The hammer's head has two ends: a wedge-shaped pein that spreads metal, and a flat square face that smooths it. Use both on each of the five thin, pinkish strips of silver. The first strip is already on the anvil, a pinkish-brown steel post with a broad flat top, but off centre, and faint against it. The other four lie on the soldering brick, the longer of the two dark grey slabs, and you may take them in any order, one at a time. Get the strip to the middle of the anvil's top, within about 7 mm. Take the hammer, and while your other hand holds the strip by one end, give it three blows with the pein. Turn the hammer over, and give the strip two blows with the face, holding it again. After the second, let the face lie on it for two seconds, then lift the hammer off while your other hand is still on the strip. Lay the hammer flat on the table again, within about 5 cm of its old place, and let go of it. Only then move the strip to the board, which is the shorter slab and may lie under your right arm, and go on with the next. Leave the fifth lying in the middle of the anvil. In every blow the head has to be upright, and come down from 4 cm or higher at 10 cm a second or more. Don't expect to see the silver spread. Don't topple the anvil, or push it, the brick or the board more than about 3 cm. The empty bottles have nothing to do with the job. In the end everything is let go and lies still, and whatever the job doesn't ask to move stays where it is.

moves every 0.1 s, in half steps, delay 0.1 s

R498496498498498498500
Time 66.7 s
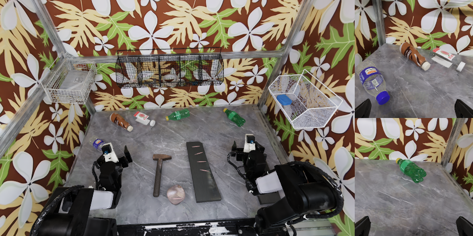C547 R584687379511519598599488491096 L426681366477517596596491525096

R498494498496496498500
R487482489490490493500
R475472482487484489500
R454468469477476485460
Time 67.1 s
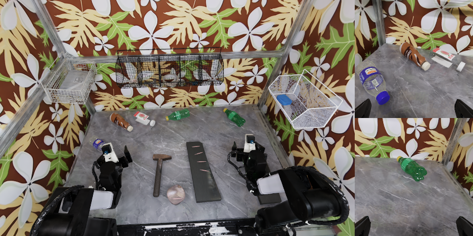C547 R584684377509521597599486494096 L426681366477517596596491525096

R436474460465470480460
R412488440452462471460
R403504424440458464466
R390524403429454457476
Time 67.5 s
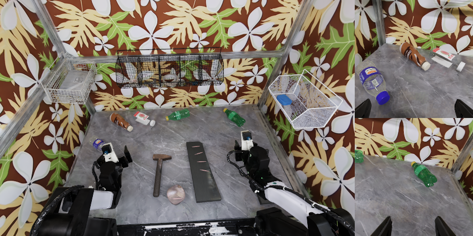C547 R570673371492530595597478515032 L426681366477517596596491525096

R389538389423454451492
R388544377421454447500
R396542371423454443500
R400536371427458443500
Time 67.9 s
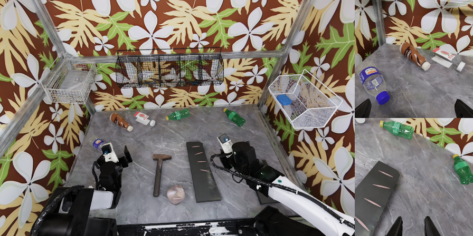C547 R546673354474561575580470553024 L426681366477517596596491525096

R404532374431460446500
R406526374435460448500
R406514374437460450500
R405510380441460456500
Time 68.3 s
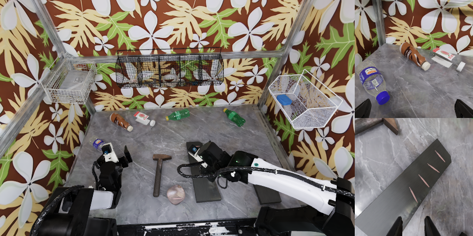C547 R525676336478587543554474580024 L426681366477517596596491525096

R407510380441460458500
R427516391446464461500
R436520400450468465500
R457524415460472469500
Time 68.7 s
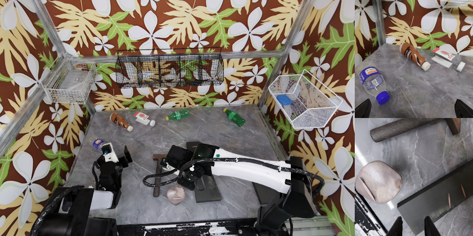C547 R506678322488598517533488594024 L426681366477517596596491525096

R467524426466476474500
R484518443473480478500
R491512455479484483500
R504506470487490487500
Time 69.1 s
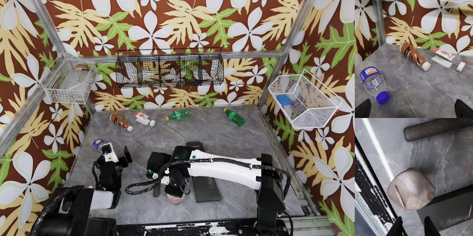C547 R500681315495600503523498597024 L426681366477517596596491525096

R508500476491492491500
R509498483492494494500
R507498484494494494500
R507498486494494494500
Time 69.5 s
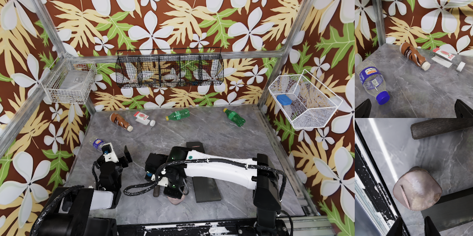C547 R500682314496600501522500598024 L426681366477517596596491525096

R507498486496496494500
R505498488496496496500
R504500492
R502502496
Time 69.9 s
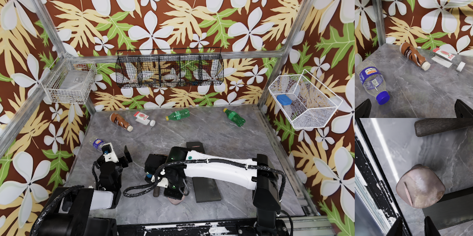C547 R500681312498600499520501598024 L426681366477517596596491525096

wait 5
R500506498
R500514494
R501528490
R503542486
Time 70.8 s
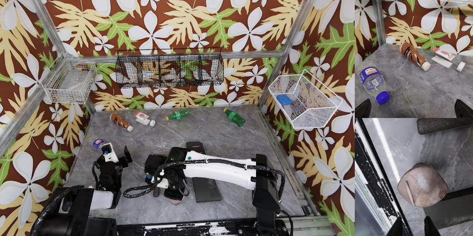C547 R501683312499600499519501598024 L426681366477517596596491525096

R501546492
R498546498
R494540502
R494538502
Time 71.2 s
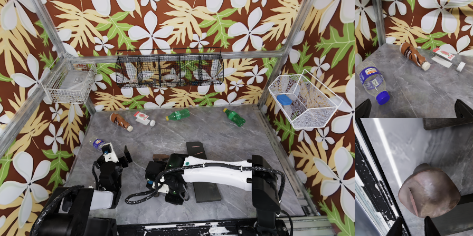C547 R502690310501600499518501598024 L426681366477517596596491525096

R496532502
R496528500
R498520500
R498514500
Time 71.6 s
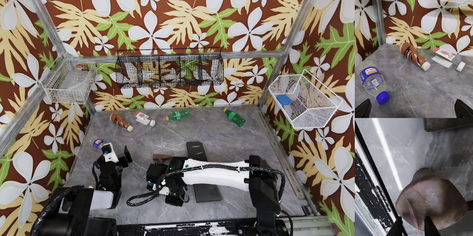C547 R501693310499600499518501598024 L426681366477517596596491525096

R502512500
R504512498
R506512498
R506512498
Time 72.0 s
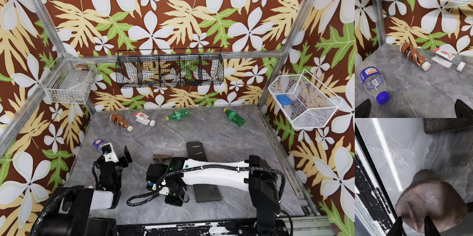C547 R501693310499600499518501598024 L426681366477517596596491525096

R506510498500502498481
R506510498500502498481
R506510496498502498491
R506510498
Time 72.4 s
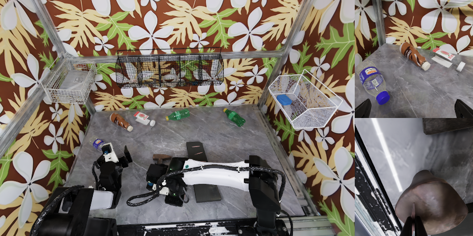C547 R500693311498600500519501598003 L426681366477517596596491525096

R506510498
R506510498
R506510498
R506510498
R506510498
R506510498
R506510498
R506510498
R506510498
R506510498
R506506498
R506504498
R506496498
R506488498498504496500 L502500500
R504478500498522498500 L512500501494504500500
R504470502498538498500 L522500499490508501500
R499464508500568500500 L540498501482514503462
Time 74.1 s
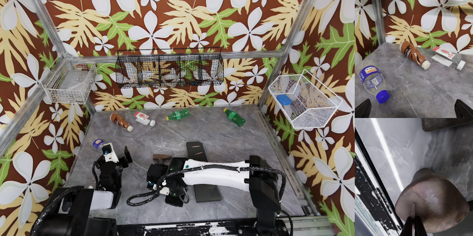C547 R501693310500600499526501597003 L427682365478520595597491524096

R495462512502594502500 L552496503476518502462
R497468516502624500500 L568504504466524504480
R501476520502646500500 L578518501456528505500
R500480524502660498500 L586540495445530507500
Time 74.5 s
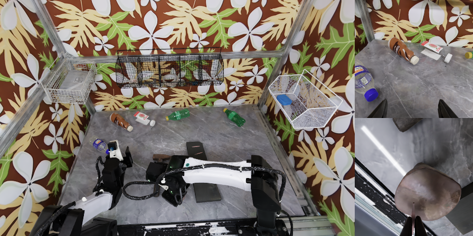C547 R500690310499600499569501572003 L437680366488529595599495514059

R500486528502668498500 L591556492439532508500
R500486530502670498500 L591568488439532508500
R502486530504672500500 L591576486439532508500
R502488526504656500500 L589580486441532506500
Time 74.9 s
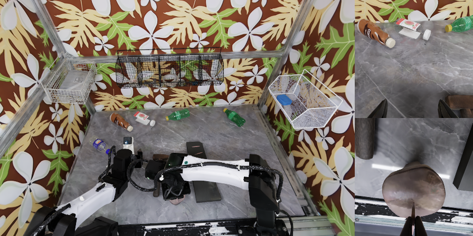C547 R499690312500600500600500502003 L452687366502553584600501497059

R500492524504640500500 L587574485446532505500
R500498524504610498500 L575562489456528503500
R499504522504586498500 L567552490462524502500
R499504520504556500500 L553538493470518500500
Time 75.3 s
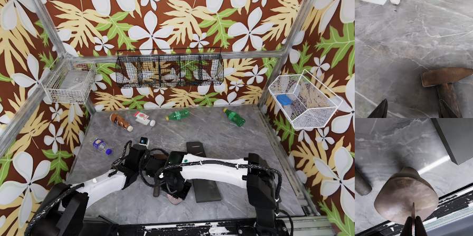C547 R499691314502600500585498447003 L464700364512573567598501481059

R497502518504536500500 L542526497478514499500
R499498516504520500500 L528510500488508499500
R503498514504512498500 L518502499492506497500
R505498514504506498500 L512496503
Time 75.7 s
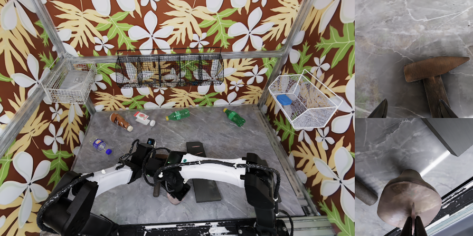C547 R498692315501600500577499436003 L469704362515580559597500475059

R505498512 L510492507
R505498512 L507490508
R505498512 L507490508
R505498510 L506492506
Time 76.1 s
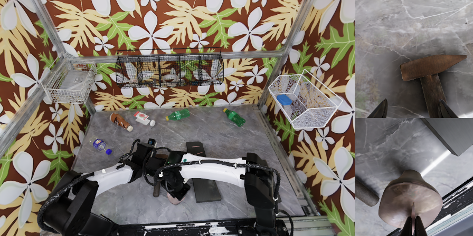C547 R498692315501600500576499435003 L469703363516580558597499475059

R503498508 L504496502
R504498504
R502498502
R502496500
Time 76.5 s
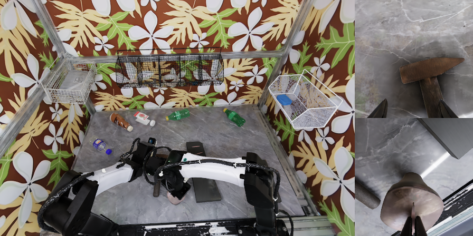C547 R499692316502600502576500435003 L470703363516580558597499475059

hold
hold
R498496500
R498496500
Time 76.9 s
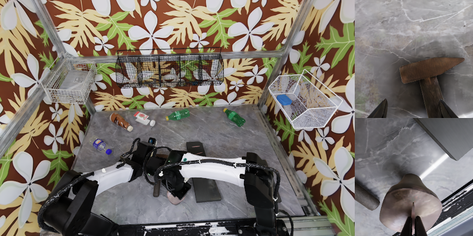C547 R499692316503600502576499435003 L470703363516580558597499475059

R496496502
R498498500
hold
hold
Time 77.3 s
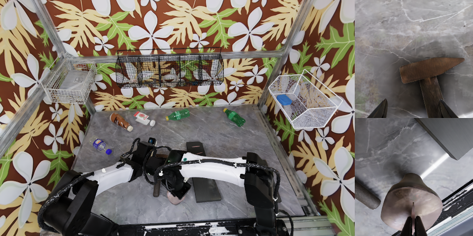C547 R499691316502600502576500435003 L470703363516580558597498475059

hold
R496502500
R492506499
R492508497
R490512499
R492510499
R492508499
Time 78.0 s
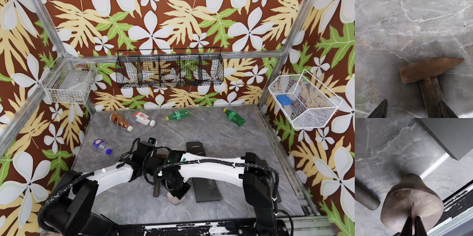C547 R499692316503600502576499435003 L470703363516580558597498475059

R492506499
R492504499
R494504500500502502521
R494504500500502502521
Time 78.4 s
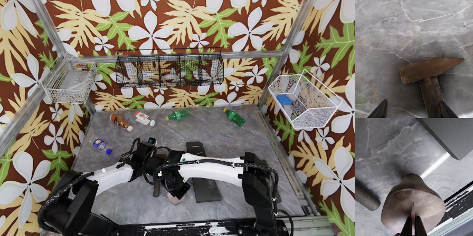C547 R498693317503600502575499434011 L470703363516580558597498475059

R496504498500500502513
hold
hold
R502502496
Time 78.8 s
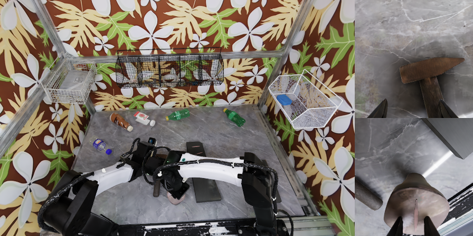C547 R497693317501600502575501434023 L470703363516580558597498475059

R504502496
R504500496
R504492496 L504510500502496500500
R502484496 L508518501
R504478498494500502500 L520536499500490500500
R502474498490500507500 L522550497500482502500
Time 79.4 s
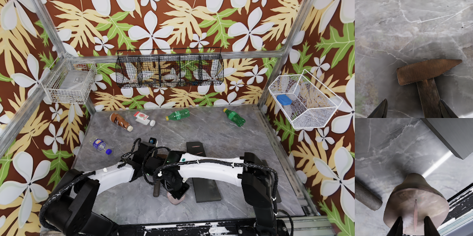C547 R498693317502600502575500434023 L472704363517580558597497475059

R502474502479500519500 L524556496500476502500
R502476504468500530500 L518554499502470502500
R503476508459498542500 L508540503506468502500
R500472504453496551500 L500528506506468502500
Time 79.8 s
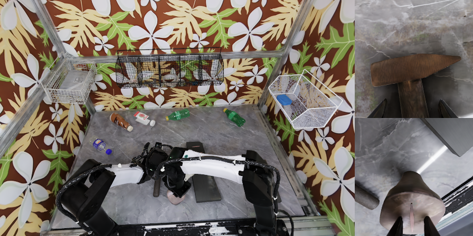C547 R500693317495599489573496432023 L477714362511582557599498483059

R492474499450494555500 L493512510508472501500
R486474497450492559500 L490508507506478502500
R484474495457492553500 L486506503504484504500
R484476493465492548500 L486506499502490504500
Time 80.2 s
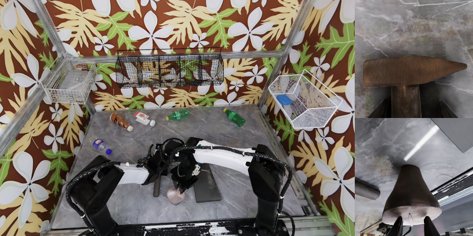C547 R501692319473590465572494431023 L478715363507579560600497493059

R484476493478492537500 L486506497500492504500
R486476495488492527500 L488508497500494506500
R486480495495494520500 L488508497500496506500
R490486497497496516500 L492506496
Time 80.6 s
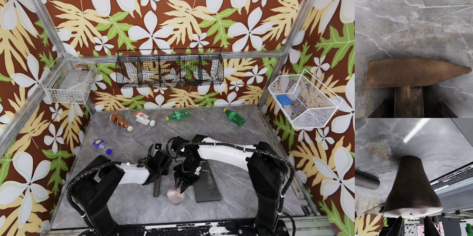C547 R501691319465583457574496432023 L477715364504579561600498496059

R492494499497496514500 L494506496498500504460
R494498500499496512500 L494506494498500502460
R494502502499496512500 L496506494498500502460
R496506502499498510500 L496506494498502502472
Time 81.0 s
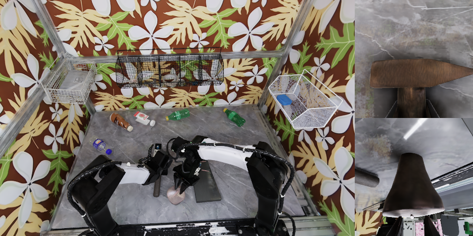C547 R500692318463581455574497433023 L477715364503578562600498496029

R498508504502498506500 L496508494498502502472
R498510504 L496506494498500502472
R500510504 L494500494
R500510504 L490494495
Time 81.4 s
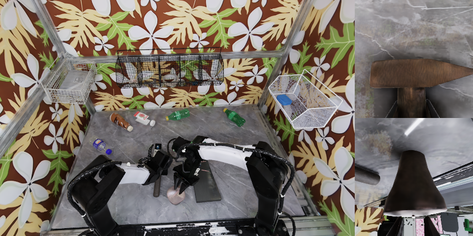C547 R500692318461580454574498433023 L477715364503578562600498496029

R502510502 L482476495
R502510502 L476458494
R502510502 L459432485502504502490
R504510504 L449410485510506503490
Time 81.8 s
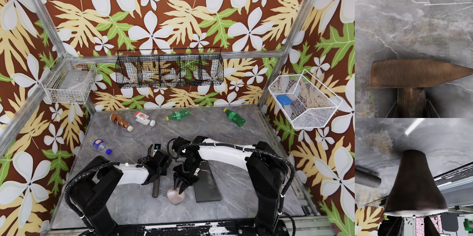C547 R499692318460579454574498433023 L474714361501582558600501496029

R504510502 L449388483524512508490
R504510502 L461372485535520510490
R504510502502498500481 L477374481545530521490
R504510502502498500481 L482384475550536533490
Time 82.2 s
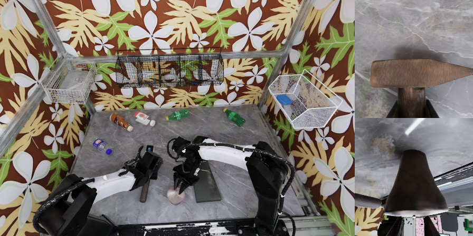C547 R499692319459579455574500433013 L465703353501579561599508488029

R508510501502498498492 L494392470555544552490
R506510502 L506394464558550564490
R506510502 L516382465566552572490
R506510502 L520370467573550577490
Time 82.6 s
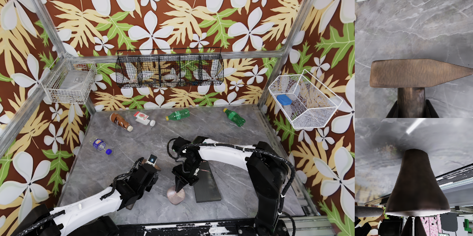C547 R499692318459579454574500433002 L465696341501568574583540462029

R506510502 L522362467577546577490
R506510502 L520358467577542575490
R506510502 L518360465576534569490
R506510502 L518364463572530565490
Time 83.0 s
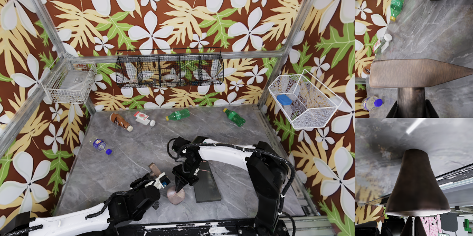C547 R499692318459579454574500433002 L472684332509544589541580456029

R506510502 L522374463567524554490
R506510502 L524382463561518544490
R506510502 L530392466553514525490
R506510502 L534400466545510511490
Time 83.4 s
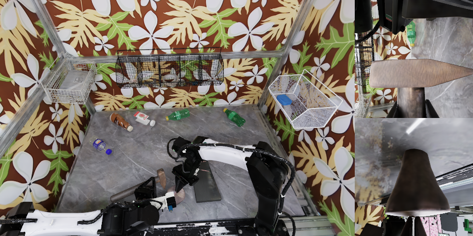C547 R499692318459579454574500433002 L479674324521525595498597475029

R506510502 L538414468535508492490
R506510502 L542426469525506480490
R506510502 L542438473514504465490
R506510502 L540442476507504454490
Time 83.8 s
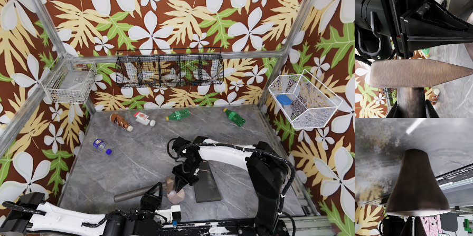C547 R499692318459579454574500433002 L487671318531515594485598490029

R506510502 L529444486501500450490
R506510502 L521444491497498450490
R506510502 L510442497497494454490
R506510502 L504444500497494458490
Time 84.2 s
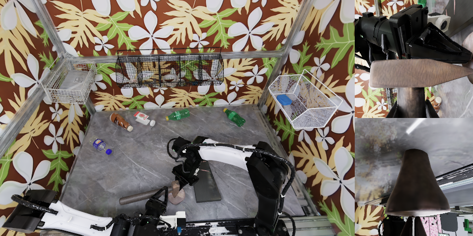C547 R499692318459579454574500433002 L492671315535512593490599491029

R506510502 L500446502496494462490
R506510502 L498450502496494464490
R506510502 L498452502496494466490
R506510502 L498452502496494466490
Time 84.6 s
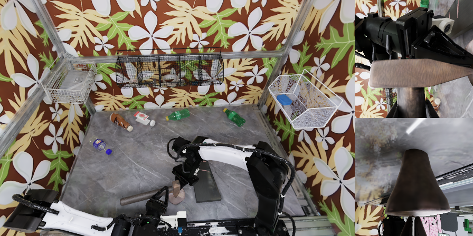C547 R499692318459579454574500433002 L492670315535511593493599491029

R506510502 L498454502496494468490
R506510502 L502460502498496472490
R506510502 L504468500497498478490
R506510502 L508478499497500484490
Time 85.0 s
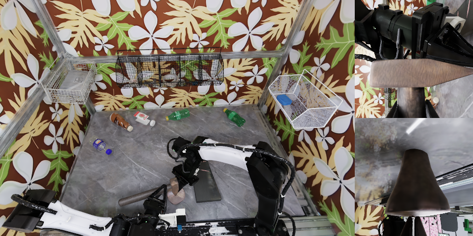C547 R499692318459579454574500433002 L491666316533508594504599491029

R506510502 L508486499499502492490
R506510502 L506494498
R506510502 L504500498
R506510502 L504504498
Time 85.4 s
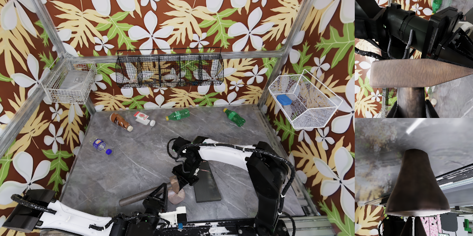C547 R499692318459579454574500433002 L491664316533507594509599490029

R506510502 L504504498
R506510502 L504504498
R506510502 L504504498
R506510502 L504504498
R506510502 L502504498
R506510502
R506510502
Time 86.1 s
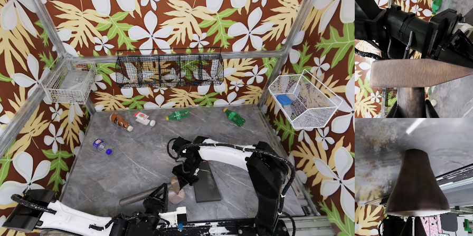C547 R499692318459579454574500433002 L492664315534507594509599490029

R506510502
R506510502
R506504502
R506500500
R506496498
R504490496
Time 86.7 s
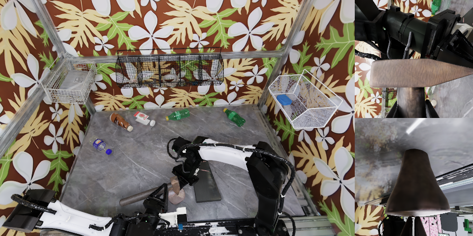C547 R499692318459579454574500433002 L492664315534507594508599490029

R504490494
R503490492
R503494492
R504496494
R504498494
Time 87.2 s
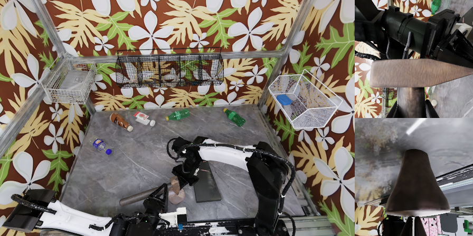C547 R499692318459579455575500433002 L492664315534507594507599490029

R504500494
R504500494
R502500494
R504500494500500496521
R504500494500500496521
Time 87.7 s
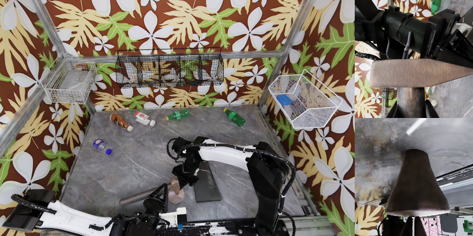C547 R499692318459579455575501433011 L492664315534507594507599490029

R506500492498500496513
R509500491498500494500
R509500491498500494500
R509500491498500494500
R509496491498500494500
R511494491498500494500
R512490495498500494500
R516488497498500494500
R516488497498500494500
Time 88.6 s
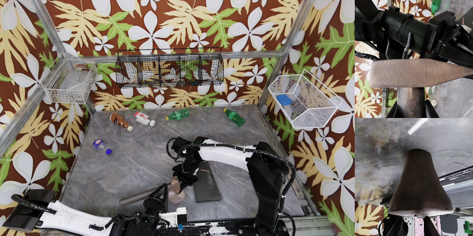C547 R498692318458579456575502433023 L492664315534507594508599490029

R516490497
R514494499
R512498499
R512502499
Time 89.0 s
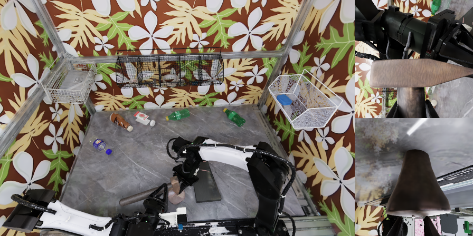C547 R499692318459580456575501433023 L492664315534507594507599490029

R512506499
R512508499
R512510499
R512510499
R512510499
R512510499
R512510499
R512510499
R512510499
R512510499498500496482
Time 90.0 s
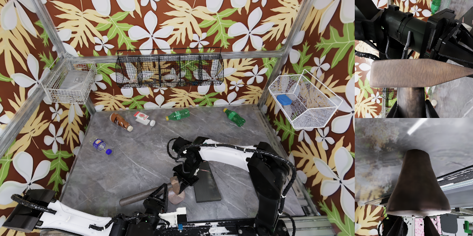C547 R499692318459579456575502433023 L492664315534507594507599490029

R512510499498500496482
R508510503500500496491
R503510508
R503510508
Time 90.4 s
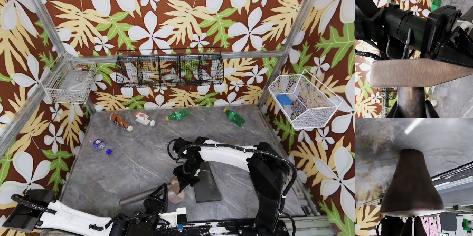C547 R500692317460579454575499433002 L492664315534507594507599490029

R503510508
R503510508
R503510508
R503510508
R503510508
R503510508
R503510508
R503510508
R503510508
R503510508504500498521
R503510508504500498521
R506510506502500496513
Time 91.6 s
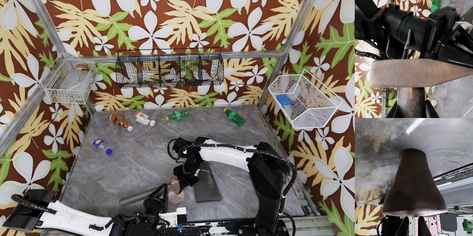C547 R499692318458579455574502433022 L492664315534507594507599490029

R512510503500500494500
R512510501500500494500
R512510501500500494500
R512502501500500494500
R512494503500500494500
R514492503500500494500
R516490505500500494500
R516492505
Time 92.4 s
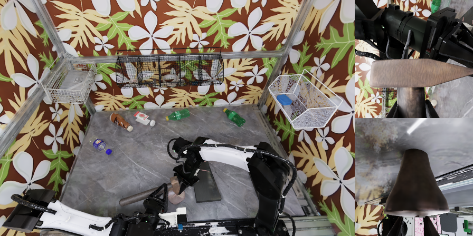C547 R499692318459579455575501434022 L492664315534507594507599490029

R512492505
R510496503
R510500503
R510504503
R510506503
R510508503
R510508503
R510508503
R510510503
R510508503
R510508505
R510508505500500496482
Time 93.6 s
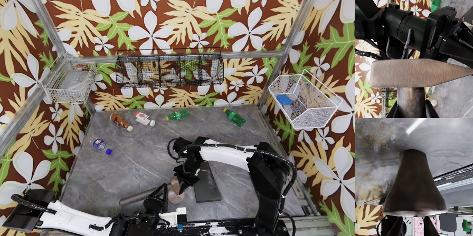C547 R500692318459579454575501434022 L492664315534507594507599490029

R510508505500500496482
R508510506502500496492
R503508508
R503508508
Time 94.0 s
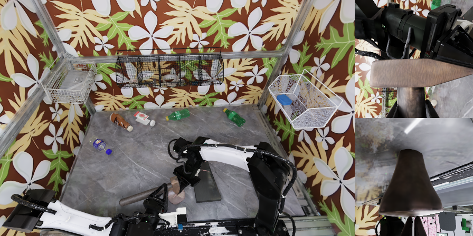C547 R500692317460579453575499434002 L492664315534507594507599490029

R503508508
R503508508
R503508508
R503508508
R503508508
R503508508
R503508508
R503508508
R503508508
R503508508 L506534500501500514490
R503508508 L510568501504500528490
R503508508 L502596502506500538490
R503508508 L490600503506500538490
R503508508 L496526502501500508490
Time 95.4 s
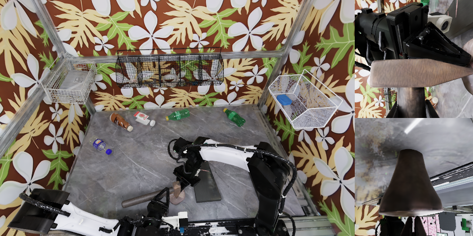C547 R500692317460579453575499434002 L491677315532510594490599493029

R503508508 L510462499497502484490
R503508508 L520430497496504476490
R503508508 L528404498494502466490
R503508508 L528424498496502474490
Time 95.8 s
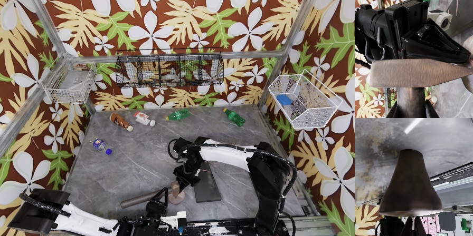C547 R500692317460579453575499434002 L492669315533508594502600491029

R503508508 L518460497497502488490
R503508508 L502524500501502512490
R503508508 L492564501502502528490
R503508508 L486592503504502538490
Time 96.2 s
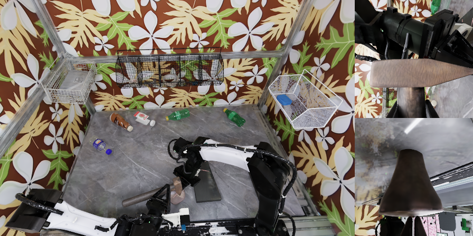C547 R500692317460579453575499434002 L494667315533507594504599491029

R503508508 L482606503505502542490
R503508508 L496538502501502516490
R503508508 L512466499497502486490
R503508508 L522430497496504476490
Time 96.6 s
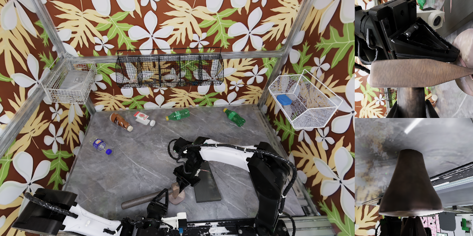C547 R500692317460579453575499434002 L491676315532510594492599492029

R503508508 L528404496494502466490
R503508508 L528426498496502474490
R503508508 L518458499497502488490
R503508508 L502524500501502512490
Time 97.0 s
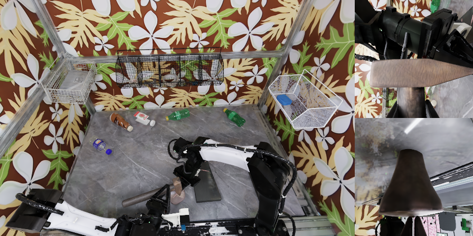C547 R500692317460579453575499434002 L494665315533507594508599490029

R503508508 L492564501502502528490
R503508508 L486592501504502536490
R503508508 L482604503505502542490
R503508508 L496536500501502514490
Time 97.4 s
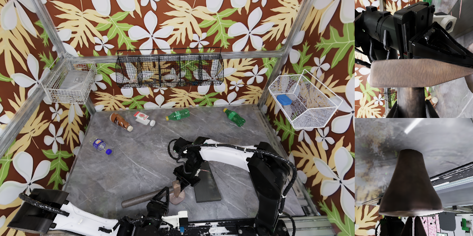C547 R500692317460579453575499434002 L491677315532510594490599493029

R503508508 L512464499497502484490
R503508508 L520430497496504476490
R503508508 L528404498494502466490
R503508508 L528428496490502461490
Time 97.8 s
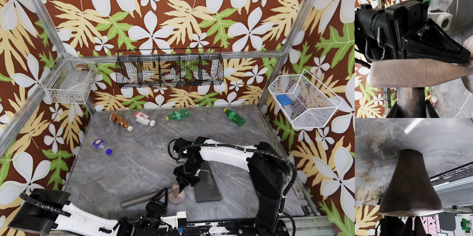C547 R500692317460579453575499434002 L492669315533508594502600491029

R503508508 L522464493488504463490
R503508508 L515502491477504446490
R503508508 L515514487467506424490
R503508508 L519520483454506397490
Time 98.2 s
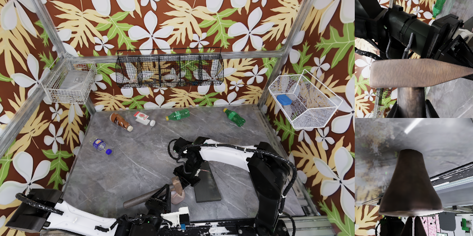C547 R500692317460579453575499434002 L494665314534507594526595483029

R503508508 L521526481447506380490
R503508508 L525528480440506368490
R503508508 L527526478435506358490
R503508508 L529516478429506351490
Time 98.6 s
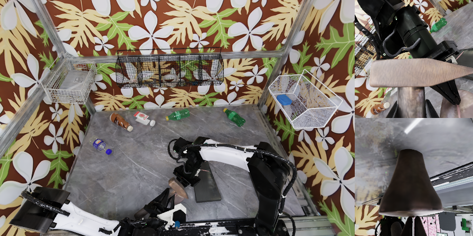C547 R500692317460579453575499434002 L497669312540509591571560463029

R503508508 L531512480426506345490
R503508508 L533508480422504343490
R503508508 L535506480420504345490
R503508508 L535500482420504345490
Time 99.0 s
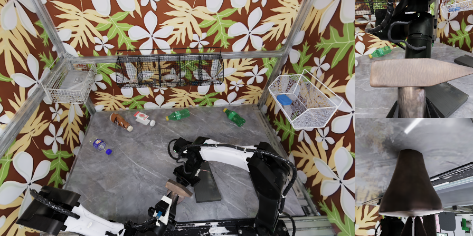C547 R500692317460579453575499434002 L500670309547507588588483455029

R503508508 L537494484420502345490
R503508508 L537488488421500349490
R503508508 L537482488423500351490
R503508508 L533480492431498361490
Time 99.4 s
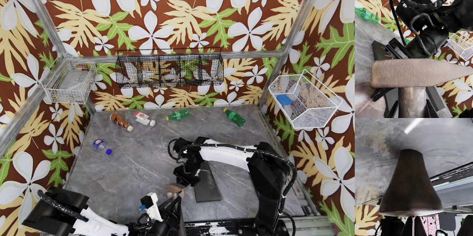C547 R500692317460579453575499434002 L503670308549504587549416477029

R503508508 L526484496438498376490
R503508508 L520488497452498403490
R503508508 L516490501463498425490
R503508508 L514494501477498454490
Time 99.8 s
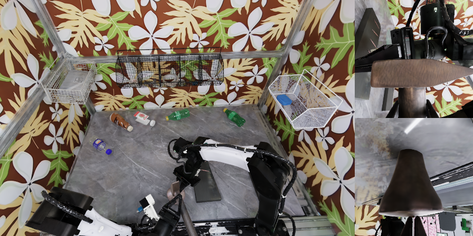C547 R500692317460579453575499434002 L505668307548500588497400502029

R503508508 L514496499487500477490
R503508508 L504540500498502504490
R503508508 L494582502504502526490
R503508508 L484616505509502541490
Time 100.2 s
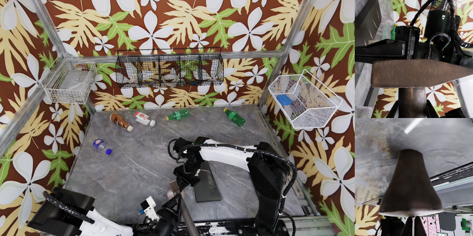C547 R500692317460579453575499434002 L505671308547501588488401507029

R503508508 L476626506511502547490
R503508508 L494540502503502516490
R503508508 L512456499497502488490
R503508508 L522418495495506482490
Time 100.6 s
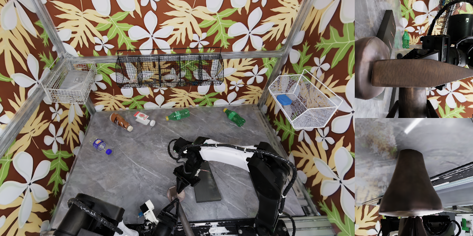C547 R500692317460579453575499434002 L502680308546503589497400505029

R503508508 L532396494496504476490
R503508508 L530436494499504492490
R503508508 L522482495503504508490
R503508508 L504552500508504533490
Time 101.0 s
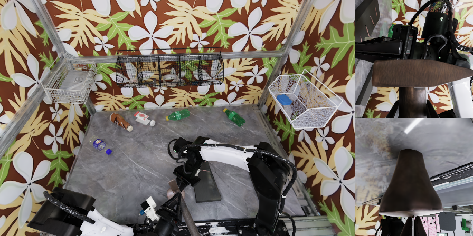C547 R500692317460579453575499434002 L505665308546498589478403509029

R503508508 L492598503511504545490
R503508508 L482628505513506555490
R503508508 L476632506513506553490
R503508508 L488570503506506530490
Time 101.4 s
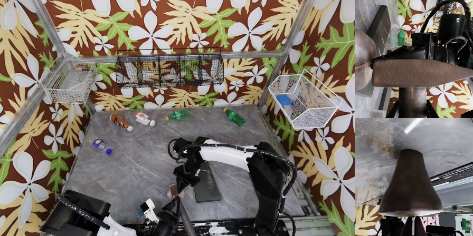C547 R500692317460579453575499434002 L502682308546504589501400504029

R503508508 L502516500501504510490
R503508508 L502512500503506514490
R503508508 L504512500503506514490
R503508508 L502516500503506516490
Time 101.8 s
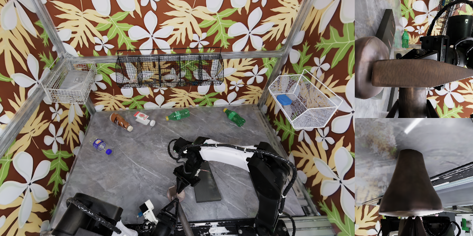C547 R500692317460579453575499434002 L502682308546503589498400505029

R503508508 L502516502503504516490
R503508508 L502516502503504516490
R503508508 L500516502503504514490
R503508508 L500512502503504512490
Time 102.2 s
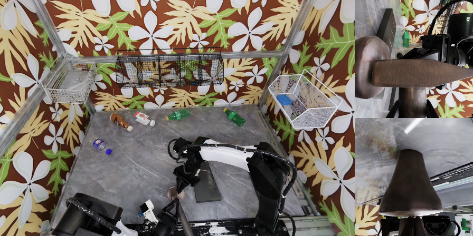C547 R500692317460579453575499434002 L503682308547504588500400505029

R503508508 L500512500503502512490
R503508508 L500512500503502510490
R503508508 L498512500501502508490
R503508508 L498512500501502508490
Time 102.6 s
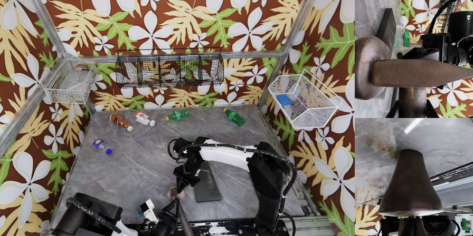C547 R500692317460579453575499434002 L503682308547504588502400504029

R503508508 L498510500502500506490
R503508508 L496510502502500506490
R503508508 L496510502
R503508508 L498510502
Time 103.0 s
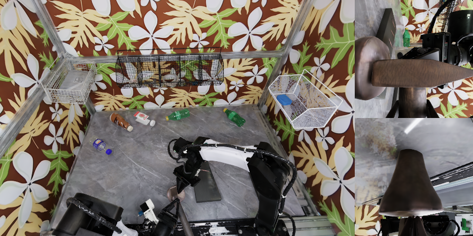C547 R500692317460579453575499434002 L503682308548504588502400503029

R503508508 L498510500
R503508508 L496510502
R503508508 L496510502
R503508508 L496510502
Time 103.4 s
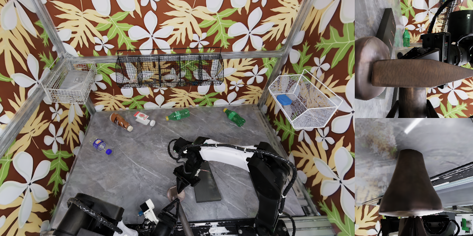C547 R500692317460579453575499434002 L503682308548504588502400503029

R503508508 L496510502
R503508508 L496508502
R503508508 L496508502
R503508508 L496508502
R503508508 L496508502
R503508508 L498508502
R503508508 L498508502
R503508508 L496508502
R503508508 L496508502
R503508508 L496508502
R503508508 L496508502
R503508508 L496508502
R503508508 L496508502
R503508508 L498496500498500500490
R503508508 L500484498498500498490
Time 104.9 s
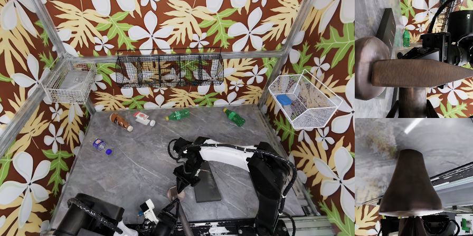C547 R500692317460579453575499434002 L503682308548504588502400503029

R503508508 L499464488500502500490
R503508508 L499446480504506504490
R503508508 L488446475513510523490
R503508508 L478454475521514541490
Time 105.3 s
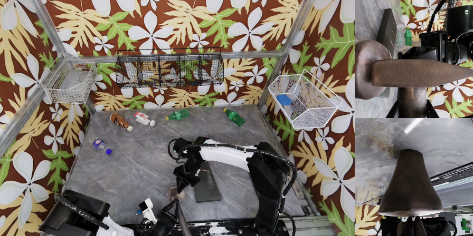C547 R500692317460579453575499434002 L502680306551507586510401501029

R503508508 L462478492532510568490
R503508508 L449500509539508587490
R503508508 L441504538536498594490
R503508508 L438498560532490594490
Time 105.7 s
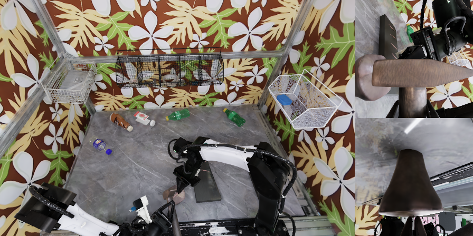C547 R500692317460579453575499434002 L495680306554514583545412486029

R503508508 L437482584523478586490
R503508508 L440460592513474575490
R503508508 L448444597502474562490
R503508508 L452438599495476554490
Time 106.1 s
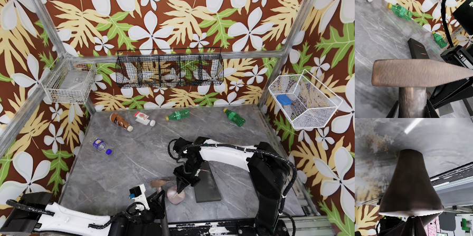C547 R500692317460579453575499434002 L483683321531531590582443492029

R503508508 L462450596487486549490
R503508508 L474460593481494547490
R503508508 L492476590475508541490
R503508508 L508482593474518534490
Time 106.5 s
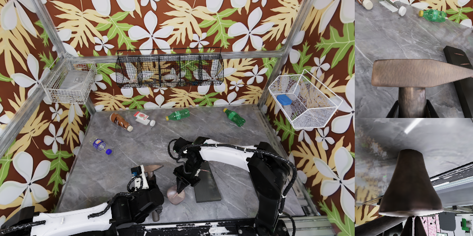C547 R500692317460579453575499434002 L471687336505553584596474510029

R503508508 L524482598477528523490
R503508508 L537478605481534515490
R503508508 L551472611490538507490
R503508508 L558464622498538502490
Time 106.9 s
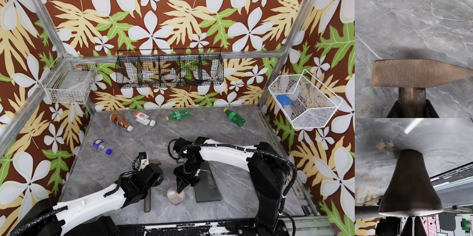C547 R500692317460579453575499434002 L466699346498577564600497506029

R503508508 L564468624508536497490
R503508508 L564472626514534493490
R503508508 L561478614523528489490
R503508508 L556480604529522488490
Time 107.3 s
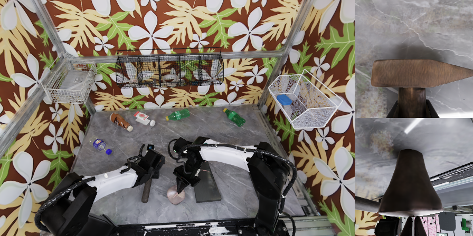C547 R500692317460579453575499434002 L469709355501586550600503492029

R503508508 L552470589535514484490
R503508508 L549462583539508482490
R503508508 L542464571537506484490
R503508508 L534472560533504486490
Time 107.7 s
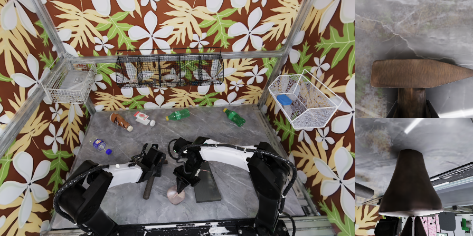C547 R500692317460579453575499434002 L472714360506585553599501487029

R503508508 L527476550527502488490
R503508508 L523478542523500489490
R503508508 L520478535521500491490
R503508508 L518480529516500493490
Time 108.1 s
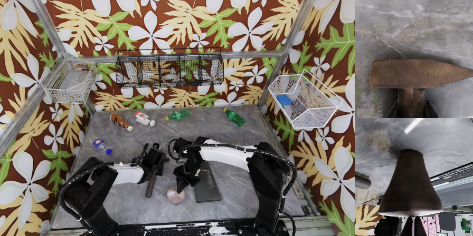C547 R500692317460579453575499434002 L473715363508582557599500486029

R503508508 L516478525514500493530
R503508508 L515478523514500495530
R503508508 L513478519512500495527
R503508508 L509480511508500497500
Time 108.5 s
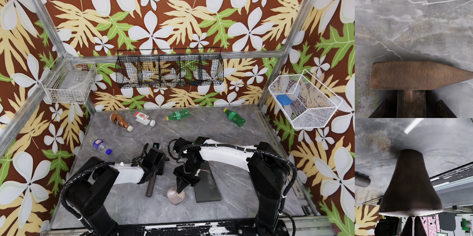C547 R500692317460579453575499434002 L473715363508581558599499486058

R503508508 L507472508506500496500
R503508508 L508466504504500498500
R503508508 L506450504
R503508508 L506432506506502498500
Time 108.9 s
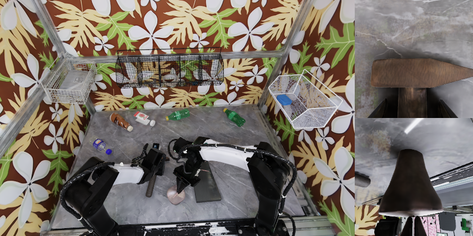C547 R500692317460579453575499434002 L473715362507582557599500487059

R503508508 L503416516508510495500
R503508508 L500404526512516493500
R503508508 L498414530514518493500
R503508508 L502428526512520495500
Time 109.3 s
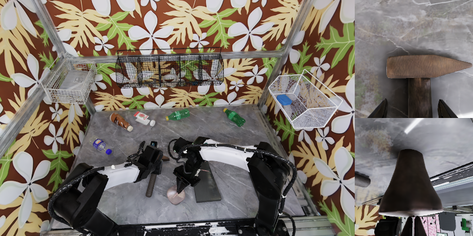C547 R500692317460579453575499434002 L470707362510583555599500483059

R503508508 L511444523512518497500
R503508508 L517450523512512495500
R503508508 L520450525514508495500
R503508508 L520448529516506493500
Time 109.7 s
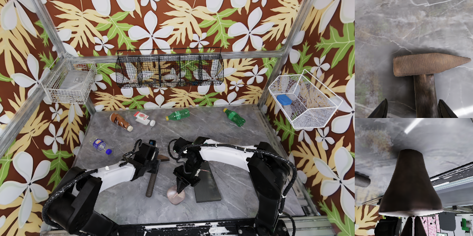C547 R500692317460579453575499434002 L469707360512585552597500478059

R503508508 L518446531518504493500
R503508508 L518448531518502493500
R503508508 L516452529516502493500
R503508508 L511468521512500495500
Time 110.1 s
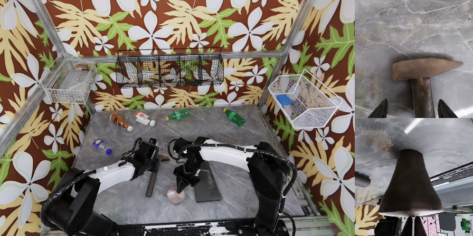C547 R500692317460579453575499434002 L470702363515582556597499476059

R503508508 L507486510508500497500
R503508508 L504496504
R503508508
R503508508
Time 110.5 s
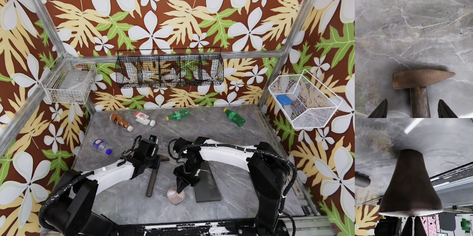C547 R500692317460579453575499434002 L471700365516579559597498476059

R503508508 L498504498
R503508508 L496504496
R503508508 L496506496
R503508508 L496506496
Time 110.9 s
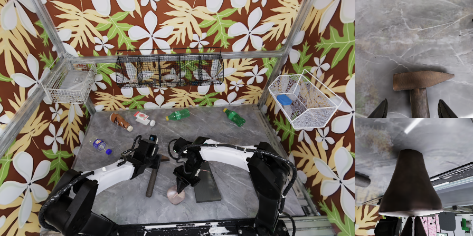C547 R500692317460579453575499434002 L471700365516579559597498476059

R503508508 L496506496
R503508508 L496506496
R503508508 L496504496
R503508508 L498502498
R503508508
R503508508
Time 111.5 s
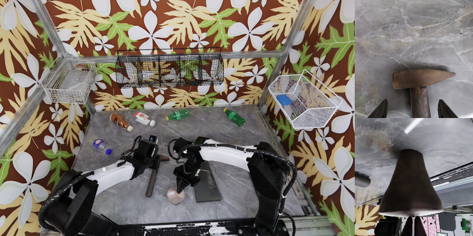C547 R500692317460579453575499434002 L471700365516579559597498476059

R503500508
R503492508
R511478511
R519466515
R543464523
R558462530506500500500
R582464537508496503500
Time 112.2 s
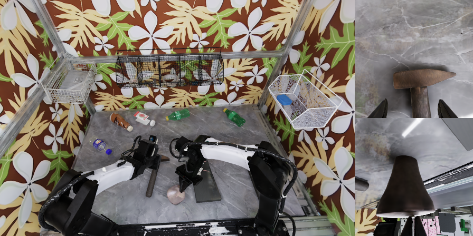C547 R506692320464581454575496434002 L471700365516579559597498476059

R600464536508492504500
R626464540508488506500
R641464545507486508500
R655462548509482509500
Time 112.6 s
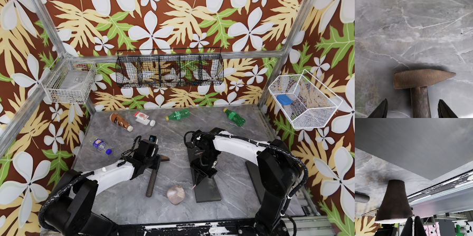C547 R526692329467584457574495433002 L471700365516579559597498476059

R661464548512478507500
R663466546512474507500
R666466545514472507500
R663466550514472505500
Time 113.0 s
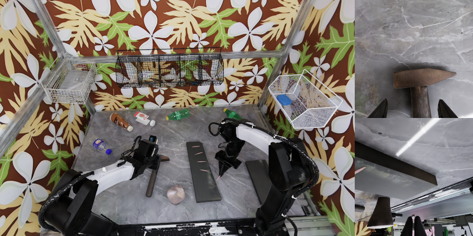C547 R555691338471586458577495436002 L471701365516580559597498476059

R663470558516472505500
R653482556514472503500
R643492551512472503500
R619504546512474503500
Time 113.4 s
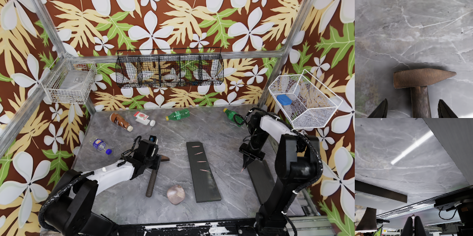C547 R583691347476589461581497442002 L471701365516580559597498476059

R602516543512478503500
R574526537512482505500
R556532538514486505500
R532536536516490505500
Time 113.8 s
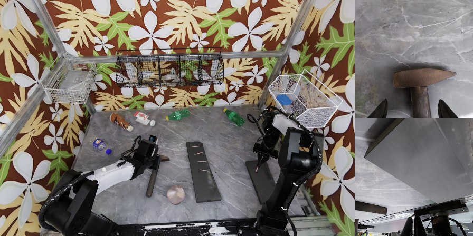C547 R596696350481589459588496452002 L471701365516580559597498476059

R524542532514498505500
R518542525512504505500
R513542519510508507500
R500500500500500500500
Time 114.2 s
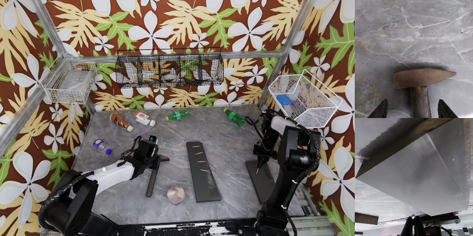C547 R598702350485589457590495457002 L471701365516580559597498476059

R500500500500500500500
R494488500
R490488501
R488486505504504506500
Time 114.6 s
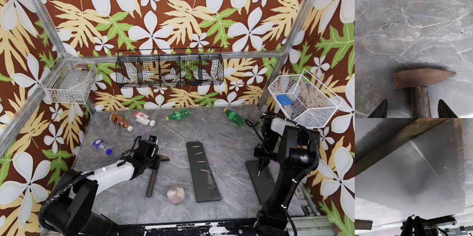C547 R600704349488588455590491458002 L471701365516580559597498476059

R486486507504504506500
R486486507504504506500
R485486509504504506500
R485486509505498508500
R487486509507490508500
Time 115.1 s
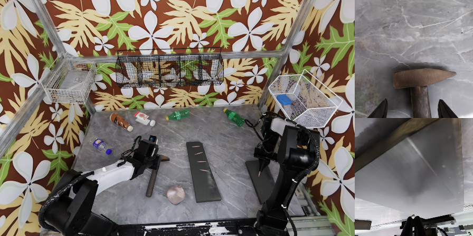C547 R600704348487588454590491458002 L471701365516580559597498476059

R491490511511474511500
R495494514515462511500
R497500516517452511500
R499504518519446511500
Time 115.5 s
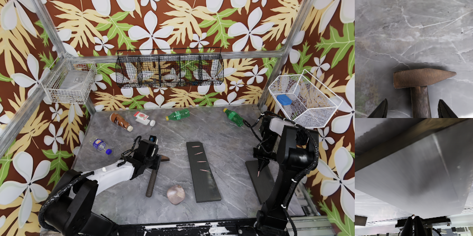C547 R599704348488588454596498471002 L471701365516580559597498476059

R503506518519454509500
R505508520518462507500
R507506518516476503500
R505504518514486501500
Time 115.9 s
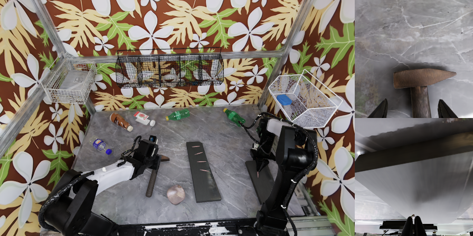C547 R599706349492589456599504490002 L471701365516579559597498476059

R503502516512492501500
R503498514510494499500
R501496514510496499509
R501496512510498499509
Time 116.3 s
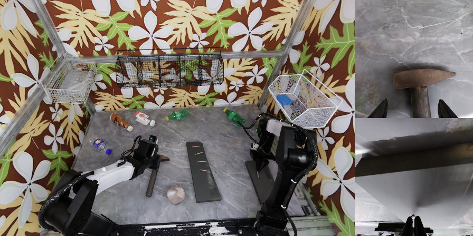C547 R599706349493590457600504493005 L471700365516579559597498476059

R501496512508498499506
R501496510508498499500
R501496508506498500500
R500498506
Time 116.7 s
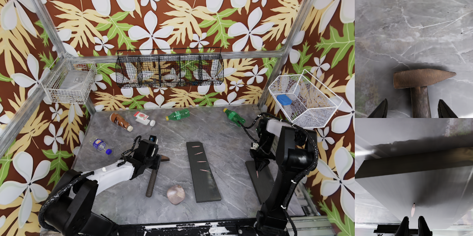C547 R599706350494591460600504494010 L471700365516579559597498476059

R500498502
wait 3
R500494500
R500488500
R494472500500502498500
R490458499500502496500
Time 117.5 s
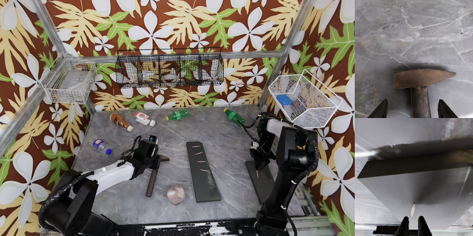C547 R599706351494592460600504495010 L471700365516579559597498476059

R466452500503508490500
R446452499503514486500
R410466494503534480513
R388480491506552476513
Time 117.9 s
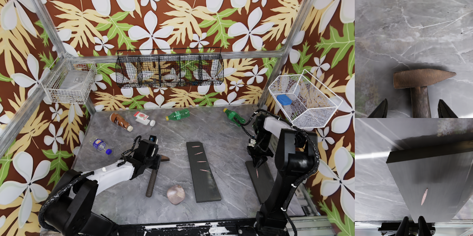C547 R592699352499593464600499494016 L471700365516579559597498476059

R364492489510578473507
R350498489516598473500
R342502496524612475500
R340502502532622476500
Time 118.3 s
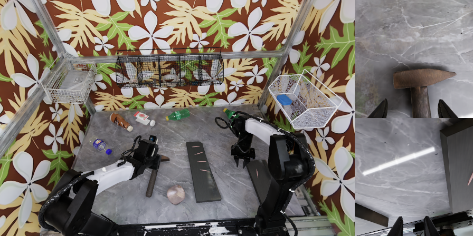C547 R568698349503596471592487464023 L471700365516579559597498476059

R343504506535624480500
R347506508539626482500
R369512512537616488500
R391516515535606490500
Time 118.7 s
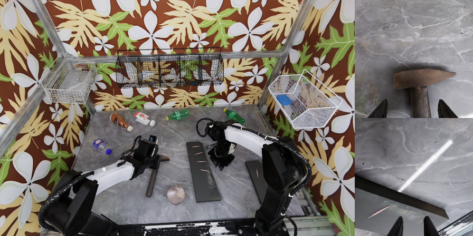C547 R543698347501599487564489424023 L471700365516579559597498476059

R428518522528584494500
R452522525522566495500
R476524525516546497500
R491526521510530495500
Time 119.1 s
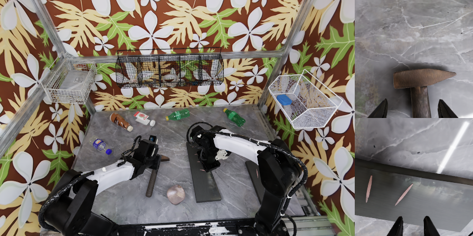C547 R532699348499600498537499407023 L471700365516579559597498476059

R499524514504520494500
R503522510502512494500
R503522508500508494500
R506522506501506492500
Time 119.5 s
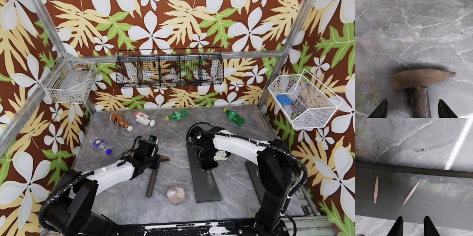C547 R532699349499600501532501405023 L471700365516579559597498476059

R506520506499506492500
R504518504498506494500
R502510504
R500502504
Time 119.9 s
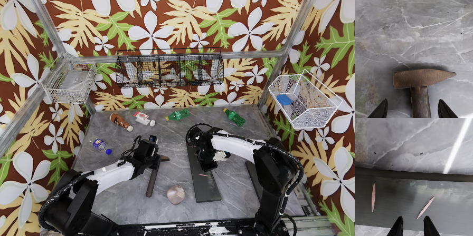C547 R532702350502600500530499404023 L471700365516579559597498476059

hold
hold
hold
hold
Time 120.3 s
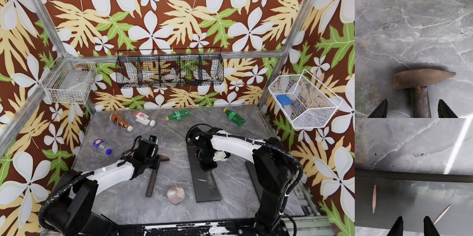C547 R532702350502600500529500404023 L471700365516579559597498476059

R498498496
R497498492500496500500
R493500480500494500500
R490498467500490500500
R491498455500490500500
R489492453502490502500
R489486459504490504500
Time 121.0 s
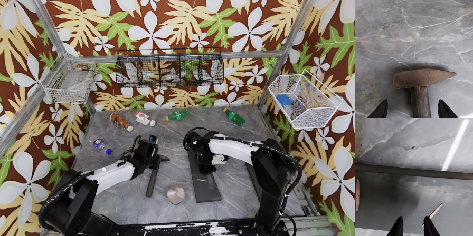C547 R531704344505600498535497406023 L471700365516579559597498476059

R488482465506492504500
R492490475506494504500
R495498484504496504500
R499510492
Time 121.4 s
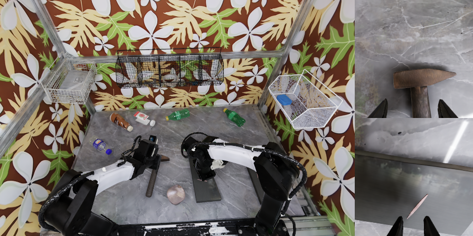C547 R529704339504600499539498408023 L471700365516579559597498476059

R498516498
R498520500
R498522500
R498520500
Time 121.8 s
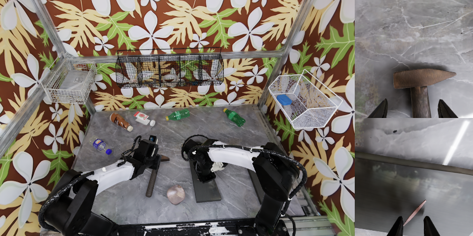C547 R529707338503600500539499408023 L471700365516579559597498476059

R498520500
R498514500
R500512498
R500508496
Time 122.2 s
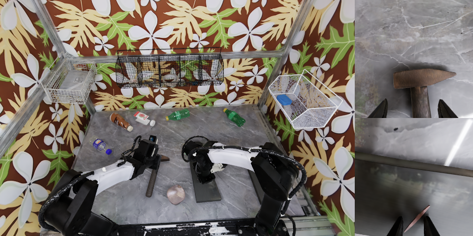C547 R529709339502600501539500408023 L471700365516579559597498476059

R500508496
R500508496
R500508496
R500508496500500500482
R500508496500500500482
R502508494498500500492
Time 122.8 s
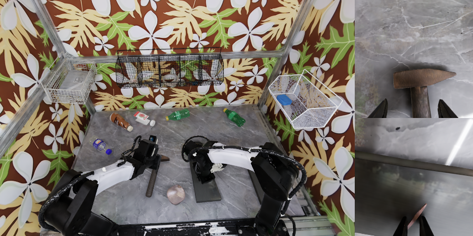C547 R528709339501600502539501408003 L471700365516579559597498476059

R504508492
R504508492
R504508492
R504508492
R504508492
R504508492
R504508492
R504508492
R504508492
R504508492
R504508492
R504498492
R504488492
R504460492
R504434492
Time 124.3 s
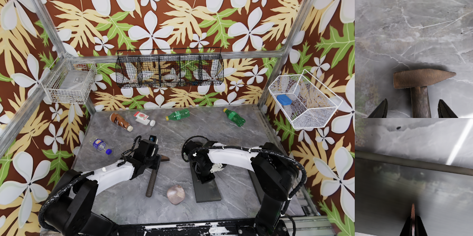C547 R529709339502600502539501408003 L471700365516579559597498476059

R491404487498492500500
R475382482502488502500
R456386463502478502500
R449400447500470500500
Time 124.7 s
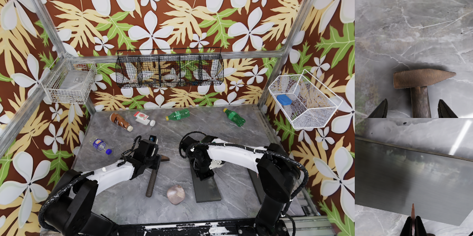C547 R524696338501600502544502410003 L471700365516579559597498476059

R440432434498466498500
R432456432496464496500
R428478431496464494500
R424492435496462494500
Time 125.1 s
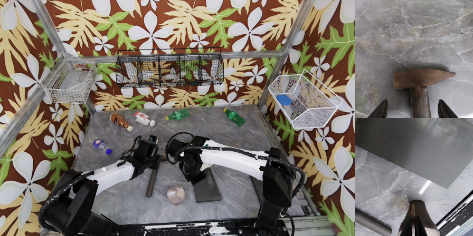C547 R511689327500600502560502420003 L471700365516579559597498476059

R433498444498466496500
R441500454500470498500
R462504472500480498500
R475506484500486500500
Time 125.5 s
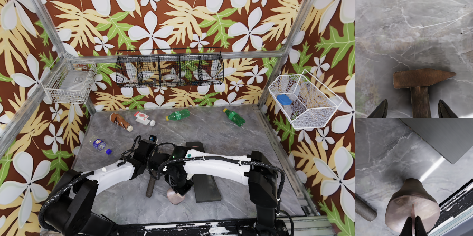C547 R500691317502600502572500431003 L471700365516579559597498476059

R488500495500490500500
R492496501502494502500
R492492501502494502500
R492492501502494502500
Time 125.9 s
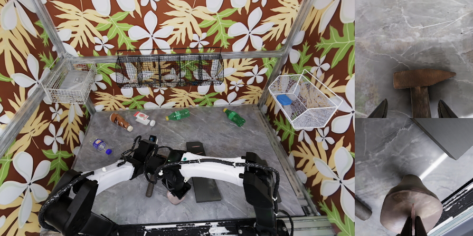C547 R499692316503600501573499432003 L471700365516579559597498476059

R494492504
R494492504
R494492504
R496492502
R498496502
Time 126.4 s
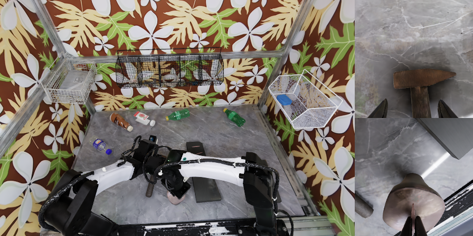C547 R498691317502600502575500434003 L471700365516579559597498476059

hold
hold
R504500498
hold
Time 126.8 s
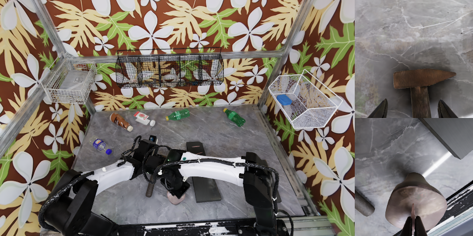C547 R498691317502600502575500434003 L471700365516579559597498476059

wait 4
R498502498
R494504496
R494508496
R494512496
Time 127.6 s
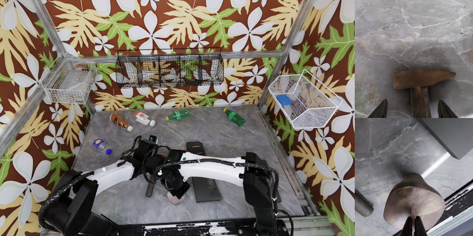C547 R498691316502600502575499434003 L471700365516579559597498476059

R494512498
R496512500
R496510500
R496510500
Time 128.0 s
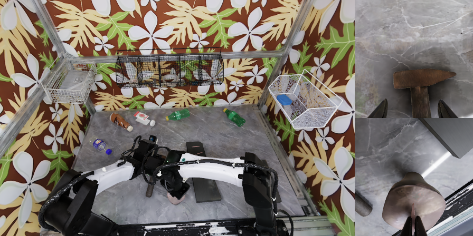C547 R498692316502600502576500435003 L471700365516579559597498476059

R498510500500502502521 L502512498
R498510500500502502521 L502524496
R500508500500502500512 L504544492500496502500
R500504498 L507568484496492502500
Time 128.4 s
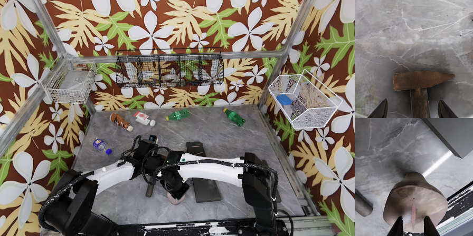C547 R498693316502600502576500435023 L472700366516578561597498476059

R500492498 L505584478494488504500
R500486498 L503582480496486504500
R502480500496502504500 L499564490500484502500
R502476502492502507500 L496550496502484500500
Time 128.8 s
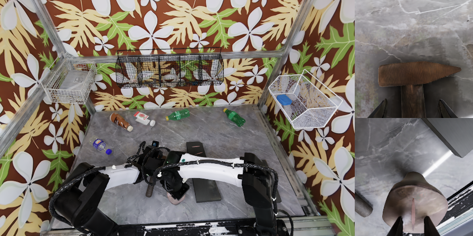C547 R498692316502600502575500434023 L474711362513580558598499480059

R504476504479500519500 L494534498502486500500
R506476504468500530500 L492526496500488502500
R510476507457500541500 L490522493498492504500
R504472502451498551500 L489524491498496504500
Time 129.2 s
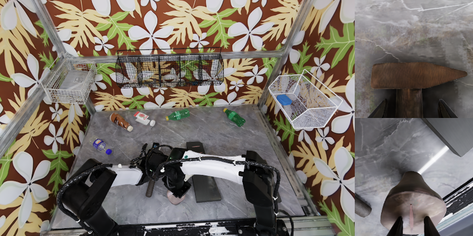C547 R500693317495599490573497432023 L474713363511579561599497485059

R498472498448494557500 L489524489496496504500
R490472493446492561500 L489524489496498506500
R489472491454490555500 L489522487496498506500
R489474491463490548500 L493516492
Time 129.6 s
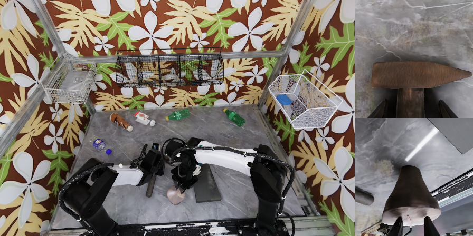C547 R502692319473590466572495430023 L473715363510579560599498486059

R489474491476492537500 L496508494498500502460
R490476493486492527500 L498506496498500502460
R489480491491494521500 L498506494496500502460
R490484493495496518500 L496506494496500502472
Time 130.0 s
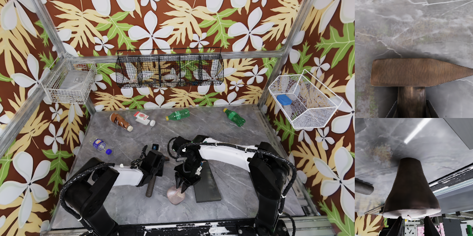C547 R502692319465583458573497432023 L473715363510579561599498487029

R492492496495496514500 L496506494498500502472
R494494498497498512500 L496506494498500502472
R496500500497498510500 L496500496
R496506500497498510500 L498494496
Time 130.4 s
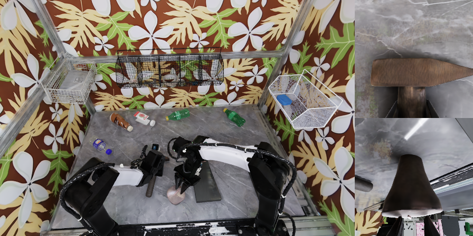C547 R501692318462582456574498432023 L473715363510579561599498487029

R498508500499498508500 L494476494
R500510500500498506500 L492456494
R502510500 L481432485502502504490
R504510502 L473410486510504505490
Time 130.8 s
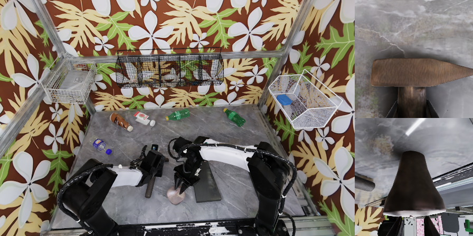C547 R500692318459579455573499432023 L471714360507582557599500487029

R506510502 L469390486524512508490
R506510502 L467376488535516510490
R506510502 L473378484547524521490
R506510502 L479386481552530533490
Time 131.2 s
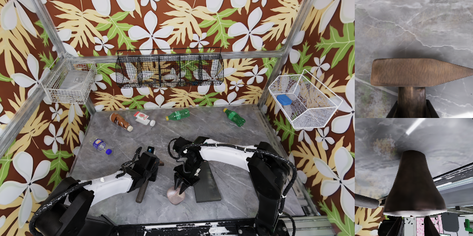C547 R500692318459579455574499432023 L465704351506580560597508479029

R506510502 L496392476559538550490
R506510502 L510394471562546562490
R506510502502498500482 L520382471570548571490
R506510502502498500482 L522370473575548575490
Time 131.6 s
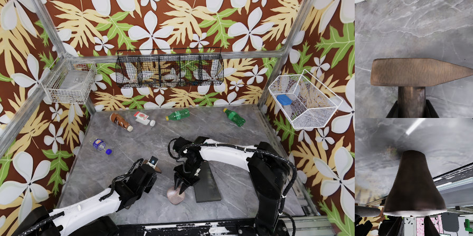C547 R499692318458579455573500432014 L466697341504569572580542456029

R510510499500498498491 L524358473579544575490
R508510503 L524352471580540571490
R506508502 L524354469578534565490
R506510502 L522358467574528561490
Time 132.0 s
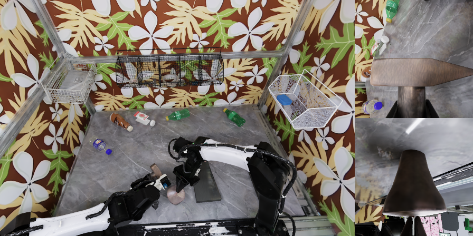C547 R500692318459579454574499432002 L473685332511546588536581453029

R506510502 L524368465569522550490
R506510502 L528374464564518538490
R506510502 L534384466555512520490
R506510504 L536392466546508507490
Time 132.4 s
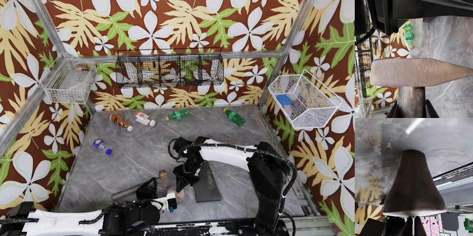C547 R500692318459579454574499432002 L480675324522526594495597474029

R506510502 L540406468535504488490
R506510502 L544420469526504476490
R506510502 L542434473514502463490
R506510502 L540440476507500454490
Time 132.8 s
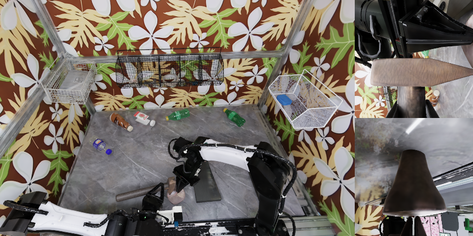C547 R500692318459579454574499432002 L489671317531516594484598489029

R506510502 L531440484501498448490
R506508502 L523442491497496448490
R506508502 L508442499497494452490
R506510502 L502442502497492456490
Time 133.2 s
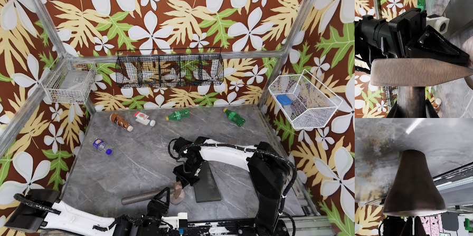C547 R500692318459579454574499432002 L493671315536512593490599491029

R506510504 L500446502496492462490
R506510502 L500448502498492466490
R506508502 L500450502498494468490
R506510504 L500450504496494468490
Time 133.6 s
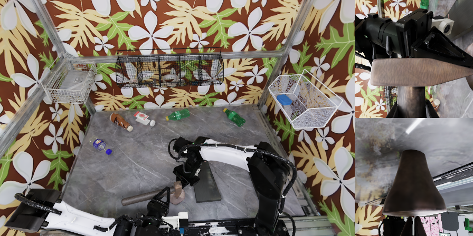C547 R500692318459579454574499432002 L493670315535511593493599491029

R506510502 L500454502496494470490
R506510502 L502460502496496472490
R506508504 L504466500497498478490
R506510502 L506476500497500482490
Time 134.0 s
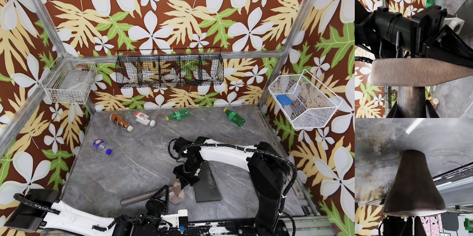C547 R500692318459579454574499432002 L493666315533508594503600490029

R506510502 L506486500499500490490
R506510502 L506494498
R506510502 L504500498
R506508502 L504504498
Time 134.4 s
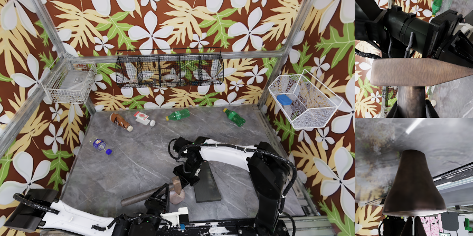C547 R500692318459579454574499432002 L493663315533507594509599490029

R506508502 L502508498
R506510502 L502508498
R506510504 L502506498
R506510504 L502506500
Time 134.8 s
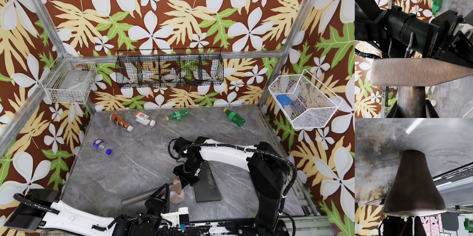C547 R500692318459579454574499432002 L493663315533507594509599490029

R506508502 L502504500
R506508502 L502504500
R506510502
R506510502
R506510502 L496538504501502516490
R506508502 L490572507504502530490
R506510504 L484600507505502540490
R506508502 L473614508505502544490
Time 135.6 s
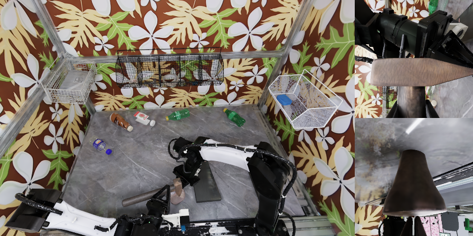C547 R500692318459579454574499432002 L493671315533510594497600491029

R506508502 L486540505503500514490
R506510502 L500466504499500484490
R506510502 L508434503498500474490
R506508502 L512406501494498462490
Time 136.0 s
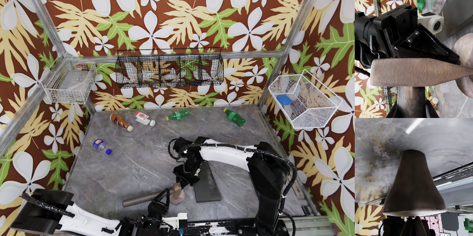C547 R500692318459579454574499432002 L493674315534510593494599492029

R506510504 L512426503496498470490
R506510504 L504460502497498484490
R508510503 L488528503501498510490
R506510504 L478570505504498526490
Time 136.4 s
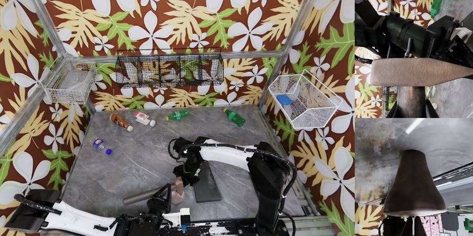C547 R500692318459579454574499432002 L495664315535507593506599490029

R506510502 L472598506504498536490
R506508502 L468610506505498542490
R508510504 L484538505501498514490
R506510504 L498470504499496484490
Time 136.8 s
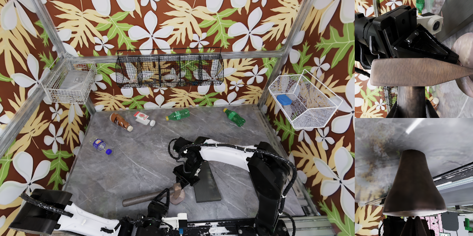C547 R500692318459579454574499432002 L492676315533511594490599492029

R506510502 L506436502496498474490
R506510502 L514406501496498462490
R506510502 L512426501496498470490
R508510504 L504460502497498482490
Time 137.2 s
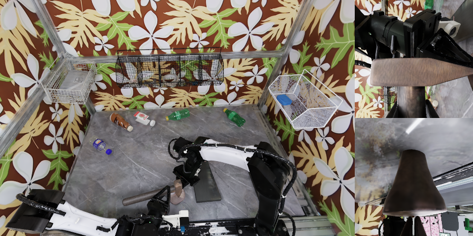C547 R500692318459579454574499432002 L495665315535508593504599490029

R506510504 L488524503501498508490
R506510502 L478566505502498524490
R506510502 L472596506504498536490
R506508502 L468612506505498542490
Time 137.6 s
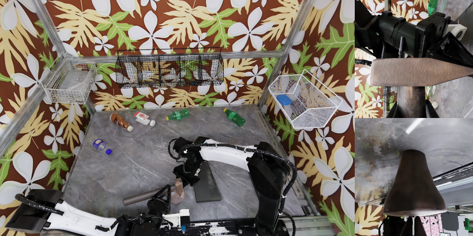C547 R500692318459579454574499432002 L494671315535509593496600491029

R508510504 L482544505501498514490
R506510504 L498470504499498484490
R506510502 L506434500496500474490
R508510503 L514408501496498464490
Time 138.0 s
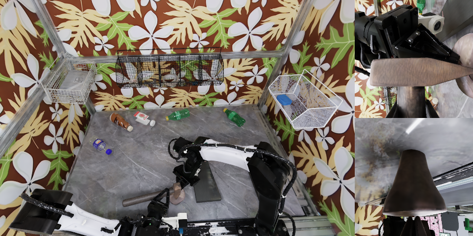C547 R500692318459579454574499432002 L493673315534510593494599491029

R506508504 L512430499491498457490
R506510502 L506468498489498457490
R506510502 L500504494476498440490
R506510504 L501516492467500420490
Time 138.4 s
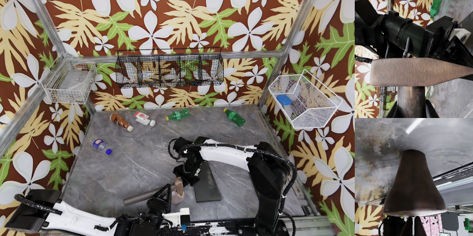C547 R500692318459579454574499432002 L495665315536508593514598486029

R508510504 L505522486455500393490
R508510503 L507526484446502378490
R506510502 L509528483438502364490
R506510502 L511524483431502355490
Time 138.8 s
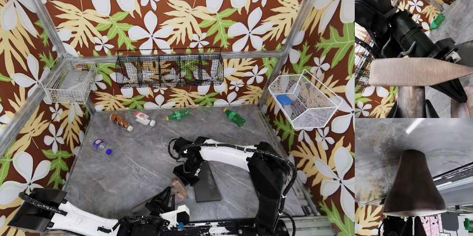C547 R500692318459579454574499432002 L497667313541509591559574466029

R506508502 L515522481427500349490
R508510504 L519518481424500347490
R508510504 L521512483420500343490
R506510502 L521506483418498342490
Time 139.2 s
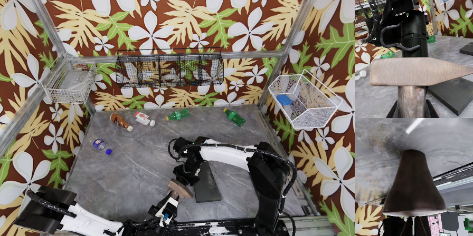C547 R500692318459579454574499432002 L501670310547509588588506452029

R506510502 L521498485418498340490
R506510502 L523492485418496342490
R506510502 L523486491420494345490
R506510502 L520480493421494349490
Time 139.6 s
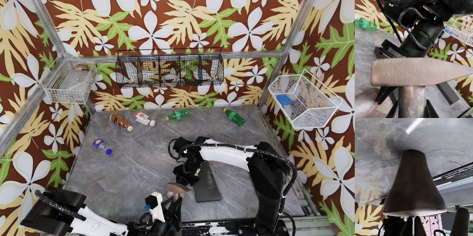C547 R500692318459579454574499432002 L504670308551506586563430468029

R506510502 L514484499429492361490
R506510502 L510488503436492374490
R506510504 L504492504450492401490
R506508504 L500492506463492423490
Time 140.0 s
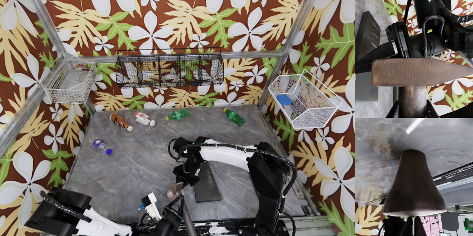C547 R500692318459579454574499432002 L507668307551502586507400498029

R506508504 L496494504477494452490
R506510502 L496496504488494473490
R506510502 L486540505498496502490
R508510504 L478582507505498522490
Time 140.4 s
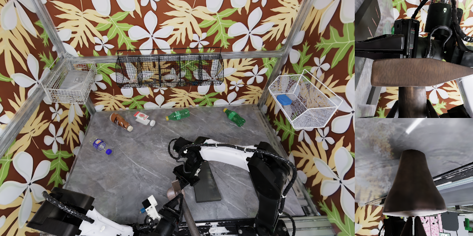C547 R500692318459579454574499432002 L507668307549500587487401507029

R508510503 L467616508508498539490
R506510502 L457628509509498545490
R506510502 L478542507503498514490
R506510502 L496460504497498488490
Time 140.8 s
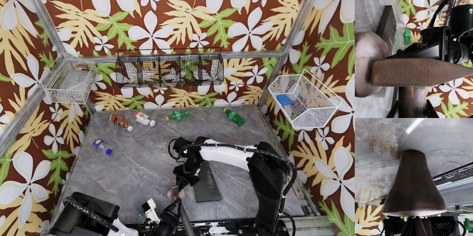C547 R500692318459579454574499432002 L504682308548504588501400504029

R508510504 L506422500495500480490
R506510502 L514394499494500472490
R506510504 L512434499499500486490
R508510504 L502482502
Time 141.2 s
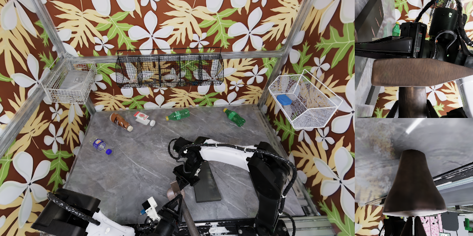C547 R500692318459579454574499432002 L507665307548498588479403510029

R506508504 L486556505508500531490
R506510502 L476600506511500545490
R506510502 L465632510513500555490
R506510504 L459636509513500555490
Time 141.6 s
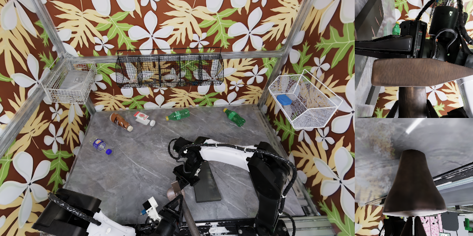C547 R500692318459579454574499432002 L506676308548503587494400507029

R506510504 L469574508508500531490
R506510502 L484516505503500508490
R508510503 L482514505503502512490
R508510503 L484514505503502514490
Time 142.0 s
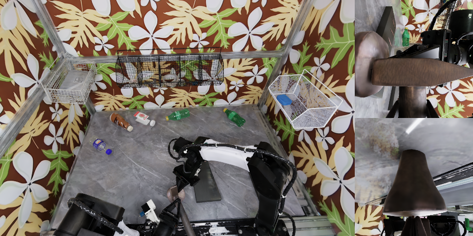C547 R500692318459579454574499432002 L504682308547504588499400505029

R508510503 L484516505503502514490
R506508502 L484516505503502514490
R506510502 L482516507503500514490
R506510502 L482516507503500514490
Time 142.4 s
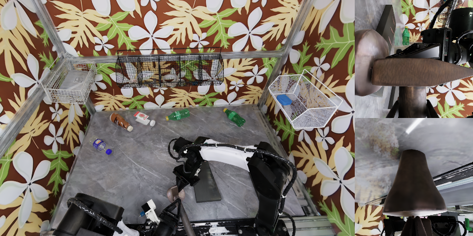C547 R500692318459579454574499432002 L504682308548504587499400505029

R506508504 L484516507503500514490
R508510503 L488514505503500512490
R506510502 L492514503503500512490
R506510502 L492514501503500512490
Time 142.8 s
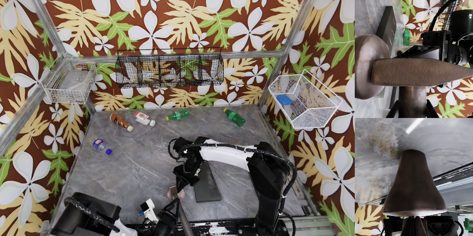C547 R500692318459579454574499432002 L503682308549505587501400505029

R506510504 L494514504503498510490
R506510504 L494512502503498510490
R506508502 L494512502501498508490
R508510503 L494512502501498508490
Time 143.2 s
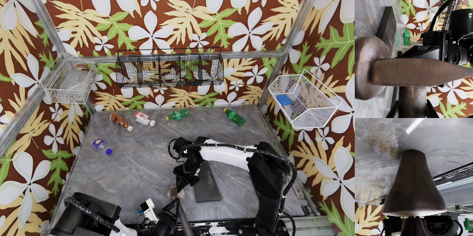C547 R500692318459579454574499432002 L503682308549505587502400504029

R506510502 L494510502502498506490
R506508504 L494510502
R506510504 L496510502
R508508503 L496510502
R508510503 L496510502
R506510502 L496510502
R506508502 L496510502
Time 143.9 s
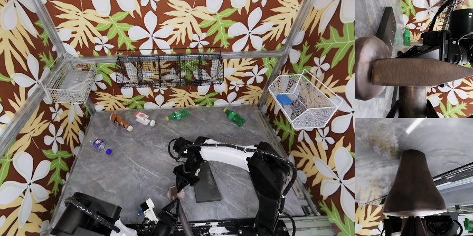C547 R500692318459579454574499432002 L503682308549505587502400504029

R506510504 L496510502
R508510503 L496510502
R508510503 L496510502
R506508502 L496510502
R506510504 L496510502
R508510503 L498498500500498502490
R508510503 L498486498498498498490
R506510504 L497466490502502502490
R506508502 L497448480504506504490
R508510503 L490448475513512521490
R508510503 L482454471520516539490
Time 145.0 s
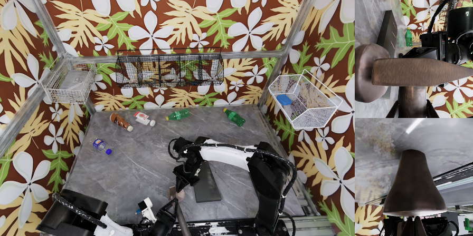C547 R500692318459579454574499432002 L501680307551507586511401501029

R508510504 L467480488530512566490
R506508502 L456502505537510584490
R506510502 L448504535534500592490
R508510503 L446498555530494592490
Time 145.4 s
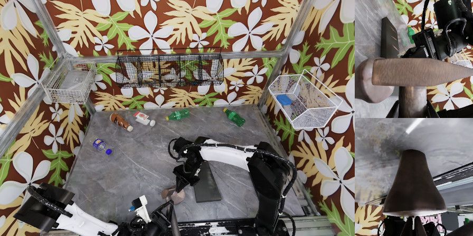C547 R500692318459579454574499432002 L494680307553514584547413486029

R508510504 L447478577519482581490
R508510503 L453458585510478571490
R506510502 L460444592498478560490
R508510503 L464440594491480552490
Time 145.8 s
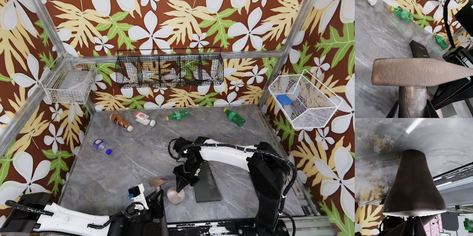C547 R500692318459579454574499432002 L481683322529530591583445492029

R508510503 L474452593483490547490
R506508502 L486462589479498543490
R508510503 L506476589474512534490
R508510503 L522480590472522528490
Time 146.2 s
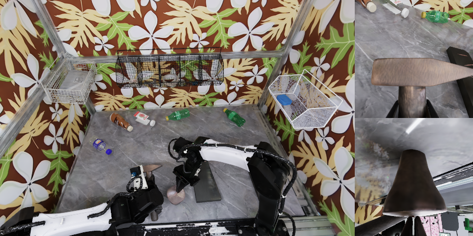C547 R500692318459579454574499432002 L469687336503553585597477511029

R506508502 L540480597475530518490
R506508504 L553476606479536511490
R508510504 L565472614488540501490
R508510503 L570466623494540496490
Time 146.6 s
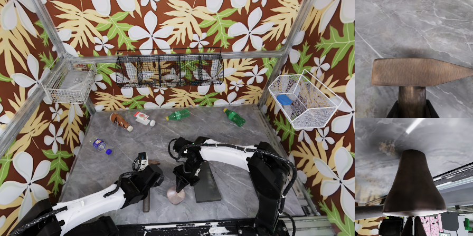C547 R500692318459579454574499432002 L465698346495576565600500507029

R506510502 L576470625505538490490
R506508502 L578474627513536487490
R508510504 L575480615523530483490
R508510503 L570480605527524482490
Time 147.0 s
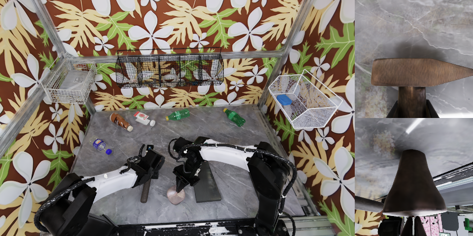C547 R500692318459579454574499432002 L467709354499586550600506493029

R506510502 L566472592533518480490
R508510503 L563464586537512478490
R508510504 L555466574535508480490
R508508504 L546474561531506482490
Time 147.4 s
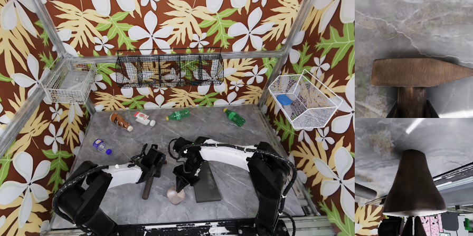C547 R500692318459579454574499432002 L471714359504585553599503488029

R506510502 L539478551527504484490
R506510502 L533482542523504485490
R508510503 L530482538519504487490
R508508504 L528482534517504489490
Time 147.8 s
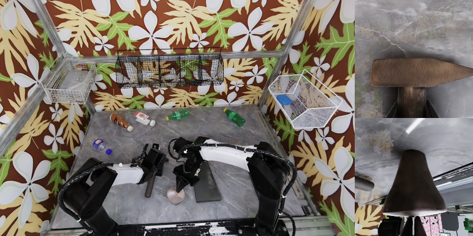C547 R500692318459579454574499432002 L472715362506582557599501487029

R508510503 L526482528515504491530
R506510502 L525480524513504491530
R506510502 L523480519510504493526
R508510503 L519482511506504492500
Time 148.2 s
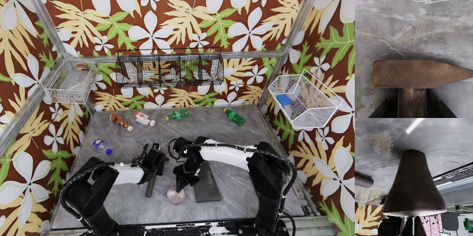C547 R500692318459579454574499432002 L473715363507581559599501487058

R506508504 L519476509506504494500
R506510502 L518468505504504494500
R508510503 L516452505504504494500
R508510504 L516436507504506494500
R508510503 L513418517508512493500
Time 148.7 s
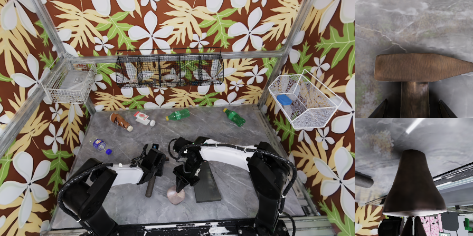C547 R500692318459579454574499432002 L471714360505583555599503487058

R506508502 L512406529511518489500
R506510504 L512414535513520489500
R506508502 L514426533513522489500
R508508504 L524444526513520489500
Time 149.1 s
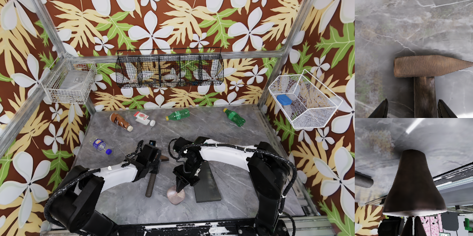C547 R500692318459579454574499432002 L468707361508583555598502482058

R508510504 L528450526513516489500
R506510502 L534450528515512489500
R506510502 L532450530517508489500
R508510503 L532448534517506487500
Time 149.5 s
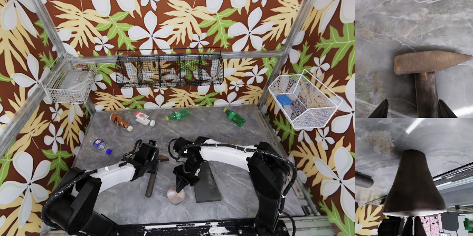C547 R500692318459579454574499432002 L467707360509585552598503478058

R506508504 L532448536519506487500
R508510503 L528452532517506487500
R506510502 L521466521515504491500
R506508502 L513482513508502495500
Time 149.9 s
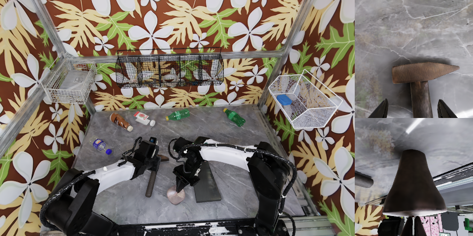C547 R500692318459579454574499432002 L471701364515581557597499476058

R508510504 L506494506
R506510502
R508510503
R506510502
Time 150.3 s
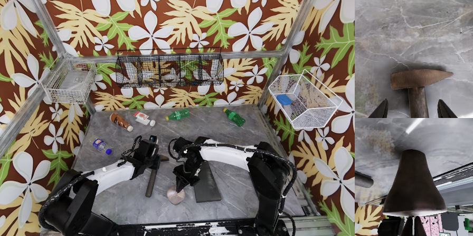C547 R500692318459579454574499432002 L471700365516579559597499476058

R506510502
R506510502
R508500503
R506492502
R516478507
R523466510
R547464517504494498500
R563462524506490500500
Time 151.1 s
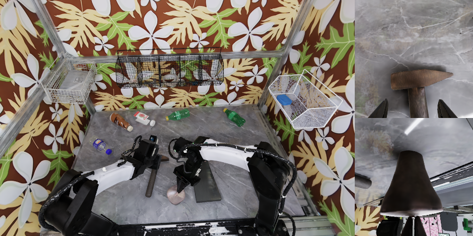C547 R502692318461580454574497433002 L471700365516579559597499476058

R592464534508484503500
R610466537510478505500
R640468539512470505500
R662472536512464503500
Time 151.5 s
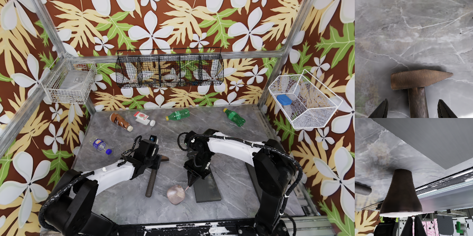C547 R517691327465582455577498436002 L471700365516579559597499476058

R678474535512456501500
R682476536512450501500
R684476534512444501500
R684476534512442501500
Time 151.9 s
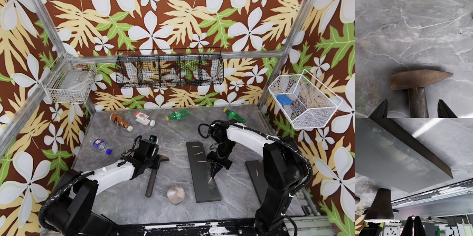C547 R546691336473585455585500448002 L471700365516579559597499476058

R680476537512440501500
R678480541510440501500
R662496538508442499500
R650506534508444499500
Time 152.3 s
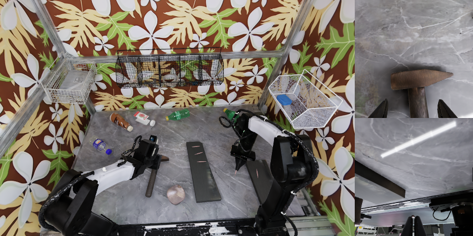C547 R574690344483589457594502466002 L471700365516579559597499476058

R623520526506450500500
R601528524506454500500
R573536525508462501500
R553542525510470503500
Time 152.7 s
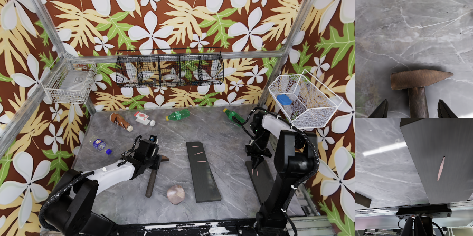C547 R591696347493589456599500485002 L471701365516580559597499476058

R529544518508480503500
R513546509506486504500
R506542504504492504500
R504536506504496504500
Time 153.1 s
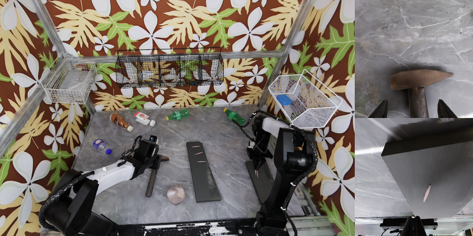C547 R594703348497590457600500494002 L471701365516580559597499476058

R503528508
R502522506
R502514504
R500508502
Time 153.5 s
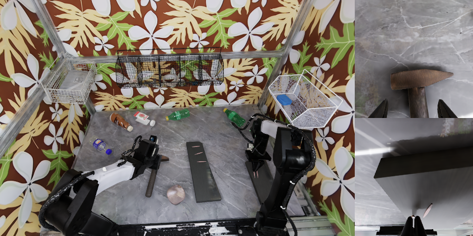C547 R595707349498591458600501495002 L471701365516580559597499476058

R502508502502500504510
R502508502502500502510
R500504502500500504506
hold
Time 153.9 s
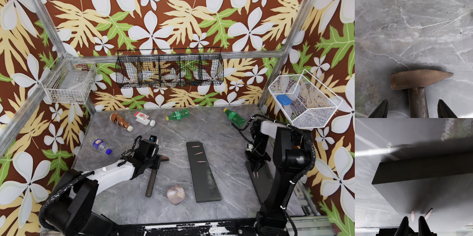C547 R595708349498591459600500495011 L471701365516580559597499476058

hold
R500496500
R500494500
R498494502
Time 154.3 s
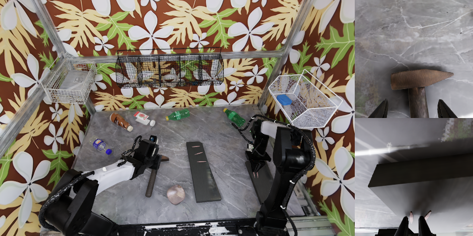C547 R595709349497591459600501496011 L471701365516580559597499476058

R496496500
R496496500
R496496500
R496498500
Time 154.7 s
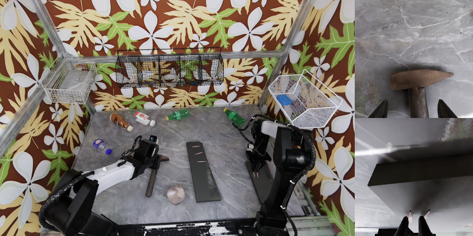C547 R595708349497591458600501496011 L471701365516580559597499476058

hold
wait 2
R500494498
R500486498
R496470500502500496500
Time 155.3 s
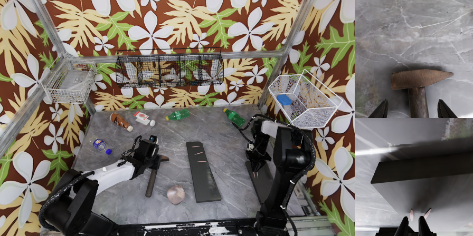C547 R595708349496591458600502495011 L471701365516580558597499476058

R490456501504500494500
R468448502507508490500
R446442501509514485500
R410452500513530477512
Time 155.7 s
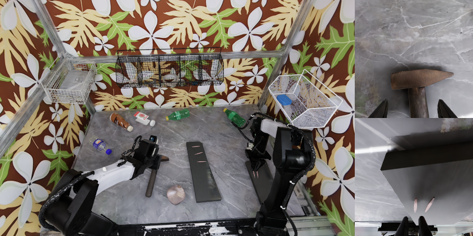C547 R591703349498591458600499495011 L471701365516580558597499476058

R386464499516548473512
R362478497522572471507
R350486495526592470500
R344490496534608472500
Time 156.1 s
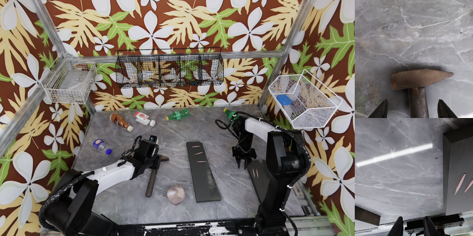C547 R571700348503593463596487475023 L471701365516580558597499476058

R339492504542616473500
R343496508548620477500
R345496514549620481500
R367500518549610489500
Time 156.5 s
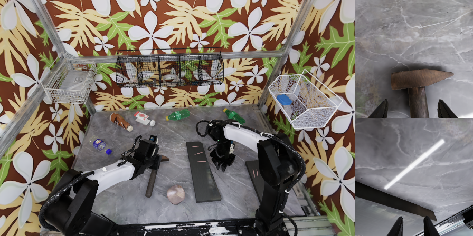C547 R545700346504597478572482433023 L471701365516580558597499476058

R386502525549600493500
R418504533542580497500
R442508536536564500500
R466510536526544500500
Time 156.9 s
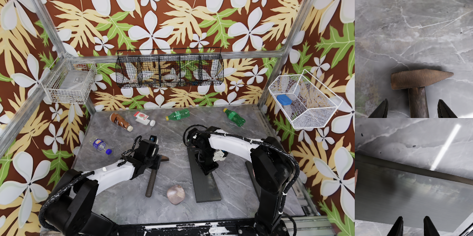C547 R530701345502600492542492410023 L471701365516580558597499476058

R482510531520528499500
R490508523514516499500
R493502522514510499500
R495502518512506499500
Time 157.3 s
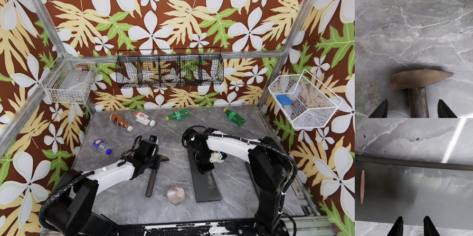C547 R528703347502600495533495406023 L471701365516580558597499476058

R495502516512504499500
R495502516512504499500
R497502514510502499500
R499502508506502498500
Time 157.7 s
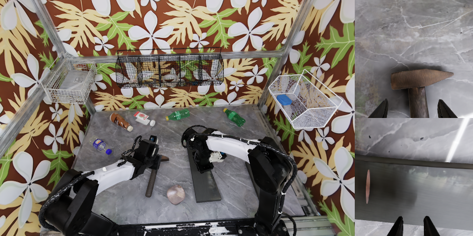C547 R528703349502600499531499405023 L471701365516580558597499476058

R502502504
hold
R502500496
R502500496
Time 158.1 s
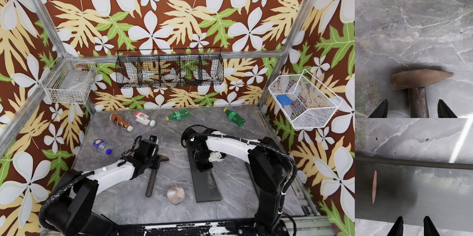C547 R528703350502600501530500405023 L471701365516580558597499476058

R502500496
R502500496
R502500496
R502500496
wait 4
R502498504
R501498508498502502500
R504498524500506502500
R506498538500508502500
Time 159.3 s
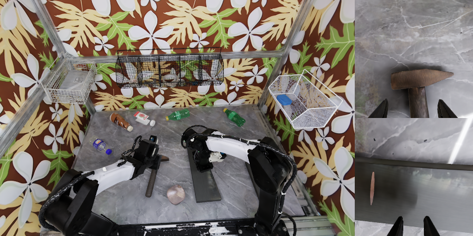C547 R528703349503600501530500405023 L471701365516580558597499476058

R505498554500512502500
R504498562500512502500
R502498558500512502500
R505498552500510502500
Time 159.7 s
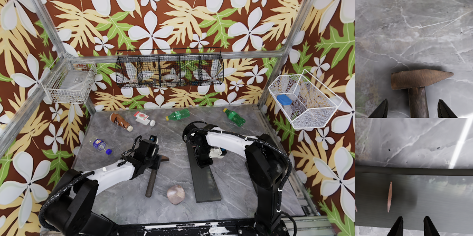C547 R529703357503600501523500403023 L471701365516580558597499476058

R504502538498506502500
R502508528498504502500
R499518516
R497526512
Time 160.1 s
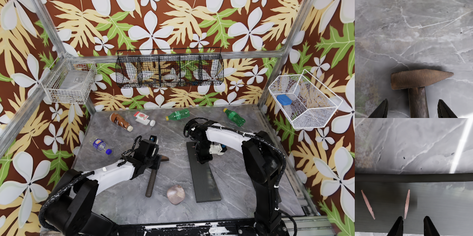C547 R530704361504600500520499402023 L471701365516580558597499476058

R495530512
R495534512
R497532510
R497528510
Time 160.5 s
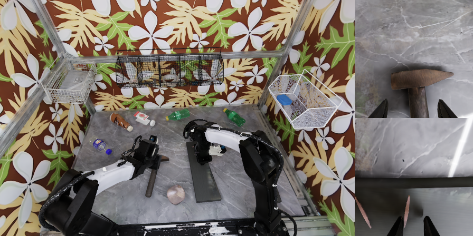C547 R530708361504600499520498402023 L471701365516580558597499476058

R495520510
R495516510
R497516510
R497514510
R497516510
R497516510
R495516510502500504482
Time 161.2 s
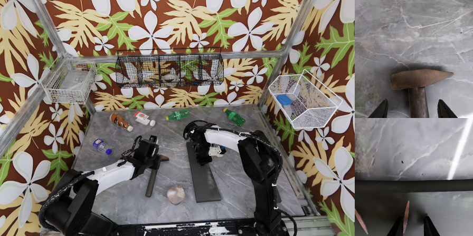C547 R530709361504600499520499402023 L471701365516580558597499476058

R495514510502500504482
R500514506500500502492
R502514500
R502514500
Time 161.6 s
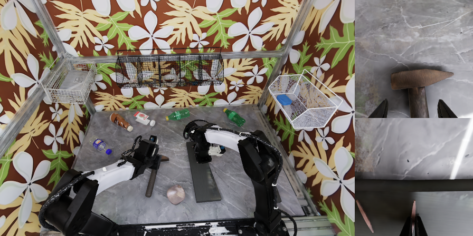C547 R529709363502600501520501402003 L471701365516580558597499476058

R502514500
R502514498
R502514498
R502514498
R502514498
R502514498
R502514498
R500514498
R500514498
R502504498
R502494500
R502466498
R500440498
R491410487498492500500
R481386479500486502500
R467386450500476502500
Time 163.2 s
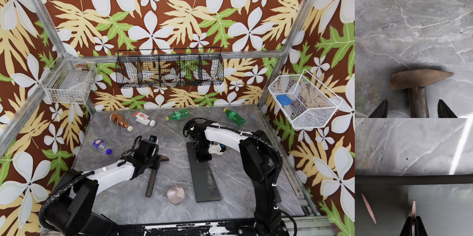C547 R529703362504600499521498402003 L471701365516580558597499476058

R453390421502466504500
R437414394502456504500
R427436381502452502500
R424456377502452502500
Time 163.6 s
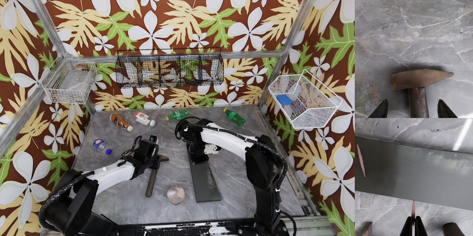C547 R519692348503600500541499409003 L471701365516580558597499476058

R424470375502452502500
R429472381502456504500
R433472388502458504500
R442478406502464504500
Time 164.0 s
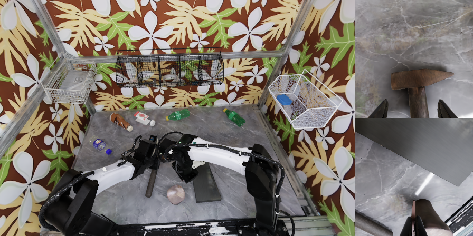C547 R506691327504600500564498424003 L471701365516580558597499476058

R449486425502470504500
R461494453502482504500
R474502474502488504500
R481500491502494504500
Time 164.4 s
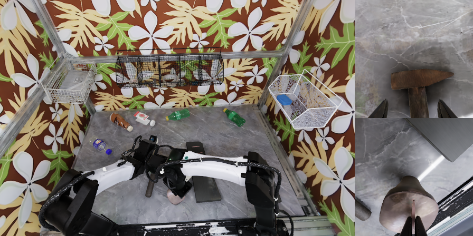C547 R500692316504600501574497433003 L471701365516580558597499476058

R484496499502498506500
R488496499
R490496497
R492496497
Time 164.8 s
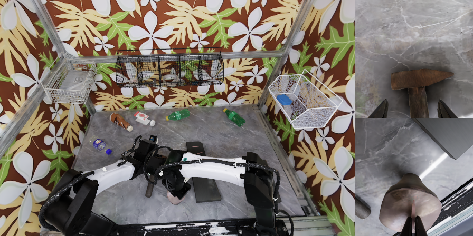C547 R499692316502600501574499433003 L471701365516580558597499476058

R494496498
R494496498
R494496498
R496496498
R496496500
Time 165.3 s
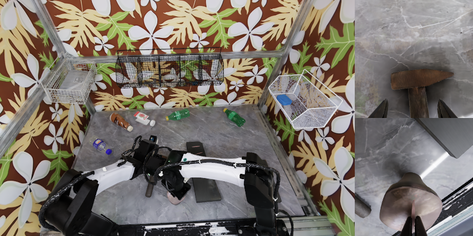C547 R499692316502600501575499433003 L471701365516580558597499476058

R496496502
R496496502
R496496502
R496496502
R498496502
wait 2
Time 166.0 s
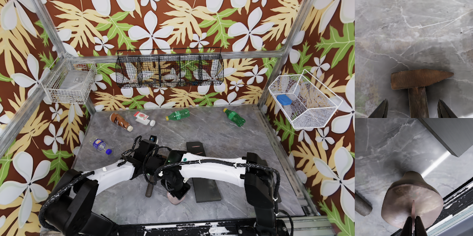C547 R498691316501600501575500433003 L471701365516580558597499476058

hold
R496502498 L502510498
R492504496 L502522496500498500500
R492508496 L503542492500494500500
R492512496 L506552492502492500500
R496512498 L508552497504488498500
R498508498 L510544503508486497500
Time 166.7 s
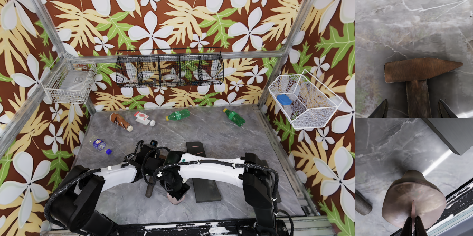C547 R497692316501600501575500434003 L471711361512583555597500477058

R498506498 L509528511510484495500
R500506498 L509518515510484495500
R500506498500500498521 L505506514510488495500
R500506498500500498521 L499504508506492498500
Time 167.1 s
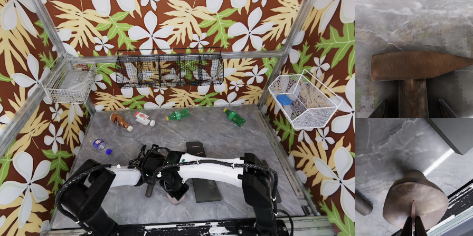C547 R497692316501600501575500434011 L472715362511580559599499483058

R502504496500500498512 L498504502502494500500
R502502498 L498504500
L498504500
L498504500
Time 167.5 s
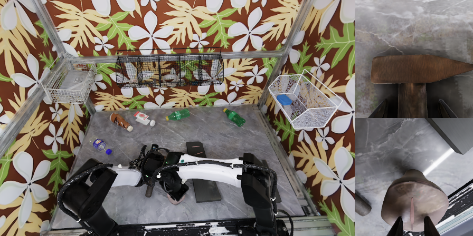C547 R497693315501600501575500434023 L472715362510580560599499485058

L498504500
L498504500
L498504498
L498504498
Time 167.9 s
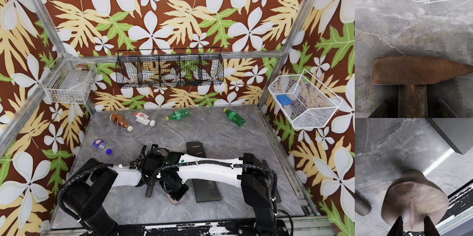C547 R497693315501600501575500434023 L472715362510579560599499486058

L498504498
R502498502496502504500 L498504498
R504494502492502507500 L498504498
R506486504481502517500 L498504498
R508476506470500528500 L498504498
R511474509457498539500 L498504498498500502460
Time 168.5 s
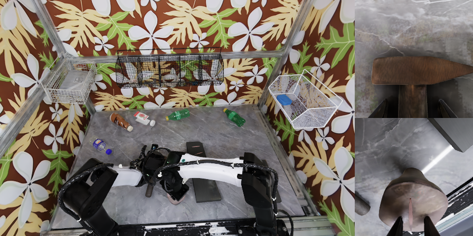C547 R498693315497600494574498433023 L472715362510579560599499486058

R510470507451496547500 L498504498498500502460
R502472502448494555500 L496504498498500502461
R494474498448492559500 L496504496498500502472
R488474493456492555500 L496504496498500502472
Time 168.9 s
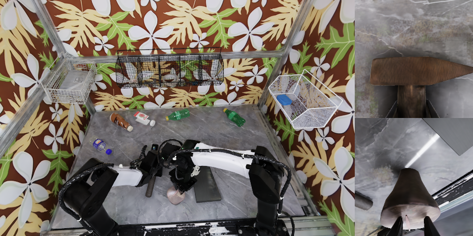C547 R502692319479593471572495431023 L473715363510579561599498486029

R489474491465490550500 L496504496498500502472
R486476493478492537500 L496498496
R488476493486492527500 L496490496
R488480493493492520500 L494472496
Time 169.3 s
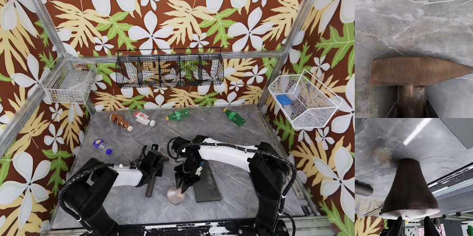C547 R502691319465584458573495432023 L473715363510579561599498486029

R490486495497494516500 L492454496
R492496497497496514500 L481430487504504504490
R494502500497498512500 L473410486514506503490
R496504500499498510500 L469390486526510506490
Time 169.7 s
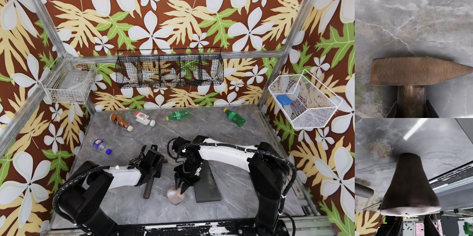C547 R501692318464582456574497433023 L469713357506584554599503485029

R494504502499498510500 L469374490540514507490
R496508502499498508500 L481372489551524517490
R498510504502498506500 L487378487558532530490
R500510504 L503386480563540546490
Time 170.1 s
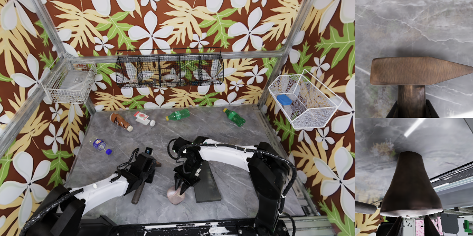C547 R500692318461580455574498433023 L462703349503579561596516475029

R502510504 L517388477567548556490
R504510504 L528376476574550565490
R504510504 L527364478580550569490
R504510504 L531352478584546567490
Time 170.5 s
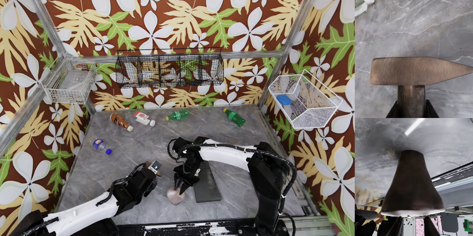C547 R500692318460580455574498433023 L466696338503566575568554450029

R504510504 L530348474584542565490
R504510504 L530348472582536559490
R504510504 L530352468577530553490
R506510502502498500481 L532362466572522541490
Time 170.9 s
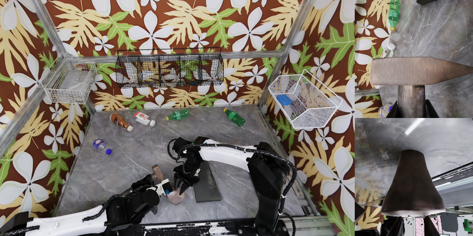C547 R500692317460579454574499433023 L474683330512542590520588456029

R506510502502498500481 L534368464564518530490
R508510501500498498492 L538378464555514512490
R506508504 L540388464546510497490
R506508504 L544404467535506480490
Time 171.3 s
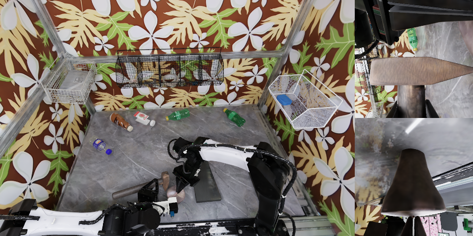C547 R500692317459579454574499433002 L482673322524524594487597479029

R506510504 L548418467526504468490
R506508504 L544430473515502455490
R506508504 L540434474506502444490
R506508504 L529434484500498440490
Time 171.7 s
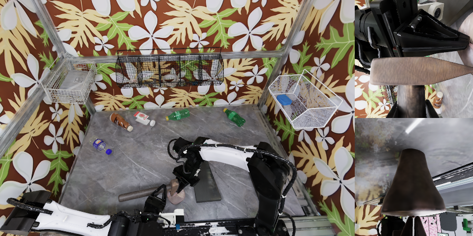C547 R500692317459579454575500433002 L491672316533516593480598491029

R506508502 L521436489498496438490
R506508502 L510438497498494444490
R506508502 L502440500495492450490
R506508502 L498438502495492452490
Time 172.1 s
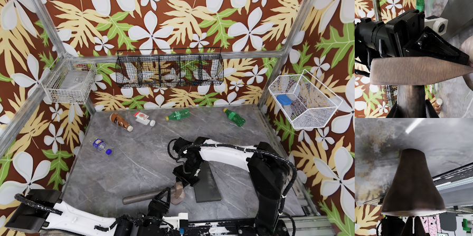C547 R500692317459579454575500434002 L494672315535513593487599492029

R506508502 L498438502495492454490
R506508502 L500440502495494454490
R506508502 L500440502495494454490
R506508502 L500444502495494458490
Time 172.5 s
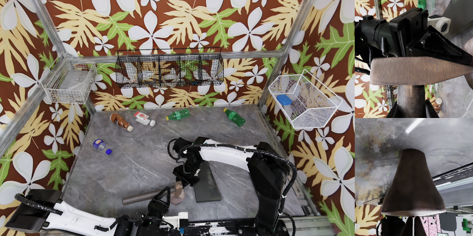C547 R500692317459579454575500434002 L493670315534511593491599491029

R506508502 L502452500496496464490
R506508502 L506464498496498474490
R506508502 L508474499497500480490
R506508502 L508482499497502486490
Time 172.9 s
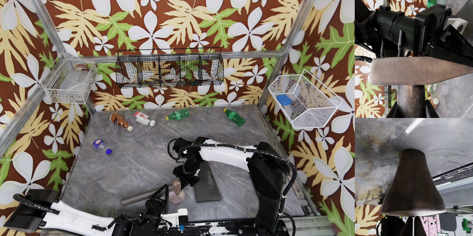C547 R500692317459579454575500434002 L493665315533508594504599490029

R506508502 L506492498499502492490
R506508502 L504498498
R506508502 L504500498
R506508502 L504502498
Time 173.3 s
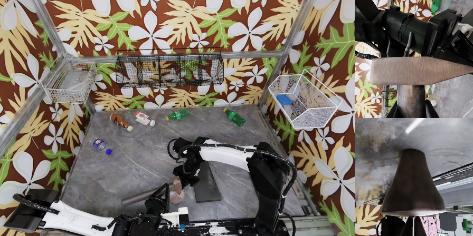C547 R500692317459579454575500434002 L493664315533507594508599490029

R506508502 L504502498
R506508502 L504502498
R506508502 L496538500503504518490
R506508502 L488574501504504532490
R506508502 L480602503505504542490
R506508502 L474622504507504551490
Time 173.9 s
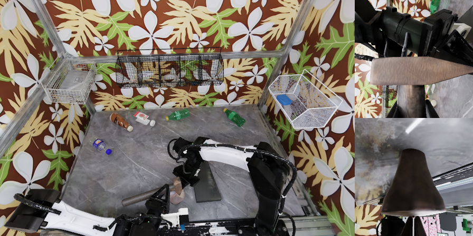C547 R500692317459579454575500434002 L493669315533509594501600491029

R506508502 L484556503502502524490
R506508502 L500484500500502496490
R506508502 L510434499498502476490
R506508502 L516412499496500468490
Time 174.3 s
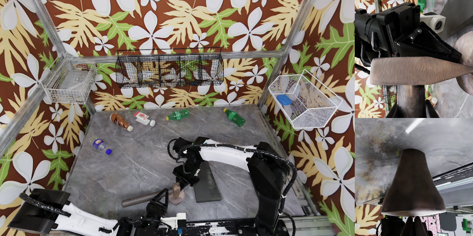C547 R500692317459579454575500434002 L492672315534509593497600491029

R506508502 L512438501497500480490
R506508502 L504476502
R506508502 L488542503503500522490
R506508502 L480584503506500538490
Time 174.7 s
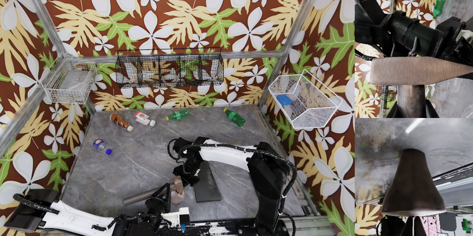C547 R500692317459579454575500434002 L494662315535506593510599489029

R506508502 L472612504507500549490
R506508502 L468628506507500555490
R506508502 L480558505504500526490
R506508502 L498484502498500494490
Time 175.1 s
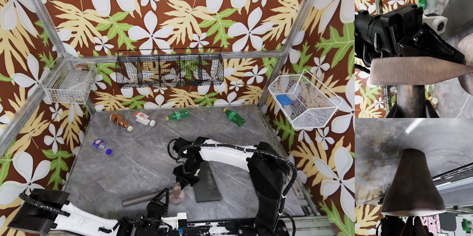C547 R500692317459579454575500434002 L492676315534511594490599492029

R506508502 L508436501496500476490
R506508502 L514412499496498466490
R506508502 L510438501498498476490
R506508502 L502478502499498492490
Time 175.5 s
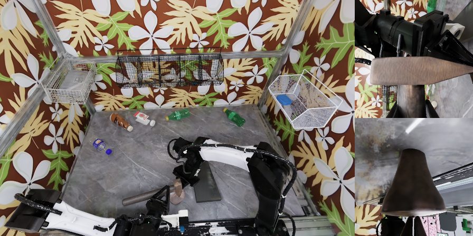C547 R500692317459579454575500434002 L495664315536507593508599489029

R506508502 L486538505503498518490
R506508502 L476576504504498532490
R506508502 L470604506507498545490
R506508502 L466624506507498553490
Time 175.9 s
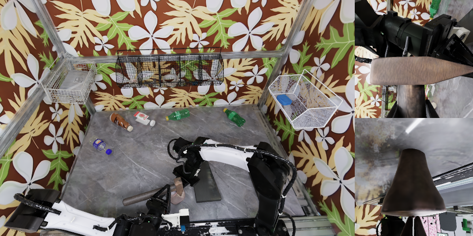C547 R500692317459579454575500434002 L494669315535509593501600490029

R506508504 L478558505504498526490
R506508504 L494484502500498494490
R506508502 L504436500498500474490
R506508502 L512412501496498468490
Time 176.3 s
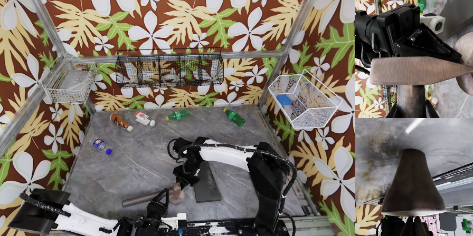C547 R500692317459579454575500434002 L492672315534510593497600491029

R506508502 L512440499492498465490
R506508502 L506480498488500469490
R506508502 L500520494479500453490
R506508502 L501532490468502434490
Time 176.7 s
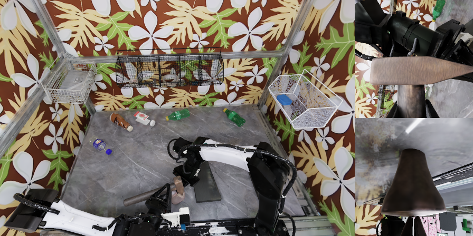C547 R500692317459579454575500434002 L495663314536507593519597485029

R506508502 L505540486456502407490
R506508502 L505544484447502390490
R506508502 L509546483440502378490
R506508502 L511544483434502370490
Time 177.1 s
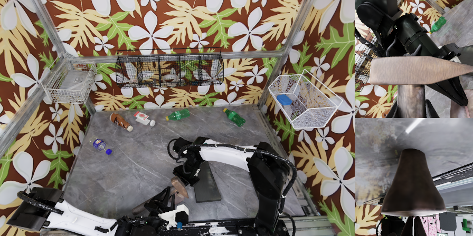C547 R500692317459579454575500434002 L497666312541509591561571465029

R506508502 L513536483429502361490
R506508502 L515532483425502357490
R506508502 L517528483423500355490
R506508504 L519526483421500355490
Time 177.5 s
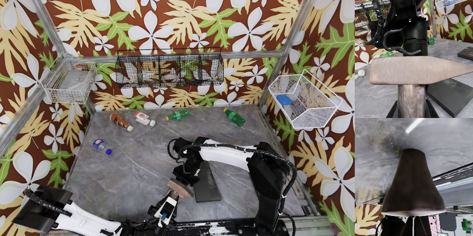C547 R500692317459579454575500434002 L501668309548508588588500452029

R506508504 L521520485421500355490
R506508502 L521512487421498355490
R506508502 L521504491423496357490
R506508502 L518498495425496361490
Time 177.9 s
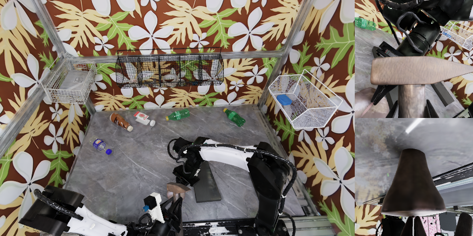C547 R500692317459579454575500434002 L504669307551505586560427468029

R506508502 L514496499432494371490
R506508502 L508500503437494384490
R506508502 L504506504451494413490
R506508502 L500508506464494436490
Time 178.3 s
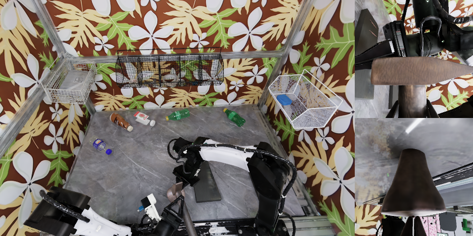C547 R500692317459579454575500434002 L507666306551501586503400499029

R506508502 L498510504480496465490
R506508502 L496514504491498485490
R506508502 L486556507501498514490
R506508502 L475598508508500535490
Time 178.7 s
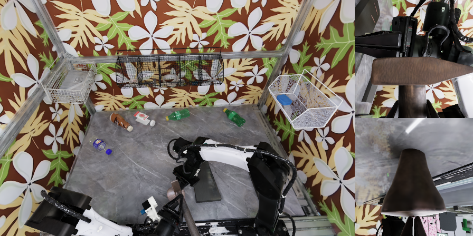C547 R500692317459579454575500434002 L507666306549499587482402509029

R506508502 L465634510513500551490
R506508504 L455646513515500555490
R506508502 L475556508506500526490
R506508502 L494470504500500498490
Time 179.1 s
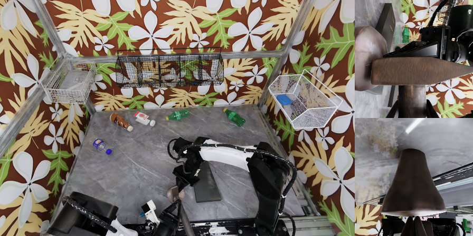C547 R500692317459579454575500434002 L504682307548504587499400505029

R506508502 L504424502497502486490
R506508502 L514406501497500482490
R506508502 L510450501
R506508502 L502496502505500516490
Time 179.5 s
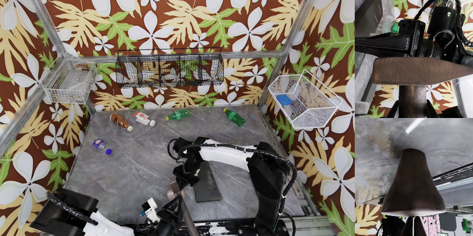C547 R500692317459579454575500434002 L507664306549498587476404511029

R506508502 L484568507511500541490
R506508502 L473612508515502553490
R506508502 L463644510516502561490
R506508502 L457650513516502563490
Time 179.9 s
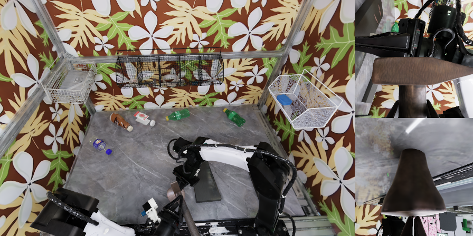C547 R500692317459579454575500434002 L506675306548502588490401508029

R506508504 L469584510511502541490
R506508504 L482526507505502518490
R506508502 L482516507505502518490
R506508502 L482518507505502520490
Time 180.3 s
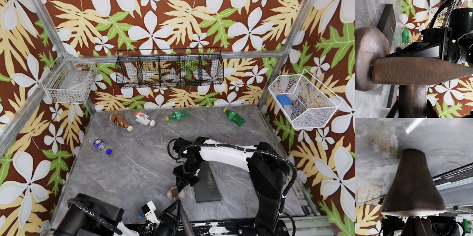C547 R500692317459579454575500434002 L504681307548503588496400506029

R506508502 L482524507507502522490
R506508502 L482526507506502524490
R506508502 L482526507506502524490
R506508502 L482526507506502524490
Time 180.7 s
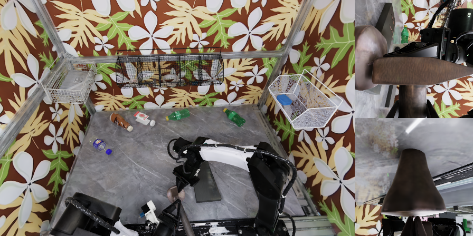C547 R500692317459579454575500434002 L504681307549504587497400506029

R506508502 L484522507507502520490
R506508502 L486516507505500516490
R506508502 L490516505503500514490
R506508504 L492514505503498512490
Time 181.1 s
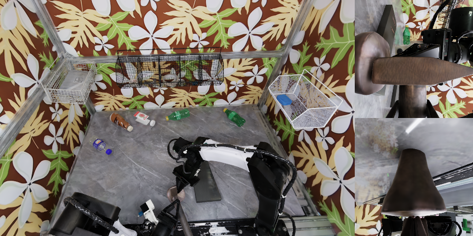C547 R500692317459579454575500434002 L503682307549505587502400505029

R506508504 L492514503503498510490
R506508502 L494514502501500508490
R506508502 L494514502502500506490
R506508502 L496512502502498506490
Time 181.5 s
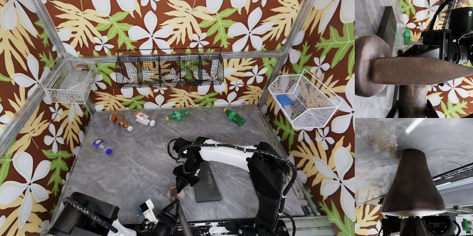C547 R500692317459579454575500434002 L503682307549505587503400504029

R506508502 L496512502502498506490
R506508502 L496510502502500506490
R506508502 L496510502500500506490
R506508502 L496510502500500506490
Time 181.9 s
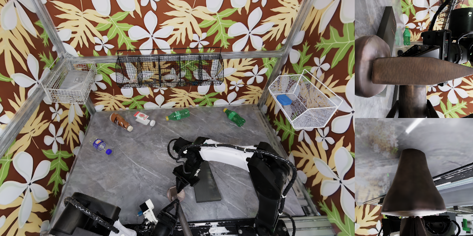C547 R500692317459579454575500434002 L503682307549505587502400504029

R506508502 L496510502
R506508502 L496510502
R506508502 L498510502
R506508504 L498510502
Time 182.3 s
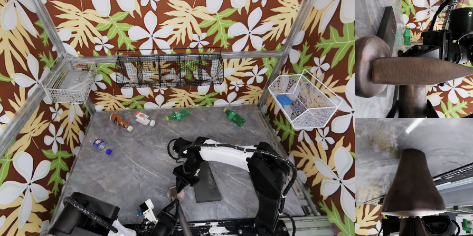C547 R500692317459579454575500434002 L502682308549505587503400504029

R506508504 L498510502
R506508502 L498510502
R506508502 L498510500
R506508502 L498510502
R506508502 L498510502
R506508502 L498510502
R506508502 L498510500
R506508502 L498510500
R506508504 L498510502
R506508504 L498510502
R506508502 L500498500500500500490
R506508502 L502486498498498498490
R506508502 L499466488502502500490
R506508502 L499446480504506504490
R506508502 L488448475513512523490
R506508502 L480452473521516541490
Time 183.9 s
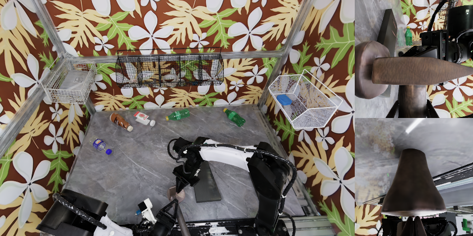C547 R500692317459579454575500434002 L501680306551507585511401501029

R506508502 L465478490532514568490
R506508502 L453502507538510589490
R506508502 L448506535536500594490
R506508504 L446500555532494594490
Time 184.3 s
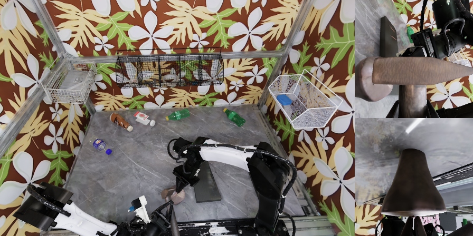C547 R500692317459579454575500434002 L494680306553514583546412485029

R506508504 L445482579521482585490
R506508502 L450460587511478573490
R506508502 L460444592500478562490
R506508502 L464442594493480554490
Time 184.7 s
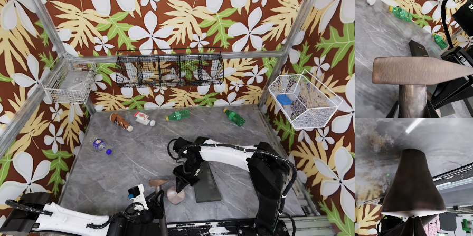C547 R500692317459579454575500434002 L481683322529530591583445491029

R506508502 L474454593483490549490
R506508502 L486464589477498545490
R506508502 L504478588474510538490
R506508502 L522484590472520530490
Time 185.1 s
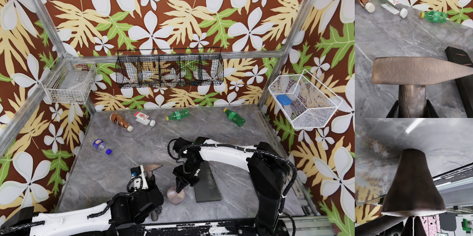C547 R500692317459579454575500434002 L470687336504552585597477510029

R506508502 L538484595475530520490
R506508502 L550480601477536513490
R506508502 L561474610486540503490
R506508502 L571470619494540498490
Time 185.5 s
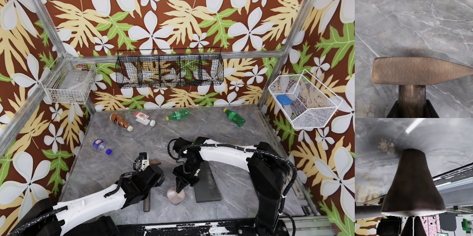C547 R500692317459579454575500434002 L466698346496576565600500506029

R506508504 L575476621503538492490
R506508504 L576480623511536491490
R506508502 L573482611519530485490
R506508502 L570480603527524484490
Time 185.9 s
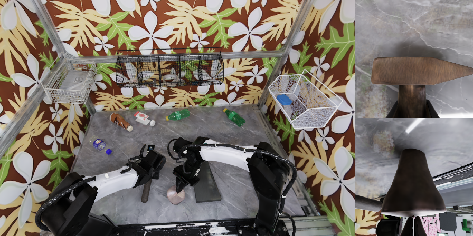C547 R500692317459579454575500434002 L468709354499586551600506492029

R506508502 L565472588533518480490
R506508502 L561466582537512478490
R506508502 L552468569533508480490
R506508502 L542476557529506482490
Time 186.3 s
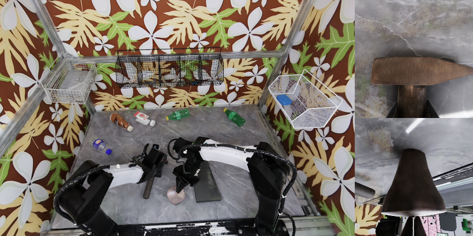C547 R500692317459579454575500434002 L472714359504584553599504487029

R506508502 L535480546525504486490
R506508502 L532482540523504487490
R506508504 L528482534519504489490
R506508504 L524482530517504491490
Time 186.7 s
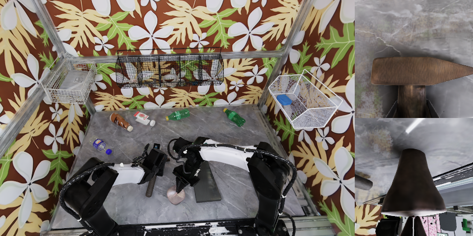C547 R500692317459579454575500434002 L474715362507581558599501486029

R506508502 L520482525512502493530
R506508502 L521482523512502493530
R506508502 L519482517510502495527
R506508502 L517482511506504494500
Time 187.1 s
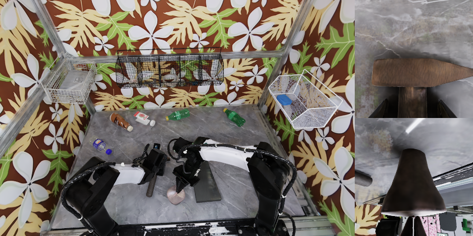C547 R500692317459579454575500434002 L474715363507581559599501487058

R506508502 L516476507504504496500
R506508502 L514470503
R506508504 L512454503502504496500
R506508502 L512440505504506496500
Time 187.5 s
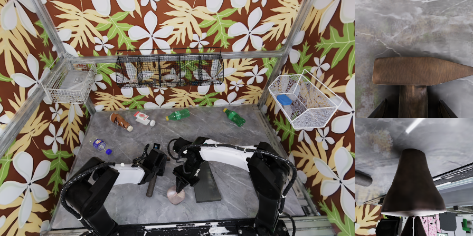C547 R500692317459579454575500434002 L473715362506582557599502486058

R506508502 L505426514506512494500
R506508502 L500414526511520491500
R506508502 L500420530511522489500
R506508504 L506430526511526491500
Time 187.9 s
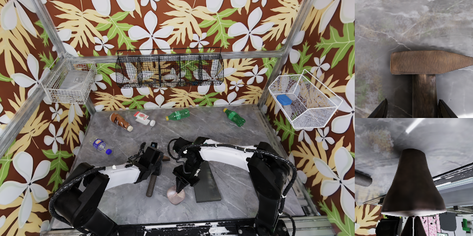C547 R500692317459579454575500434002 L468709361507583555599502483059

R506508502 L519444523511522491500
R506508502 L527452524513518491500
R506508502 L530452526515512491500
R506508504 L530452528517508489500
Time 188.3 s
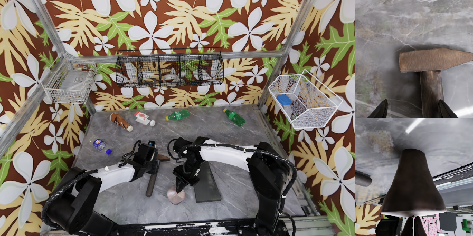C547 R500692317459579454575500434002 L467708360510585552597502477059

R506508502 L530450530517506489500
R506508502 L530450530517506489500
R506508502 L526454530517506489500
R506508502 L519466521512504493500
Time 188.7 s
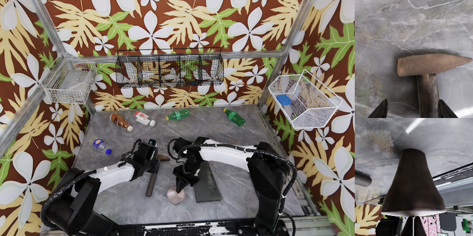C547 R500692317459579454575500434002 L469704363514582556597501475059

R506508502 L511484511506502496500
R506508502 L506494504
R506508504 L504498502
R506508504
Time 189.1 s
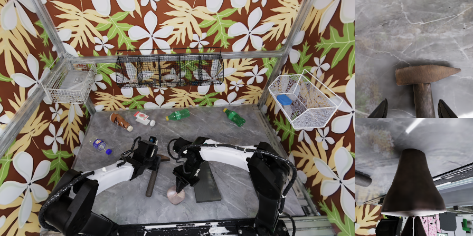C547 R500692317459579454575500434002 L470702364515580558597500475059

R506508502
R506508502
R506508502
R506508502
R506500502
R506492502
R514478505
R524464506
R548464507502498496500
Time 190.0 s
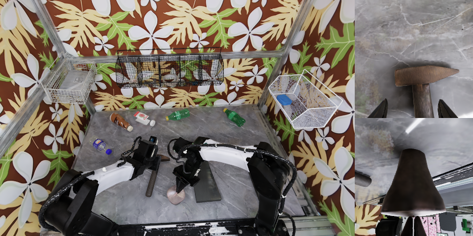C547 R501692317460579454575499434002 L471701364516580558597500474059

R566462508504494498500
R594464510506488500500
R614466505506482502500
R642470503508474503500
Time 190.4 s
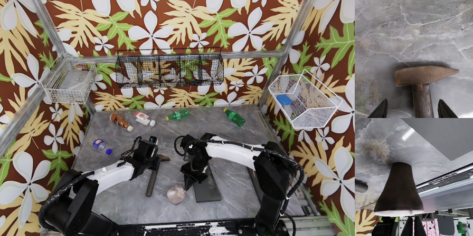C547 R514691321465582455576498436002 L471701364516580558597500474059

R662472502508466503500
R678472501510458503500
R684474500510452503500
R689476496510448503500
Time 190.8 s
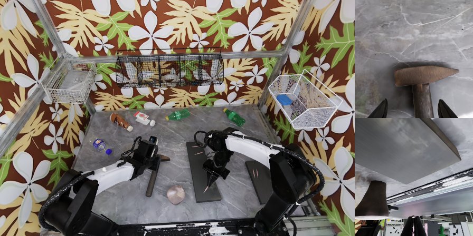C547 R541690325471585455583499444002 L471701364516580558597500474059

R689476494510444501500
R689476494512442501500
R687478494512440501500
R675486493510442501500
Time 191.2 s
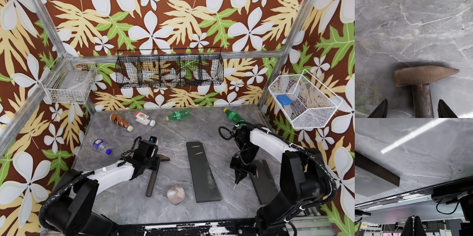C547 R571690328480588456592501460002 L470702364516580558597500474059

R661496494510442501500
R632510496508446501500
R610524499508450501500
R582538505506460500500
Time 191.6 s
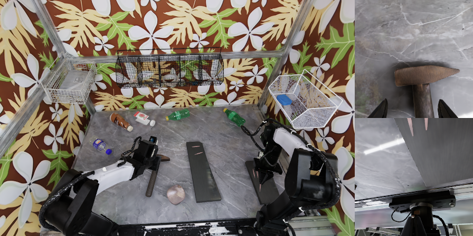C547 R595692327491590457598501480002 L470702364515580558597500474059

R562546508506466502500
R535548512508476503500
R519546513508484503500
R507542514508492503500
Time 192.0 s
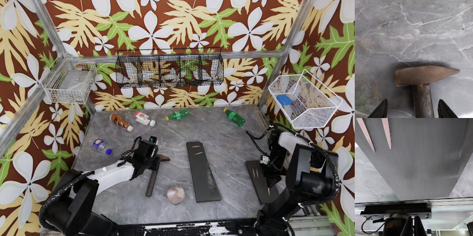C547 R602700326497590456600501494002 L470702364515580558597500474059

R501538514508496503500
R499530514506498502500
R497522512506500502500
R497514512506502502500
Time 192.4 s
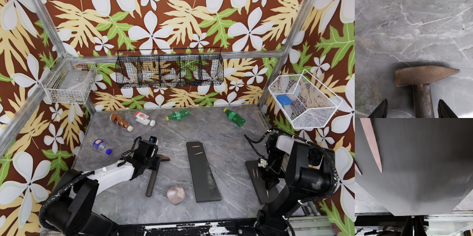C547 R603706326498590457600501496002 L470702364515580558597500474059

R497510510
R496504508504502502510
R496504508504502504510
R496500508504502504506
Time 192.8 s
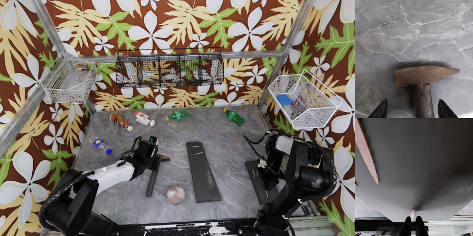C547 R603708327498591458600500496011 L470702364515580558597500474059

R496496506
R494496506
R494496504
R494494504
R496494504
R496494504
R496494504
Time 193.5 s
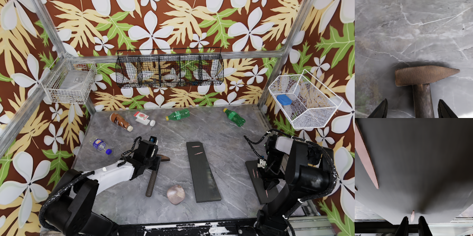C547 R603708327498591459600501496011 L470702364515580558597500474059

R498494504
R500496502
R500496502
hold
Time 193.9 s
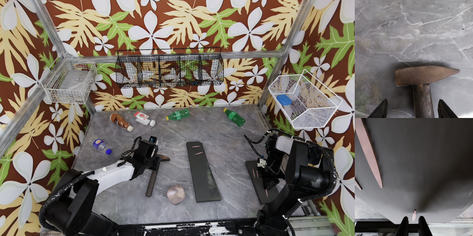C547 R603708328497591459600502496011 L470702364515580558597500474059

hold
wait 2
R500492500
R500486500
R496470504500500498500
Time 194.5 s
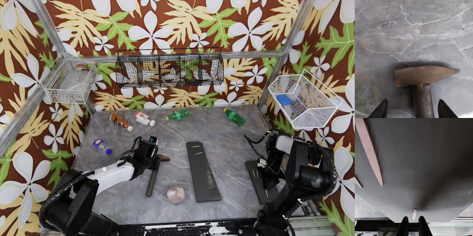C547 R603707327496591458600502496011 L470702364515580558597500474059

R492456507502500496500
R473450516503504492500
R452450523503510488500
R421466537503522484512
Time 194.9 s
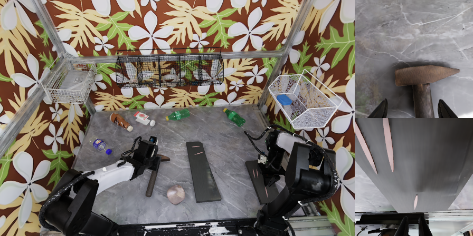C547 R600701331499592461600500497011 L470702364515580558597500474059

R403480548505538482512
R378492564509556479507
R361502575511574477500
R348508583515588477500
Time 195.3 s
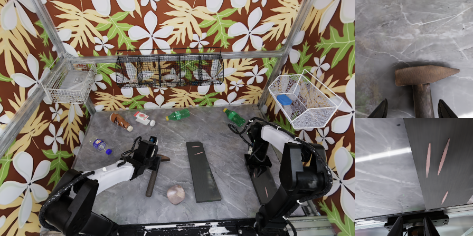C547 R582697341502594466598491483023 L470702364515580558597500474059

R344510588519598477500
R344510594525602478500
R341512602529604478500
R347514601531602482500
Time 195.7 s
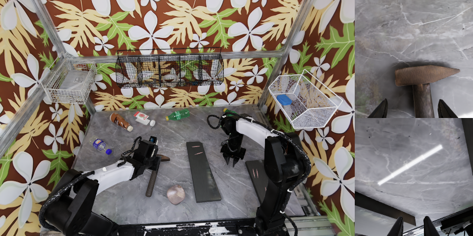C547 R557697355501597477583486445023 L470702364515580558597500474059

R354516597533600484500
R374520586531592486500
R393524577531582488500
R424530563525568490500
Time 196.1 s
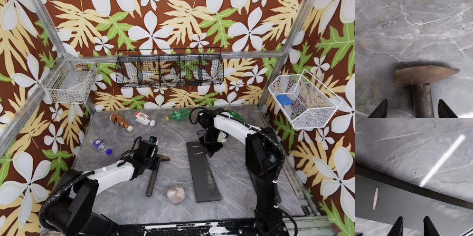C547 R533697368499600490554492416023 L470702364515580558597500474059

R445532553523554491500
R469532540516538493500
R484530531512526493500
R492524524510516495500
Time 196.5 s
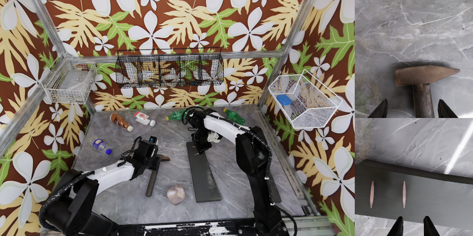C547 R527700373500600496536496407023 L470702364515580558597500474059

R495520520508510495500
R495518518508506495500
R495518516508504495500
R495518516508502495500
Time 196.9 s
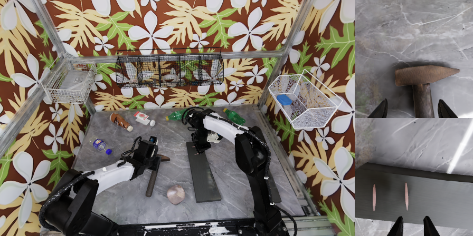C547 R527700373500600497533497406023 L470702364515580558597500474059

R495518516508502495500
R495516512506502496500
R497512508
R500506504
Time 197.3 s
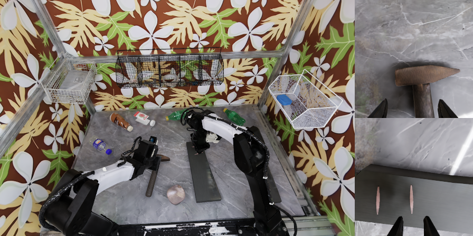C547 R526702375502600500532500405023 L470702364515580558597500474059

hold
R502502496
R502502494
R502502494
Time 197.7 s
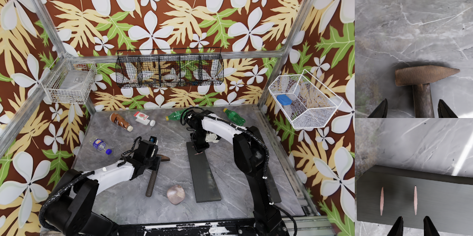C547 R526703376502600501532501405023 L470702364515580558597500474059

R502502494
R502502496
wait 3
R502506498
R502510496
R502520498498498500500
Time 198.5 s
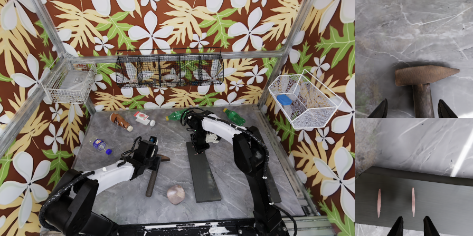C547 R527704375503600500532499405023 L470702364515580558597500474059

R502526502
R498528506
R498534506
R497528508
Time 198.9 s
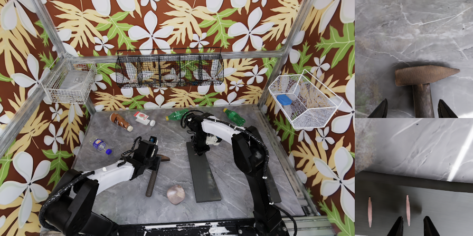C547 R527708374503600499532498405023 L470702364515580558597500474059

R496524508
R496514508
R496516508
R498516506
R498516506
R498516506
R498516506
R498516506502498502482
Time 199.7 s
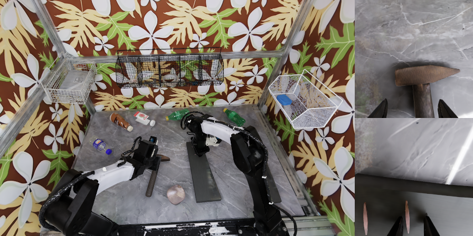C547 R527709374504600499532498405023 L470702364515580558597500474059

R498516506502498502482
R500516500500498502492
R503514492
R503514492
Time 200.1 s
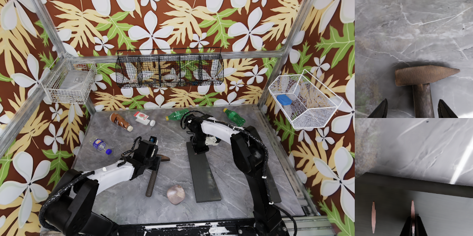C547 R527709376502600502532502405003 L470702364515580558597500474059

R504514492494498500500
R503514492494498500500
R503514492494498500500
R504514492494498500500
R503514492
R503514492494498500500
R503514492494498500500
R504514492494498500500
R503514492494498500500
R503504492494498500500
R503496492
R503468492494496500500
R503440492494496500500
R495412482496492500500
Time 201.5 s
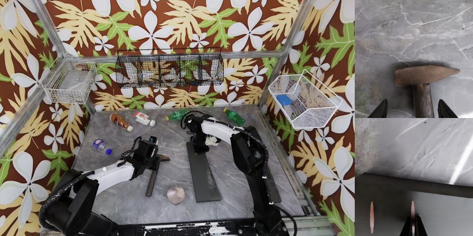C547 R527707375503600501532499405003 L470702364515580558597500474059

R486392471498490502500
R472394436498482502500
R462390411500476502500
R445406382502468504500
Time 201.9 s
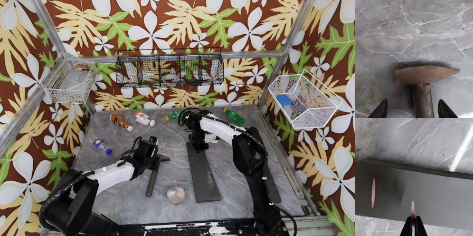C547 R523697369504600499539497408003 L470702364515580558597500474059

R440428364502466504500
R439454352500464504500
R439468352500466504500
R435472358502470506500
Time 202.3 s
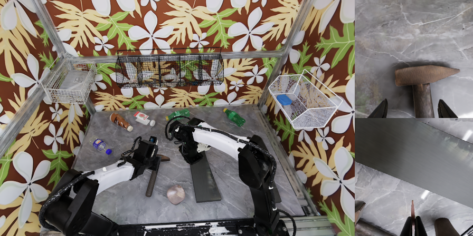C547 R512692345506600499559496419003 L470702364515580558597500474059

R431470363503472508500
R433472382505478510500
R440474396503482510500
R459482425503490510500
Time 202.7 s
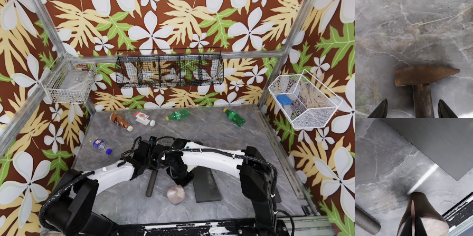C547 R502692322506600500573496432003 L470702364515580558597500474059

R469488446501494510500
R482492473501500508500
R487490487501502508500
R490486497501504508500
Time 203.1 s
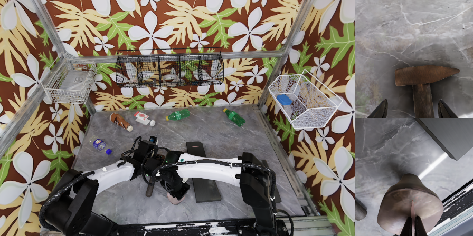C547 R499693316505600501576497435003 L470702364515580558597500474059

R494486498502502506500
R494484498502502506500
R494484498502502506500
R494484498502502506500
R494484498502502506500
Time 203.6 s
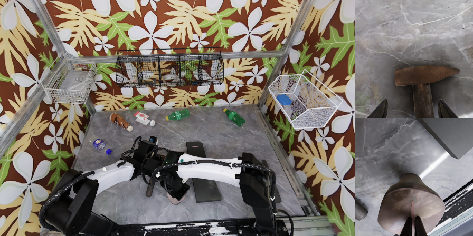C547 R498693316505600501576497435003 L470702364515580558597500474059

R494484498500502506500
R496484500
R498486500
R498486500
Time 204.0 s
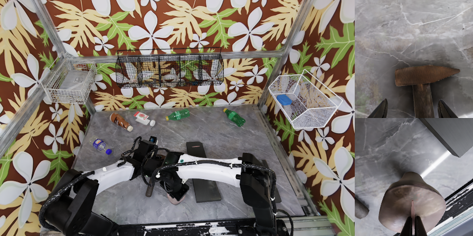C547 R498693315503600501575498434003 L470702364515580558597500474059

R500490500
R500496500
hold
hold
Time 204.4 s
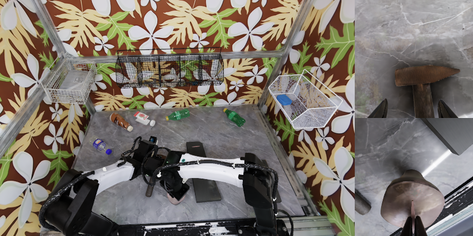C547 R498692315502600501575499434003 L470702364515580558597500474059

hold
R502502504
R502504504
R502508504
R502510504
R500512502
R500512502
R502512502 L502512498
R502512502 L504522498500498498500
R502512502500498498521 L510540495500496498500
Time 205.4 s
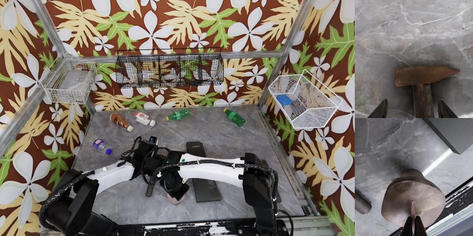C547 R497692315501600501575500434003 L471702364516580558597500474059

R502510502500498498521 L513556491500492498500
R502506500500498498513 L511562489502490500500
R502504500 L510558493504486500500
R502496500 L504542500506484498500
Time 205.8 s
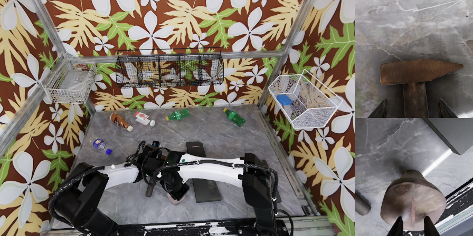C547 R497692315502600501575500434023 L473712362514582556597500476059

R502488500 L502530504506484496500
R502482502496500502500 L496516504506486496500
R504478502492500505500 L494512502506488498500
R504478504481500519500 L494508498504492500500
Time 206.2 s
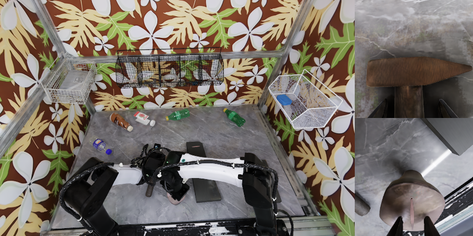C547 R498692316502600499575498434023 L475715363512580559598499481059

R504478504472498528500 L492510496502494500500
R506482502459496540500 L490510495
R500484500453494547500 L490512493
R492488496451494551500 L490510495
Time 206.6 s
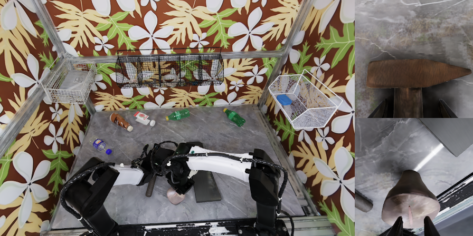C547 R502691319488598483572497431023 L475715363511579560599499483059

R487486491448492555500 L492508496
R483484489457490551500 L494508496498498504460
R481480487463490548500 L494508494496500504460
R479478485476490537500 L494508494496500504460
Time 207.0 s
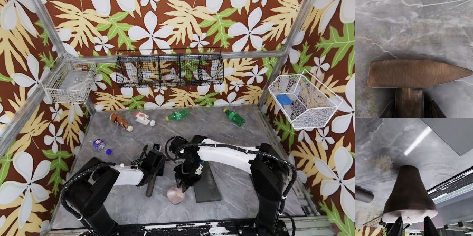C547 R503692320469587462572495431023 L474715363511578561599499484029

R479476485484492527500 L497508492496502502472
R483482487491492519500 L499508492496502502472
R489490491495496514500 L497508492496502502472
R491500491497496510500 L499502492
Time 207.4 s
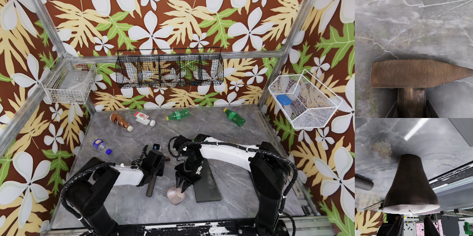C547 R502691319463582456574498433023 L474715363511578561599499484029

R492506494497498508500 L499496492
R490506495499498508500 L497476492
R490508497500498506500 L493458492
R492508497 L483432485502502502490
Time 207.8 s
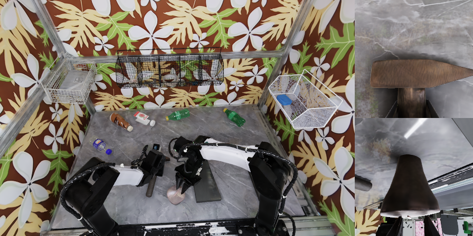C547 R502692318461581455574498433023 L473715362510580559599499484029

R494510500 L475410484510504505490
R496510498 L469390484524510508490
R498510498 L467374488538514508490
R500512498 L477372489551522519490
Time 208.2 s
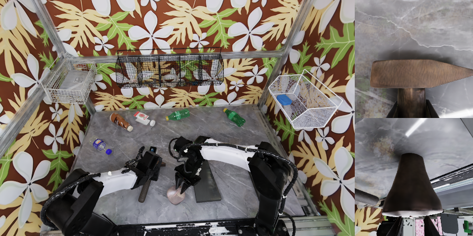C547 R501692318460580455574499433023 L467709352506583555598506479029

R500510498 L485376489558528530490
R500510498 L499382484563538548490
R500510498 L513382479568546558490
R500510500 L521372479574550567490
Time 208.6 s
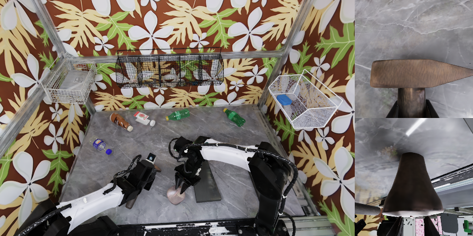C547 R501692318460580455574500433023 L464701342503574567586532460029

R500510498 L523360477580548569490
R500510498500498498481 L527348478584544569490
R500510498500498498481 L528344476586542568490
R502508498500498498492 L528346474582534561490
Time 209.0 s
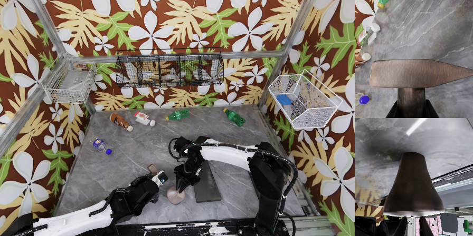C547 R501692318460579454574499433001 L471690333508554584545573449029

R502508500 L526348470579528555490
R502508500 L528356468573522543490
R502508500 L530362466566518532490
R502508500 L534376466557512514490
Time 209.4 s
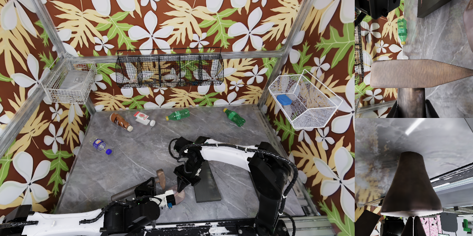C547 R501692318460579454574499433001 L478678325519532593499595468029

R502508500 L538384466548508499490
R502508500 L542400467535504482490
R502508500 L546412469524502469490
R502508500 L544424473515500457490
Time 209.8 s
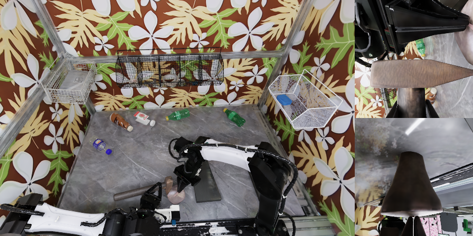C547 R501692318460579454574499433001 L486673318530519594481597487029

R502510500 L542430477507500446490
R502508500 L529434484502496442490
R502508500 L521434489498494442490
R502508500 L510430497496492444490
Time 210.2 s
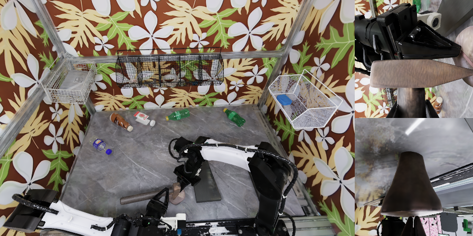C547 R501692318460579454574499433001 L493673314536514592484598491029

R502510500 L502432500497490450490
R502508500 L498438504497490456490
R502508500 L498442504497490460490
R502508500 L498444504496490462490
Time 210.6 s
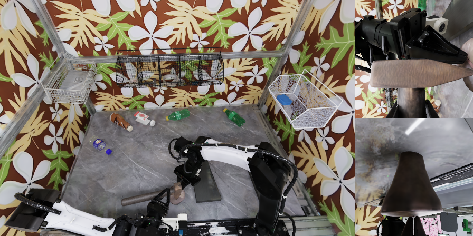C547 R501692318460579454574499433001 L493671314536512592489599491029

R502508500 L498444504496490462490
R502508500 L500446502496492462490
R502510500 L504450500496496466490
R502508500 L506458498496498472490
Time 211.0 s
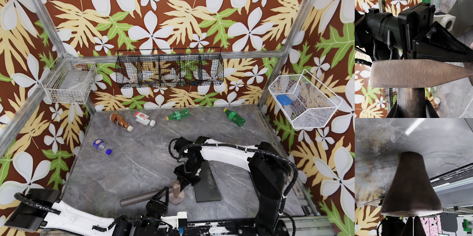C547 R501692318460579454574499433001 L492668315534509594498600491029

R502508500 L508470499495500480490
R502508500 L508484499497502488490
R502508500 L506496498
R502510500 L504504498
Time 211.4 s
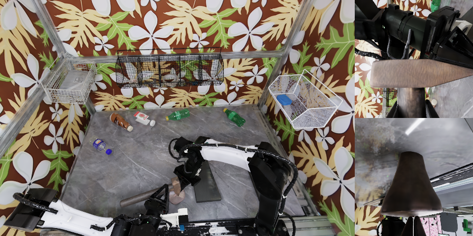C547 R501692318460579454574499433001 L493664315533507594508599490029

R502508500 L504506498
R502508500 L504506498
R502508500500498498522 L504506498
R502508500500498498522 L504506498
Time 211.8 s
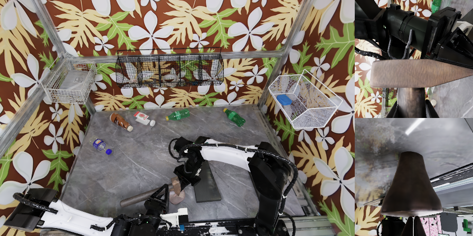C547 R500692318459579455574501433010 L493664315533507594508599490029

R504508498500500496513 L504506498
R508510497498500494500 L502506500
R508510497498500494500 L500506500
R508510497498500494500 L500506500
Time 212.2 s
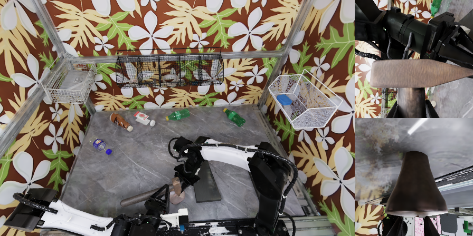C547 R500692319458579456574502433023 L493664314535508594508599489029

R508502497498500494500 L498504500
R506494496498500494500 L498504500
R506492494498500494500 L498504500
R504490494498500494500
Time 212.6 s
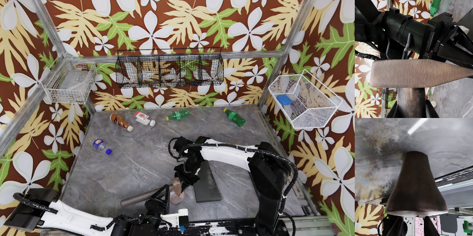C547 R500692319458579456574502433023 L493664314535508593507599489029

R502490494498500494500
R502492494498500494500
R502496496
R500500496
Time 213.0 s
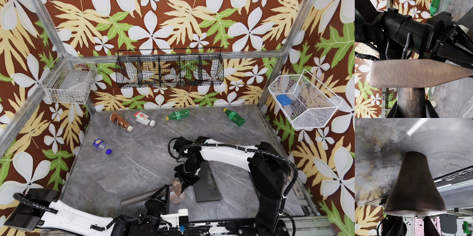C547 R500692318459580456575502434023 L493664314535508593507599489029

R500502496
R500506496
R500508496
R500508496
R500508496
R500510496
R500508496
R500508496
R500508496496500496482
R500508496496500496482
R500508500498500498491
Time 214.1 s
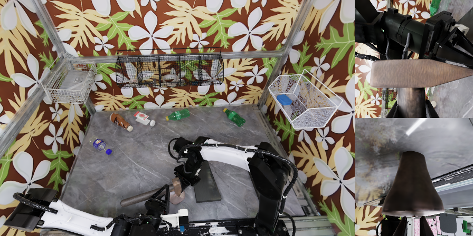C547 R501692317460579454575499434002 L493664314535508593507599489029

R496508504
R496508504
R496508504
R496508504
R496508504
R496508504
R496508504
R496508504
R496508504
R496508504
R496508504
R496508504 L498534502503500514490
R496508504 L498568504504500526490
R496508504 L490594505506500536490
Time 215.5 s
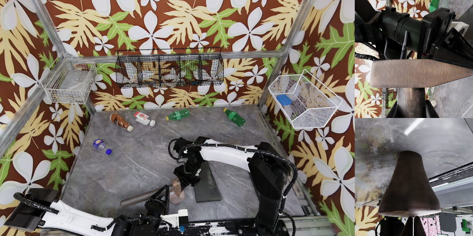C547 R501692317460579454575499434001 L493669314534509594501600490029

R496508504 L486592505506502538490
R496508504 L498518502502502506490
R496508504 L512464501499502488490
R496508504 L520432497495504480490
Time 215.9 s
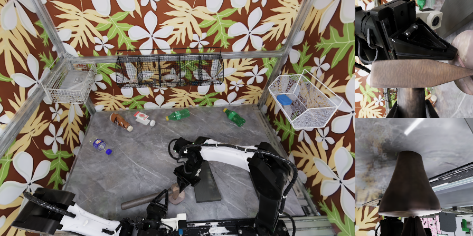C547 R501692317460579454575499434001 L491676314532510594492599492029

R496508504 L526404498494504466490
R496508504 L526416498496502470490
R496508504 L518450499497502482490
R496508504 L504512500501502508490
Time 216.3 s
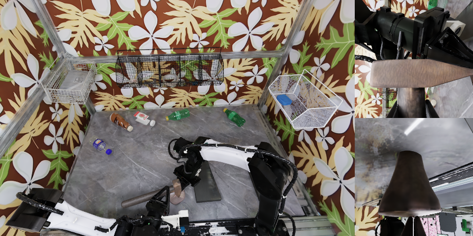C547 R501692317460579454575499434001 L494666314534508594506599490029

R496508504 L494552502502502524490
R496508504 L486582503506502536490
R496508504 L480596505505502540490
R496508504 L496530502501502512490
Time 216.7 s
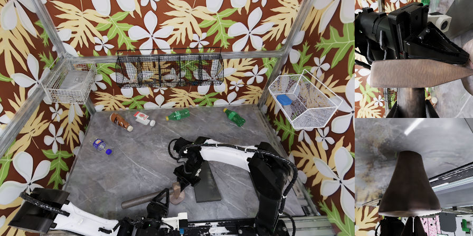C547 R501692317460579454575499434001 L491677315531510594491599493029

R496508504 L512464499497504488490
R496508504 L522432497495506480490
R496508504 L528404498494504468490
R496508504 L528418498496504472490
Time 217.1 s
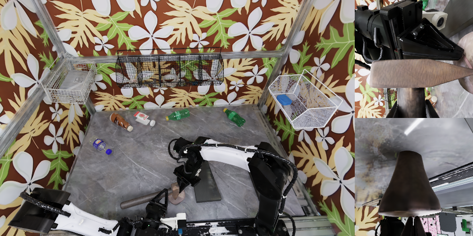C547 R501692317460579454575499434001 L492671314533509594499600491029

R496508504 L520450499497504484490
R496508504 L504514500499504508490
R496508504 L494552502502504524490
R496508504 L488582503504504536490
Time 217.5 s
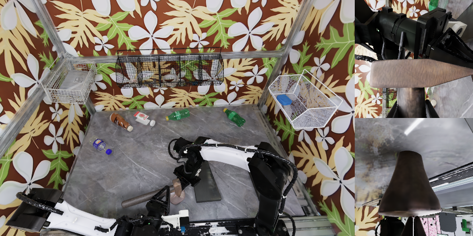C547 R501692317460579454575499434001 L493668314533508594503600491029

R496508504 L482600503505504542490
R496508504 L498532502501502514490
R496508504 L512464501497502486490
R496508504 L522432497495506478490
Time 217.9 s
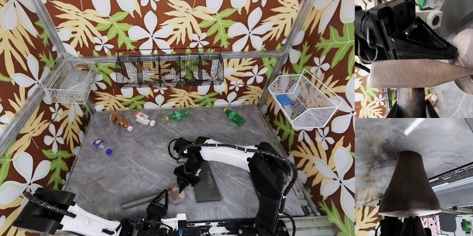C547 R501692317460579454575499434001 L491677315532510594491599492029

R496508504 L530402496494504466490
R496508504 L530420496491502459490
R496508504 L522454495487504459490
R496508504 L514490493476504440490
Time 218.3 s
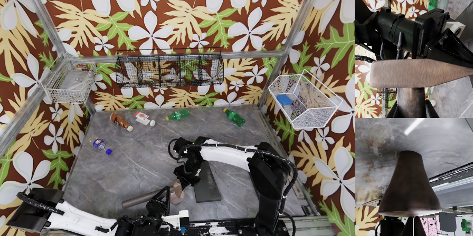C547 R501692317460579454575499434001 L494666314534508594509599489029

R496508504 L515504489467506420490
R496508504 L517510483455506395490
R496508504 L521516479446508378490
R496508504 L525516478436506364490
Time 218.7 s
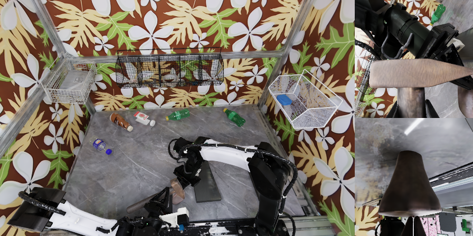C547 R501692317460579454575499434001 L495668312538509592546585473029

R496508504 L527514480431506353490
R496508504 L529510480427504349490
R496508504 L531506480424504345490
R496508504 L533498478420502343490
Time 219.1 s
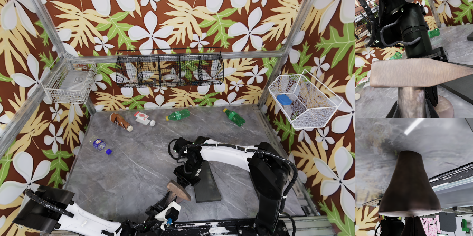C547 R501692317460579454575499434001 L498671309545510589585526455029

R496508504 L535494480418502340490
R496508504 L535490482418500340490
R496508504 L537484484418498340490
R496508504 L537476486420498345490
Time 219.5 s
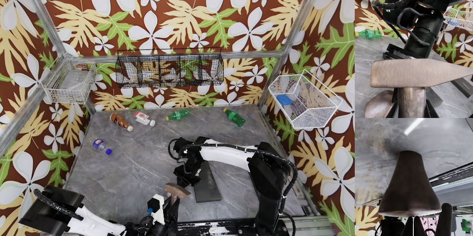C547 R501692317460579454575499434001 L502673307549508587576447462029

R496508504 L535468490422496347490
R496508504 L528468494429496359490
R496508504 L524474498436494372490
R496508504 L518480501450496401490
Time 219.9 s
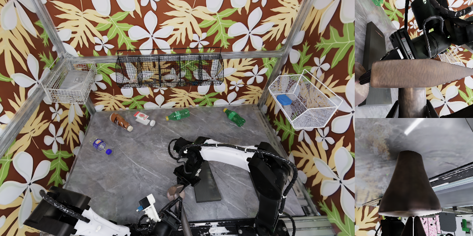C547 R501692317460579454575499434001 L505670306550503587521403492029

R496508504 L516480503463496421490
R496508504 L512482501477498450490
R496508504 L512484501488498471490
R496508504 L500526502496500500490
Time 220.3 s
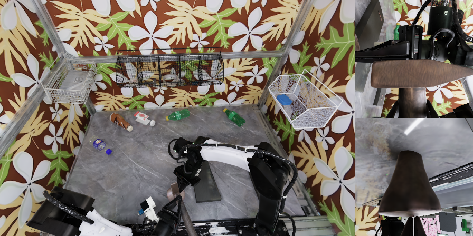C547 R501692317460579454575499434001 L505669306549501587490401507029

R496508504 L492568505505500520490
R496508504 L482602507508502537490
R496508504 L473618508511502543490
R496508504 L492532503503502514490
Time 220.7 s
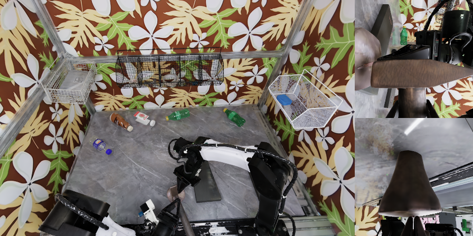C547 R501692317460579454575499434002 L502682307547505588502400504029

R496508504 L512458499497504490490
R496508504 L522422495495508484490
R498508504 L532396494494506476490
R498508504 L532430494499504488490
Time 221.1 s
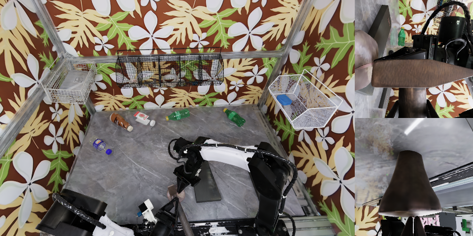C547 R501692317460579454575499434001 L504672307547501588485401509029

R498508504 L524470496502504504490
R496508504 L504542500508504529490
R498508504 L490586503511506543490
R498508504 L482616507513506549490
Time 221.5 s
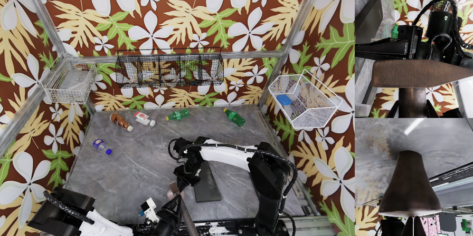C547 R501692317460579454575499434001 L505672307547501588487401508029

R498508504 L475622508513506549490
R498508504 L490562503508504527490
R496508504 L502512502503504510490
R498508504 L502514500503508516490
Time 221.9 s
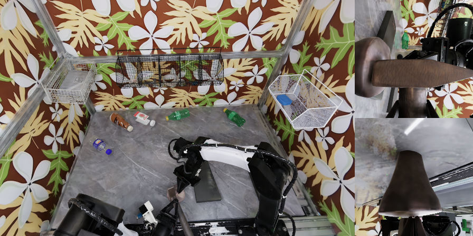C547 R501692317460579454575499434001 L502682308545503589497400505029

R498508504 L502516500503510520490
R498508504 L502516500503510518490
R498508504 L504516500503508518490
R498508504 L504516500503508516490
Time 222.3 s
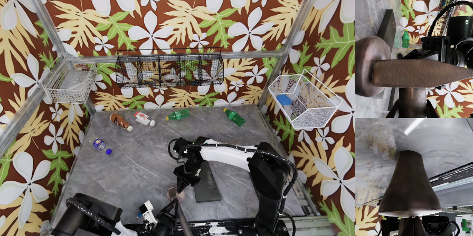C547 R501692317460579454575499434001 L502682307546504589498400505029

R498508504 L504516500503506516490
R498508504 L502516500503506516490
R498508504 L500516500503504516490
R498508504 L500514500503504514490
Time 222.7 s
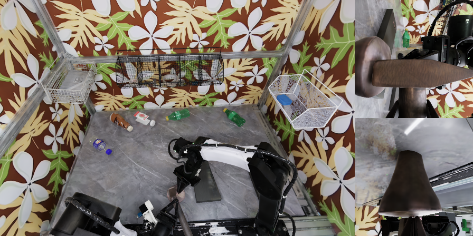C547 R501692317460579454575499434001 L502682308547504588500400505029

R498508504 L500514500503504512490
R498508504 L500514500503502510490
R498508504 L498514500501502508490
R498508504 L498512500502502506490
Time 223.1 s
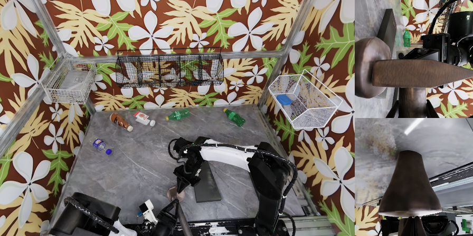C547 R501692317460579454575499434001 L502682308548504588503400503029

R498508504 L498512500
R498508504 L498512500
R498508504 L498512500
R498508504 L498512500
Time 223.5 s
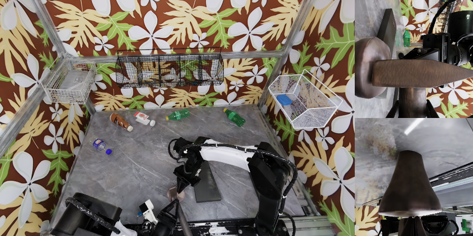C547 R501692317460579454575499434001 L502682308548504588503400503029

R498508504 L498512500
R498508504 L498512500
R498508504 L498512500
R498508504 L498512500
R498508504 L498512500
R498508504 L498512500
R498508504 L498512500
R498508504 L498512500
R498508504 L498512500
R498508504 L498512500
R498508504 L498512500
R496508504 L498512500
R498508504 L498512500
R498508504 L498512500
R498508504 L498512500
R498508504 L498512500
R498508504 L498512500
R498508504 L498512500
R498508504 L498512500
R498508504 L498512500
R498508504 L500500498498500500490
R498508504 L502488496496500496490
R498508504 L501466488500504500490
R498508504 L497448480502506502490
R498508504 L486450475513510523490
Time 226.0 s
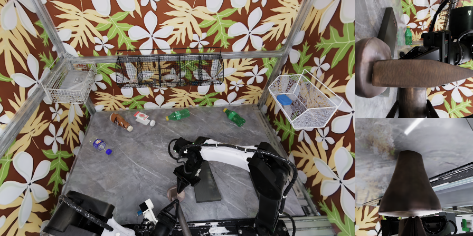C547 R501692317460579454575499434001 L502682307551507586510401502029

R498508504 L475456476522512539490
R498508504 L460480495532508566490
R498508504 L447498513541504585490
R498508504 L441498540540494591490
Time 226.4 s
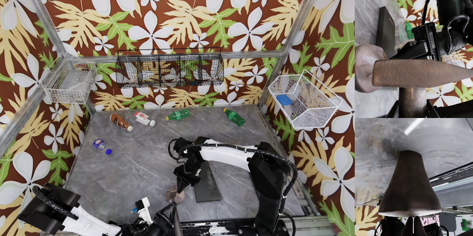C547 R501692317460579454575499434001 L498679304557513581536407490029

R498508504 L438492562536486588490
R498508504 L436474586525476580490
R498508504 L442452597518470571490
R498508504 L450438601506470561490
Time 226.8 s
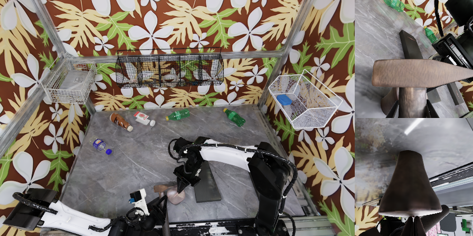C547 R501692317460579454575499434001 L486684316539528587576436486029

R498508504 L454436601499474554490
R498508504 L462450598491482550490
R498508504 L474460595485492545490
R498508504 L494476594479504541490
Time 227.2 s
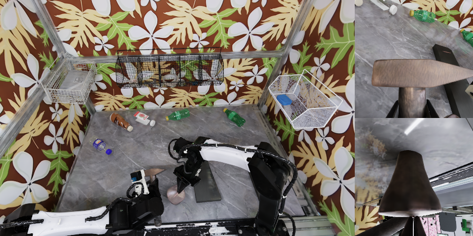C547 R501692317460579454575499434001 L474685332512548587594467505029

R498508504 L510482597478514535490
R498508504 L526482602480524525490
R498508504 L539478609485530515490
R498508504 L549474617492534507490
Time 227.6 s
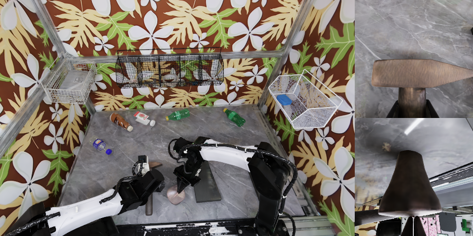C547 R501692317460579454575499434001 L468695343500572569600494507029

R498508504 L558468626500534502490
R498508504 L562472630508534497490
R498508504 L564480630516530495490
R498508504 L561484618525524492490
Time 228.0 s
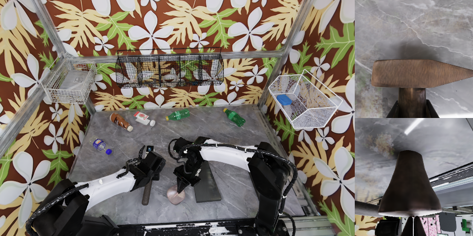C547 R501692317460579454575499434001 L470706353502585552600502493029

R498508504 L555486606531518490490
R498508504 L550476593535512486490
R498508504 L545470587539506484490
R498508504 L539468577539502484490
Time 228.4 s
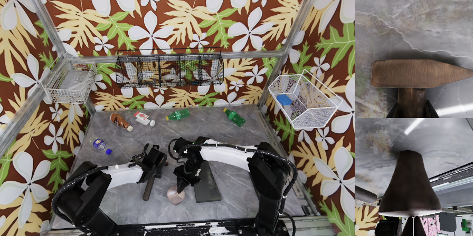C547 R501692317460579454575499434001 L473713358506586550599502485029

R498508504 L532476564535500488490
R498508504 L525480554531498490490
R498508504 L519484545527498492490
R498508504 L516484539522498493490
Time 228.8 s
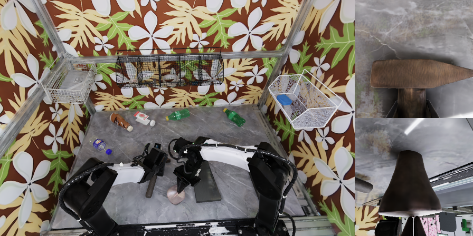C547 R501692317460579454575499434001 L475714362509583556599500484029

R498508504 L514484533518498493490
R498508504 L514484529516496495530
R498508504 L512484527514496495530
R498508504 L511484521512496495526
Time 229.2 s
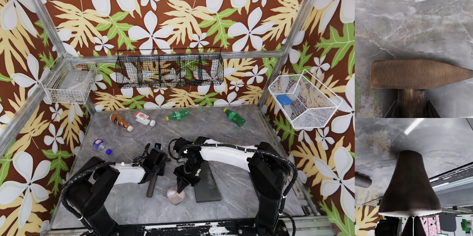C547 R501692317460579454575499434001 L475715363509581557599500484057

R498508504 L507484514510498497500
R498508504 L505478510508498499500
R498508504 L503472508506496498500
R498508504 L502456506506498498500
R498508504 L499442508508500499500
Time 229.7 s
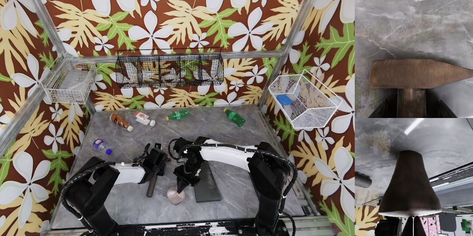C547 R501692317460579454575499434001 L475715361509583555599500484058

R498508504 L493426518510506497500
R498508504 L486418525514512495500
R498508504 L484424529514516495500
R498508504 L490436527514518497500
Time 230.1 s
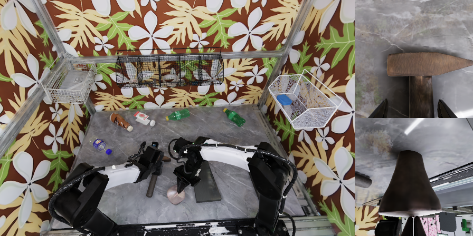C547 R501692317460579454575499434001 L471708361512583554598499481058

R498508504 L502452524514516499500
R498508504 L510460525514510499500
R498508504 L514462527516506497500
R498508504 L512460529516502497500
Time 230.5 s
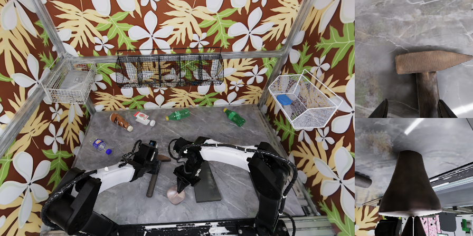C547 R501692317460579454575499434001 L469707360515584552597499474058

R498508504 L512458531518500495500
R498508504 L510458533518500495500
R498508504 L510460533518498495500
R498508504 L508466529514498497500
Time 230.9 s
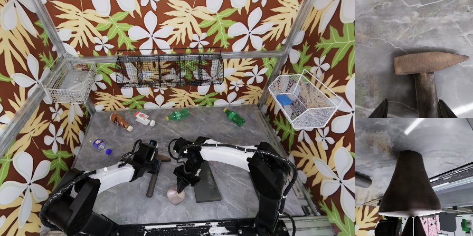C547 R501692317460579454575499434001 L470705361516583554596498473058

R498508504 L505480518510498499500
R498508504 L501492508
R498508504
R498508504
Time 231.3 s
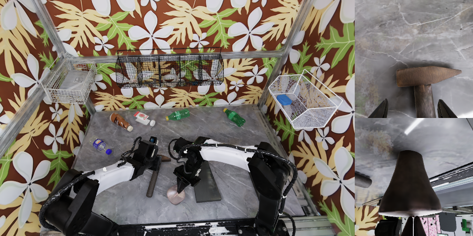C547 R501692317460579454575499434001 L471702364517580558597499474058

R498508504 L498504498
R498508504 L498504496
R498508504 L498504496
R498508504 L500504496
R498508504 L498504496
R498508504 L500504496
R498508504 L498504498
R498508504 L498504496
R498508504 L498504498
R498508504 L500504496
R498508504 L500504496
R498508504 L498504496
R498508504 L498504498
R498500504 L498504498
R498492504
R506478506
R512464507
R537464510504496498500
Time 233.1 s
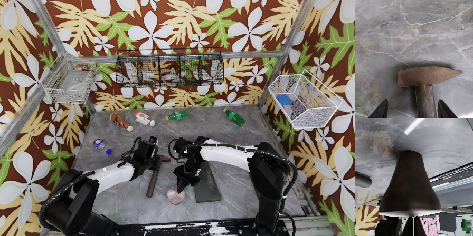C547 R501692317461580454575499434001 L471702364516580558597499474058

R559462514504494500500
R595462516506488500500
R621464516508484503500
R650464509508474503500
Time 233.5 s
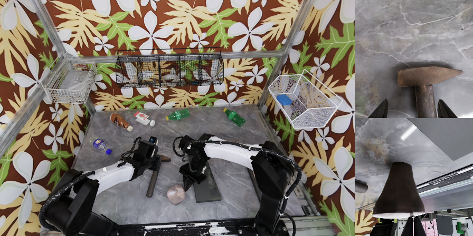C547 R513692320466582455577497436001 L471702364516580558597499474058

R666466508510466505500
R680468507512458503500
R688468504512452503500
R688470500512448503500
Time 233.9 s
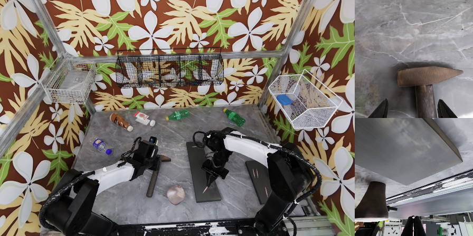C547 R540691325473585455584499446001 L471702364516580558597499474058

R691470498512444503500
R687474496512442501500
R685476496512440501500
R667490495512442501500
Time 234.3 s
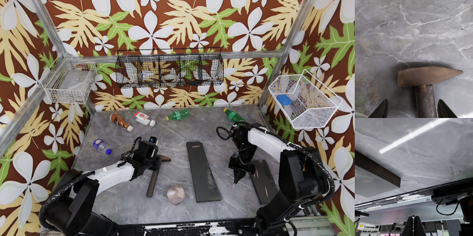C547 R570690328483588456593500463001 L471702364516580558597499474058

R651500496510444501500
R619514495510450501500
R596526502510456503500
R566538506510464503500
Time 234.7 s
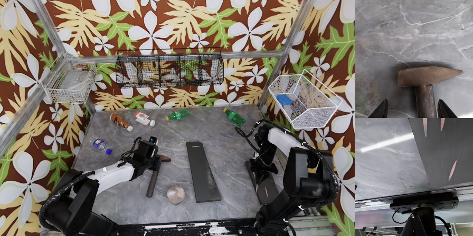C547 R591694327493589456599500483001 L471702364516580558597499474058

R546544509510472503500
R525542510510482503500
R513540513510490503500
R505534514508496503500
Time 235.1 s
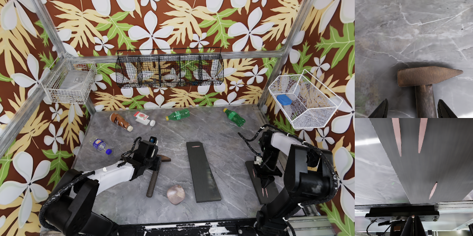C547 R596702326498590456600500496001 L471702364516580558597499474058

R501530512508500503500
R501520512506502504500
R499514510506504504500
R499506510506504504500
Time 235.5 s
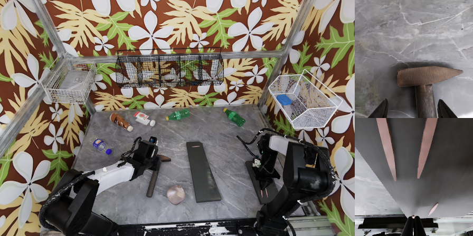C547 R597707327499590457600500497001 L471702364516580558597499474058

R498502506506504504500
R498500506506504504510
R497498508506504504510
R497496508504504504507
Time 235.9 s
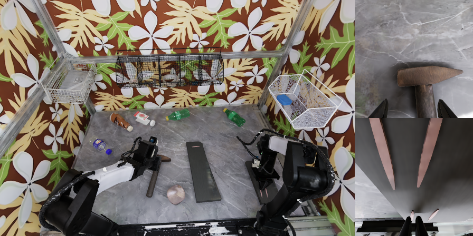C547 R597708327499591457600500498010 L471702364516580558597499474058

R498492506504504504500
R498492504
R496492504
R496492506
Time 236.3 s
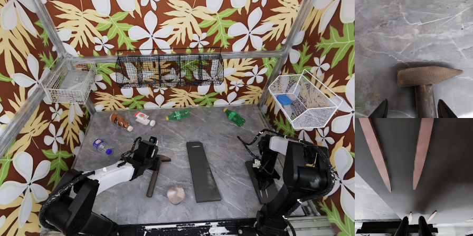C547 R597708327498591458600500497011 L471702364516580558597499474058

R496492506
R498492504
R498494502
R498496498
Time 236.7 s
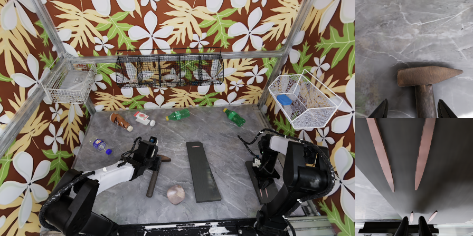C547 R597708328497591459600501496011 L471702364516580558597499474058

R500496498
hold
hold
hold
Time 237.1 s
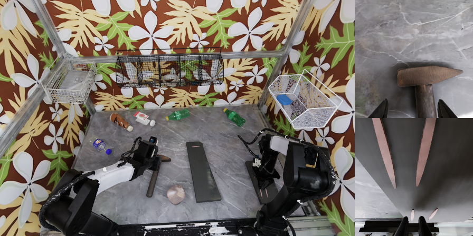C547 R597707328497591459600501496011 L471702364516580558597499474058

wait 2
R500494500
R500486500
R496470504
R492456507500500496500
R475452518501506492500
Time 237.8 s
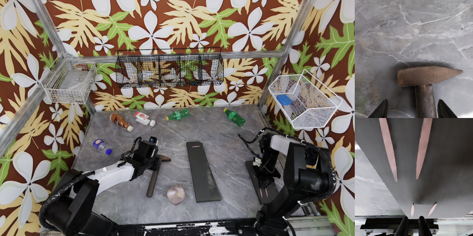C547 R597704329497592460600501496011 L471702364516580558597499474058

R456454527499510490500
R429470544499526486512
R410484554499540482512
R385500573499562478507
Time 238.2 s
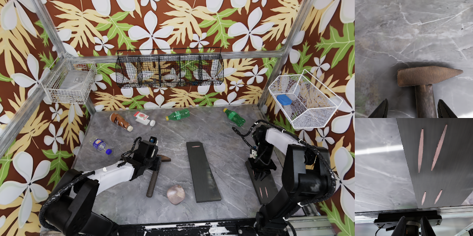C547 R588697337501593464600496492022 L471702364516580558597499474058

R368508586502578476500
R356510597508594474500
R351510601514604475500
R351512603518610473500
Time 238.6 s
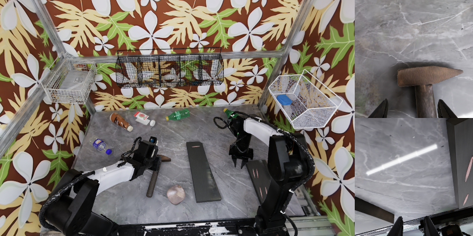C547 R566696353500595470591488460023 L471702364516580558597499474058

R351514605520614473500
R353518607524612475500
R357522605525612478500
R376526594525602480500
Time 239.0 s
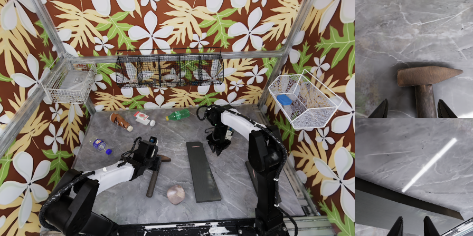C547 R541696371498599483561488422023 L471702364516580558597499474058

R392528587525594482500
R423536569521578483500
R444540555517566483500
R472542534511548485500
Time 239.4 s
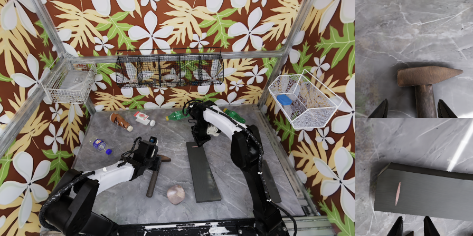C547 R524697383497600496528497404023 L471702364516580558597499474058

R484542525507534488500
R497538514505522490500
R499534514504514492500
R497530514504508492500
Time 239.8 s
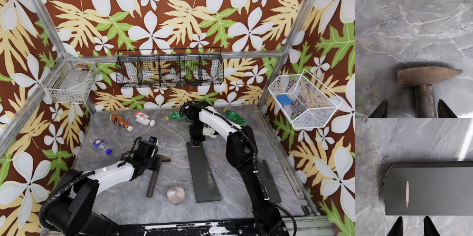C547 R523699385499600498516498401023 L471702364516580558597499474058

R497530512504506492500
R497530510503504492500
R497532510503504492500
R497528508502502494500
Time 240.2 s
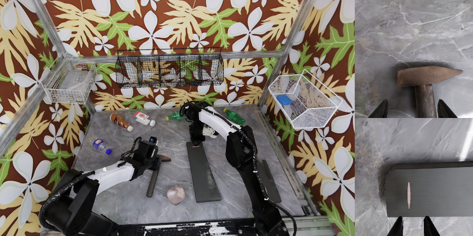C547 R523701385501600498514498401023 L471702364516580558597499474058

R497516508
R498504506
hold
hold
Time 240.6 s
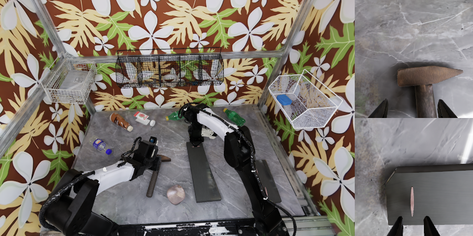C547 R522703386503600500513499401023 L471702364516580558597499474058

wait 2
R502506498
R502512498
R502522498
R504532496
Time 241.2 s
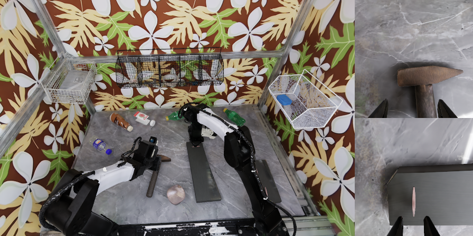C547 R522704386503600500513500401023 L471702364516580558597499474058

R504534496
R502534498
R502526502
R500522502
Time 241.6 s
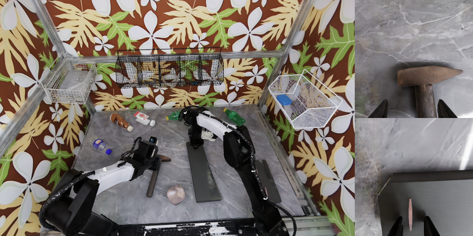C547 R523709386503600499513499401023 L471702364516580558597499474058

R500516502
R502518500
R502518500
R502518500
R502516498
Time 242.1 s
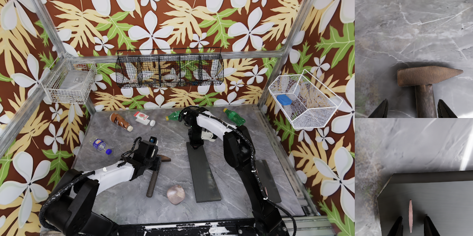C547 R523709386503600499513499401023 L471702364516580558597499474058

R502518500
R502518500500500500482
R502516500500500500482
R502516494496500500492
R505514490
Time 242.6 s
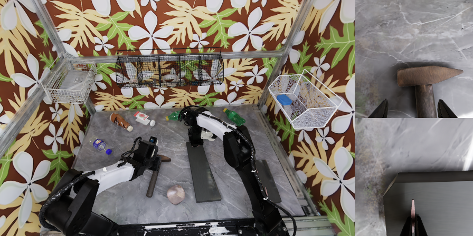C547 R522709387503600502513501401003 L471702364516580558597499474058

R505514490
R505514490
R505514490
R505514490
R505514490
R505514490
R505514490
R505514490
R505514490
R505514490
R505504490
R505494490
R505468490
R505440490
R497412478496494500500
R492396463498488502500
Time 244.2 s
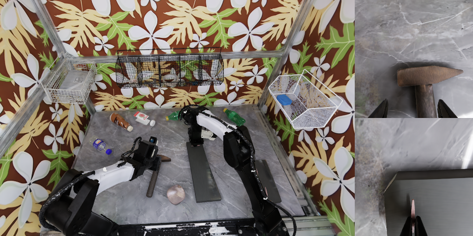C547 R522704387503600501513501401003 L471702364516580558597499474058

R483402425496478500500
R472394400498470500500
R460400369502460504500
R453418351502454504500
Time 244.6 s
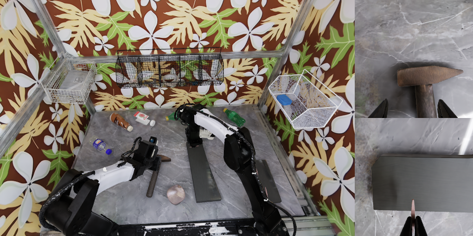C547 R518695374505600498525497403003 L471702364516580558597499474058

R450444339502450506500
R440460346505450508500
R438468348505450510500
R435466352507452512500
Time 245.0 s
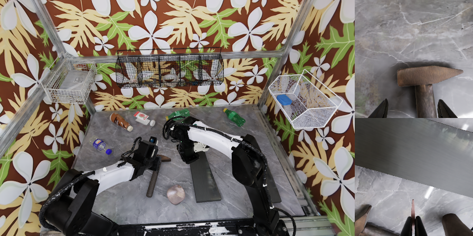C547 R510692345508600497551494414003 L471702364516580558597499474058

R439464362505456512500
R444464370505460512500
R456474397503470512500
R467482418503478510500
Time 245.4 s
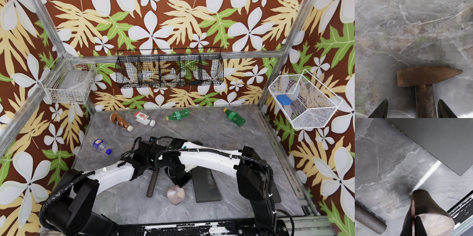C547 R500692322507600500571495430003 L471702364516580558597499474058

R479486451503488510500
R486486473501494510500
R493482490501498510500
R494484494501500508500
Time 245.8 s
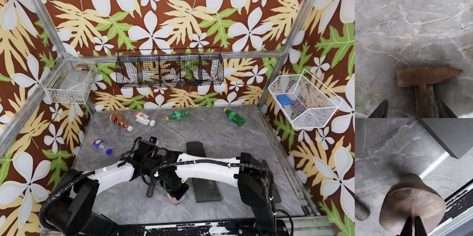C547 R498693316506600501575496434003 L471702364516580558597499474058

R494484494499500508500
R496484494499500508500
R496484494499500508500
R494482494499500508500
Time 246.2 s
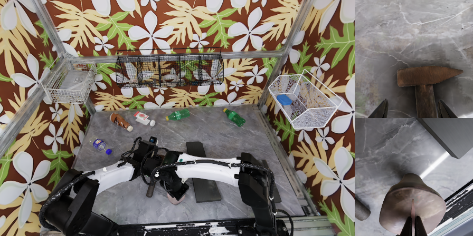C547 R498693316505600501575497434003 L471702364516580558597499474058

R494484494500500506500
R496484496
R500484498
R500486502
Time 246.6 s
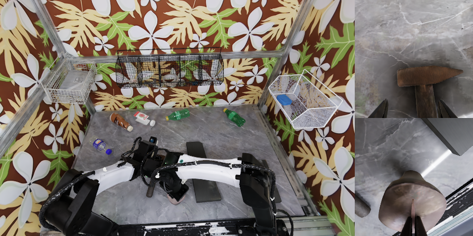C547 R497692315503600501576498434003 L471702364516580558597499474058

R502490502
R502498502
hold
hold
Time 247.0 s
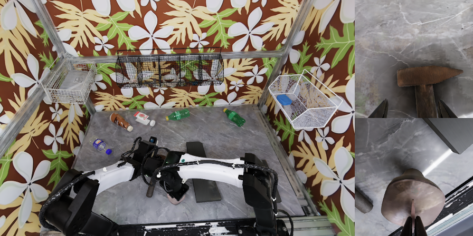C547 R497691315502600501575499434003 L471702364516580558597499474058

hold
R502504502
R502508502
R500510502
R500512502
R500512502
R500512502
R500512502
R500512502500500500521
R500510502500500500521
R500508502500500500512
R498504502
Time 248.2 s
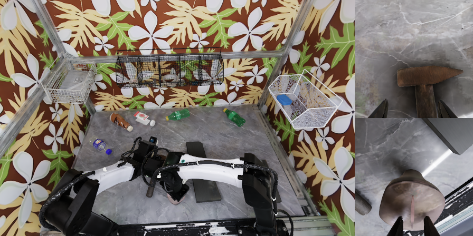C547 R497692315502600501575499434023 L471702364516580558597499474058

hold
hold
L504510498
R502500500 L506520496
R502492500 L512538493500494500500
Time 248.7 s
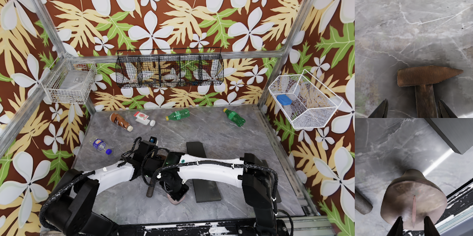C547 R497692315501600501575500434023 L471703364516580557597499474058

R502484500 L519548491502492500500
R502480500496500502500 L522548495504488498500
R502476500492500505500 L518542501506486496500
R504476504481500519500 L511528511510484495500
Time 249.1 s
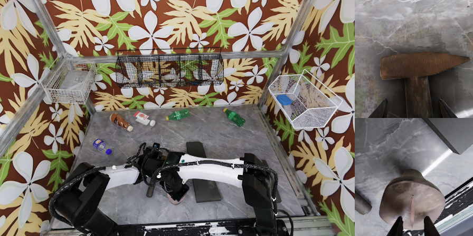C547 R498692315502600500575499434023 L474713360514583555597500475058

R506478506470498528500 L509518513510484495500
R506478506459498540500 L503508512508486497500
R500478502453496549500 L500510506504488498500
R492480497450492555500 L494510500502492500500
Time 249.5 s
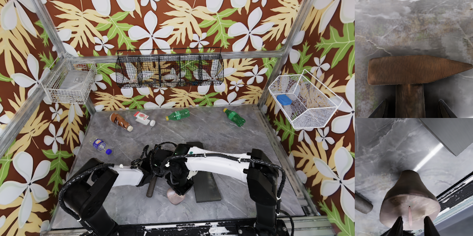C547 R501692318490598483572495431023 L476715362513580559598499480058

R488480493450490559500 L494510498500494502500
R481476491459490553500 L492510496
R479474489465490550500 L492510496
R481474489478490537500 L492510496
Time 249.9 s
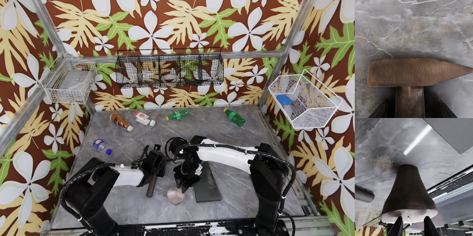C547 R503692320470587462571494430023 L476715362513579560598498481058

R483476487486490529500 L492510496
R485482491493492520500 L492510494498496504460
R488488493497494514500 L492510494498498504460
R490496493499496512500 L492510494496498504461
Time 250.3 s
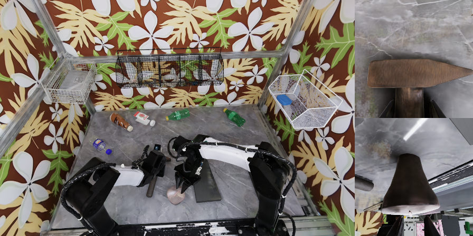C547 R501691318464582456574496432023 L476715363512578561598498483029

R492504496499496510500 L493510492496498504473
R492506496499496508500 L493510492496500504472
R490504499499496508500 L492510494496500504472
R492506499499496508500 L492502494
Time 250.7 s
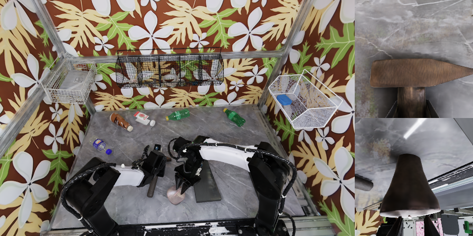C547 R501692318462581455574497433023 L476715363512578561598498483029

R494508500500496506500 L495496492
R496510498 L493478492
R496510498 L491458491
R498510500 L477434485502500504490
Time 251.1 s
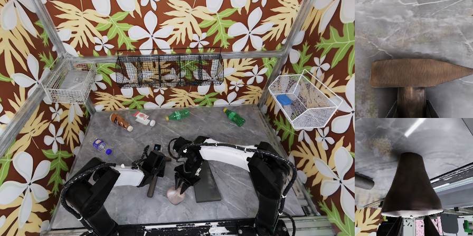C547 R501692318461580455574498433023 L475715361511580559599499483029

R498510500 L471412484510504505490
R500510500 L465392484523510510490
R500510500 L467372490537514510490
R500508500 L480364495551524517490
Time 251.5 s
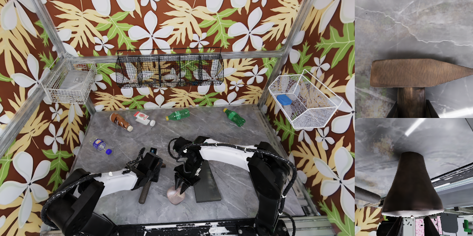C547 R500692318460580455574499433023 L466710350505584554598508480029

R500508500 L492364496560532526490
R502508500502500498482 L509370491568542540490
R502508500500500498481 L521374483571550553490
R502506498500500498491 L531364482576552561490
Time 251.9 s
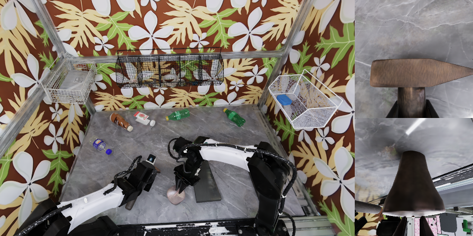C547 R501692317460579453575499434002 L463702341501575566586534461029

R500506502 L535352482580552565490
R500506502 L537340482584548563490
R500506504 L537334478586544562490
R500506502 L536338474583538555490
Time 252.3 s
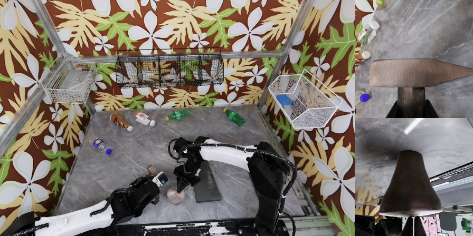C547 R501692317460579453575499434002 L470691333506554584544574449029

R500506502 L534342470579532549490
R500508502 L536350468572526539490
R500506502 L538358466564522528490
R500506504 L544368467556516510490
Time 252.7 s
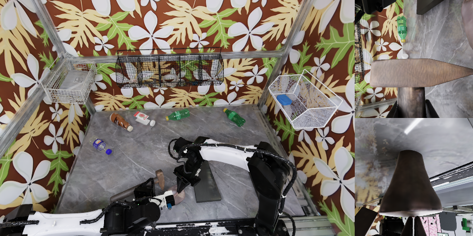C547 R501692317460579453575499434002 L477679325518532593498595468029

R500506502 L546378465546512495490
R500508502 L550394465533508478490
R500508502 L552406465522506465490
R500506502 L550418471513504451490
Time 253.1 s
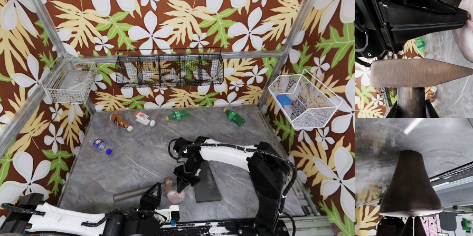C547 R501692317460579453575499434002 L486673318529518594479597487029

R500506504 L548426475506502442490
R500506502 L537430482500498440490
R500508502 L529426488496498438490
R500508502 L518424493494494439490
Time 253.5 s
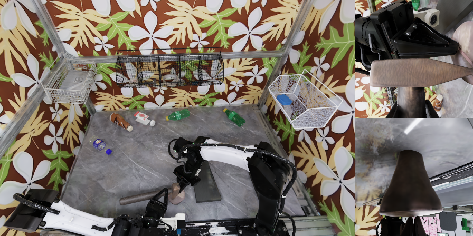C547 R501692317460579453575499434002 L492674314535514593482598492029

R500508502 L510426499493494445490
R500506502 L506430500495494450490
R500508502 L506432500495494452490
R500506502 L506432500495494454490
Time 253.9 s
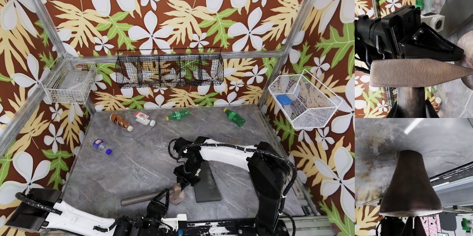C547 R501692317460579453575499434002 L492673314535513593487599492029

R500506502 L506434500495494456490
R500506502 L508438501495496458490
R500506502 L510444499494496462490
R500506502 L510454499496498470490
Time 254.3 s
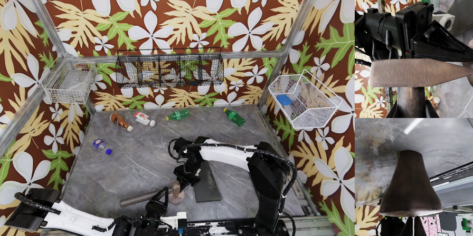C547 R501692317460579453575499434002 L492668314533509594497600491029

R500506502 L510470499495500480490
R500508502 L506486498497502488490
R500508502 L504498498498502494490
R500508502 L504502498
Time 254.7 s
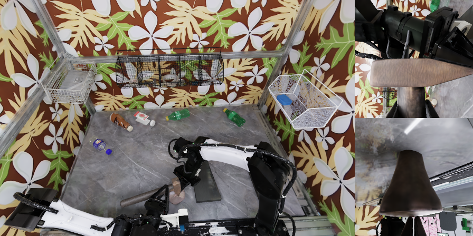C547 R501692317460579453575499434002 L493664314533507594507599490029

R500506502 L504506498
R500506504 L502508498
R500506502 L502510498500504506490
R500506502 L502510498500504506490
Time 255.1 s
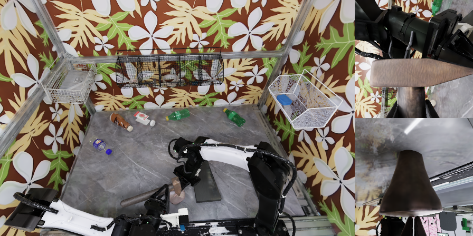C547 R501692317460579453575499434002 L493663314533507594509599489029

R500508502 L502510498500502506490
R500506502 L502508498
R500506504 L502506500
R500506502 L502504500
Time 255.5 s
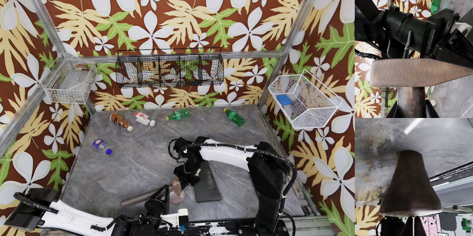C547 R501692317460579453575499434002 L493664314534508594507599489029

R500506502
R500506502
R500506504
R500506504
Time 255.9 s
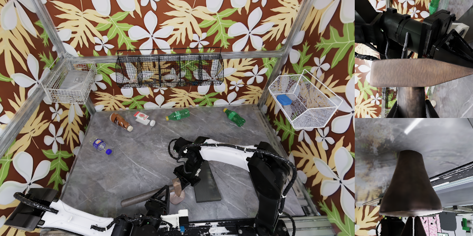C547 R501692317460579453575499434002 L493665314534508594506599489029

R500506504
R500506502 L496532504503500512490
R500506502 L494564506504500524490
R500506502 L486592505508500537490
R500506502 L478602507507500541490
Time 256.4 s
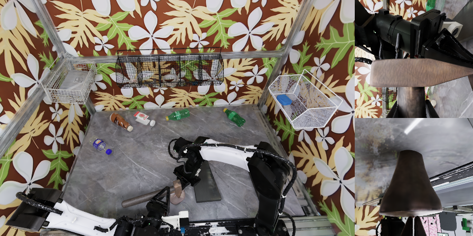C547 R501692317460579453575499434002 L493672314534510593496599491029

R500508502 L488532505503500512490
R500506502 L500466504499498486490
R500506502 L508434501497502478490
R502506502 L514406501496498466490
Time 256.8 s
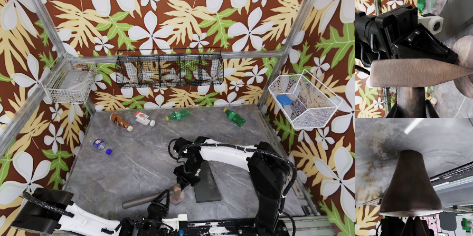C547 R501692317460579453575499434002 L493674314534510593495599491029

R502508504 L514424501498498474490
R502508502 L508458501499498486490
R502506502 L490524503503498512490
R502508502 L480566505504498528490
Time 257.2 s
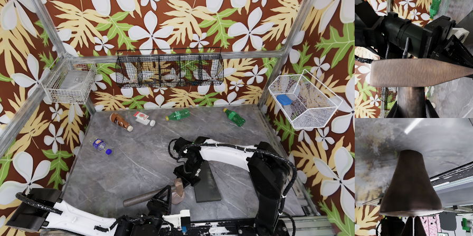C547 R501692317460579453575499434002 L495665314535508593507599489029

R502506502 L474594506507498541490
R502508502 L470608506507498545490
R502508502 L484540505503498516490
R502506502 L498466504499498486490
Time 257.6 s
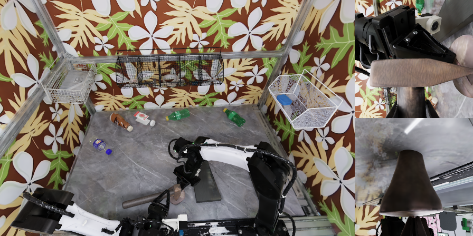C547 R501692317460579453575499434002 L493677314533511594491599492029

R502506502 L506434500498500476490
R502508502 L514406501496498466490
R502506502 L514424501498498474490
R502508502 L506456502499498486490
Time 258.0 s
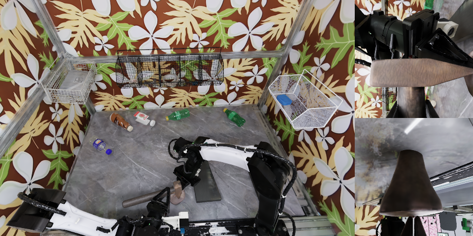C547 R501692317460579453575499434002 L495666314535508593506599489029

R502506502 L490522503503498512490
R502506502 L480566505506498528490
R502508502 L474596506507498541490
R502508502 L468608506507498545490
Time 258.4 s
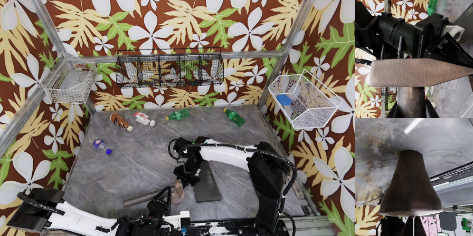C547 R501692317460579453575499434002 L494672314535510593497600491029

R502508502 L484534505503498516490
R502506502 L500466502499498486490
R502508502 L508434501498500476490
R502508502 L516406501496498466490
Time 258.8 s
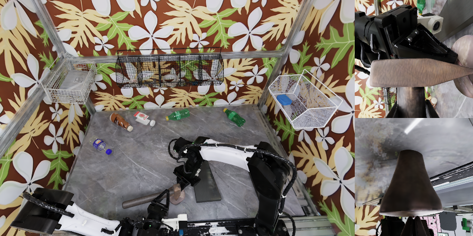C547 R501692317460579453575499434002 L493674314534510593495599491029

R502506504 L516428499491498459490
R502506502 L508462497488500461490
R502508502 L502502494477500444490
R502508502 L503516490469502426490
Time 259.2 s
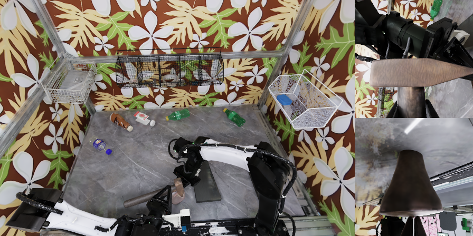C547 R501692317460579453575499434002 L495665314536508593517597485029

R502506504 L507524486456502399490
R502506502 L509528483447504382490
R502506502 L513528481438504368490
R502506504 L515522479433502357490
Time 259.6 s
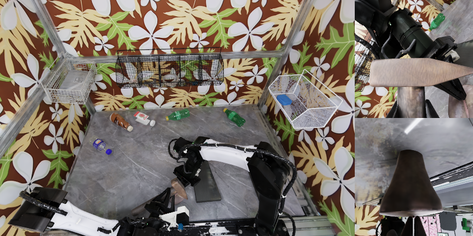C547 R501692317460579453575499434002 L497668312541509591559573466029

R502506504 L519518479427500351490
R502506504 L521516481425500349490
R502506502 L521510483422500345490
R502508502 L523504483420498343490
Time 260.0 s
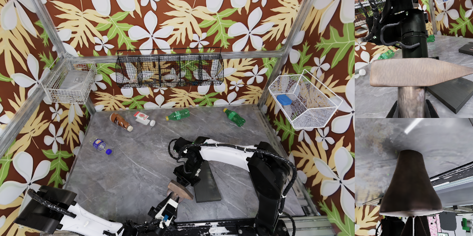C547 R501692317460579453575499434002 L501671309547509588588504453029

R502508502 L523498483418498342490
R502508502 L523494485418496344490
R502506502 L521486489421496349490
R502506502 L522482493423494353490
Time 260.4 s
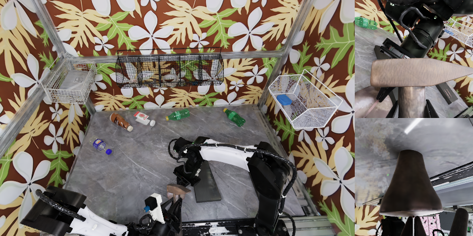C547 R501692317460579453575499434002 L504671307551506586562428468029

R502508502 L516482497431492363490
R502508502 L512482501438492376490
R502506504 L506486502452492403490
R502506502 L502490504463492425490
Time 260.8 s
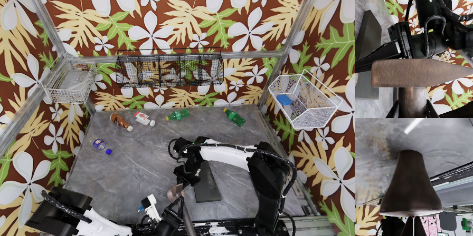C547 R501692317460579453575499434002 L507669306551502586507400498029

R502506502 L500492504477494454490
R502508504 L500494504488496475490
R502506502 L488538505500498504490
R502506502 L477580509506498524490
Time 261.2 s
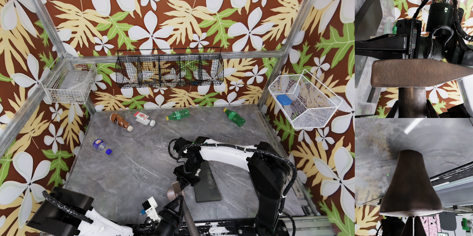C547 R501692317460579453575499434002 L507668306550501587486401509029

R502506502 L467614510512498539490
R502508502 L459624511513498545490
R502506504 L479538509505498516490
R502506502 L496460504499498492490
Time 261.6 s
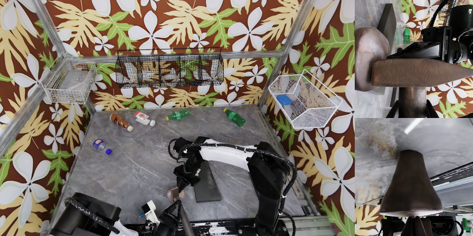C547 R501692317460579453575499434002 L504682307548504588498400505029

R502506502 L506424502497500486490
R502506502 L516398499495500478490
R502508502 L514434499499500490490
R502506502 L504478500504500506490
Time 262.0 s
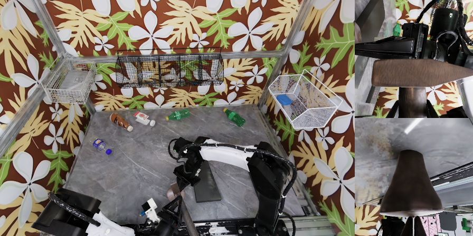C547 R501692317460579453575499434002 L507666306549499587479403511029

R502506502 L488554505510500533490
R502508502 L478598507513500545490
R502508502 L467628510515500555490
R502506502 L461630512515500553490
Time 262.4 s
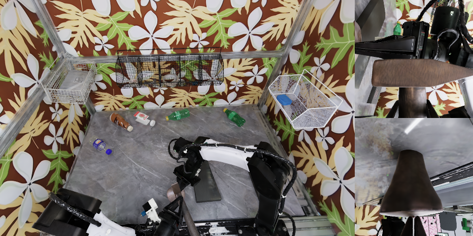C547 R501692317460579453575499434002 L505677307548503587494400507029

R502506502 L473568508510500531490
R502508502 L486516505503500510490
R502508502 L486514505505504516490
R502506502 L486518505505504518490
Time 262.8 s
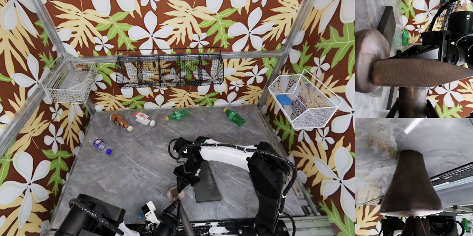C547 R501692317460579453575499434002 L504682307547504588497400506029

R502506502 L486518505505504518490
R502508502 L486518505505502518490
R502508502 L486518505505502518490
R502508502 L486518505505502518490
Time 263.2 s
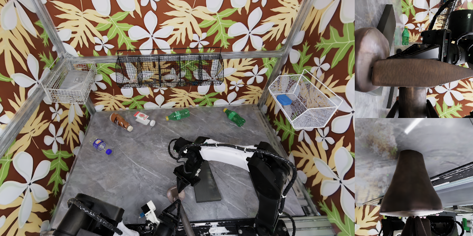C547 R501692317460579453575499434002 L504682307548504588497400506029

R502506502 L486518505505502518490
R502506502 L488518505505500518490
R502508502 L488516505505498516490
R502506502 L490516503505498514490
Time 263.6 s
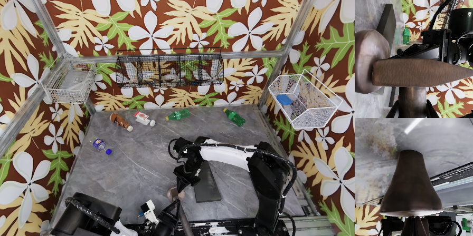C547 R501692317460579453575499434002 L504682307549504587500400505029

R502508502 L490516503503498510490
R502506502 L492514503501498508490
R502506502 L494514504502498506490
R502506502 L494512504502498506490
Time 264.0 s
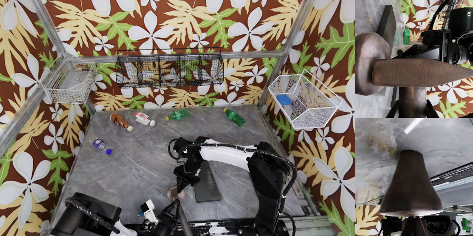C547 R500692317460579453575499434002 L503682307549504587502400504029

R502508502 L494512504502498506490
R502508502 L494512504502498506490
R502506502 L494512502502498506490
R502506502 L496512502
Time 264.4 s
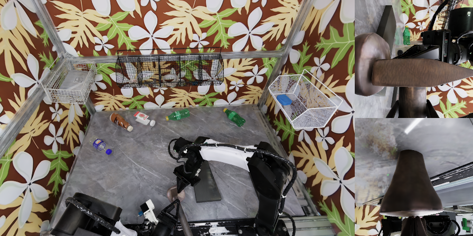C547 R500692317460579453575499434002 L503682307549504587502400504029

R502506502 L496512502
R502506502 L496512502
R502506502 L496512502
R502508502 L496512502
R502506502 L496512502
R502508502 L496512502
R502508502 L496510502
R502506502 L496512502
R502506502 L496512502
R502508502 L496510502
R502506502 L496510502
R502506502 L496512502
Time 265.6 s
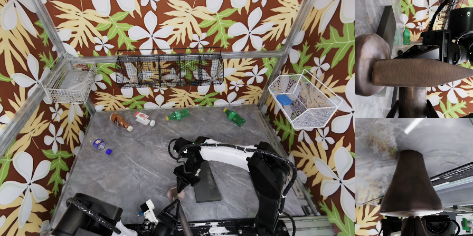C547 R500692317460579453575499434002 L503682307549504587502400504029

R502508502 L498498500500498500490
R502506502 L500488498498498498490
R502506502 L497468490500502502490
R502506502 L497448482504504504490
R502506502 L488450475513510523490
R502506502 L480456473522514539490
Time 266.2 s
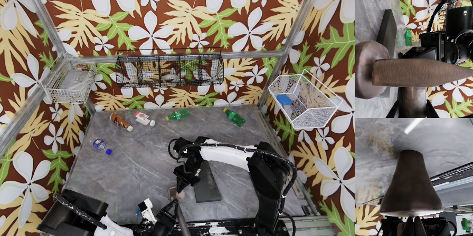C547 R500692317460579453575499434002 L501680306551507586512401501029

R502506502 L465478490530512566490
R502508502 L453496507537510582490
R502508502 L448500537534500590490
R502508502 L448498555530494592490
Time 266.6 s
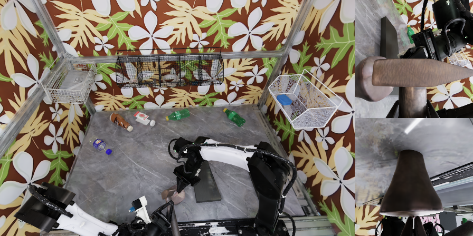C547 R500692317460579453575499434002 L494680306553514584546412485029

R502506502 L447482579519482583490
R502508502 L453460585509478573490
R502508502 L460444592498478560490
R502508502 L466440594491480552490
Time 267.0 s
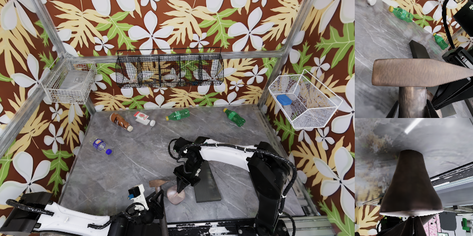C547 R500692317460579453575499434002 L481683322529530591583445492029

R502508502 L476454593483490547490
R502506502 L488462589477498543490
R502506502 L508476589474512534490
R502508502 L524482592472520528490
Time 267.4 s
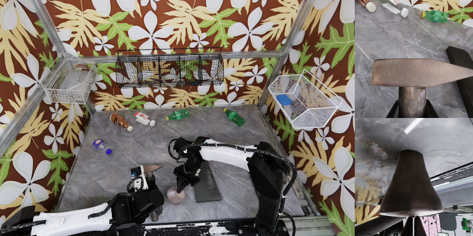C547 R500692317460579453575499434002 L470687336503553585597477511029

R502508502 L542482597475530518490
R502506502 L555478606479536511490
R502506502 L567472614488540501490
R502506502 L572468623494540496490
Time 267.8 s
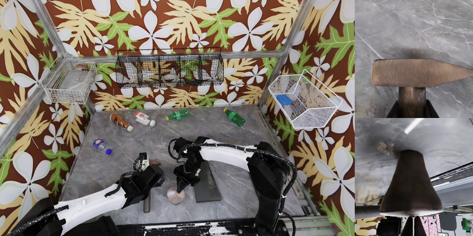C547 R500692317460579453575499434002 L466698346495576565600500507029

R502508502 L578472625505540490490
R502506502 L580476627513538487490
R502508502 L577480615521532483490
R502508502 L573480607527524482490
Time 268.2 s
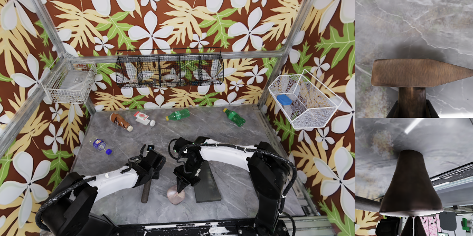C547 R500692317460579453575499434002 L468710354498586550600506493029

R502506502 L568470593533518478490
R502506502 L567462588540512476490
R502506502 L556468572535508480490
R502508502 L546476559531506482490
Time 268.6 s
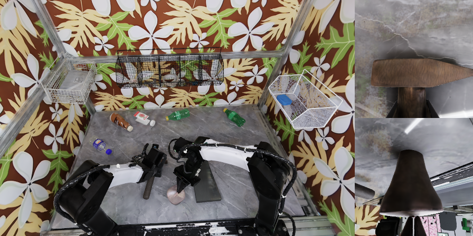C547 R500692317460579453575499434002 L472714360504585553599504487029

R502506502 L539480549527504484490
R502508502 L534482540523504485490
R502508502 L532482534519504487490
R502508502 L530482530515504489490
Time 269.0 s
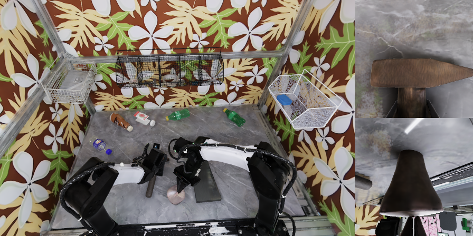C547 R500692317460579453575499434002 L473715363506581558599502487029

R502506502 L528482526513504491530
R502508502 L527482524513504491530
R502508502 L525482520511504491527
R502508502 L523484511506504492500
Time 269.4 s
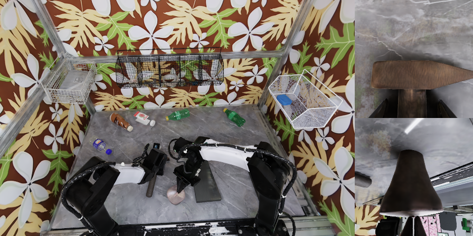C547 R500692317460579453575499434002 L473715363506580559599502488058

R502506502 L520478507504504492500
R502506502 L518472503502504494500
R502508502 L516458503502506494500
R502506502 L516442505504506494500
R502508502 L509428513506514492500
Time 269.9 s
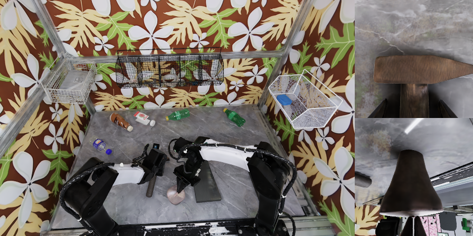C547 R500692317460579453575499434002 L472714361505583556599503487058

R502508502 L502414524511520489500
R502506502 L502418530513524487500
R502508502 L510426531515526487500
R502508502 L522442527515522489500
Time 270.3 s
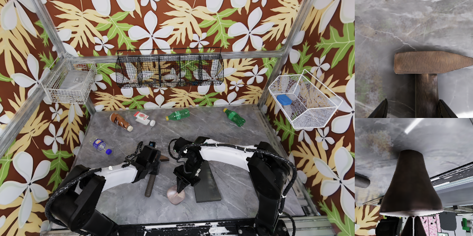C547 R500692317460579453575499434002 L467708361508584554598502482058

R502506502 L530450526515518491500
R502506502 L534454526515512489500
R502506502 L532452528517508489500
R502506502 L532450532517508487500
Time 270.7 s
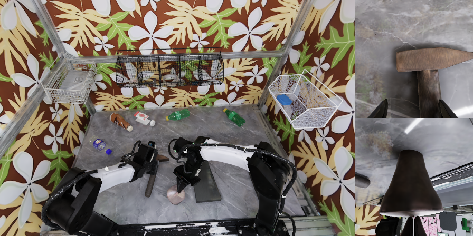C547 R500692317460579453575499434002 L467708360510585552597502477058

R502508502 L532450532519506487500
R502508502 L530452532517506489500
R502506502 L522464525515504491500
R502506502 L513478517508502495500
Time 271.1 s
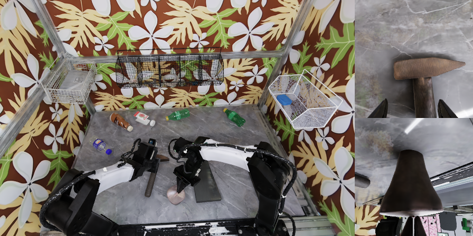C547 R500692317460579453575499434002 L470703363515581557597499475058

R502508502 L506492506
R502508502
R502508502
R502506502
R502504502502500496522
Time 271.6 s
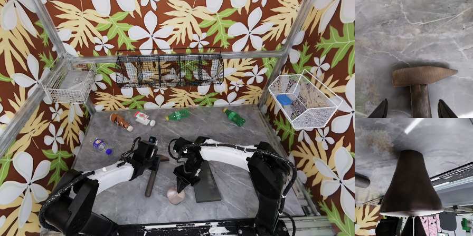C547 R500692317460579453575499434002 L470702364516580558597499475058

R502500502502500496522
R504498500502500496513
R508498497500500494500
R508490497501500492500
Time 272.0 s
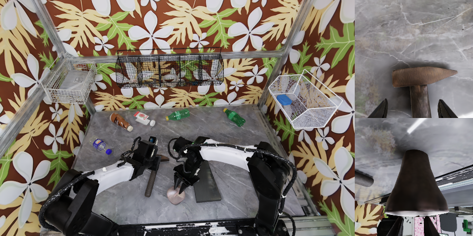C547 R499692318458579455575502434023 L470702364516580558597499475058

R508484497501500492500
R512466501503500490500
R514448505505500488500
R517432515513500485500
R523424521519500483500
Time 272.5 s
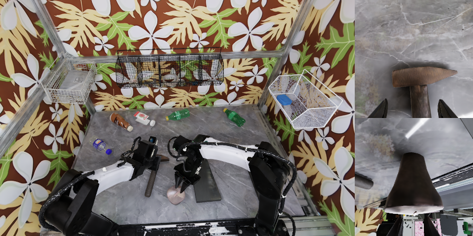C547 R501689320463583458575499433023 L470702364516580558597499475058

R533434524523500479537
R539444522524500475537
R535456516521500479519
R529462512517498485500
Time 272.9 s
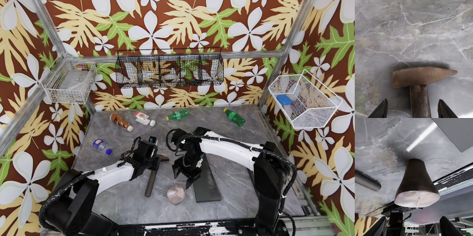C547 R504684325473591468574499433059 L470702364516580558597499475058

R520468501510498493500
R510468497506498498500
R502466496
R500464496504500504500
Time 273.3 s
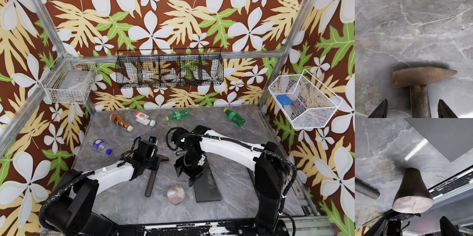C547 R507684326478593470575496433059 L470702364516580558597499475058

R498464494504500504500
R496464494504500506500
R496466496504500506500
R498474496
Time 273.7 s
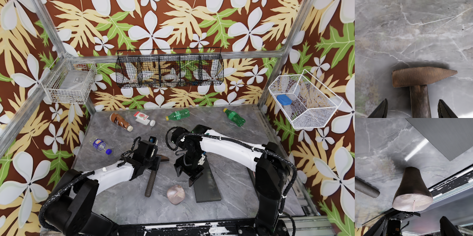C547 R507682326477593471575498434059 L470702364516580558597499475058

R500484498
R500496498
hold
hold
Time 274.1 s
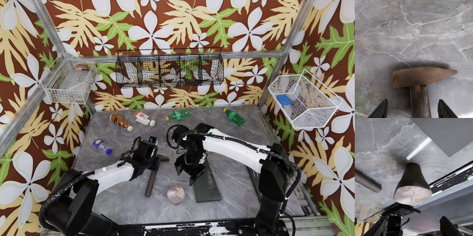C547 R507680325476593472575500434059 L470702364516580558597499475058

hold
hold
hold
hold
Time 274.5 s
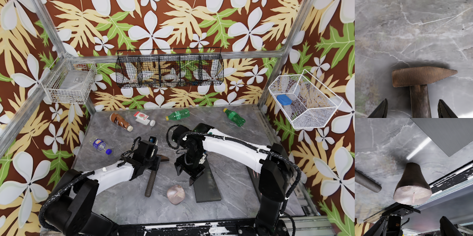C547 R507680325476593472575500434059 L470702364516580558597499475058

hold
hold
hold
hold
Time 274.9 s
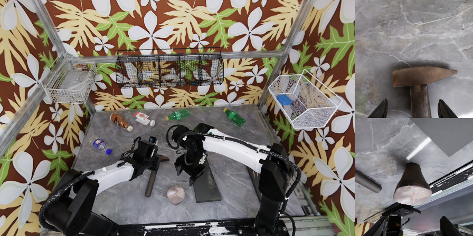C547 R507680325476593472575499434059 L470702364516580558597499475058

hold
hold
hold
hold
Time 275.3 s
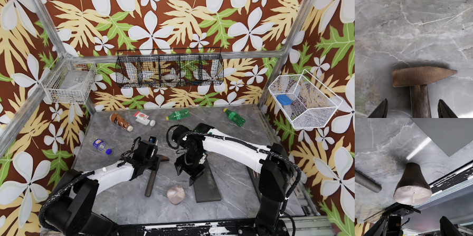C547 R507680325476593472575499434059 L470702364516580558597499475058

done
